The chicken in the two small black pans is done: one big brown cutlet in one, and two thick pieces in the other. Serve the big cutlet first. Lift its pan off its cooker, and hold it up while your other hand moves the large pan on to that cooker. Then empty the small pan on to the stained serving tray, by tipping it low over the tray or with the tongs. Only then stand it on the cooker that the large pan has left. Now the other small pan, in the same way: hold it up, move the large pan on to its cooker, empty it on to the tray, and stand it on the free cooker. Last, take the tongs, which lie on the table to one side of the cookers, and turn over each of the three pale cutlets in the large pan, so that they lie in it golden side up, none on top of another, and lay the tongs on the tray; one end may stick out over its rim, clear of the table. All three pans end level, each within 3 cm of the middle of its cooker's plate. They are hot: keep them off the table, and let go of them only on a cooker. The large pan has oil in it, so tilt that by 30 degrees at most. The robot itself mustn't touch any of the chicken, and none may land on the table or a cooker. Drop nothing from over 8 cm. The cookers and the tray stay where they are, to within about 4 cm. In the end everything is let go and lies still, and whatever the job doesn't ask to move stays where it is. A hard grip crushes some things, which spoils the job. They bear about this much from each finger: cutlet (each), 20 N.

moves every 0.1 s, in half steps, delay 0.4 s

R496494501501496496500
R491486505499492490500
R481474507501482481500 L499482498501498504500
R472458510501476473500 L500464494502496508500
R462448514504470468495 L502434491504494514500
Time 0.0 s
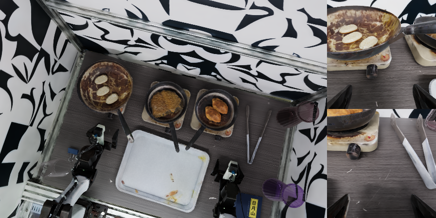C579 R579813247521550584597497477091 L437802288530540587595497469091

R461446517505470465495 L506408492507492519500
R467456515504474468500 L506410498506490521500
R469460515504476470500 L503414497502488524494
R467456517504476470500 L502426491498486530494
R465452517506476469500 L505422488498486532500
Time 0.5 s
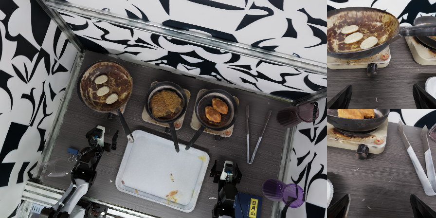C579 R575810247518549585598485488088 L438797285527541587595500470091

R476456517506482478500 L498440492498488525500
R476456517508482477494 L500438492499488527500
R474456517508482475494 L506436490498488532500
R464452520509478473500 L520416489501488535500
R474454519511484478500 L511428493503490526500
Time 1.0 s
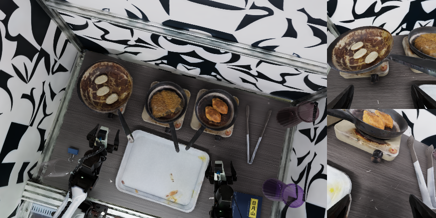C579 R568806248512547588595468504087 L442780284519540590596513473086

R474454517510484477500 L509438495502486531494
R467454517511482472500 L515448494498486538494
R463450518511482472500 L523446494498488538500
R458446520512478466495 L536438495499490544500
R453446519513478461495 L536444495498486548500
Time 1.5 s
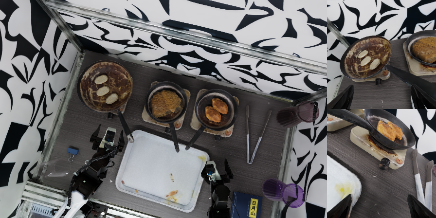C579 R563803249507545589588456516082 L448767283511541591593528476085

R465452516513482470500 L524462496497488542500
R461454517512482468500 L524472496497488544494
R457454518513480463500 L523478494497486550494
R441450518516474459495 L539480500496488555494
R436450517517472456495 L549488497495490559500
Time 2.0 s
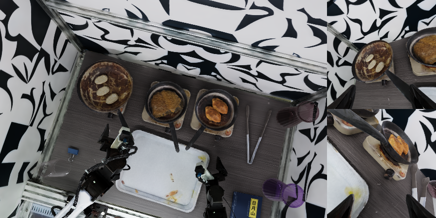C579 R554799250500543590576441528077 L458756282500543590585547478081

R438454516519474454494 L536506497494490562500
R439454518519474454500 L526516497492490562500
R437456521521474453500 L518528497492490562495
R437458521521474455500 L516532500492490562495
R437460521523474455495 L508542500492490562495
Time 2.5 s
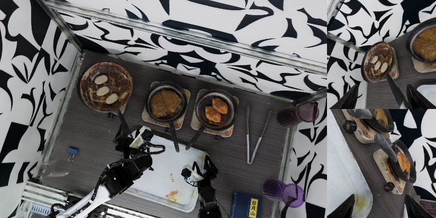C579 R545797250494541591557427537073 L469753282489543589572566477072

R441460520522476459495 L504544499491492558500
R456460520520484468500 L493530496494492547500
R464460520520488474500 L488520495496494540500
R470464518519490478500 L487512497499494533500
R474466517518492483500 L489510499499494529500
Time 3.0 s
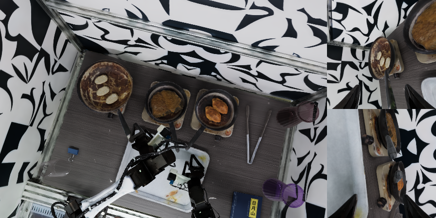C579 R530795251485539591522412542067 L479763283471543585544585472066

R476468517517492485500 L492512500501494527500
R477464516516494490500 L491508498502494522500
R480464518516496492500 L491504498501494520500
R479464516515496494500 L493502498503496518500
R481468515515496494500 L493502498503496520500
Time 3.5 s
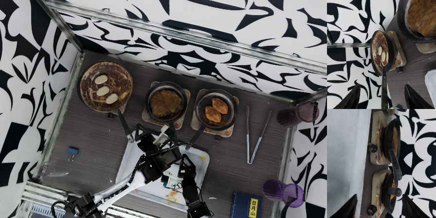C579 R525795251482538591503408539065 L479770283462542582529590467066

R481466515515496494500 L491504498503496520500
R486466516514498498500 L493500498503496518500
R490466515513500501500 L493494498504496514500
R491466515511502503500 L493488498507498511500
R491466515511502503500 L493486498506498509500
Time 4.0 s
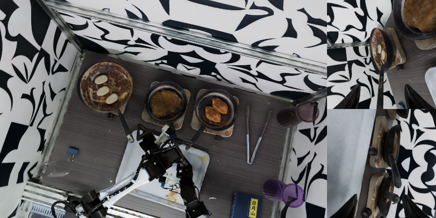C579 R522795252480537591494407537065 L479773283458541581522591465066

R491468515511502503500 L493486498506498509500
R493472512509502504500 L493486498506498509500
R498484507507502502500 L493488498506498509500
R501494502 L496492499504498507500
L498496501
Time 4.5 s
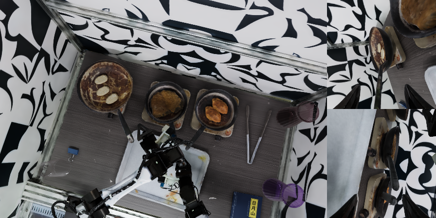C579 R520794252480535591492406534065 L479775283456541580519591464066

hold
hold
hold
hold
hold
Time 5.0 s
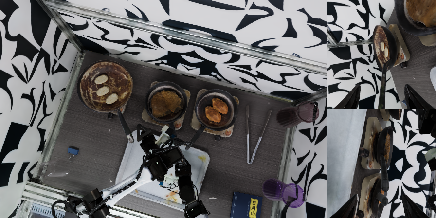C579 R520791254480531593493405530065 L478773283454537581516593467066

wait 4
R498506515 L487502499
R494510533498502501500 L472504497
R490512556 L451508494499502498494
R487502574502504501500 L436500492501504498494
R488496578505504503490 L435482499504502491488
R493496574505506503490 L443474505505502488491
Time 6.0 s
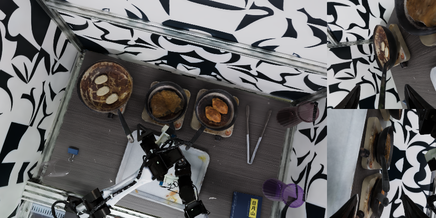C579 R520792254480532593493405531065 L478774283453536581515593467066

R497498565505504503489 L456482506505502488489
R499498558505504503493 L461494502502504491494
R501498551505504503492 L478494502502504493500
R502498547503502503495 L488492503502502491500
R503492534 L497490503502502491500
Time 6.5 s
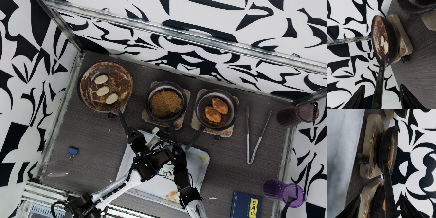C579 R516796267482534592492406533055 L467776281453536581513593466050

R506490521 L494490502500502492500
R505490511502500501460 L494490500500502492460
R505490509502500501460 L494492500500502492460
R505490509502500501475 L494492500500502494475
R506498507500500500488 L493482504507498496487
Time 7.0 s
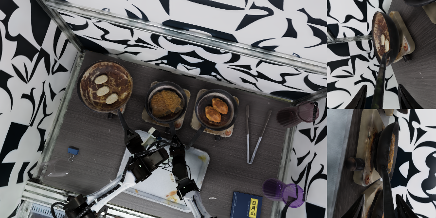C579 R515798274484533593494406532046 L464777282454535581512593466046

R506498507500500500488 L495484503507496496487
R506498507500500500488 L497486503509496495487
R506482507 L497486503509496495490
R506464507 L497486503509496495490
R511432503 L489468507519492503490
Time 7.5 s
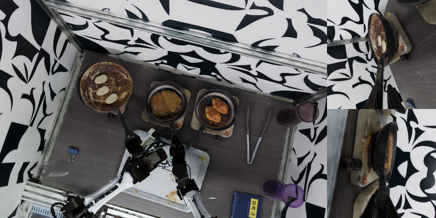C579 R515797275484532594494405531013 L463778281456540581513592462014

R514402498 L482448509529488509490
R521380492 L475436507535486515490
R525362491507502502490 L469424506541484522490
R522362496514502505490 L467418507542482524490
R530340494519502507490 L464378503543482530490
R521352501525502510490 L466376503543482528490
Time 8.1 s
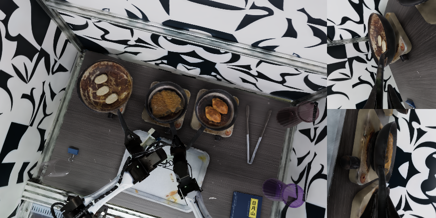C579 R516794275483537591492407536013 L463778281456539581513592463013

R530328496528502511490 L461340502546480533490
R518338506535502514490 L463342502549480530490
R509346512537502515490 L463344500549478528490
R499354519541502516490 L463350502552476523490
R494356522543502515490 L465358499551476522490
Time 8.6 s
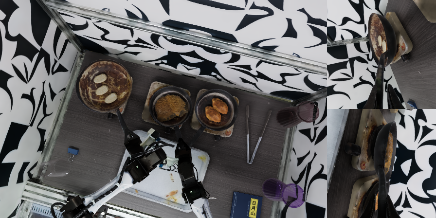C579 R521787270485548587488412546013 L463778281456538582510592463014

R494356522543502515490 L463362500551476522490
R494358522543502515490 L463364500551476522490
R518332506543500515490 L464338497553476521490
R519336507544500517490 L464350497551474522490
R512346515546500517490 L459372494548472525490
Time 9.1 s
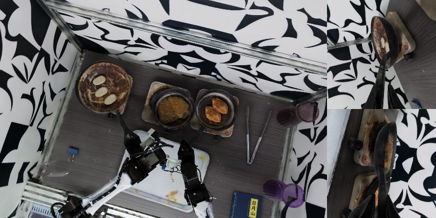C579 R524785269485551585487414549013 L463776282457537582507592462015

R523342510545500515490 L454370490545470529490
R533358493541496514490 L456376483540472533490
R549362475537494513490 L459368478539474531490
R555366467539494513490 L461364477540476527490
R554386463538490511490 L469372469539480523490
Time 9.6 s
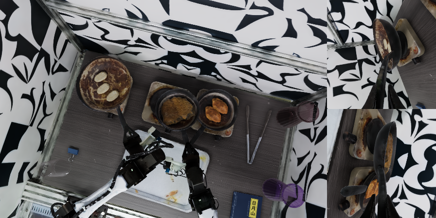C579 R528776266485549586489413547013 L465764283461535585512594467015

R549414458534486510490 L474380464539482521490
R543438453529482507490 L478390462536484517490
R517456471524482506490 L472406472536480517490
R515458469524480506490 L476418471533484516490
R520454468528478505490 L481428468531488515490
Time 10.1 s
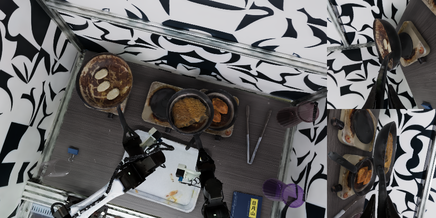C579 R540762260485542589492409542013 L466756282463534587510594468015

R530446457531474506490 L488432464530492511490
R518440473532478504490 L484438469530490511490
R516440475533476501490 L490452472527492509490
R518448473533472501490 L495466474525496508490
R520456457532466502490 L505474472524500506490
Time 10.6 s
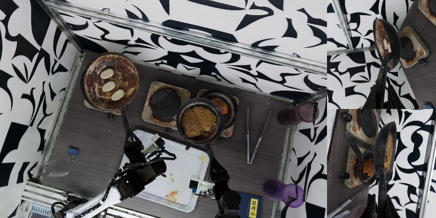C579 R553761248482542589495409542013 L470748277471533590509594469015

R509460471529470501490 L501474479524496504490
R508466469527468499490 L515470477522502498490
R510472466527464499490 L525470479521506492490
R501478465523460502490 L523474479518508491490
R500480467523462500490 L538480480515516488490
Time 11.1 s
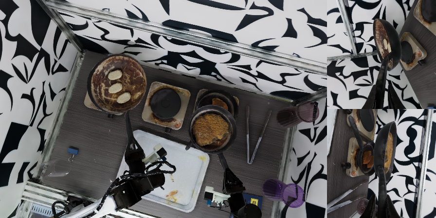C579 R566758240480537591497407537013 L473746270480531593505595469015

R492484471520462499490 L553484480514522484490
R474486480517460502490 L561494482513526480490
R464488491516462504490 L570498483512528476490
R458488499514466505490 L567508488513526472490
R459486503514468505490 L561514494513522470490
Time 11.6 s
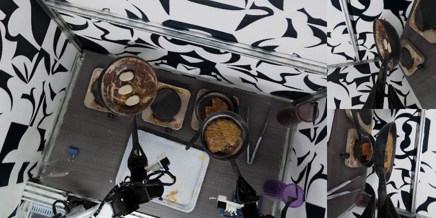C579 R577756233479532592496405532013 L478745266491530595501596470015

R461488502512470507490 L547522498515514469490
R466490503512472507490 L538524502516508467490
R469488502510476506490 L528522505516502467490
R471488501510478506490 L525518508518500466490
R475490498509482504490 L523508508518498466490
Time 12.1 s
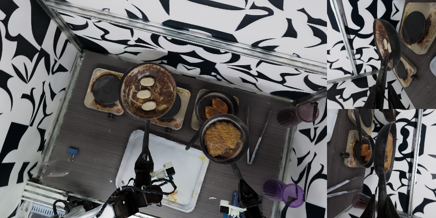C579 R577756231475530592493405529013 L487754262508532594495595468015

R479492497507486504490 L523504510518496466490
R482498496503488503490 L525496510517496469490
R489502497499494504490 L525492510515496471490
R493504498 L527496509512498476490
R499506498 L528502505507502481490
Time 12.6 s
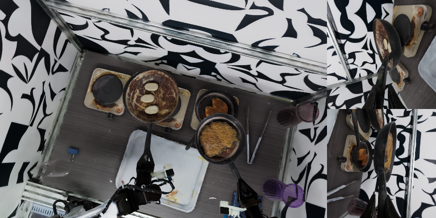C579 R575755231468526591492403525013 L487768260511533594492594467015

R500508500 L530508502505504486490
R502508499 L531514500501508489490
R502508499 L531518498500510492490
R502508499 L531520498498510494490
R502506499 L527518499500508494490
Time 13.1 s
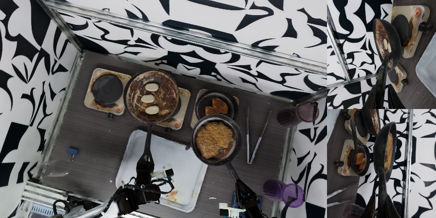C579 R573754231463524590491403522013 L487770260512533594494594468015

R502506499 L525516500500506494490
R502504499 L526520497499506496490
R502504501 L526520497499506496490
R504502501 L526524497497508497490
R504502501 L526526495495508497490
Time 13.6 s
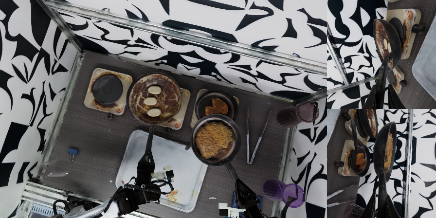C579 R573754231463524590492403522013 L488773259515537592490593465015

L526526495497508497490
L526526497497508497490
L526526497497508497490
L526526497497508497490
L526526495497508497490
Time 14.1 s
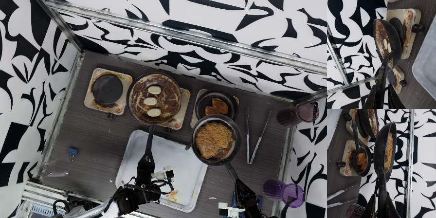C579 R573755231464525590493403524013 L488773259515537592490593465015

L526524495497508497490
L524524496497508497490
L522522496495508497490
L519518493495508495490
L514516492495508497490
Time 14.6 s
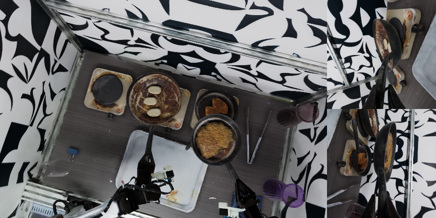C579 R573755231464525590493403524013 L488773260515536592489593465015

L513514493495508497490
L513512493495508497490
L513510493493508498490
L511508495495506497490
L509506495495506497490
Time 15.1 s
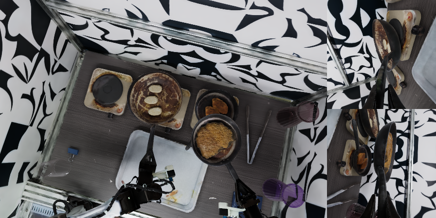C579 R573755231464525590493403524013 L489774260515535592490593466015

L507504496
L505502497
hold
hold
hold
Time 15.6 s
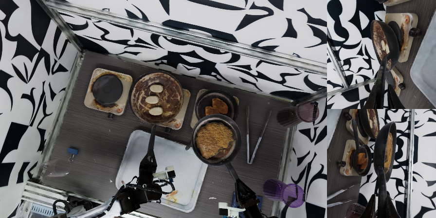C579 R573755231464525590493403524013 L490775259517537591489593465014

hold
L495484505505494495490
L493472512511488489490
L490462515515484486490
L486452518520480482490
L484434519522478482490
L480416520523476484490
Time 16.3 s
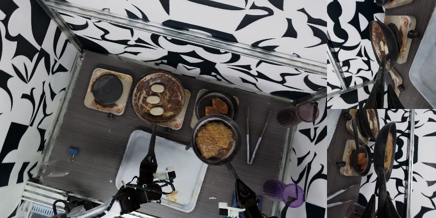C579 R573755231464525590493403524013 L491776259519537591490593464014

L485396521524482481490
L490376523525486479490
L498370523526494474490
L505364526527500468490
L499382527526498466490
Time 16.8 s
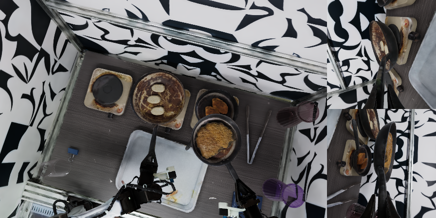C579 R573755231464525590493403524013 L491776259519537591492593464014

L493400529526494464490
L484420527524490467490
L476438525523486471490
L475446521519488478490
L477454516513490486490
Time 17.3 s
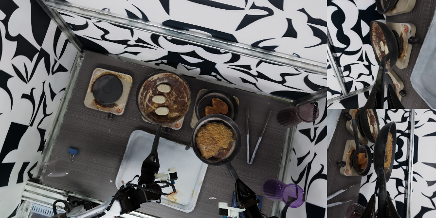C579 R573755231464525590493403524013 L494774259525537589490593465014

L478460512509492494490
L480468510505494497490
L478468510505494497490
L478474510504496499490
L477480508502496501490
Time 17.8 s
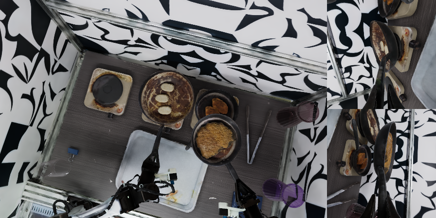C579 R573755231464525590492403524013 L495775259528534590492594467014

L477484506501498502490
L479488506499498502490
L476492504497498505490
L479492506
L479494506499496504490
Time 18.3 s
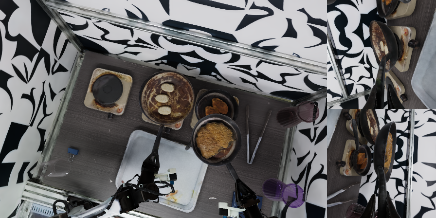C579 R573755231464525590492403524013 L495776259529534589490594467014

L479494506499496504490
L479494506
L479494506
L479494506
L479492506
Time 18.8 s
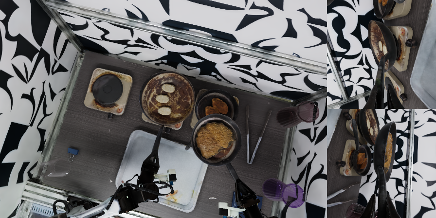C579 R573755231464525590492403524013 L495777259530537588487593466013

L479492506
L477492506
L479494508
L483494507
L487496506
L489498505
L489498505
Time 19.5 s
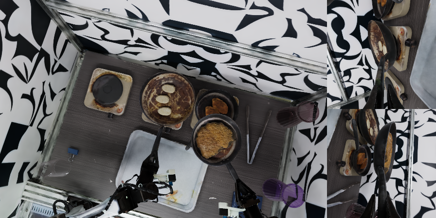C579 R573755231464525590492403524013 L494776258530538587485593465013

L489496505
L489498505
L491498505
L491498506
L491498506
L491498506
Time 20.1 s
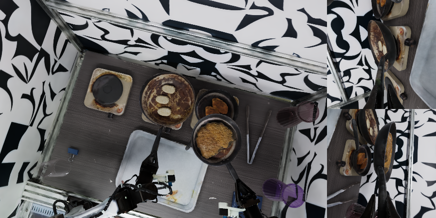C579 R573755231464525590492403524013 L494776258531538587485592465013

L491498506
L493498504
L493498504
L493498504
L493498504
L495498503
L497498503
L499496502
L504494501
L510492497
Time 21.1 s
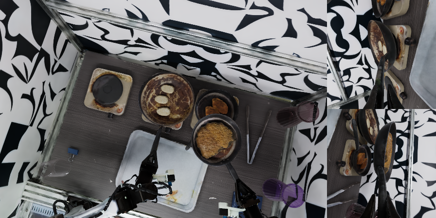C579 R573755231464525590492403524013 L493776258530538587485592464013

L514492496501506496490
L514492496501506496490
L514492496501506496490
L514492496501506496524
L514492496501506496524
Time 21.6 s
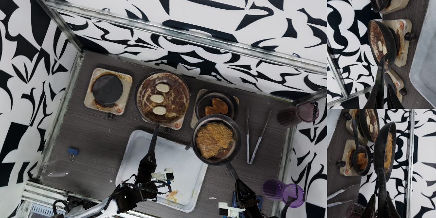C579 R573755231464525590492403524013 L491777259526539589484592464013

L511498495499506498519
L508526492492508510500
L504536491490508515500
L504536493490508515500
L504534493490508515526
L502530493491506515526
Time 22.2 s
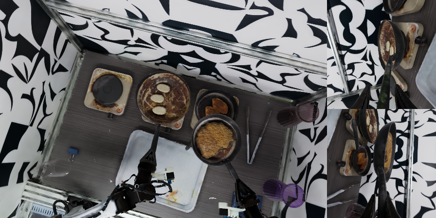C579 R573755231464525590492403524013 L492771260527532591494595469036

L496516478495502512514
L488512462495502512500
L478500440496500509500
L465482424497498505500
L455476425499494502500
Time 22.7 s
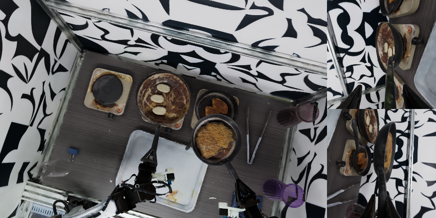C579 R573755231464525590492403524013 L492772260529534589491594467061

L442464447497490505500
L435456472496488509500
L437452488496488509500
L442450515498488509500
L448460539497490511500
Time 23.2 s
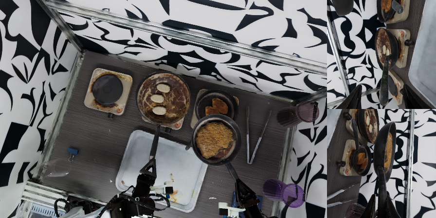C579 R573755231464525590492403524013 L492768247533536587487593466062

L455464557495492514500
L467476546495496514500
R490496503500498500490 L476474544495502512500
R482490503499496498490 L481472546493504512500
R476488504498494499490 L480464557492504510500
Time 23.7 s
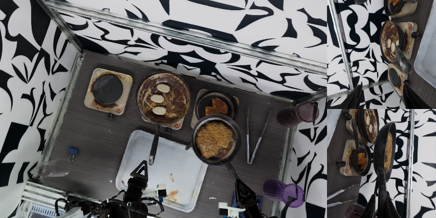C579 R573755231464525590492403524013 L484756248529536588490593465062

R479486506 L486476547494504510500
R473478507497496497490 L493486543493506512500
R465468509495498497490 L493490545491508515500
R457460511495498495490 L493476558491506513500
R470462510497500495490 L490482546494504510500
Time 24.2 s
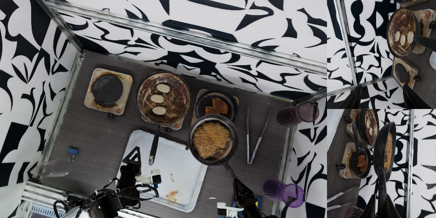C579 R571755231461525589492403524013 L478744260525537590492593464062

R468462511494502493490 L491482544494506508500
R464462514492504494490 L492486548492506510500
R455458516490502492490 L491476558494506508500
R466464513492504494490 L490484548494506508500
R467466515492504494490 L489486544494508508500
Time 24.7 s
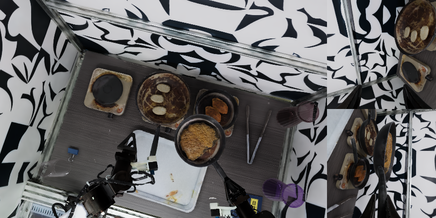C579 R562752233453527584489404524013 L475736271524538589491593463062

R467468517492506492490 L488484549494508508500
R458464521491504490490 L483476562495508505500
R470464518494506491490 L489488551495506505500
R465460517495506489490 L490490548495508505500
R460456519497504488490 L491490550493510506500
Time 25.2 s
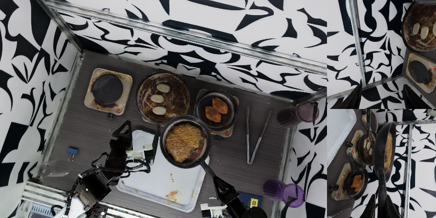C579 R550747234447531579485405527013 L472728281525538589490593464062

R452452523496504486490 L487484559495510505500
R443452519496500486490 L483490554495508505500
R441450518498500486490 L490502540495508505500
R447452518498502486490 L499508527493508506500
R447454518500502485490 L505514517493508504500
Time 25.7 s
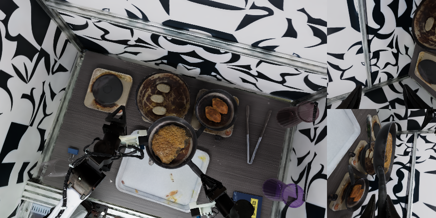C579 R537744236441540571478408533013 L467718294525536590490593466062

R445456519500502485490 L505518511493506504500
R447458518500502485490 L505524505493504504500
R444462515500502484490 L505524505493502504500
R439464512500500484490 L503522505492502502500
R445466512502502483490 L503522505494502502500
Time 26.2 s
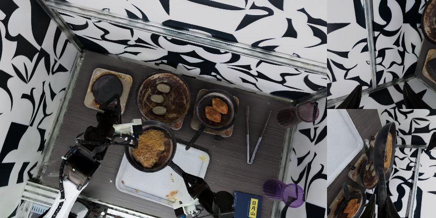C579 R520740237436549559468413537013 L464713301527535590489594467062

R442474509499500482490 L503520505
R441480505498500478490 L501514504
R447484504498500478490 L501512502
R450498497498500476490 L501512502
R452510492495500472490 L501512502
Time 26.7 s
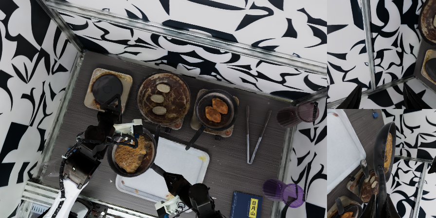C579 R503738236434559547456419540013 L464715301528537589488593466062

R467510494497504474490 L501510502
R476518496495504472490 L501504502
R491520496497506472490
R498518499499508471490
R504512499502508475490
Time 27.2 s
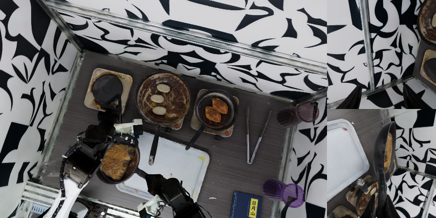C579 R487741234437570534443429541013 L465716301528538588487593465062

R510510499502508477490
R516510500502510477490
R518508504503510479490
R518508504503510479490
R519510503503508479490
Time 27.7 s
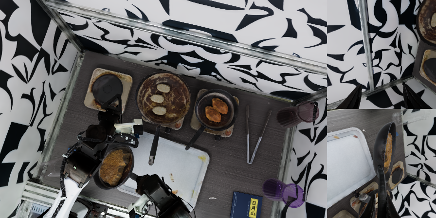C579 R480747231445579526433439543013 L465716301528538588487592464062

R521510503502508477490
R523512502502508477490
R525508502502508477490
R527504501503508481490
R529500501506508482490
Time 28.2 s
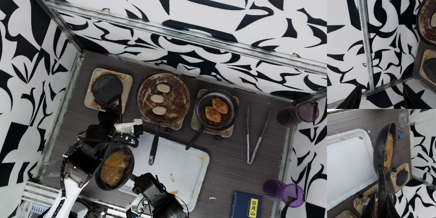C579 R479750231450584522429446545013 L465717302528538588487592464062

R529498501506508484490
R529496501507508486490
R527496501507508486490
R526496503507506486490
R521496503506506490490
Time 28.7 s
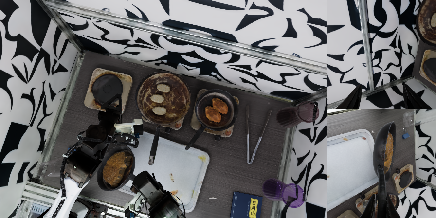C579 R478752231454586520427450547013 L465717302528538588487592464062

R516498506504504493490
R510504506503504495490
R507502502
hold
hold
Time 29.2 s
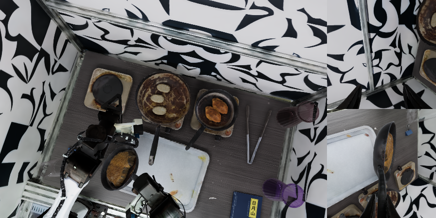C579 R481751230458588522426453547013 L465717302528538588487592464062

hold
hold
R500500500491518506490
R499500498482536511490
R499500498472560518490
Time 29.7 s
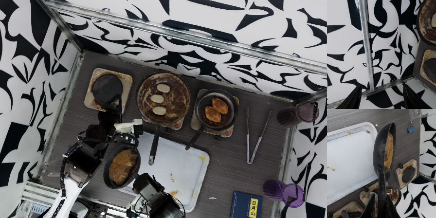C579 R482751231460589524425454548013 L465716302528538588487593464062

R500500500463578524490
R499500498458590528490
R499500498454596529490
R499500498452600531490
R500500500452600531490
R500500500452602531490
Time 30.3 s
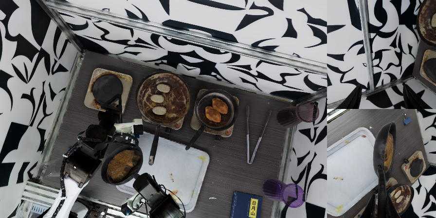C579 R482751231460589524446456572013 L465716302528538588487593464062

R500500500452602531490
R500500500452602531490
R500500500452602531490
R500500500452600531490
R499500498452600531490
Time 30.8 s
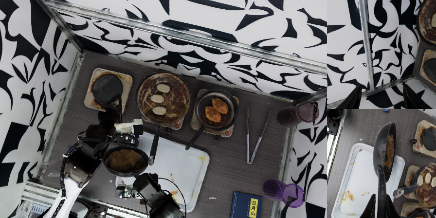C579 R481751230459588524506476597013 L465716302528538588487593464062

R499500498452600531490
R498500501452600531490
R498498501453600533490
R498498499453600533490
R498498501458590530490
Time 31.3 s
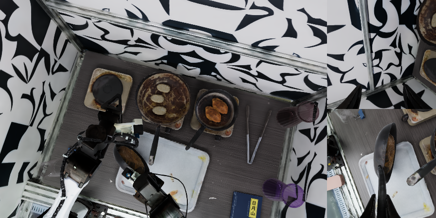C579 R481751231459588525564508577013 L465716302528538588487593464062

R498494501464580526490
R498492501478554518490
R499492502489532511490
R501492502498516507490
R502494501501506502490
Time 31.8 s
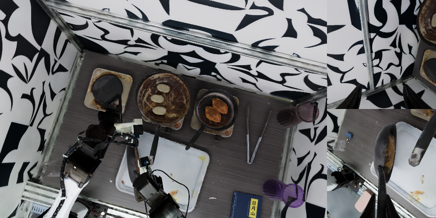C579 R481752231460588525591535521013 L465716302528538588487593464062

R506484498503502505490
R507474496506500507490
R505454497512500515490
R504438499516498523490
R502442501517498524490
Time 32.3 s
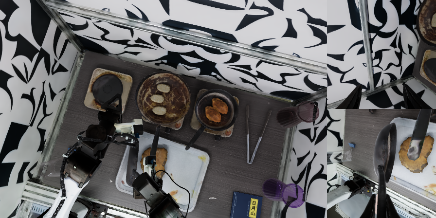C579 R480751231459587526590543501013 L465716302528538588487593464062

R497448505514498523490
R497472511524478506490
R496490516534458489490
R496502518552430472490
R498504515566410462490
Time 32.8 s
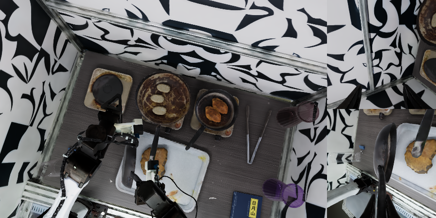C579 R480742229450580532585552505013 L465716302528538588487593464062

R498504515577396455490
R498504515582388451490
R498506515584384451490
R498506515586384448490
R498504515586384448490
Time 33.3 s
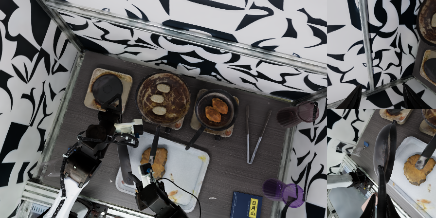C579 R480739229446577533583543535013 L465716302528538588487593464062

R497504513586382448490
R497504513586382448490
R497504513586382448490
R497504513586384448490
R497504513586384448490
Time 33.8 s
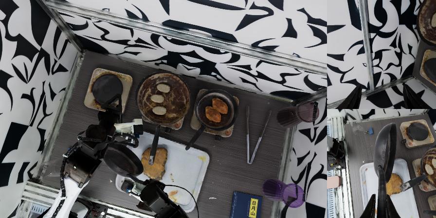C579 R480739228446577532544493590013 L465716302528538588487593464062

R497504513577394455490
R497504513570406459490
R487512528549440473490
R477518545533470485490
R462530568522494496490
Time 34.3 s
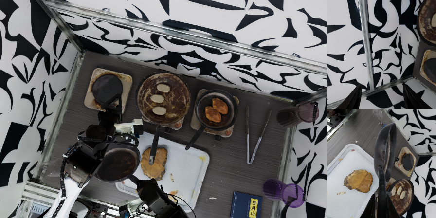C579 R481740229446578531464445575013 L465716302528538588487593464062

R449544588517510502490
R443556598513516503490
R443562604512524505490
R445558604512526507490
R442550602513528511490
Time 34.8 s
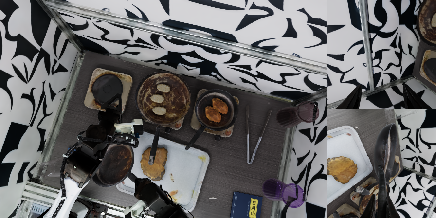C579 R479739232445576535439435546013 L465716302528538588487593464062

R453532581513522511490
R453530581515524510490
R454534583518524512490
R447540595520528513490
R458536582517524510490
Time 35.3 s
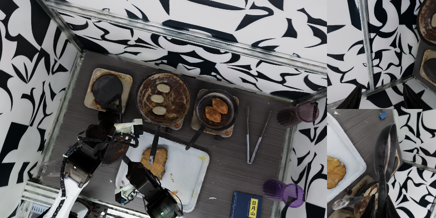C579 R471749246449574544446432550013 L465716302528538588487593464062

R459538586517526510490
R459536587522528511490
R453536597524532514490
R459522581524526514490
R464522584526528514490
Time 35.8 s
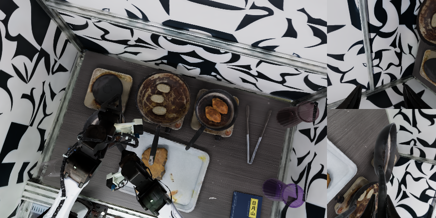C579 R464755256451569553454427551013 L465716302528538588487593464062

R465516588529532515490
R460518598534536518490
R459526602536538517490
R461524601540538518490
R468508599543538520490
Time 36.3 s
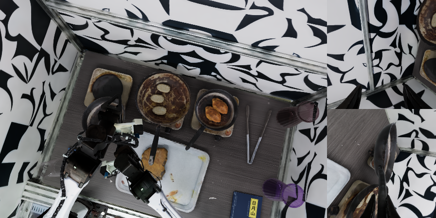C579 R458766267456564563463423553013 L465716302528538588487593464062

R473494592543538522490
R481488584541536520490
R488490571538534517490
R494486562535530515490
R497482552533528514490
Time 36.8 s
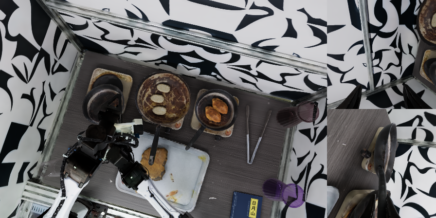C579 R450781280464556575472417549013 L465716302528538588487593464062

R501474543528524513490
R503472536524520512490
R504472532522518513490
R504476530522518513490
R504482530522518513490
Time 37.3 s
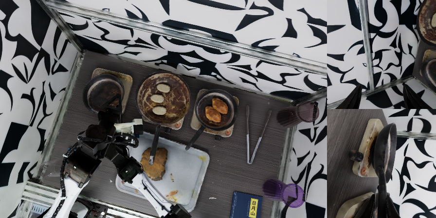C579 R446787287470547583479412542013 L465716302528538588487593464062

R506484530522518511490
R505488528522518511490
R507486525519518509490
R507484525519516509490
R508482523517516508490
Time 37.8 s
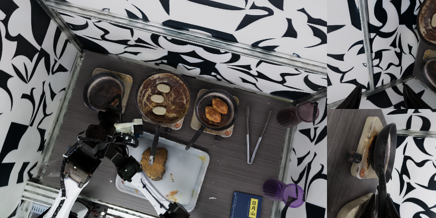C579 R446789289472544585481410540013 L465716302528538588487593464062

R508480523517516508490
R508480521517516508490
R508478521517516508490
R510476520515514509490
R508472516513512509490
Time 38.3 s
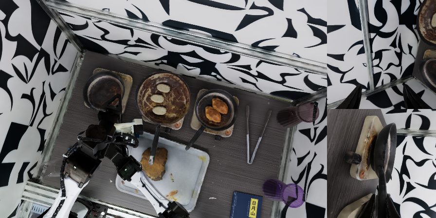C579 R445790290472542586482410539013 L465716302528538588487593464062

R507470513512508507490
R505470511510506508490
R500474508508502506490
R499482504505500505490
R497488503
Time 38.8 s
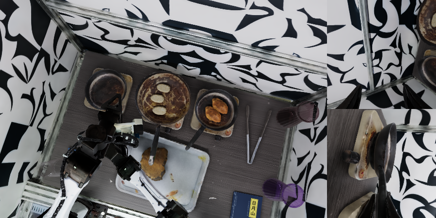C579 R446791292476539589485408536013 L465716302528538588487593464062

R498492501
R498494501
R498494501
R498494501
R498494501
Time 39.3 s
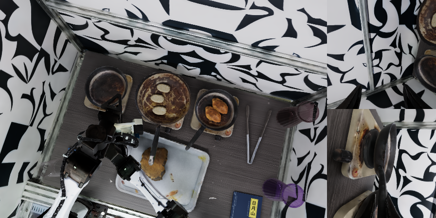C579 R446789293478535591488407533013 L465716302528538588487593464062

R498494501
R498494501
R498494501
R498494501
R498494501
R498494499
R494512500
R492530500501500502490
R492548500
R492570500
R493586498
R493594498495502495490
R495578497493502496490
R497554497495502497490
R497530495498502499519
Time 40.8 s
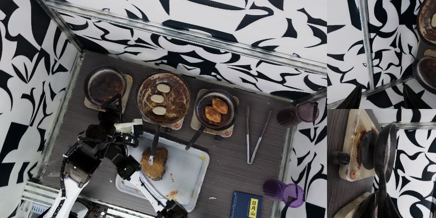C579 R446789293476533592490405531013 L465716302528538588487593464062

R497526495498500499519
R498528494495500497540
R501548489487500489532
R508558469481500484520
R514558451481500482500
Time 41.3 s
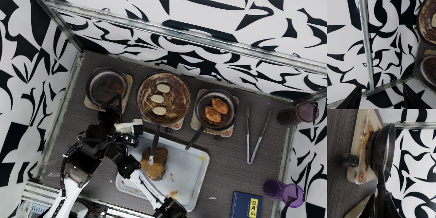C579 R445793294476531592492405530022 L465716302528538588487593464062

R519550425481500482500
R522536405481498482500
R518540406481498482500
R527544406481502484500
R537552407481506484500
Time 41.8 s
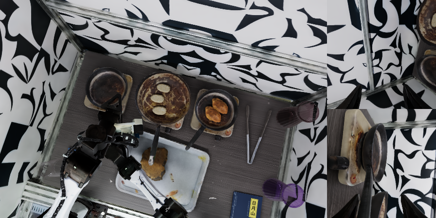C579 R445790293476526594496403526062 L465716302528538588487593464062

R549560402480510480500
R543576427477508477500
R555598434477514475500
R569616434474518472500
R564626446471516468500
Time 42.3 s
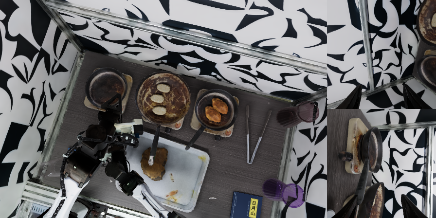C579 R448781277475523594499403524062 L465716302528538588487593464062

R565616439473518470500
R551606451476514471500
R571610442473518470500
R581610437473522470500
R597614431473526470500
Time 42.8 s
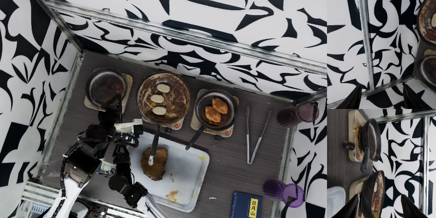C579 R456779267482522596505403523062 L465716302528538588487593464062

R576608445475520469500
R559606457475514467500
R567606457475516467500 L504508493
R589610447474520465500 L507516486
R608608438474524465500 L511524478498500499500
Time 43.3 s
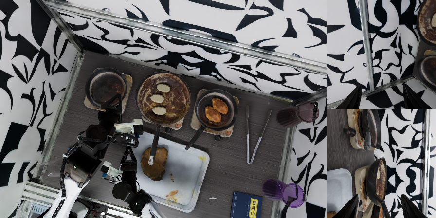C579 R466781259493522597510403523062 L465716302528538588487593464062

R589600445474520465500 L505518478
R594596450474520465500 L510514460
R603598450473520462500 L511518449502498493500
R589604454470516458500 L509512454502498493500
R598602455470520458500 L509512456504496493500
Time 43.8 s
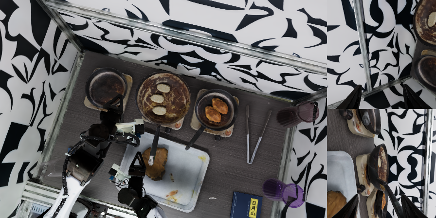C579 R476782254503522597516404522062 L465721302527541587486591462062

R583600463470516458500 L503506472504494493500
R604602464470520456500 L509526456502496493500
R617596467470522456500 L513534447502496493500
R604596472470520456500 L507526455502496493500
R613590472470522458500 L508524452504496493500
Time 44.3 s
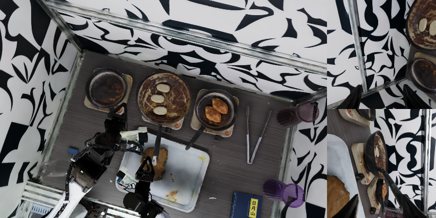C579 R485780250511522597522404519062 L468727295528541587487591461062

R595584475473518460500 L502508468506494492500
R615582480473524460500 L505528455504494493500
R625578487473526460500 L511536447504496491500
R639578492471530460500 L510550437502496491500
R614578486471524462500 L504534453502494493500
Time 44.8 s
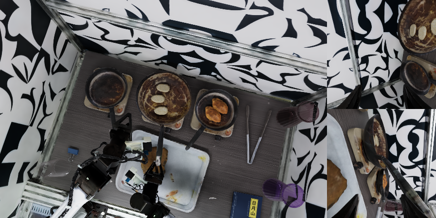C579 R496782248518523595523405519062 L472734287528542586488591460062

R605578491470522465500 L503530456504494491500
R604582495468522465500 L502536454506492490500
R615582505466524466500 L503554441504494491500
R599580499467520468500 L501540456504494493500
R586580498465516470500 L498538461504492491500
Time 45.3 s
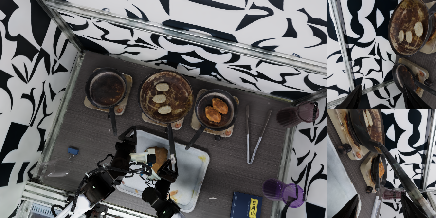C579 R512782251532523592525404515062 L475744277530542586490591459062

R579584500463514470500 L497542459506492490500
R585588508462514473500 L501558448504494491500
R571590502460510473500 L497544459504494493500
R551592499460506473500 L494538470504492491500
R531596494458502474500 L490532478506492490500
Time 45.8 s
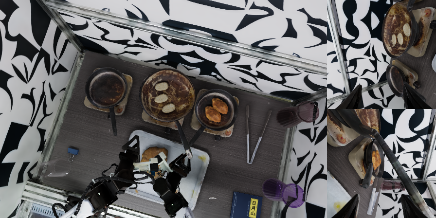C579 R527782257545522587526404511062 L477754268530541586492591459062

R526596495458500476500 L491538475504494491500
R526594495456500476500 L492536477502494493500
R526592495459500478500 L493528481502494493500
R519590493459500478500 L490516486503494495500
R513592488458498476500 L489516489503496497500
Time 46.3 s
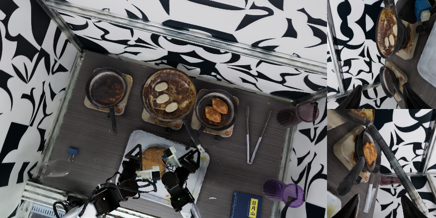C579 R537781260552522583526404509062 L479763261531540586494591460062

R510592485456498476500 L489518490503496497500
R512592482456498476500 L489522489
R512594482456498476500 L491522488
R513596480456498476500 L491520488
R513592480457498478500 L491520490
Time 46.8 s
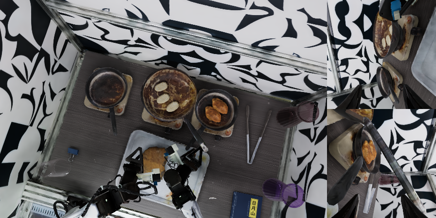C579 R539782262554522582526404508062 L479769259531539587497592460062

R515576477461498479500 L489518490
R515558477468498482500 L490514492
R513544478473500484500 L490512494
R513538478477500485500 L490510494
R511534480480500489500 L488512493
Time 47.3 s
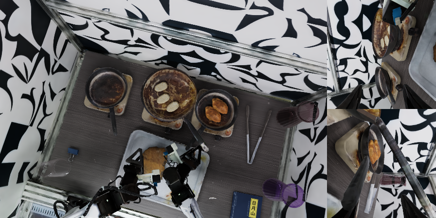C579 R539787263554525581524404514062 L479771258531538587499592461062

R510528483483500490500 L488512493
R507518488488500493500 L490510494
R505510495493500496500 L493502498
R501504498 L496500499
hold
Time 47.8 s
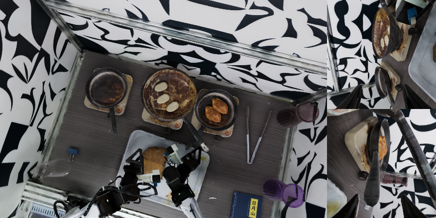C579 R540791261554529579520404521062 L479772257531537587499592461062

hold
hold
hold
R498492484
R495486466
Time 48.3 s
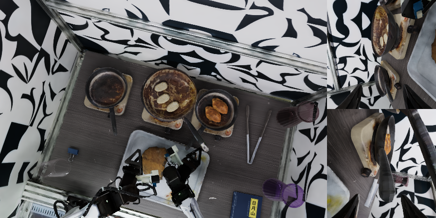C579 R541793260555532577516405527062 L478773257530538588499592461062

R520484449502496501500
R542472439505496503500
R554466444510494506500
R558466462510494508500 L510500499
R565472472510494508500 L521500501501500498500
R568478474510492506500 L530498502
R547478483510490506500 L528498505
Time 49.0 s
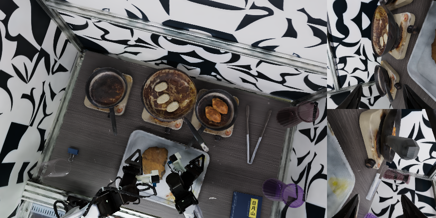C579 R546795251555534577514406531062 L478773257530537588499592461062

R544478488511488503500 L541492508501496496500
R547476490512488505500 L558482509504496491500
R562480484511490503500 L573478510505496488500
R545476490513490503500 L558482509503496489500
R542476493513488503500 L563480510505496488500
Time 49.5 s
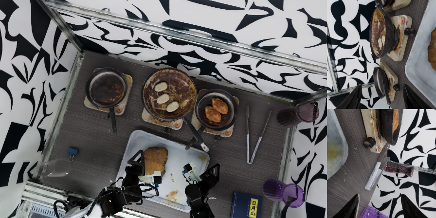C579 R561795242554535576515407532062 L481775256530538587498592461062

R545478492513488503500 L575480511505496486500
R560480486513490503500 L592482511505496486500
R545478492515490502500 L596484512505496486496
R527476501515488500500 L594484512507496486500
R516472506516486500500 L590484513506496484500
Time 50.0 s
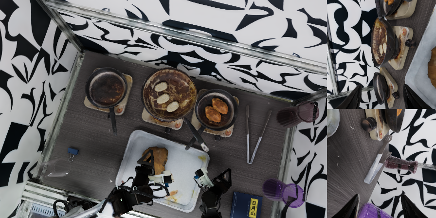C579 R575797236553536577516407533062 L492775257531536588501592462062

R506468509516488500500 L592486511506496484500
R499466511516492498500 L594488510507496486500
R490464515516492498500 L593488508505496486500
R491466515514494498500 L564492508504496491500
R493468512514494498500 L553492506504496491500
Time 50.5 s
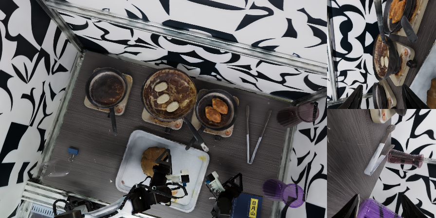C579 R586799232553537576518407533062 L510774258533531589508593464058

R493468512514496498500 L548494508504496493500
R494472510512496499500 L554496508504496493500
R498480507510498499500 L551500505502498493500
R499488504 L542500503
R499494502 L530500504
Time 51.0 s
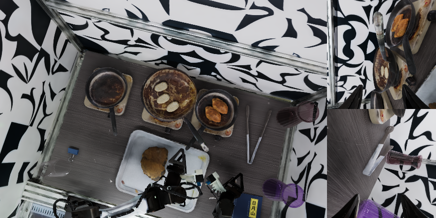C579 R586798232551536578517407532062 L524773259534527590514593467058

L526500505
L526502503502498499500
L528504503
L528506503502500499500
L528506503
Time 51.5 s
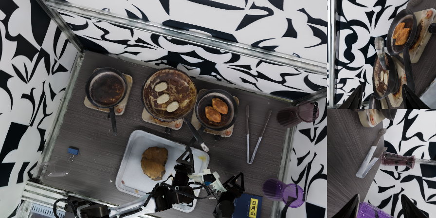C579 R586794233550531581516405527062 L531772259535524591518593468058

L524504504
L522502505
L516502504
L513504503
L513504501
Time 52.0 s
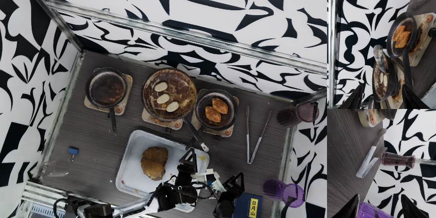C579 R586794234550531581516405527062 L534773259535523591519593469058

L513504503
L509504502
L504504501
hold
hold
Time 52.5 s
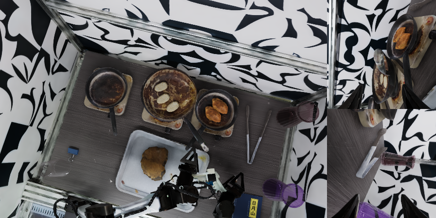C579 R586794234550531581516405527062 L536773260535523591520593469058

hold
hold
hold
hold
L506504513
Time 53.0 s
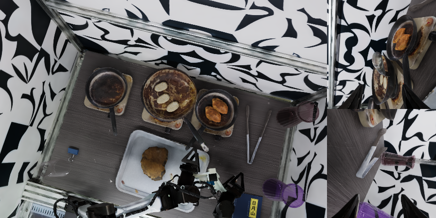C579 R586794234550531581516405527062 L537773260535523591520593469058

L512506528
L516510545500500500495
L519512555498500501495
L516512560498500501492
L517508557498502499492
L516508543498504501492
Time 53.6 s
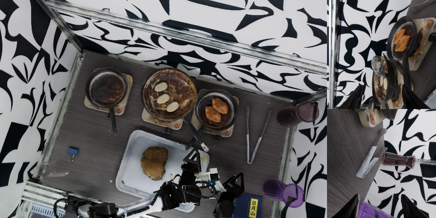C579 R586794233550531581516405527062 L539773261535522591519593470057

L516510535498506501493
L510510522499506502500
L506506515
L504502507498504501492
L504500507498504499495
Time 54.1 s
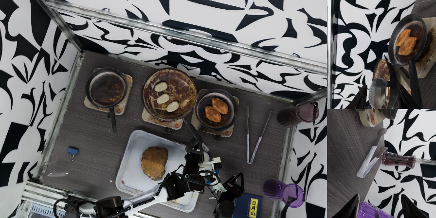C579 R586794233550531581516405527062 L541774270533522592521593470045

L502500508498504499492
L502504506498502501492
L500504506498502501492
L499502504498500501492
L499502502500500500492
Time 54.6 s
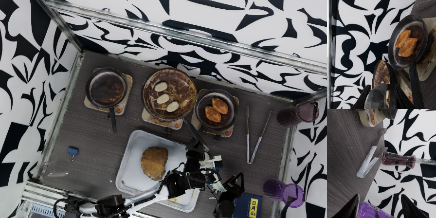C579 R586794233550531581516405527062 L543775272534522591520593470035

L500502500500500500492
L488498493500502500492
L476496488499502502492
L453490477497504505493
L430482471498504507494
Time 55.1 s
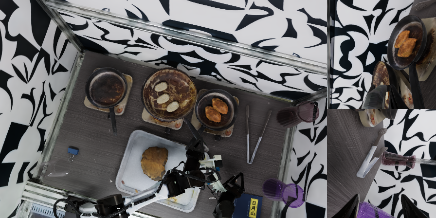C579 R586794233550531581516405527062 L543776273535523591519593469019

L411474470499504511494
L404472472501502512495
L398474475502500516495
L393478481505500519506
L389480486506500521500
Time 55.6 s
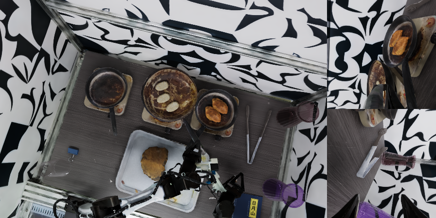C579 R586794233550531581516405527062 L541778270540527588516592465013

L384484493509498525500
L386484499508498523500
L384482506510498522500
L381482511510498522500
L379482518512496522500
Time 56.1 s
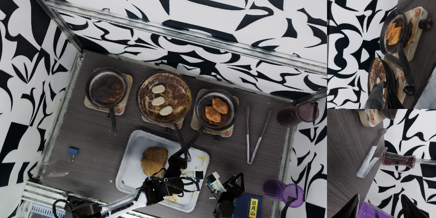C579 R586794233550531581516405527062 L525777262546532583509591459013

R483498505 L380482524512494522500
R466496511 L380480530513494519500
R441492520498502501500 L385480535515492519500
R434486526498506501500 L390480538517490516500
R439480529501510502500 L403480538516488514500
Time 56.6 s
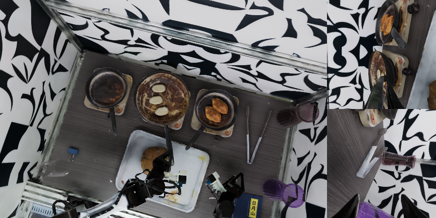C579 R585794233550531581516405527062 L510777259551538578497591458013

R444478529502514501500 L411480538516490512500
R443482528500516500500 L413482540515488510500
R438484531500516500500 L413482540517488510500
R458486521500516500500 L426482534517488508500
R462488522502518499500 L429482536517488508500
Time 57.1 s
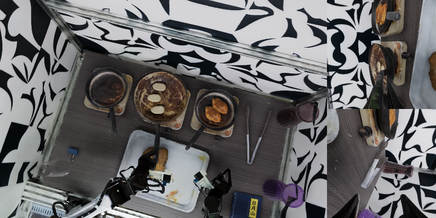C579 R570794238546533583515405529062 L495777261552541575487590459013

R457492526499518498500 L427484538517488508500
R437492537499514498500 L422486539517488508500
R454490529501512498500 L431486537516486506500
R464492526501514498500 L439488535516486506500
R471498524501514496500 L447488533516486506500
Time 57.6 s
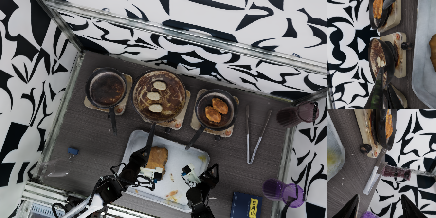C579 R557792243549533581516406529062 L487777263553542574482590461013

R466498530501512496500 L447488533516486506500
R470496527501510498500 L449488532516484506500
R478496520501510498500 L451488532516482504500
R489494513501510496500 L454488529516482504500
R490498511499508496500 L458488528515482502500
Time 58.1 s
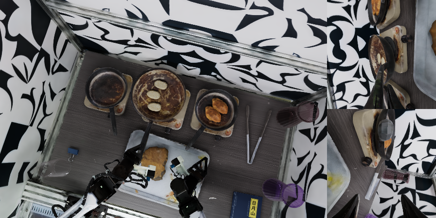C579 R546792250552533579518406528062 L481777266554542572479591463013

R492498510498508494500 L460488527513482503500
R489498513499506496500 L461488525513480503500
R490498515499506496500 L461488525513480503500
R490498515499506496500 L461488525513480503500
R490498515500506494500 L465488524513482503500
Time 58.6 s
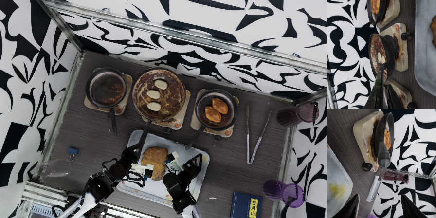C579 R541792253554532578519405526062 L479777266555542572478591464013

R494498510500506494500 L472488520511484501500
R497498505498506494500 L476488519511484501500
R501494504499506496500 L478488518509484502500
R501494504 L479486516509486502500
R503496503 L485488512506490500500
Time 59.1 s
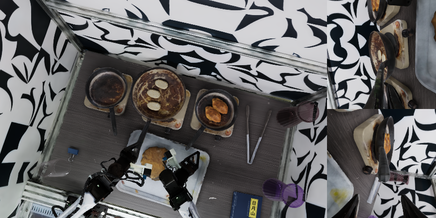C579 R538792256555532577519405526062 L477777267554541574477591465013

R503498503498504494500 L494488508506494498500
R501498504 L499488504
R501498502 L508488498
L512488497501504496500
L515488494500508494500
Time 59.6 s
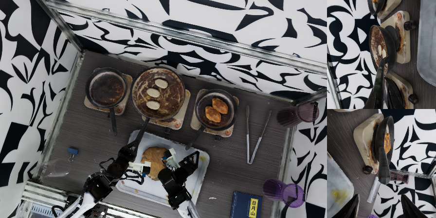C579 R538792256556532576519405526062 L474778269548540578478592467013

L517488493500508494500
L517488493500508494500
L517488493500508494500
L517488493500508494500
L515488494501508496500
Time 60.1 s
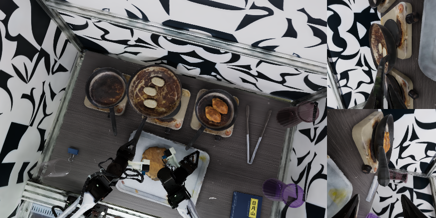C579 R538792257558531575517405526062 L472778271544540581478592467013

R498504517 L515488494501508496490
R499508533 L515490494501508496490
R500512554 L513490494501506496490
R499514566 L512490497501506496490
R504512569503498503489 L510490497501506496490
R501512566502494506489 L510490497501504496490
R499508558502494506488 L510490497501504496490
R497506552502494506494 L510490497
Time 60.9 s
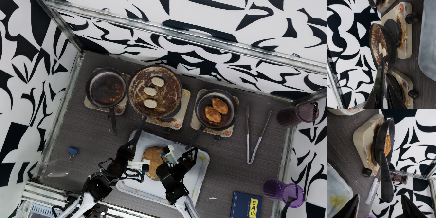C579 R537793261559531575516405527062 L472778271544540581478592467013

R498504538502494506500 L510490497
R500502523501494504500 L510490497
R502502514501494504460 L510490497
R501500512501494504460 L508490498
R501502510501496504474 L508490498
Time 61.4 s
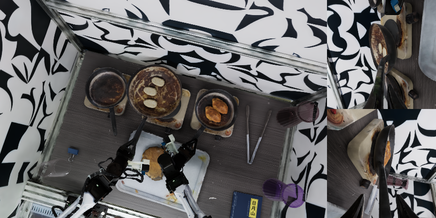C579 R537796271559530575516405526046 L472778271544540580478592467013

R503502510501496504487 L508490498
R502502508501496504487 L506492498
R500502506501496504487 L504492501
R499502504 L502492501
L501492502
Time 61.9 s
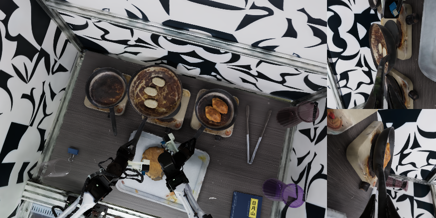C579 R537796272559530575516405526013 L472777271545540580478592467013

L499494502
L499494502
R498486499 L499494502
R497472497 L499494502
R498442494 L499494502
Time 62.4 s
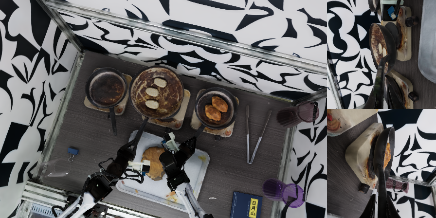C579 R537796274557531576516405526013 L473777270546540579478592467013

R500412492 L499494502
R500412492 L499494502
R504382484 L505462511513500488490
R506358478510504499490 L511430518525498477490
R511332464512502499490 L514410521531498469490
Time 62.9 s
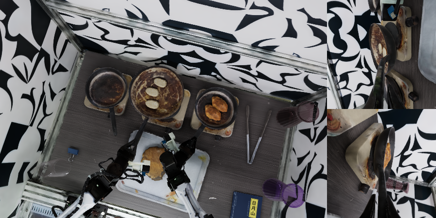C579 R538795274556532576517405527013 L473777270546540579478592467013

R513344470518506499490 L514412521530498471490
R511358480525510500490 L510414522530496471490
R515340477531512500490 L510394528537494467490
R516344483535514501490 L506394530537492467490
R517348485535514501490 L504396530537490469490
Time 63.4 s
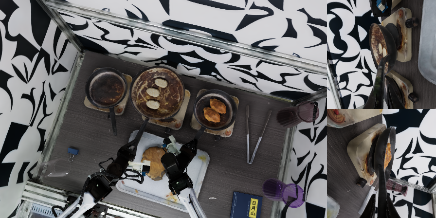C579 R538789270551541575515409539013 L474777270548540579479592466013

R515356496540516502490 L502396531537490469490
R521332476542514501490 L499362527539486467490
R521332478544514501490 L498362530539486467490
R520336480544516501490 L498362530539486467490
R521350492546518502490 L496364530539486467490
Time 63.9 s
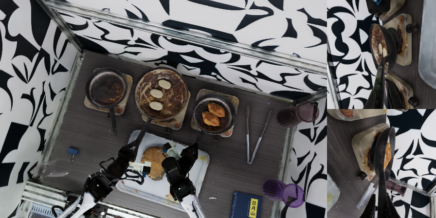C579 R538785266549546574514412545013 L475777269550539577480592466013

R527340470544516501490 L493328529542484464490
R530346471541518499490 L493328529542484464490
R528348474544518501490 L491330529542484464490
R526360487544520501490 L488338532544484463490
R525374493544520501490 L484340533544484463490
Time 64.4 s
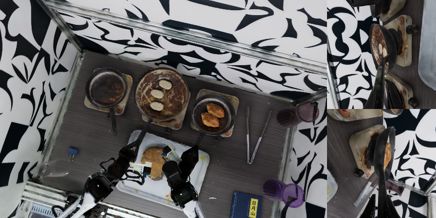C579 R537780263546546576513412545013 L476776269551539577481592466013

R526380495541522499490 L484340533545484465490
R526378495542522501490 L484340533545484465490
R526380495542522501490 L488344532545484465490
R529388499539522500490 L492352531545486465490
R535378470535518499490 L497336526544488463490
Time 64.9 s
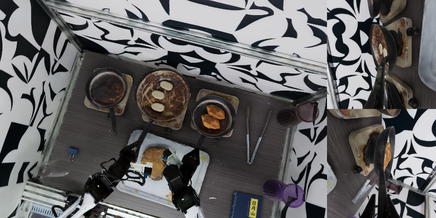C579 R537775260545546577512412546013 L477775268551540576482592465013

R535404470528518495490 L502356522541490466490
R538408440519512493490 L510348514536494465490
R539422419510506489490 L526348503531504469490
R537434399501498487490 L538344496528512472490
R538444386496494486490 L558348487528524472490
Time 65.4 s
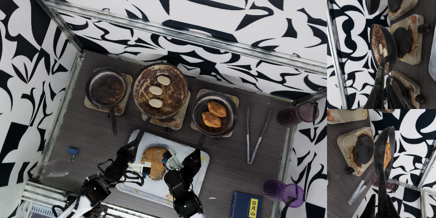C579 R537763258542539582516408535013 L475765269549534580486594469014

R539460382492494486490 L578356481528536474490
R535484398487494481490 L589378483529542476490
R529502414482496478490 L594400487527544478490
R521508430482496478490 L598422495526544483490
R516502434485494481490 L606442503527546485490
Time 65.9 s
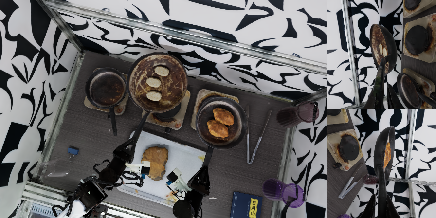C579 R541740241535529589519405523013 L476747270549528583489596474014

R517486431490494486490 L609450506527548486490
R519486447493500489490 L595452506527542485490
R522486459495506489490 L600446509528544482490
R523496469494510485490 L604434510532548479490
R516508483493512483490 L613428520535550476490
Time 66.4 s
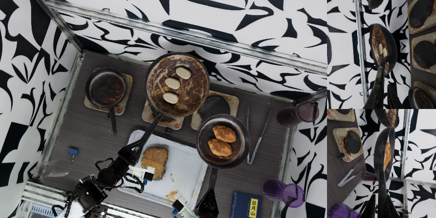C579 R544733222526531591512405529013 L486737268564525573486597480014

R513516494493512483490 L614426525538550473490
R512518505495516483490 L611434526540548473490
R511516510495516483490 L608442525540548471490
R509514510498516484490 L599456521539544467490
R507512513498514484490 L592462519540540464490
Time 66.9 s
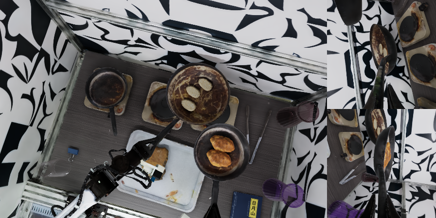C579 R545728213519532593513405530013 L499744270575533558474594480014

R507510511498514486490 L577468517539534461490
R508506506499510488490 L566472514541530460490
R511502503502508491490 L554476510541526458490
R512500499503506495490 L545486505539524459490
R510500499501504496490 L539492500535522462490
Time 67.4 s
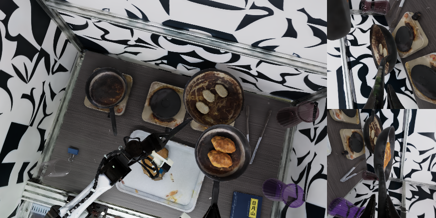C579 R546729213522533592510406531013 L510753275581537545467593483014

R506502498 L538498496532522465490
L537494490529522468490
R498504501 L536486488529524469490
R498504501 L531490484522522475490
R498506501 L530496482517522479490
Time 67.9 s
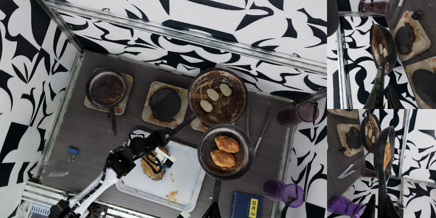C579 R546729214527531591508405530013 L513761279583533545469594487014

R498506501 L526502481512522482490
R498506501 L525516477505522488490
R498506501 L525514477505522488490
R498504501 L522526475502522491490
R498504501 L521530476500522492490
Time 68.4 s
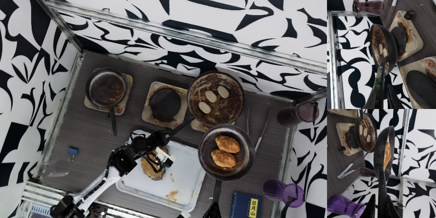C579 R547729214527531591508405530013 L513768279582536544467593485014

L522526475502522491490
L523522477501520489490
L525520479503520487490
L523524477499520490490
L521530476497520490490
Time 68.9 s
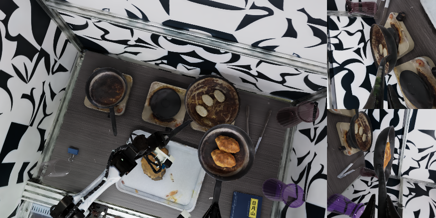C579 R547730214527531591507405531013 L512772277580543542462590480014

L520534474496520493490
L518540473493520496490
L518540473492520494490
L518540473492520494490
L518540473492518494490
L518540473492518494490
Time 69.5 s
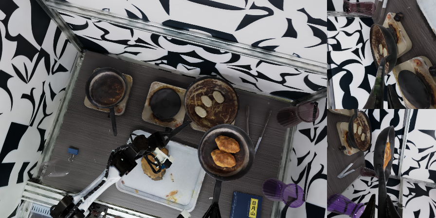C579 R547730214527531591507405531013 L512773277580544541461590481014

L518540473492518494490
L519540472492518494490
L518538473492518494490
L518536473492518494490
L518532475492518494490
L517528479493516496490
L519524478493514496490
L517520479491512498490
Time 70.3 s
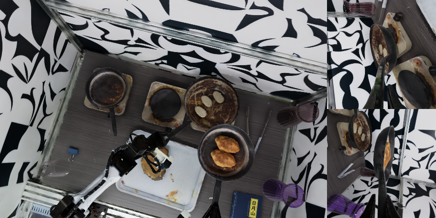C579 R547730214527532591507405531013 L511774277580543541461590482014

L511516480491510498490
L507512481492506500490
L504512484492504500490
L503512489492502502490
L503510489492502502490
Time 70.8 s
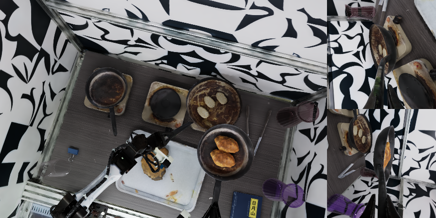C579 R546730214527532591507405531013 L512776277583541538462591484013

L503510489492502502490
L503510489494502502490
L502510491494502502490
L502510491494502502490
L500510494
L497510497
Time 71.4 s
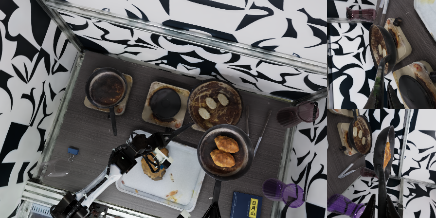C579 R546730214527532591507405531013 L513776276584541537463591483013

L496510499
L496510501
L496510501
L496510501
L496510499
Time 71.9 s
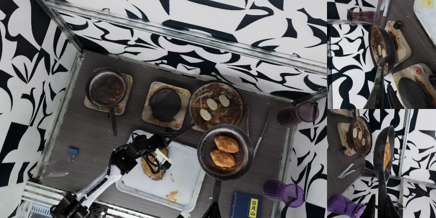C579 R546730214527532591507405531013 L514776275585540535463591483013

L496510499
L496510499
L496510499
L496508501
L496508501
L496508501
L496508501499498502524
L496506501499498502524
L494508508501496504519
L484512525505486509500
L480512532505482509500
L481512530505482509500
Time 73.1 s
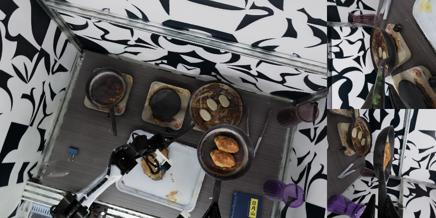C579 R546730214527532591507405531013 L515776272587540530464592482026

L482512527505484509526
L487512520505488509526
L473502509504490507513
L460494498502494506500
L440478483
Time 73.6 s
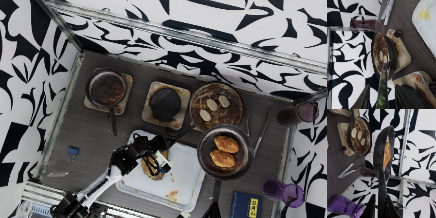C579 R546730214527532591507405531013 L516775271587539529465592482042

L424458473
L425448468
L426448470501500498500
L427456474498498499500
L423464475496496501500
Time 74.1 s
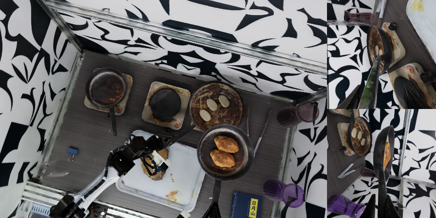C579 R546730214527532591507405531013 L509777272584543534461590481062

L444476478
R492498500500498500490 L448474491496492501500
R486494502498494499490 L446472506494486502500
R480492503496492499490 L434464517493476504500
R482492503496492499490 L448464516496480501500
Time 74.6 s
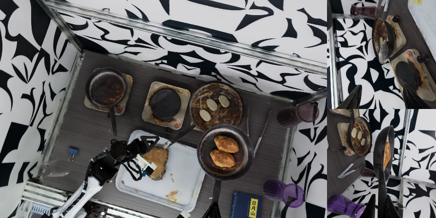C579 R546730214527532591507405531013 L493765270582540540464592481062

R471486501494486500490 L449450520498476499500
R461480500492480500490 L443444526499472498500
R453476502491474498490 L431436535499466498500
R445478502489470499490 L422430533499464496500
R440482501487468497490 L421430529499464496500
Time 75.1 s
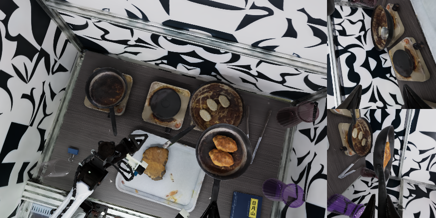C579 R545731214526533591506406533013 L483761272577543548464590476062

R436480502487466497490 L419436524499464496500
R448482499489472499490 L442450515499474496500
R448484499489470499490 L439452512499474496500
R446484498489468499490 L433448514499472496500
R439482498487466499490 L422438517501468496500
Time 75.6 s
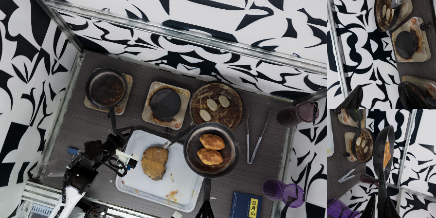C579 R538728215516537591500407538013 L470752279565543563469590469062

R446482498490470503490 L439442510503474495500
R439482498491468505490 L438444508503474495500
R435482497491464505490 L434448507501472496500
R431478498491462505490 L428446511501470496500
R417478497487456506490 L434446509503472495500
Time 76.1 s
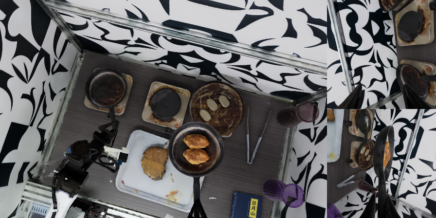C579 R531727216506543590491411544013 L458746283554544572474590464062

R406480498485450506490 L443450505503474495500
R398484496483446507490 L463462502503482495500
R393488493482442509490 L479470497503490495500
R392490491482442509490 L491476496503494495500
R392490491482440509490 L493476496503496495500
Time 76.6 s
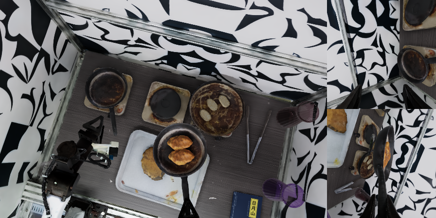C579 R523728217494551586480415549013 L445738286540543581481590461062

R391490488482440511490 L495474497505498495500
R389492486481440513490 L497474497505498495500
R388494482481438513490 L497476497505498495500
R385496481479438514490 L499482496
R387502478476440512490 L499490498
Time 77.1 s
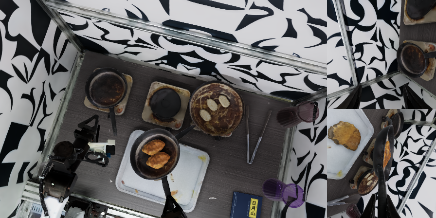C579 R507732219475564572461425553013 L441737286535544583484590459062

R388506474474440511490
R397510471473444509490
R411508468473450509490
R424504464476456511490
R442490462481464513490
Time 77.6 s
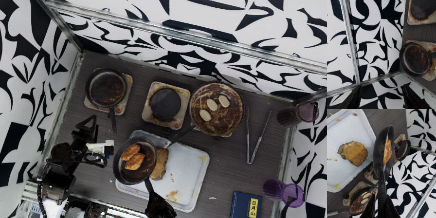C579 R492739220464576554443437552013 L441733286535542584486591461062

R452488461481470513490
R456486460481472513490
R456490460481474513490
R456494460480474511490
R458498457478476512490
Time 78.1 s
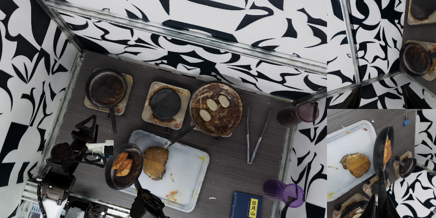C579 R482747221463585539430447549013 L440733286535541584486591461062

R462492456479478514490
R463492456478478512490
R465492453476478512490
R467492453476480512490
R469492452476480512490
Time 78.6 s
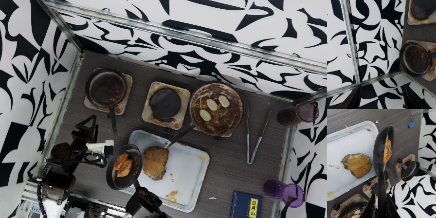C579 R481750223467587535426452548013 L440733286535541584486591461062

R470490450479480514490
R472486449479480516490
R470486450480482518490
R470484450480482518490
R471484452480482518490
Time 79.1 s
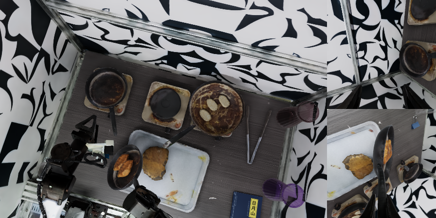C579 R480751223469589533424456548013 L441733286535541584486591461062

R471486452482482517490
R470492458483484515490
R474496464485486512490
R480496472487490512490
R487498481488492509490
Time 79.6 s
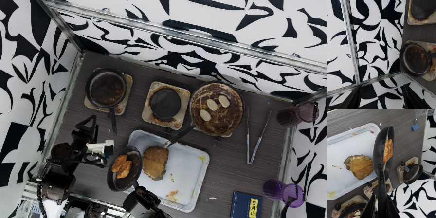C579 R480750222468590531424456548013 L441733286535541584486591461062

R489498489492494508490
R494498491493496506490
R497498497
hold
hold
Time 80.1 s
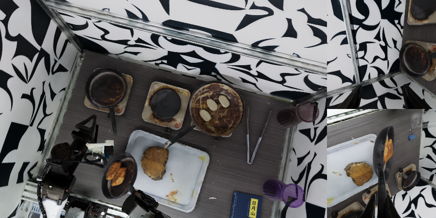C579 R477749218463590525423456546013 L441733286535542584486591461062

hold
hold
hold
R500502500493520504490
R501502502484538510490
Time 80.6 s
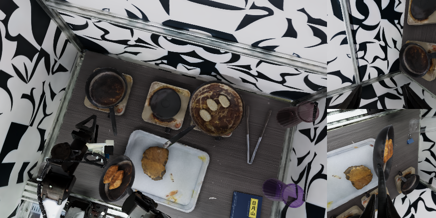C579 R476749217461589522423455546013 L441733286535542584486591461062

R501502502472564518490
R501502502462582522490
R501502502457594526490
R501502502453600527490
R501502502452604529490
R501502502452606529490
R501502502452606529490
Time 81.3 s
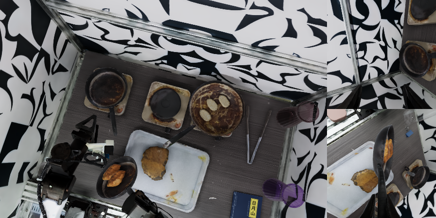C579 R476749216460589522443457570013 L441733286535542584486591461062

R501502502452606529490
R501502502452606529490
R501502502452606529490
R501502502452608529490
R503502503451608527490
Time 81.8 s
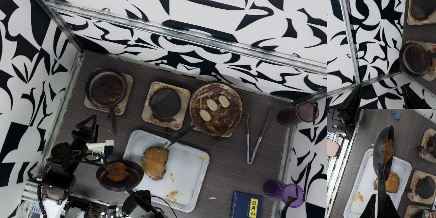C579 R475749216459589522501476597013 L441733286535542584486591461062

R503502503451606527490
R503502503453606527490
R503502505453606527490
R503502505453606527490
R503502505459596523490
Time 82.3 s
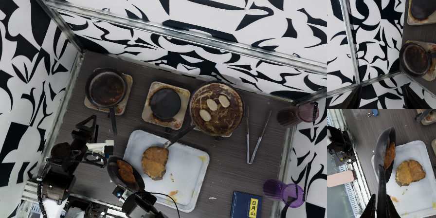C579 R475749216459588522560508580013 L441733286535542584486591461062

R504502507464588522490
R504502507476562512490
R506504507487538506490
R509506504494522500490
R511508503497512497490
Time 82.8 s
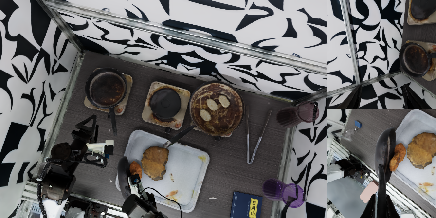C579 R474748216458588522589536527013 L441733286535542584486591461062

R511498503502508499490
R511486503505506505490
R509464504512506513490
R511444503516504521490
R511440501518504522490
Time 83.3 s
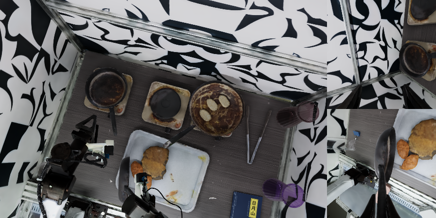C579 R473748217457587523590543506013 L441733286535542584486591461062

R507448504516502521490
R503472505524480504490
R500494506534460489490
R500506506552432472490
R500508506566412462490
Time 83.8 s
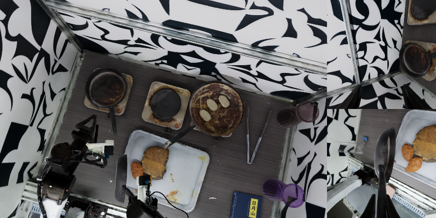C579 R474739216449581530585552507013 L441733286535542584486591461062

R502504506577396457490
R502502506583390453490
R502502506585386453490
R502502506587384452490
R502502506586384450490
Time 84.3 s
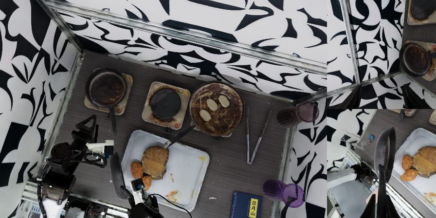C579 R474737216446578531581539544013 L441733286535542584486591461062

R502502506586384450490
R502502506586384450490
R502502506586384450490
R502502506586384450490
R502502506586384450490
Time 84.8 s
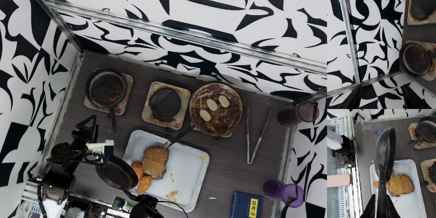C579 R475737216445578530534488593013 L441733286535542584486591461062

R502502506579394456490
R502502506570406461490
R498502517551442474490
R497504528534474487490
R497506550522508498490
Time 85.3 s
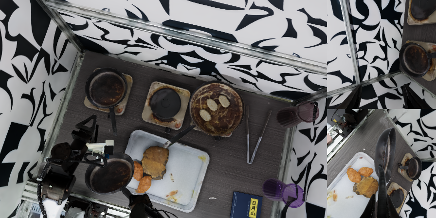C579 R475738216446579529461446575013 L441733286535542584486591461062

R496508569519528503490
R498510585519544507490
R499508596520552511490
R498512600520556513490
R500514601523558515490
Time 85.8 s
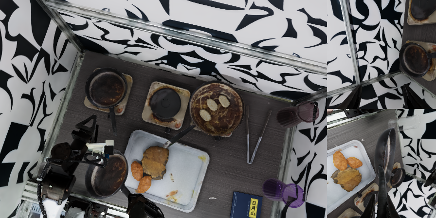C579 R475738218446578532437438547013 L441733286535542584486591461062

R501518603524560514490
R503520605526562514490
R505520606528564513490
R506522610530564513490
R510530609532564510490
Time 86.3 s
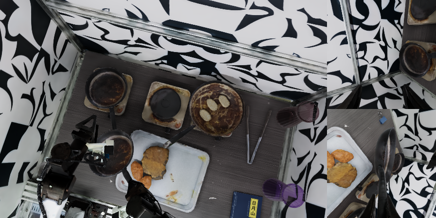C579 R474742230453573549453432556013 L441733286535542584486591461062

R516534606531566508490
R523536603533568508490
R529536602535568505490
R534538598538570504490
R540540597540570502490
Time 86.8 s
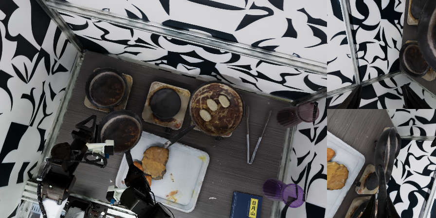C579 R473749244467566568474425560013 L441733286535542584486591461062

R547546593541572499490
R555548589541572497490
R555530566534560497490
R559532559533558493490
R562536554535560491490
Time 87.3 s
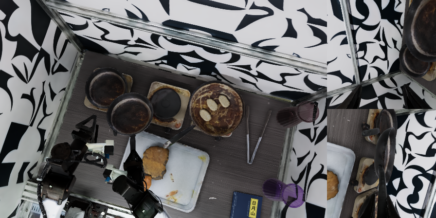C579 R472760258487557581492418556013 L441733286535542584486591461062

R558532549535556491490
R561542544532554487490
R563538535528550488490
R562528529530548488490
R562522523527546486490
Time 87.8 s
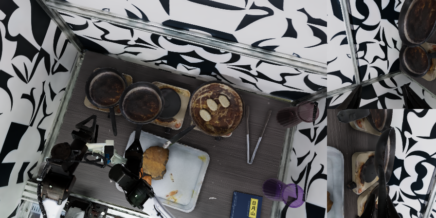C579 R474769268504549587503413549013 L441733286535542584486591461062

R560518517526542487490
R556506510523538486490
R553502506521534486490
R552502503521534484490
R552506501519532485490
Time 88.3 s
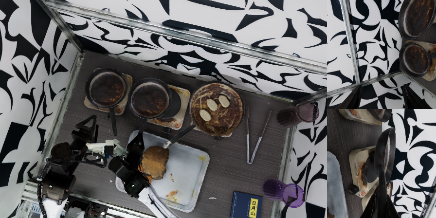C579 R477781276518543589509409542013 L441733286535542584486591461062

R554514500516532483490
R555516498516532483490
R555520498516532481490
R557518497516532481490
R557514495513530480490
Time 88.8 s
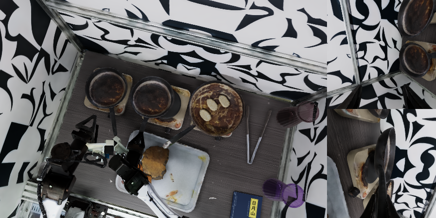C579 R477783277521540589512408538013 L441733286535542584486591461062

R556510493513530480490
R556504493513530480490
R556504493514530482490
R556504493511530480490
R554504492511528480490
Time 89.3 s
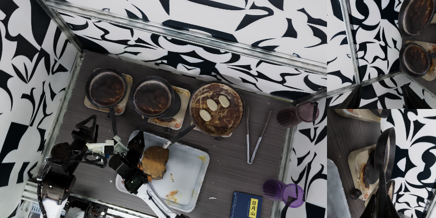C579 R477786278522539589513408537013 L441733286535542584486591461062

R548498493510524483490
R542488493510522485490
R532478496511518489490
R526476497510516491490
R520478497509512494490
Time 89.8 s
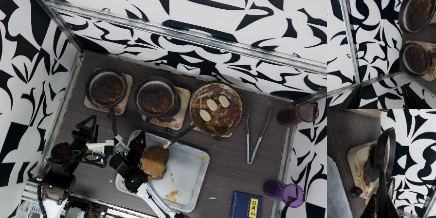C579 R479788278527537589512407536013 L441733286535542584486591461062

R514484498507508494490
R510486497505506497490
R504492499
R502494499
hold
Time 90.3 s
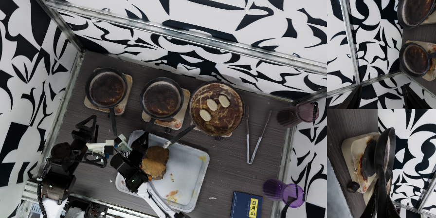C579 R483788278534533588510406532013 L441733286535542584486591461062

hold
hold
R497510495498496501490
R496522493
R497540488497496503490
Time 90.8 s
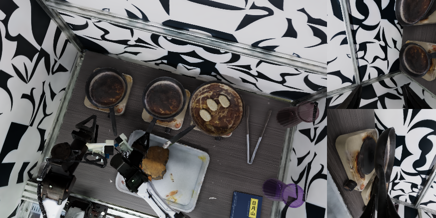C579 R484786278537531588510405529013 L441734286535542584486591461062

R496550486495494503490
R495550489497494505490
R492550492498494507490
R489544497498494507490
R487542497498494507490
R487536497498494507490
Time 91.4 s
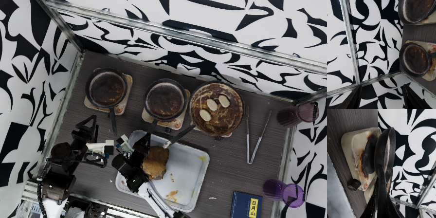C579 R485791276537531587509405530013 L441734286535542584486591461062

R489534497495494505490
R489528497495494503520
R489522497495494503520
R489524497492494502540
R486532493485490500531
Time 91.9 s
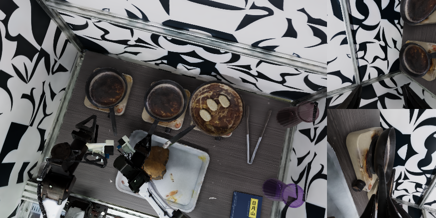C579 R486794276537530588510405528013 L441734286535542584486591461062

R477536477483488498519
R467540463481484499500
R456534437479482497500
R448528414476482496500
R454526413474482495500
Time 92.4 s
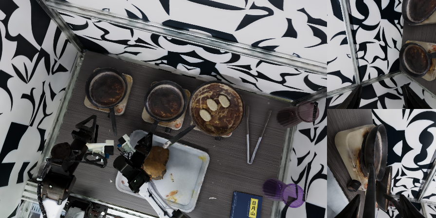C579 R487791276541525588514403521059 L441734286535542584486591461062

R482530408473486499500
R508534407474488505500
R521542422474490503500
R544556441475492507500
R561570459476492512500
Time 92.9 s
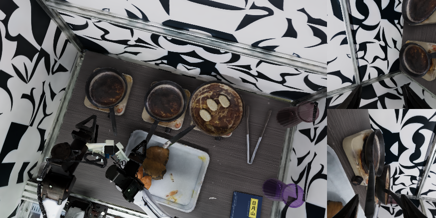C579 R480787267538523590516403518061 L441734286535542584486591461062

R569578465476492511500
R571572479478490518500
R570566490481490528500
R572570491481486530500
R538568494479484524500
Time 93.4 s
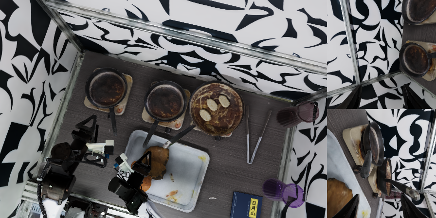C579 R487784256538524589524404515061 L441734286535542584486591461062

R532570496479480524500
R534572497480480526500
R556578491479480528500
R536570497477480523500
R531566498480478526505
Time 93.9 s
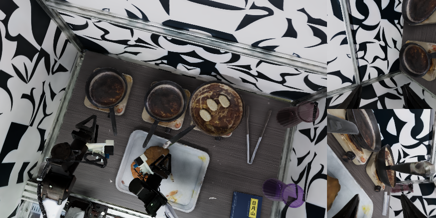C579 R505785254541524588537407508061 L441734286535542584486591461062

R531568498481478528505
R548576493481478530500
R530572496479478524500
R526568497482476525500
R526568497483474529500
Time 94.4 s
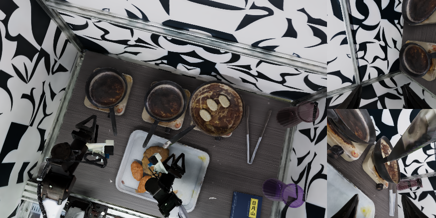C579 R519787255540526588551414502064 L441734286535542584486591461062

R542572493482474534500
R524566496482476527500
R516564498483474529500
R516568498483472531500
R535574493485472535500
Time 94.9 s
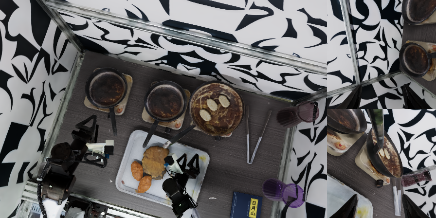C579 R535789256540528587563422496065 L441734286535542584486591461062

R521570492483474529500
R511566493486470533500
R509566495489470536500
R529570492489472538500
R511568493488472532500
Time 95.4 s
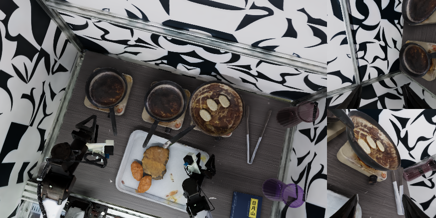C579 R550789256540529587572431490065 L441734286535542584486591461062

R502564493488468534500
R504564493491468537500
R522568490492470541500
R504566491491470536500
R494566493491466537505
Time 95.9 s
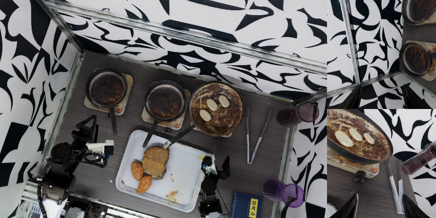C579 R566792255540530587580443482065 L441734286535542584486591461062

R496568493492466541505
R516576490493468543500
R497578490489468538500
R488584493490466540500
R490580492493464543500
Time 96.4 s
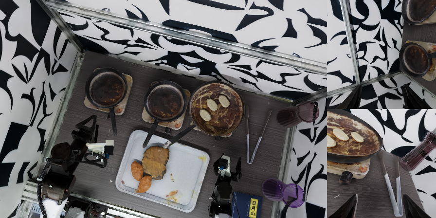C579 R580792254539529588587456476069 L441734286535542584486591461062

R509582487494466547500
R493576489492468541500
R478570495494464541500
R468562502496462538500
R475562500496464538500
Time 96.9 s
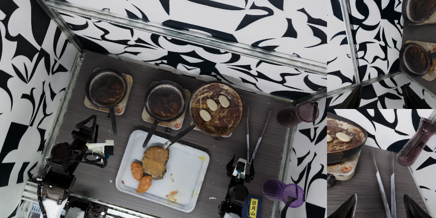C579 R593794253537528588591468472070 L441734286535542584486591461062

R480558501497468536500
R469552506499466533500
R455548508496464530500
R452546507496466530500
R452546507495466528500
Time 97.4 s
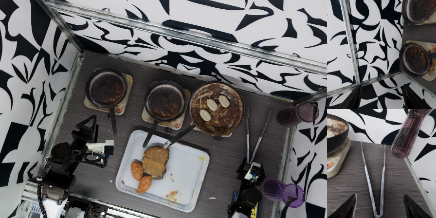C579 R606800249537531588593482468070 L441734286535542584486591461062

R455550504493468529500
R457554503493468529500
R457554503493468529500
R455554504493468529500
R450552505493468527500
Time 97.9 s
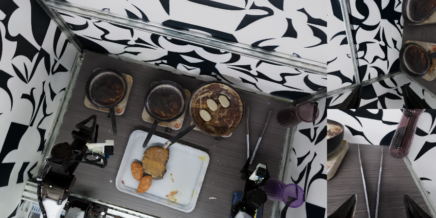C579 R610800249535529589594488468070 L441734286535542584486591461062

R444548507492466525500
R441548505492466525500
R441548505492468525500
R441550503492468523500
R441550505490468523500
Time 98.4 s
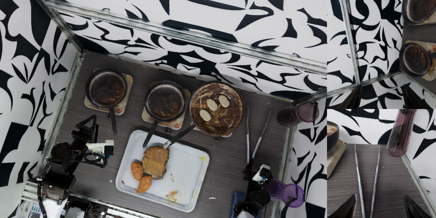C579 R613801249534529589594491467070 L441734286535542584486591461062

R443544505491470521500
R449534503494472518500
R455522504496476516500
R463514502499480511500
R469506502500484508500
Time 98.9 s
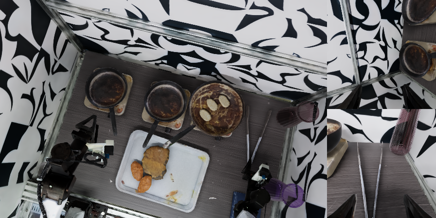C579 R611803249531532590595494470070 L441734286535542584486591461062

R478502502502488506500
R484502500501492504500
R491502498
R495502497
hold
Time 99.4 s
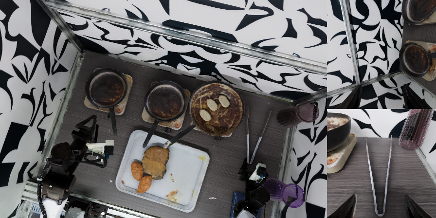C579 R607807249521535591598499478070 L441734286535542584486591461062

hold
hold
R502496501
R502498501
R502498501
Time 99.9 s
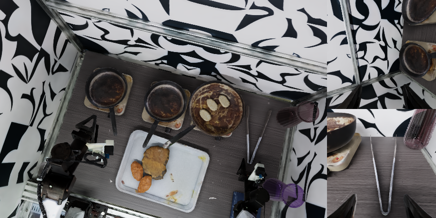C579 R605807249517535592598501481070 L441734286535542584486591461062

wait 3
R507506513
R511514526
R517526549
R524526568
R522522575507500494500
R517520572507500494500
R514516560507500494500
R514512554507500496500
R512508546507500496500
R509508541505500497500
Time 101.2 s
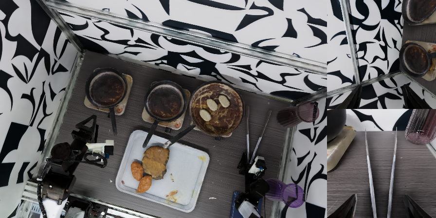C579 R609816257518538591598502480070 L441734286535542584486591461062

R504502530505500497495
R499500521503500497495
R499500513
R497500513
R497500513
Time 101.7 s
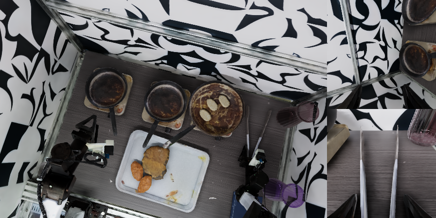C579 R611820265518537591598501480069 L441734286535542584486591461062

R497500513
R496500509502498499487
R497500505502498499487
R501500502500500500478
R501498502500500500485
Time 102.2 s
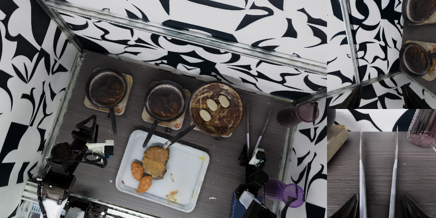C579 R611820266519536591598501479066 L441734286535542584486591461062

R500500500500500500484
R500500500500500500489
R500500500500500500492
hold
hold
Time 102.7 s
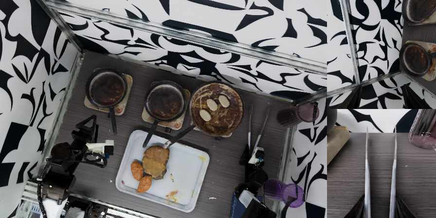C579 R611820267519535592598501480040 L441734286535542584486591461062

hold
R500498500500500500506
hold
R500484500
R501468502498498501500
R500436506498494501500
R501408510496490501500
R499370521498484501500
R498346530498476501500
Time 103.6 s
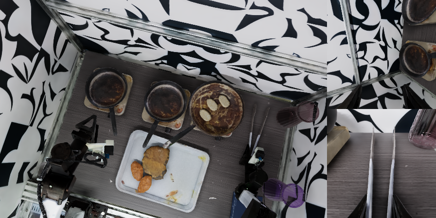C579 R611820267519535592598501480034 L441734286535542584486591461062

R489340530494468500500
R483350523488464503500
R468370513478458504500
R453386504472454505500
R435412488468450504500
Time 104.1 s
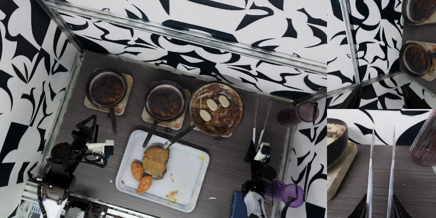C579 R611802272512537592599502486034 L441734286535542584486591461062

R421430475468446502500
R407452463467446500500
R400466458467444500500
R396474459469442500500
R399478461469442500500
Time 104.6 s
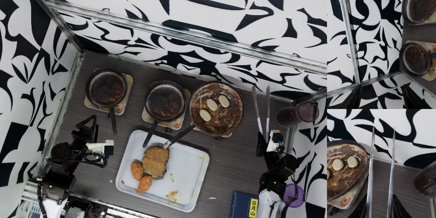C579 R609775280492545589600500509034 L441734286535542584486591461062

R406482459470442498500
R408480458470444498500
R410492458470446496500
R413504459468446496500
R425532460468458496500
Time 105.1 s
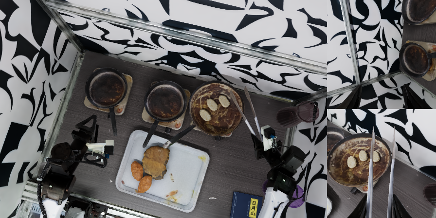C579 R596764278472560575593497537034 L441734286535542584486591461062

R444548461470470498500
R461554461472480497500
R473544470479486497500
R482532478485490498500
R485526481487492499500
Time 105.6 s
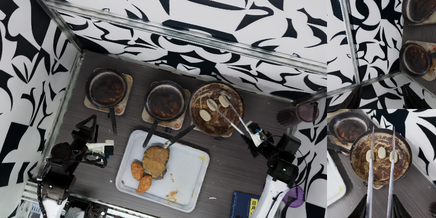C579 R584762277458571556578496563034 L441734286535542584486591461062

R485522483490494501500
R486526485490496503500
R486530485488496503500
R486530487490496503500
R487518489492496502500
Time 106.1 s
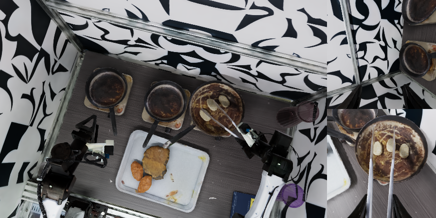C579 R581768275458577548574498568034 L441734286535542584486591461062

R489516489493496504500
R489510489495496503500
R491508488495498505500
R491508488495498505500
R488508487495496505500
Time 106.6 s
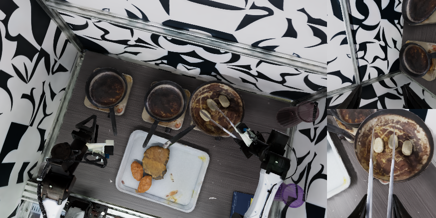C579 R580771275459579545573499568034 L441734286535542584486591461062

R489504489495496505500
R491500490
R492498492
R492498494
R493496498
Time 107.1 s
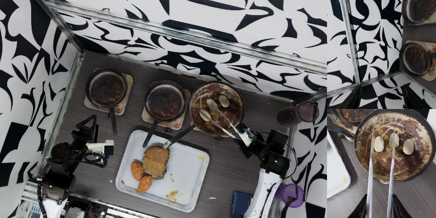C579 R580773275459580544573500568034 L441734286535542584486591461062

R496496499
R496496501
hold
hold
hold
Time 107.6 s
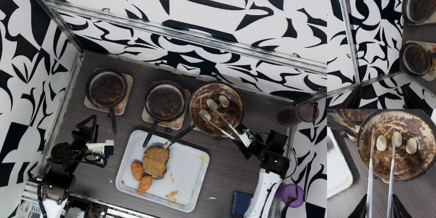C579 R579773273458580542572502569034 L441734286535542584486591461062

hold
hold
hold
hold
hold
hold
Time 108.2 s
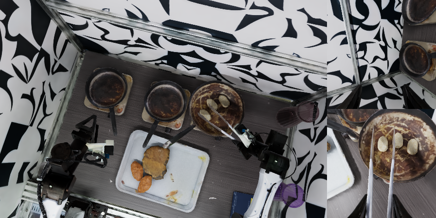C579 R579773273456580542572503569034 L441734286535542584486591461062

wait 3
R512502499500494500500
R522506498501488502500
R526508497501486502500
R522516488499488502505
R520518482497492503500
R515516486497492503500
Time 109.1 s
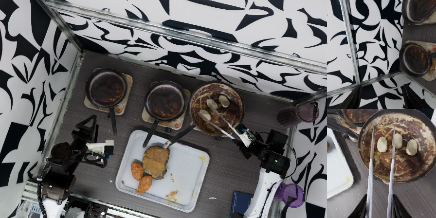C579 R579772274456579542571502571034 L441734286535542584486591461062

R514518490497492505500
R514520492497492505500
R516518490497494503500
R511510489
R508502490
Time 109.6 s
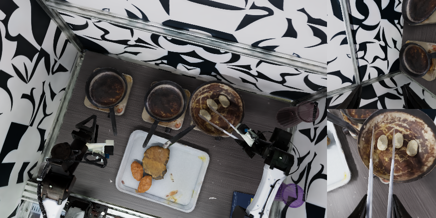C579 R582774274453579540566502575034 L441734286535542584486591461062

R506500490
R506500490
R506500492
R506500492
R506500492
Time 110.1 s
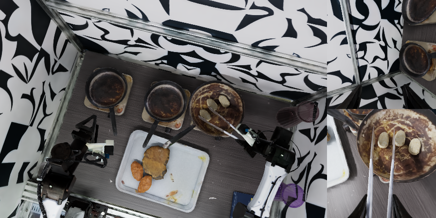C579 R583777275451579537563503578034 L441734286535542584486591461062

R505500495
R501500496
hold
hold
hold
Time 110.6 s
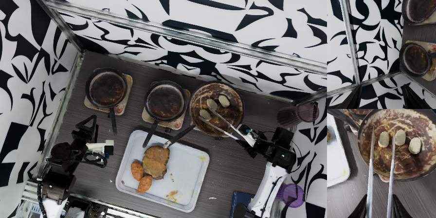C579 R584777274451579537563503577034 L441734286535542584486591461062

R496504501498500499500
R493508504495500495500
R491514506492500492500
R492520508491500488500
R494528508491500488500
R495534503491502490500
R503530503492504492500
R507522502494504491500
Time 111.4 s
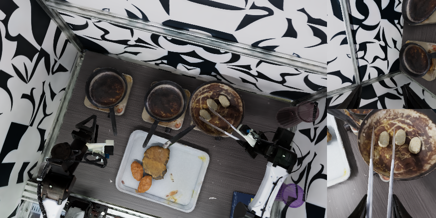C579 R584777274451579537563503578034 L441734286535542584486591461062

R507506502497502490490
R507506502497502490490
R507506502497502490490
R505504503497502490486
R507488496503502497487
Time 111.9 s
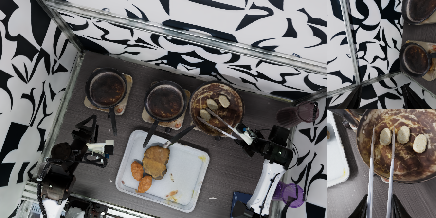C579 R583781274451580534563506578033 L441734286535542584486591461062

R505472488510500506489
R503460474520500520491
R496450462529498532491
R494438460539498539491
R485428475551496542490
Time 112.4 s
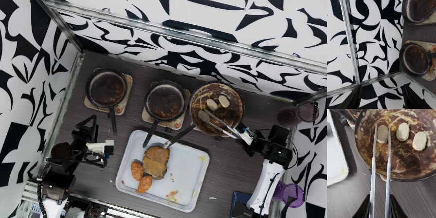C579 R583781274453582533563505577027 L441734286535542584486591461062

R477426492557494545490
R473430501558492547490
R476434512558494547490
R480434518557494549490
R484434525554496546490
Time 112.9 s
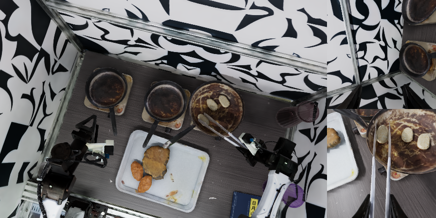C579 R583780266441569541564510576027 L441734286535542584486591461062

R489430530550496540490
R495432528545498536490
R497434519537498530490
R500440515531498525490
R501440512528498521490
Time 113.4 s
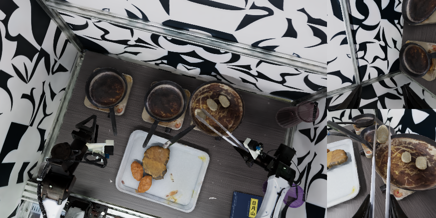C579 R580778267427542553561507579027 L441734286535542584486591461062

R501442512528496519490
R501442510525496518490
R499444504522494513490
R497450497519494509490
R496452493517494508490
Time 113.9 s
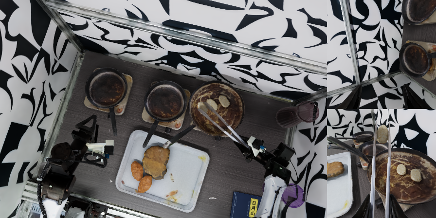C579 R580776272424527559562506578026 L441734286535542584486591461062

R495456491516494506490
R493460487514494507490
R493460487514494505490
R494462487512494505490
R498472492509496502490
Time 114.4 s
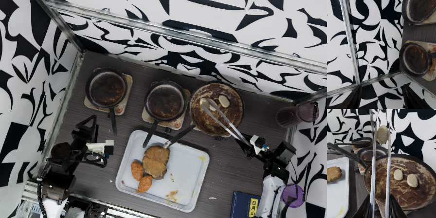C579 R581774275423520561563505578026 L441734286535542584486591461062

R501486496
R504498499
R504502501
R502502501
hold
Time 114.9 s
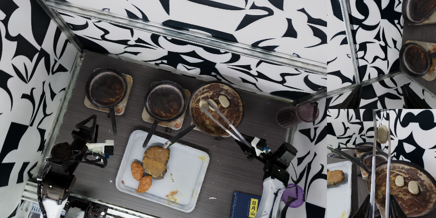C579 R580770274421514560560502580026 L441734286535542584486591461062

hold
hold
hold
hold
hold
R501502502
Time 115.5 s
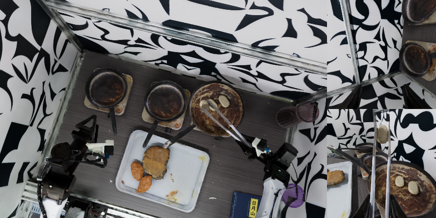C579 R580769273421514560560502580026 L441734286535542584486591461062

R501504502
R501504502
R501504502476504519490
R501504502452510536490
R501504502419516561490
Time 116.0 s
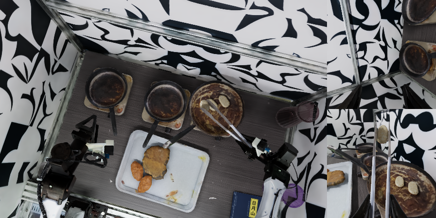C579 R580769273421514560560502580026 L441734286535542584486591461062

R501504502397520579490
R501504502382522592490
R501504502374524596490
R501506502371524598490
R501506502370524601490
R501506502368524601490
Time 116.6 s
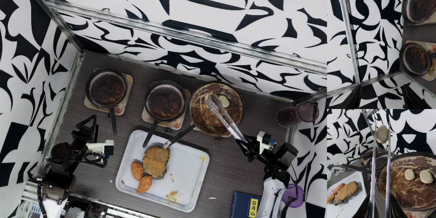C579 R580768273421513560560538571026 L441734286535542584486591461062

R501506502370524601490
R501506502370524601490
R501506502370524601490
R501506502370524601490
R501504502369524599490
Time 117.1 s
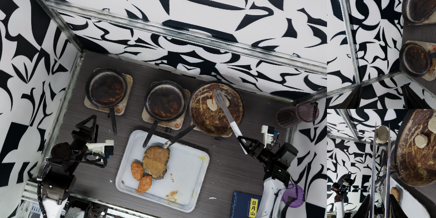C579 R581768274422514561523597507026 L441734286535542584486591461062

R501506502383522589490
R501504502395520580490
R501516502429514554490
R501528502459508534490
R501540502480504518490
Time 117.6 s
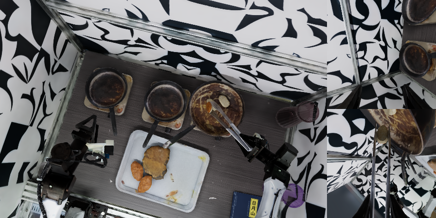C579 R581768274422515561459561432026 L441734286535542584486591461062

R500550500490502509490
R501540502495500505490
R501532502
R501530502499498502514
R501530502499498502506
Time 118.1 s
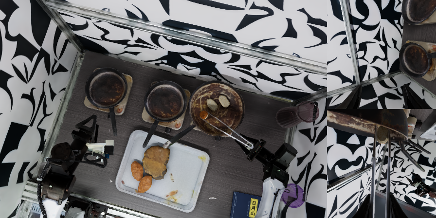C579 R581770274422516561442520421026 L441734286535542584486591461062

R500530500
R500532500497500503494
R500510500
R500484500
R500464500
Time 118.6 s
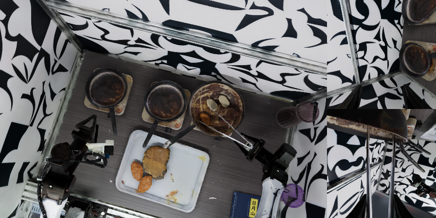C579 R581772274422515561442519421036 L441734286535542584486591461062

R500448500
R500454500521496484500
R499464498547492465500
R497476497579486440500
R497478497603482421500
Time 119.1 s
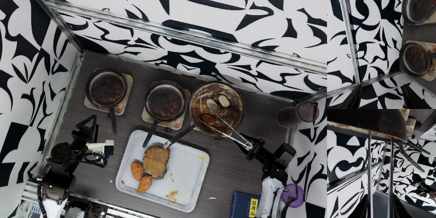C579 R581772274422515561442518421034 L441734286535542584486591461062

R497478497620480408500
R499476498631478401500
R499476498636478398500
R499476498638476395500
R499476498640476395500
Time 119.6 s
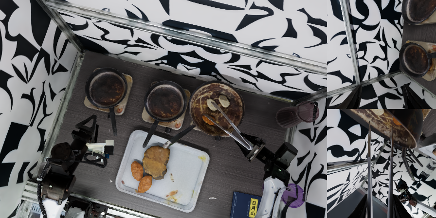C579 R581769275422515561456557430034 L441734286535542584486591461062

R500476500642476394500
R500478500642476394500
R500478500642476394500
R500478500642476394500
R500478500640476395500
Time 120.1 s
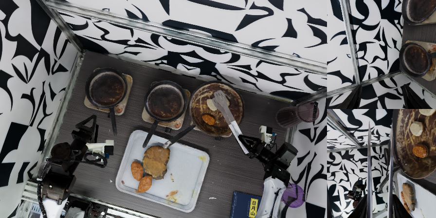C579 R581769274422514561511599492034 L441734286535542584486591461062

R500478500628478404500
R500478500614480414500
R504482501574490437500
R506488500538498455500
R512494499505508464500
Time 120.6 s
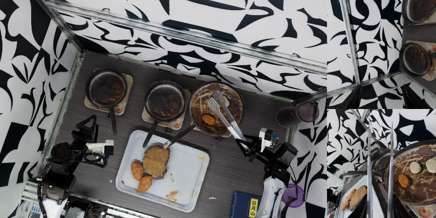C579 R580769273421513560557551564034 L441734286535542584486591461062

R518496499486516462500
R522498498475522461500
R522502496467526461500
R517498495463526460500
R514488496462526458500
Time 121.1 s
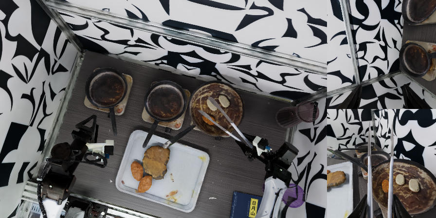C579 R581769274422518560562505578034 L441734286535542584486591461062

R508484500462524458500
R502490499460522459500
R501502502457522462495
R505518503458522466505
R509532502462520475500
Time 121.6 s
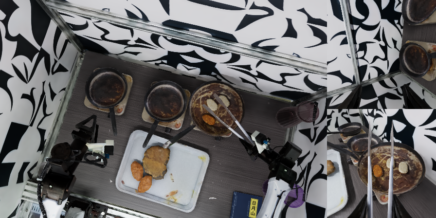C579 R586771275437544564572504569034 L441734286535542584486591461062

R509546495467518484500
R511542493474514488500
R510530497480512489500
R504522501487508489500
R503520503489508489500
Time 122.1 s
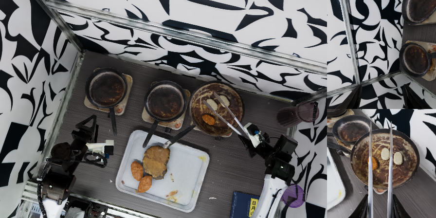C579 R584768278451564559577500563032 L441734286535542584486591461062

R501516504489506490500
R503512503492506492500
R505508503494506493500
R504502501494506493500
R504498501497506495500
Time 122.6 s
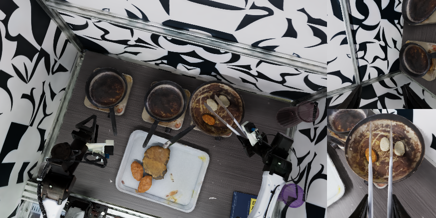C579 R585775278457572554580503560032 L441734286535542584486591461062

R502498501497504495500
R502498501497504495500
R502498501497504495500
hold
hold
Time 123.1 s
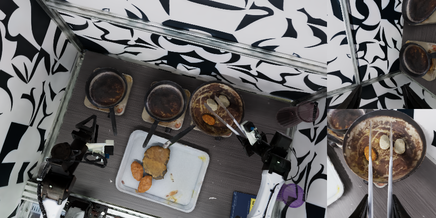C579 R585777278458573553580504559032 L441734286535542584486591461062

hold
hold
hold
hold
R496494501497502497500
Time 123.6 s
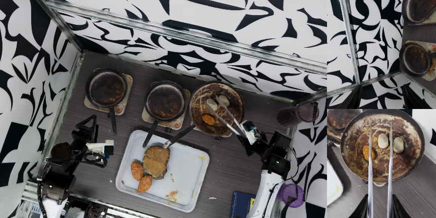C579 R585776278460575552582503558032 L441734286535542584486591461062

R492490502494504493500
R492496502494504493500
R494508500494504493500
R499522496493504496500
R501526496493504498500
R501528496495504497500
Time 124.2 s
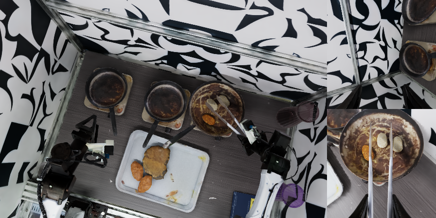C579 R585775279463577552582502557032 L441734286535542584486591461062

R499524498
R500514500
hold
hold
hold
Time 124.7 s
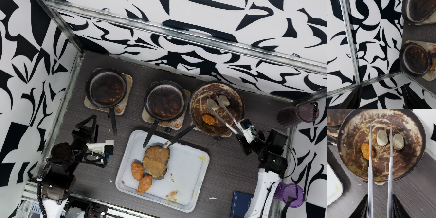C579 R584777278465579550583502555032 L441734286535542584486591461062

hold
hold
R500492500
R498488501
R498488501
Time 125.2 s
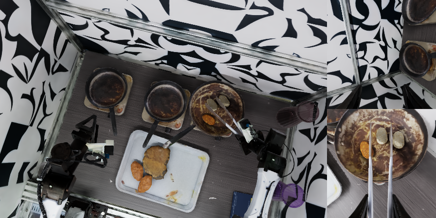C579 R584779279466580549584502555032 L441734286535542584486591461062

R498488499
R499488496
R499490498
R499494498
hold
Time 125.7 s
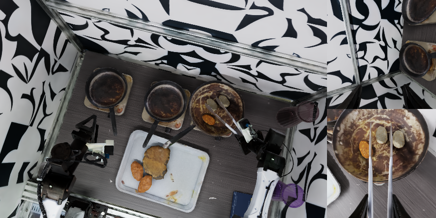C579 R584780279466580549584502555032 L441734286535542584486591461062

hold
hold
R500512500
R500520500496500499500
R499528502
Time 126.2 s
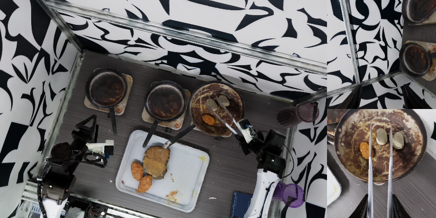C579 R584779279466580550584501555032 L441734286535542584486591461062

R499528504
R499534504
R501532504
R502518508
R502510506
R501506504499500498490
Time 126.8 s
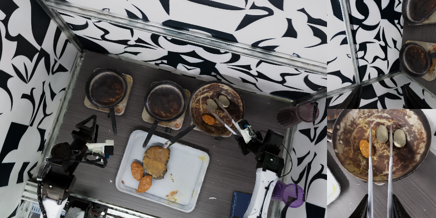C579 R584781278466580549584501555032 L441734286535542584486591461062

R501508502
R501508502498500499488
R500508500498500501490
R498486499503498503491
R495466495508494508491
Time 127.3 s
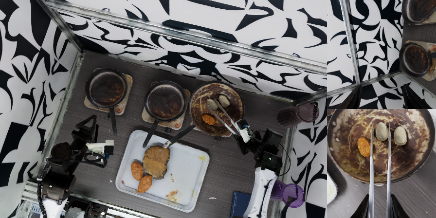C579 R584785279467581549584501555028 L441734286535542584486591461062

R488454495519488516490
R481442493528482526490
R476438496535476532490
R478440502543474536490
R478446512545472538490
R473450515546470540490
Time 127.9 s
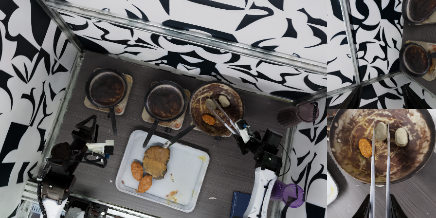C579 R583784278464579550583502556027 L441734286535542584486591461062

R473446522548470539490
R474450526546468542490
R478456527545468544490
R483462529541468547490
R490462532541470545490
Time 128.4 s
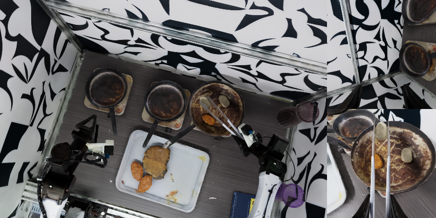C579 R580779278447563557576506564027 L441734286535542584486591461062

R494450533541470545490
R499442527537474540490
R501442520534478534490
R505456509524484527490
R507474502516486521490
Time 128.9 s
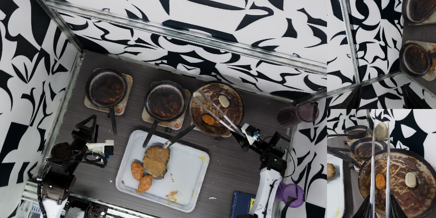C579 R576773283427535559564505577027 L441734286535542584486591461062

R507492496507490517490
R509502494502492514490
R509508494501494512490
R509510494499494511490
R509512494498494509490
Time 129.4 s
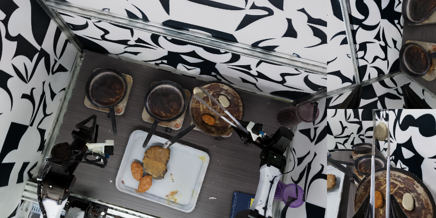C579 R575765288419516557557499582026 L441734286535542584486591461062

R505508497500496506490
hold
R498492499
R498492499
R498494501
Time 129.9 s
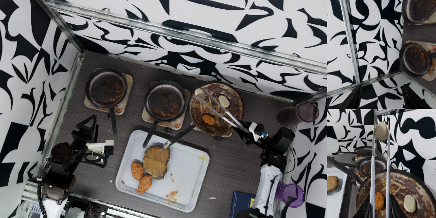C579 R576766287417512555556502583026 L441734286535542584486591461062

R498496501
R498496501
R498496501
hold
hold
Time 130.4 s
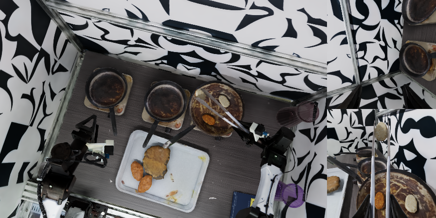C579 R577766287417510554555502584026 L441734286535542584486591461062

hold
R498498499475504515490
R500498500452508529490
R500498500420512550490
R500498500398514567490
R500498500384516576490
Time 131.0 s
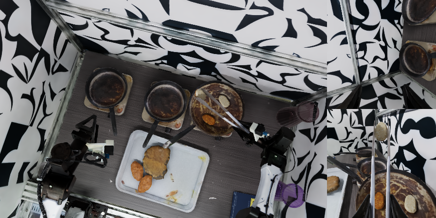C579 R577766287417510554555503584026 L441734286535542584486591461062

R500496500377518580490
R500496500373518581490
R500496500371518584490
R501496502371520584490
R501494504373520583490
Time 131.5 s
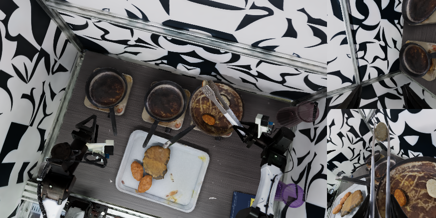C579 R577766287417510555549559564026 L441734286535542584486591461062

R501494504373520583490
R502494501375520581490
R502494501375518581490
R501494502375518581490
R501494502387518573490
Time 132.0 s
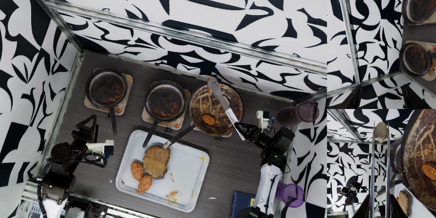C579 R577766287418511556508599492026 L441734286535542584486591461062

R501492504400516566490
R501502504435512542490
R501514502463506524490
R500526500484504510490
R500530500495502503490
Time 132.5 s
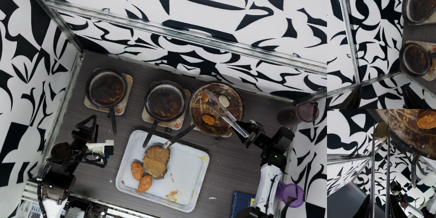C579 R577766288418512556461559429026 L441734286535542584486591461062

R500532500
R501528502
R501520504507500496490
R501514504505500497490
R501508504505500497514
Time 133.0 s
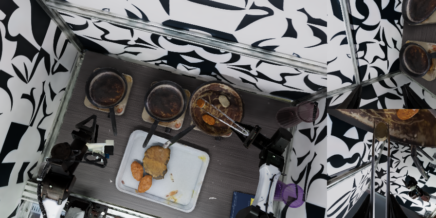C579 R577771287418513555451533419026 L441734286535542584486591461062

R501510504503500497505
R501510504
R502512501501500498494
R502488501
R501466502
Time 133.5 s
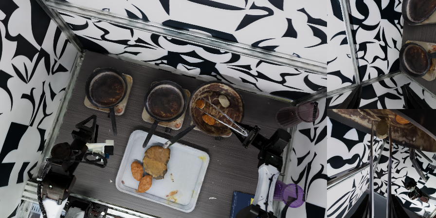C579 R577772287418512556451534420034 L441734286535542584486591461062

R501444504
R501430504
R500446500524498483500
R499468496546496469500
R498482494577490448500
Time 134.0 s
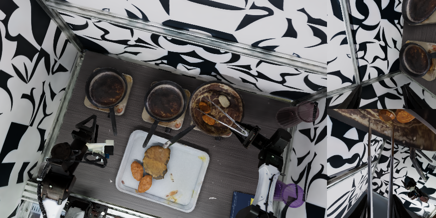C579 R577771287418512556451535420034 L441734286535542584486591461062

R497482495602488432500
R497482495618486421500
R497482497627484417500
R499480496632484413500
R499476496637482410500
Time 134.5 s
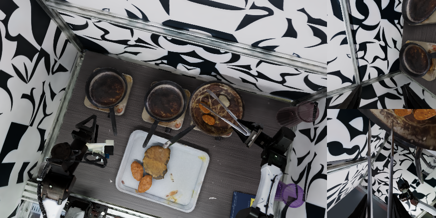C579 R577765288418512556460558429034 L441734286535542584486591461062

R499478496639482407500
R497478497639482409500
R498476499637482410500
R499474498639482409500
R499476498639482409500
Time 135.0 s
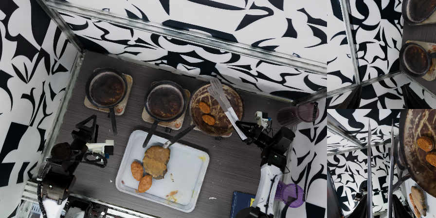C579 R577765288418511556504599487034 L441734286535542584486591461062

R499474498639482409500
R498476499625484417500
R499476498613486427500
R503478497574494443500
R509482494541502458500
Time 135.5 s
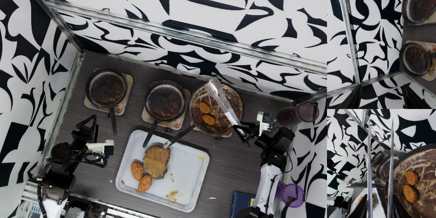C579 R577766287417510555548564560034 L441734286535542584486591461062

R516486490507512465500
R525488485489522466500
R531488477478528464500
R535492470472534464500
R537492469468536465500
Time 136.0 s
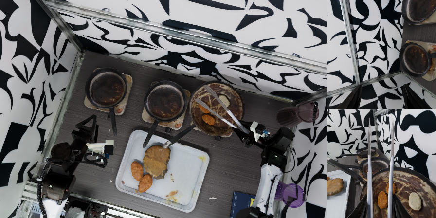C579 R577767287417512555556508583034 L441734286535542584486591461062

R535494470465536464500
R535502470462536467500
R535506470460536467500
R534502472460536467500
R532492473460536467500
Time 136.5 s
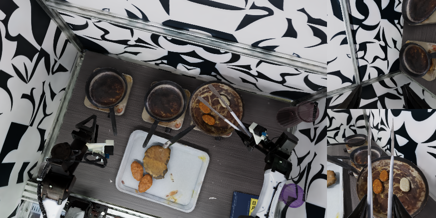C579 R580766284430533563568505573034 L441734286535542584486591461062

R532488473460536467495
R526490474460534467505
R523502477458532468500
R523514479459530472500
R523524484463526479500
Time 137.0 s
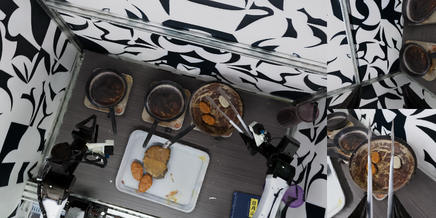C579 R586768280450558564581506558034 L441734286535542584486591461062

R521542486467520486500
R520550489470516489500
R516544492475514490500
R512532497480512489500
R510522497485510490500
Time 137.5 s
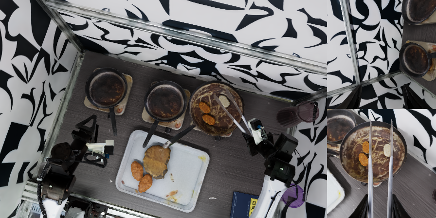C579 R588765279469575559589501546032 L441734286535542584486591461062

R508516498490508492500
R510512497492506494500
R510510497492506494500
R510510497493506496500
R508510500493506496500
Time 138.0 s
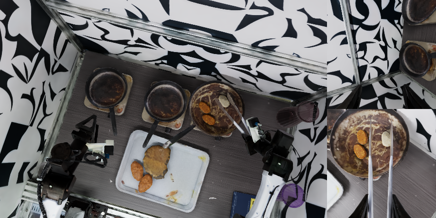C579 R589771278474582552590502542032 L441734286535542584486591461062

R508510500493506496500
R506508500495504495500
R503506497495504497500
hold
hold
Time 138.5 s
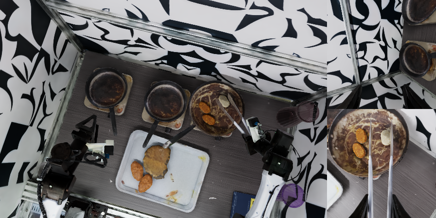C579 R590772278475583551591502541032 L441734286535542584486591461062

hold
hold
hold
hold
R497492503498504499500
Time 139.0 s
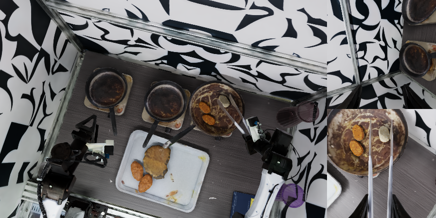C579 R591773278478584549592502539032 L441734286535542584486591461062

R492486502493510496500
R490494503491512496500
R491510498487512497500
R496526493485512498500
R503526495487510499500
R505518495491508498500
R505512495496504499500
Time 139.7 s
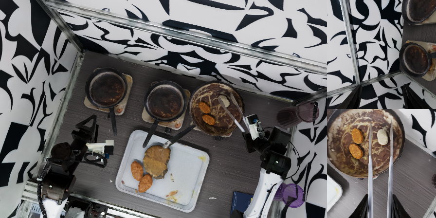C579 R589770279481585549593500537032 L441734286535542584486591461062

R503506497
R501506498
R503506497
R501506498
R501504498
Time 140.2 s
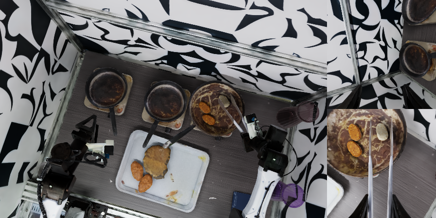C579 R589773279483588545595501532032 L441734286535542584486591461062

hold
hold
R502494501
R502494501
R500494500
R502496499
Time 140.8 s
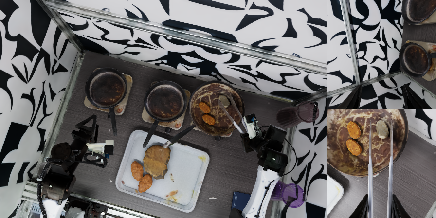C579 R589774278483588544595502532032 L441734286535542584486591461062

R500494500
R502492499
R502492499
R500492500
R497500503498500499500
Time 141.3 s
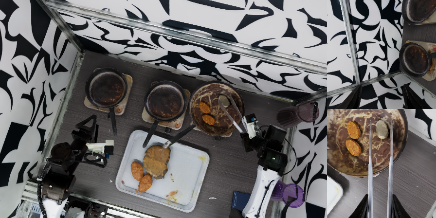C579 R589774279484588544595502532032 L441734286535542584486591461062

R496510507493500498500
R493518504493500498500
R485540500489500499500
R481556491486500502500
R481546491492502500500
R489514497501502498490
R494496500
R497498503
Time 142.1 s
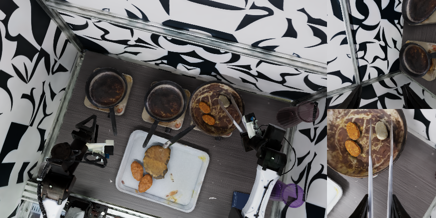C579 R588776279485589542595501532032 L441734286535542584486591461062

R497510503
R495514503
R494520502
R494518502498500501509
R494514500
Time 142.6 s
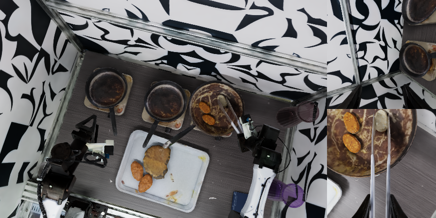C579 R587781278485590541595501532027 L441734286535542584486591461062

R494514500496500501490
R496514499
R496514499
R494514500
R495470497501500502490
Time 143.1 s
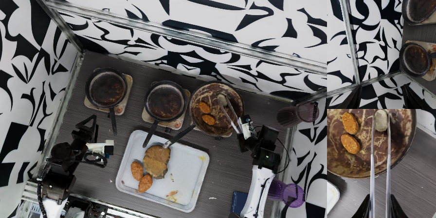C579 R587782278486590542595500532027 L441734286535542584486591461062

R498426492503500503490
R503402487517494510490
R507400481529490515490
R506444476529482525490
R514458482538478527490
R513460503548472526490
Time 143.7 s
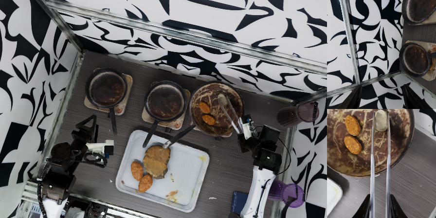C579 R587779278486590542595500531026 L441734286535542584486591461062

R508460516555468527490
R503456526559464528490
R501456527561462527490
R500456525561462527490
R500458523561462527490
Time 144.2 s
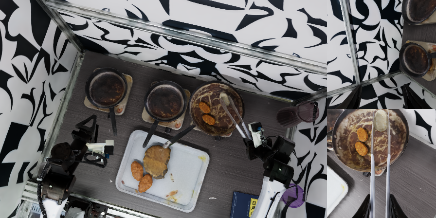C579 R590771273472580553593508537026 L441734286535542584486591461062

R497464521558462530490
R497476521554460533490
R495490520551460536490
R494494516549462537490
R491484513551464536490
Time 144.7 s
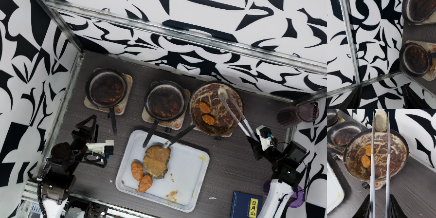C579 R593769276452557567584508553026 L441734286535542584486591461062

R488476509552464538490
R487478506545468536490
R490482501537472531490
R495484495525480524490
R498482492517484518490
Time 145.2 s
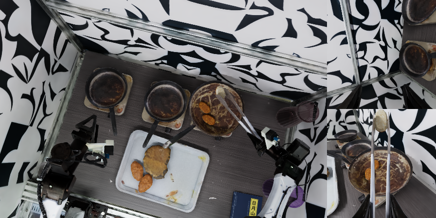C579 R593770281433531568572505569026 L441734286535542584486591461062

R500484492512488513490
R501490489507490513490
R501498489503490512490
R501498487503492512490
R501498489503492510490
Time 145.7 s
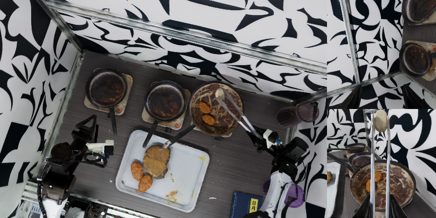C579 R592769283425512565565500576026 L441734286535542584486591461062

R504500493502496506490
R503504495
R502506499
hold
hold
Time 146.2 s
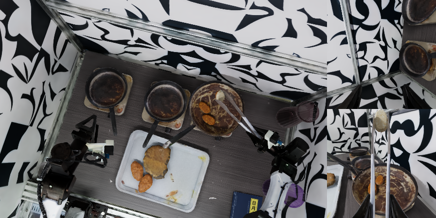C579 R592767282422507562562500578026 L441734286535542584486591461062

hold
hold
hold
R500500500476502519490
R501500502453504535490
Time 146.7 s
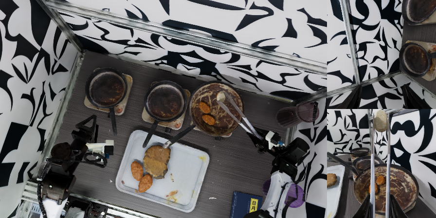C579 R592768281421506561562501579026 L441734286535542584486591461062

R501500502423506560490
R501496502402510576490
R500494500389510588490
R500494500382512593490
R501492502381512596490
R501492502379512596490
R501492502381512596490
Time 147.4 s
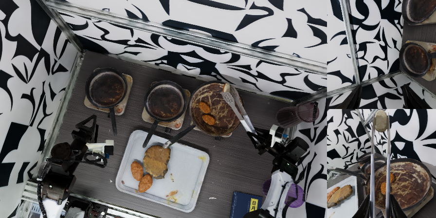C579 R592769281421506562559537572026 L441734286535542584486591461062

R500492500380512594490
R500492500380512594490
R500492500380512594490
R501490502382512593490
R501488504382512593490
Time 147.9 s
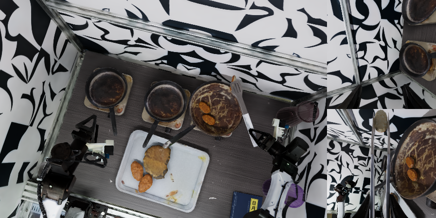C579 R593768282422507563514599507026 L441734286535542584486591461062

R501488504394512584490
R501486504408510574490
R497492505441504549490
R491496505468498529490
R488504503489496513490
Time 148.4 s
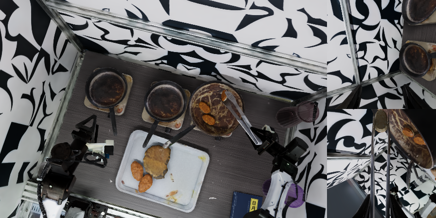C579 R593769282423508563458568440026 L441734286535542584486591461062

R488514503497494505490
R492516502
R492512502
R494502502504498499514
R495502503501500498505
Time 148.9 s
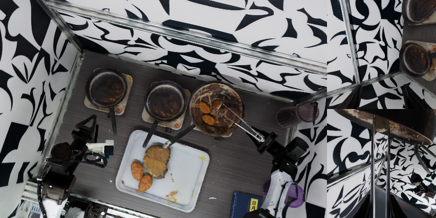C579 R593769282422508562443531424026 L441734286535542584486591461062

R495502503
R495502503503500497494
R494490502
R494476502
R494464502
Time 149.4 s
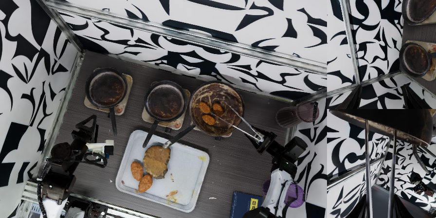C579 R593771282421507561443530423037 L441734286535542584486591461062

R494452502
R496452501525498479500
R496454501550496462500
R496462499582494437500
R494470500603494421500
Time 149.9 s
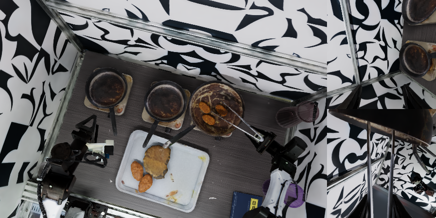C579 R593771282421507561443530423034 L441734286535542584486591461062

R496472499619492410500
R496472499628492404500
R496474499633492401500
R493474498636492398500
R493472498638492397500
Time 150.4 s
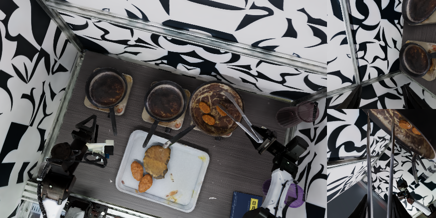C579 R593769283421506561454560434034 L441734286535542584486591461062

R493468498640490395500
R495462497641490392500
R493460498643490392500
R495458497642490394500
R496462499640490395500
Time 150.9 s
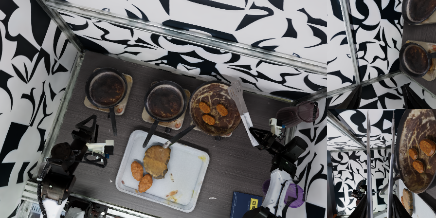C579 R592770282421505561506600501034 L441734286535542584486591461062

R496464499626492404500
R496464499612492414500
R496466499577494440500
R496468499548496462500
R496474499526498481500
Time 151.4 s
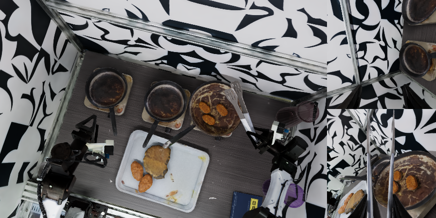C579 R592770282420504560553551567034 L441734286535542584486591461062

R495486497512500491500
R495490497505500497500
R495490497
R495490497
R495486497
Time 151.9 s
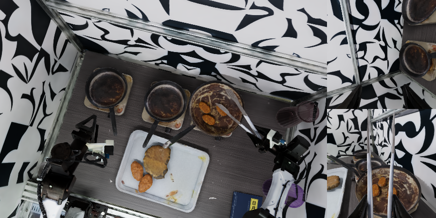C579 R592767282420505559560504580034 L441734286535542584486591461062

R495484497
R495482497
R498484499
R500492500
hold
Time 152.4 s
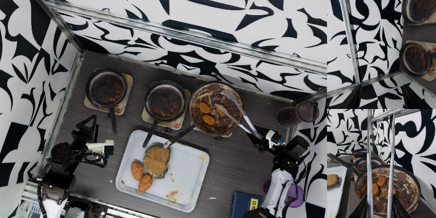C579 R592768282420504559559502580034 L441734286535542584486591461062

R501506502
R500506500
R500506500
R500506500
R502504501
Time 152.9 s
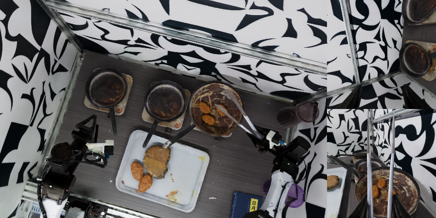C579 R591765281420504559559501580034 L441734286535542584486591461062

R502502501
hold
R493502496497506497500
R485502490494510493500
R467498478488520487500
R457486472486528479500
R447480464483536476500
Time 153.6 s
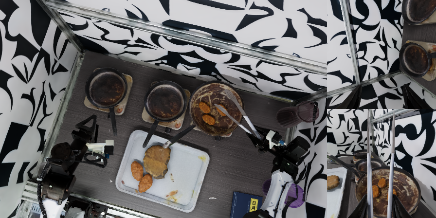C579 R591765281420504559559502580034 L441734286535542584486591461062

R450482466481542474500
R454494467477546475500
R461504469475550476500
R466510466472552479500
R470512465472556481500
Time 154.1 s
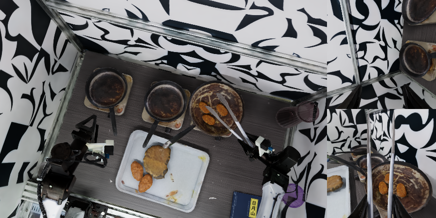C579 R581765273427516567568506573034 L441734286535542584486591461062

R471512460471558485500
R472518456470560487500
R495518474477548492500
R501520473480550493500
R498524468478554494500
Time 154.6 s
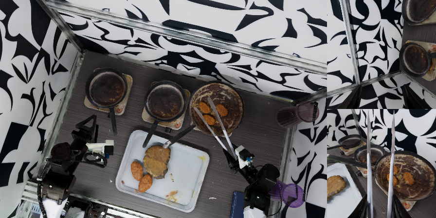C579 R565763262447536577584506554034 L441734286535542584486591461062

R499522471481546493500
R489510466486546493500
R497510464488552495500
R501518467488548495500
R496518460491548496500
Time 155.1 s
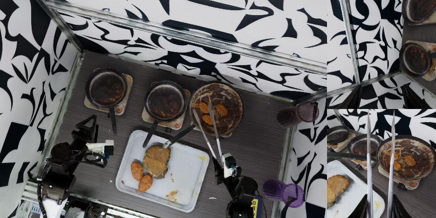C579 R555766252467550580594508533034 L441734286535542584486591461062

R497518459493552496500
R494518456493552496500
R490518453497552495500
R496520455500554494500
R498524455500554494500
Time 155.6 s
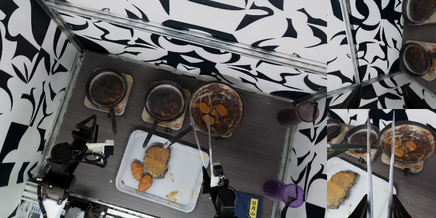C579 R547768242483558579599509515034 L441734286535542584486591461062

R497524457502552493500
R496522460504552493500
R491522459506550492500
R490530461506546490500
R488534462505544488500
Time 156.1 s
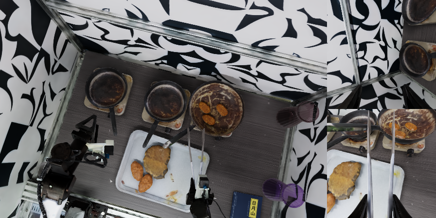C579 R535774229496564576600508498034 L441734286535542584486591461062

R484528465510542489500
R497510482514536490500
R493504487517534493500
R486504487519532493500
R470514481516528490500
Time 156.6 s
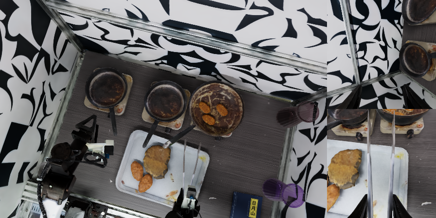C579 R525783217509569572599504484034 L441734286535542584486591461062

R480508489516522490500
R488514495518522491500
R488522495520520490500
R477536492518516489500
R481546499518512489500
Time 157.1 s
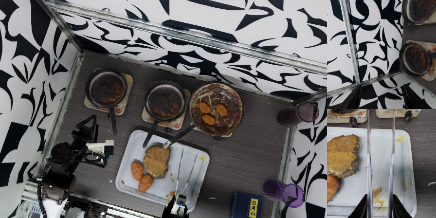C579 R518791210517571568597502474034 L441734286535542584486591461062

R490546509518510491500
R499540519521508492500
R509542518518504491500
R513532519518502489500
R511526520518502489500
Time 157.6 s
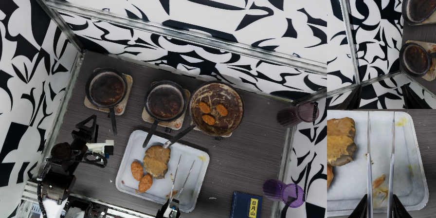C579 R512802203524572566594499466034 L441734286535542584486591461062

R511516518515502488500
R513508517515500486500
R514500515515500486504
R516498514515500486500
R518498514512500484514
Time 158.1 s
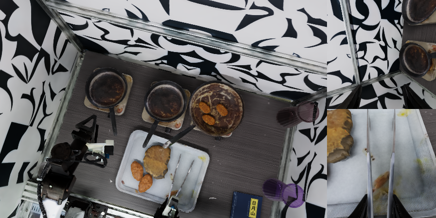C579 R511810204524571566593502464034 L441734286535542584486591461062

R520498513512500482511
R518496514512500484516
R516494512511500487511
R509480502508500492506
R500466492505500495500
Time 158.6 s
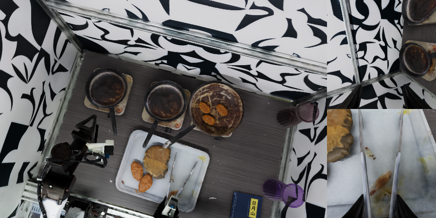C579 R510811204523570567593504464044 L441734286535542584486591461062

R494446479
R485426473
R486408471
R492400469
R503412472
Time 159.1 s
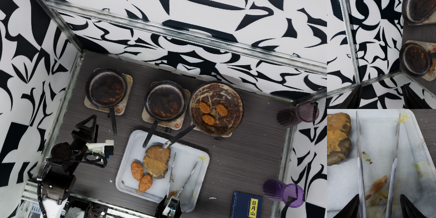C579 R512810204528565570593498464059 L441734286535542584486591461062

R508428477
R515454486
R512470491
R509480494
R505482495
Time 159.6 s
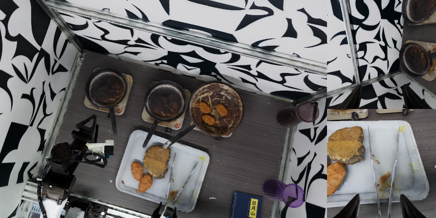C579 R507797200526565572594501466059 L441734286535542584486591461062

R501484496
R499484496
R497486497
R497492497
hold
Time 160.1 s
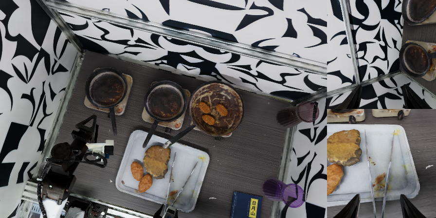C579 R509793198529564571593497464059 L441734286535542584486591461062

R501504498
R499504498
R499504498
R499504498
R499504498
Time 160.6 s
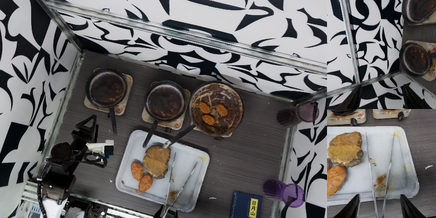C579 R509791198528564572593499464059 L441734286535542584486591461062

hold
hold
hold
hold
hold
hold
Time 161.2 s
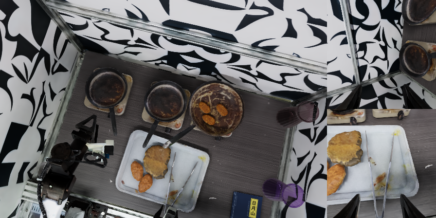C579 R509791198528565571593499464059 L441734286535542584486591461062

hold
hold
hold
hold
hold
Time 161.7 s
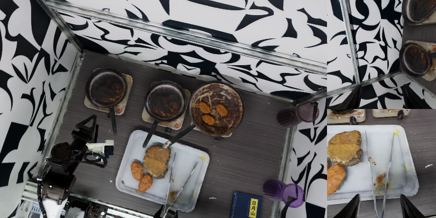C579 R509791198528565571593499464059 L441734286535542584486591461062

hold
hold
hold
hold
hold
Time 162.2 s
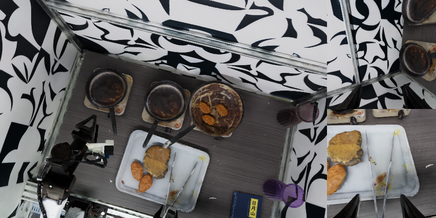C579 R509791198528565571593499464059 L441734286535542584486591461062

done
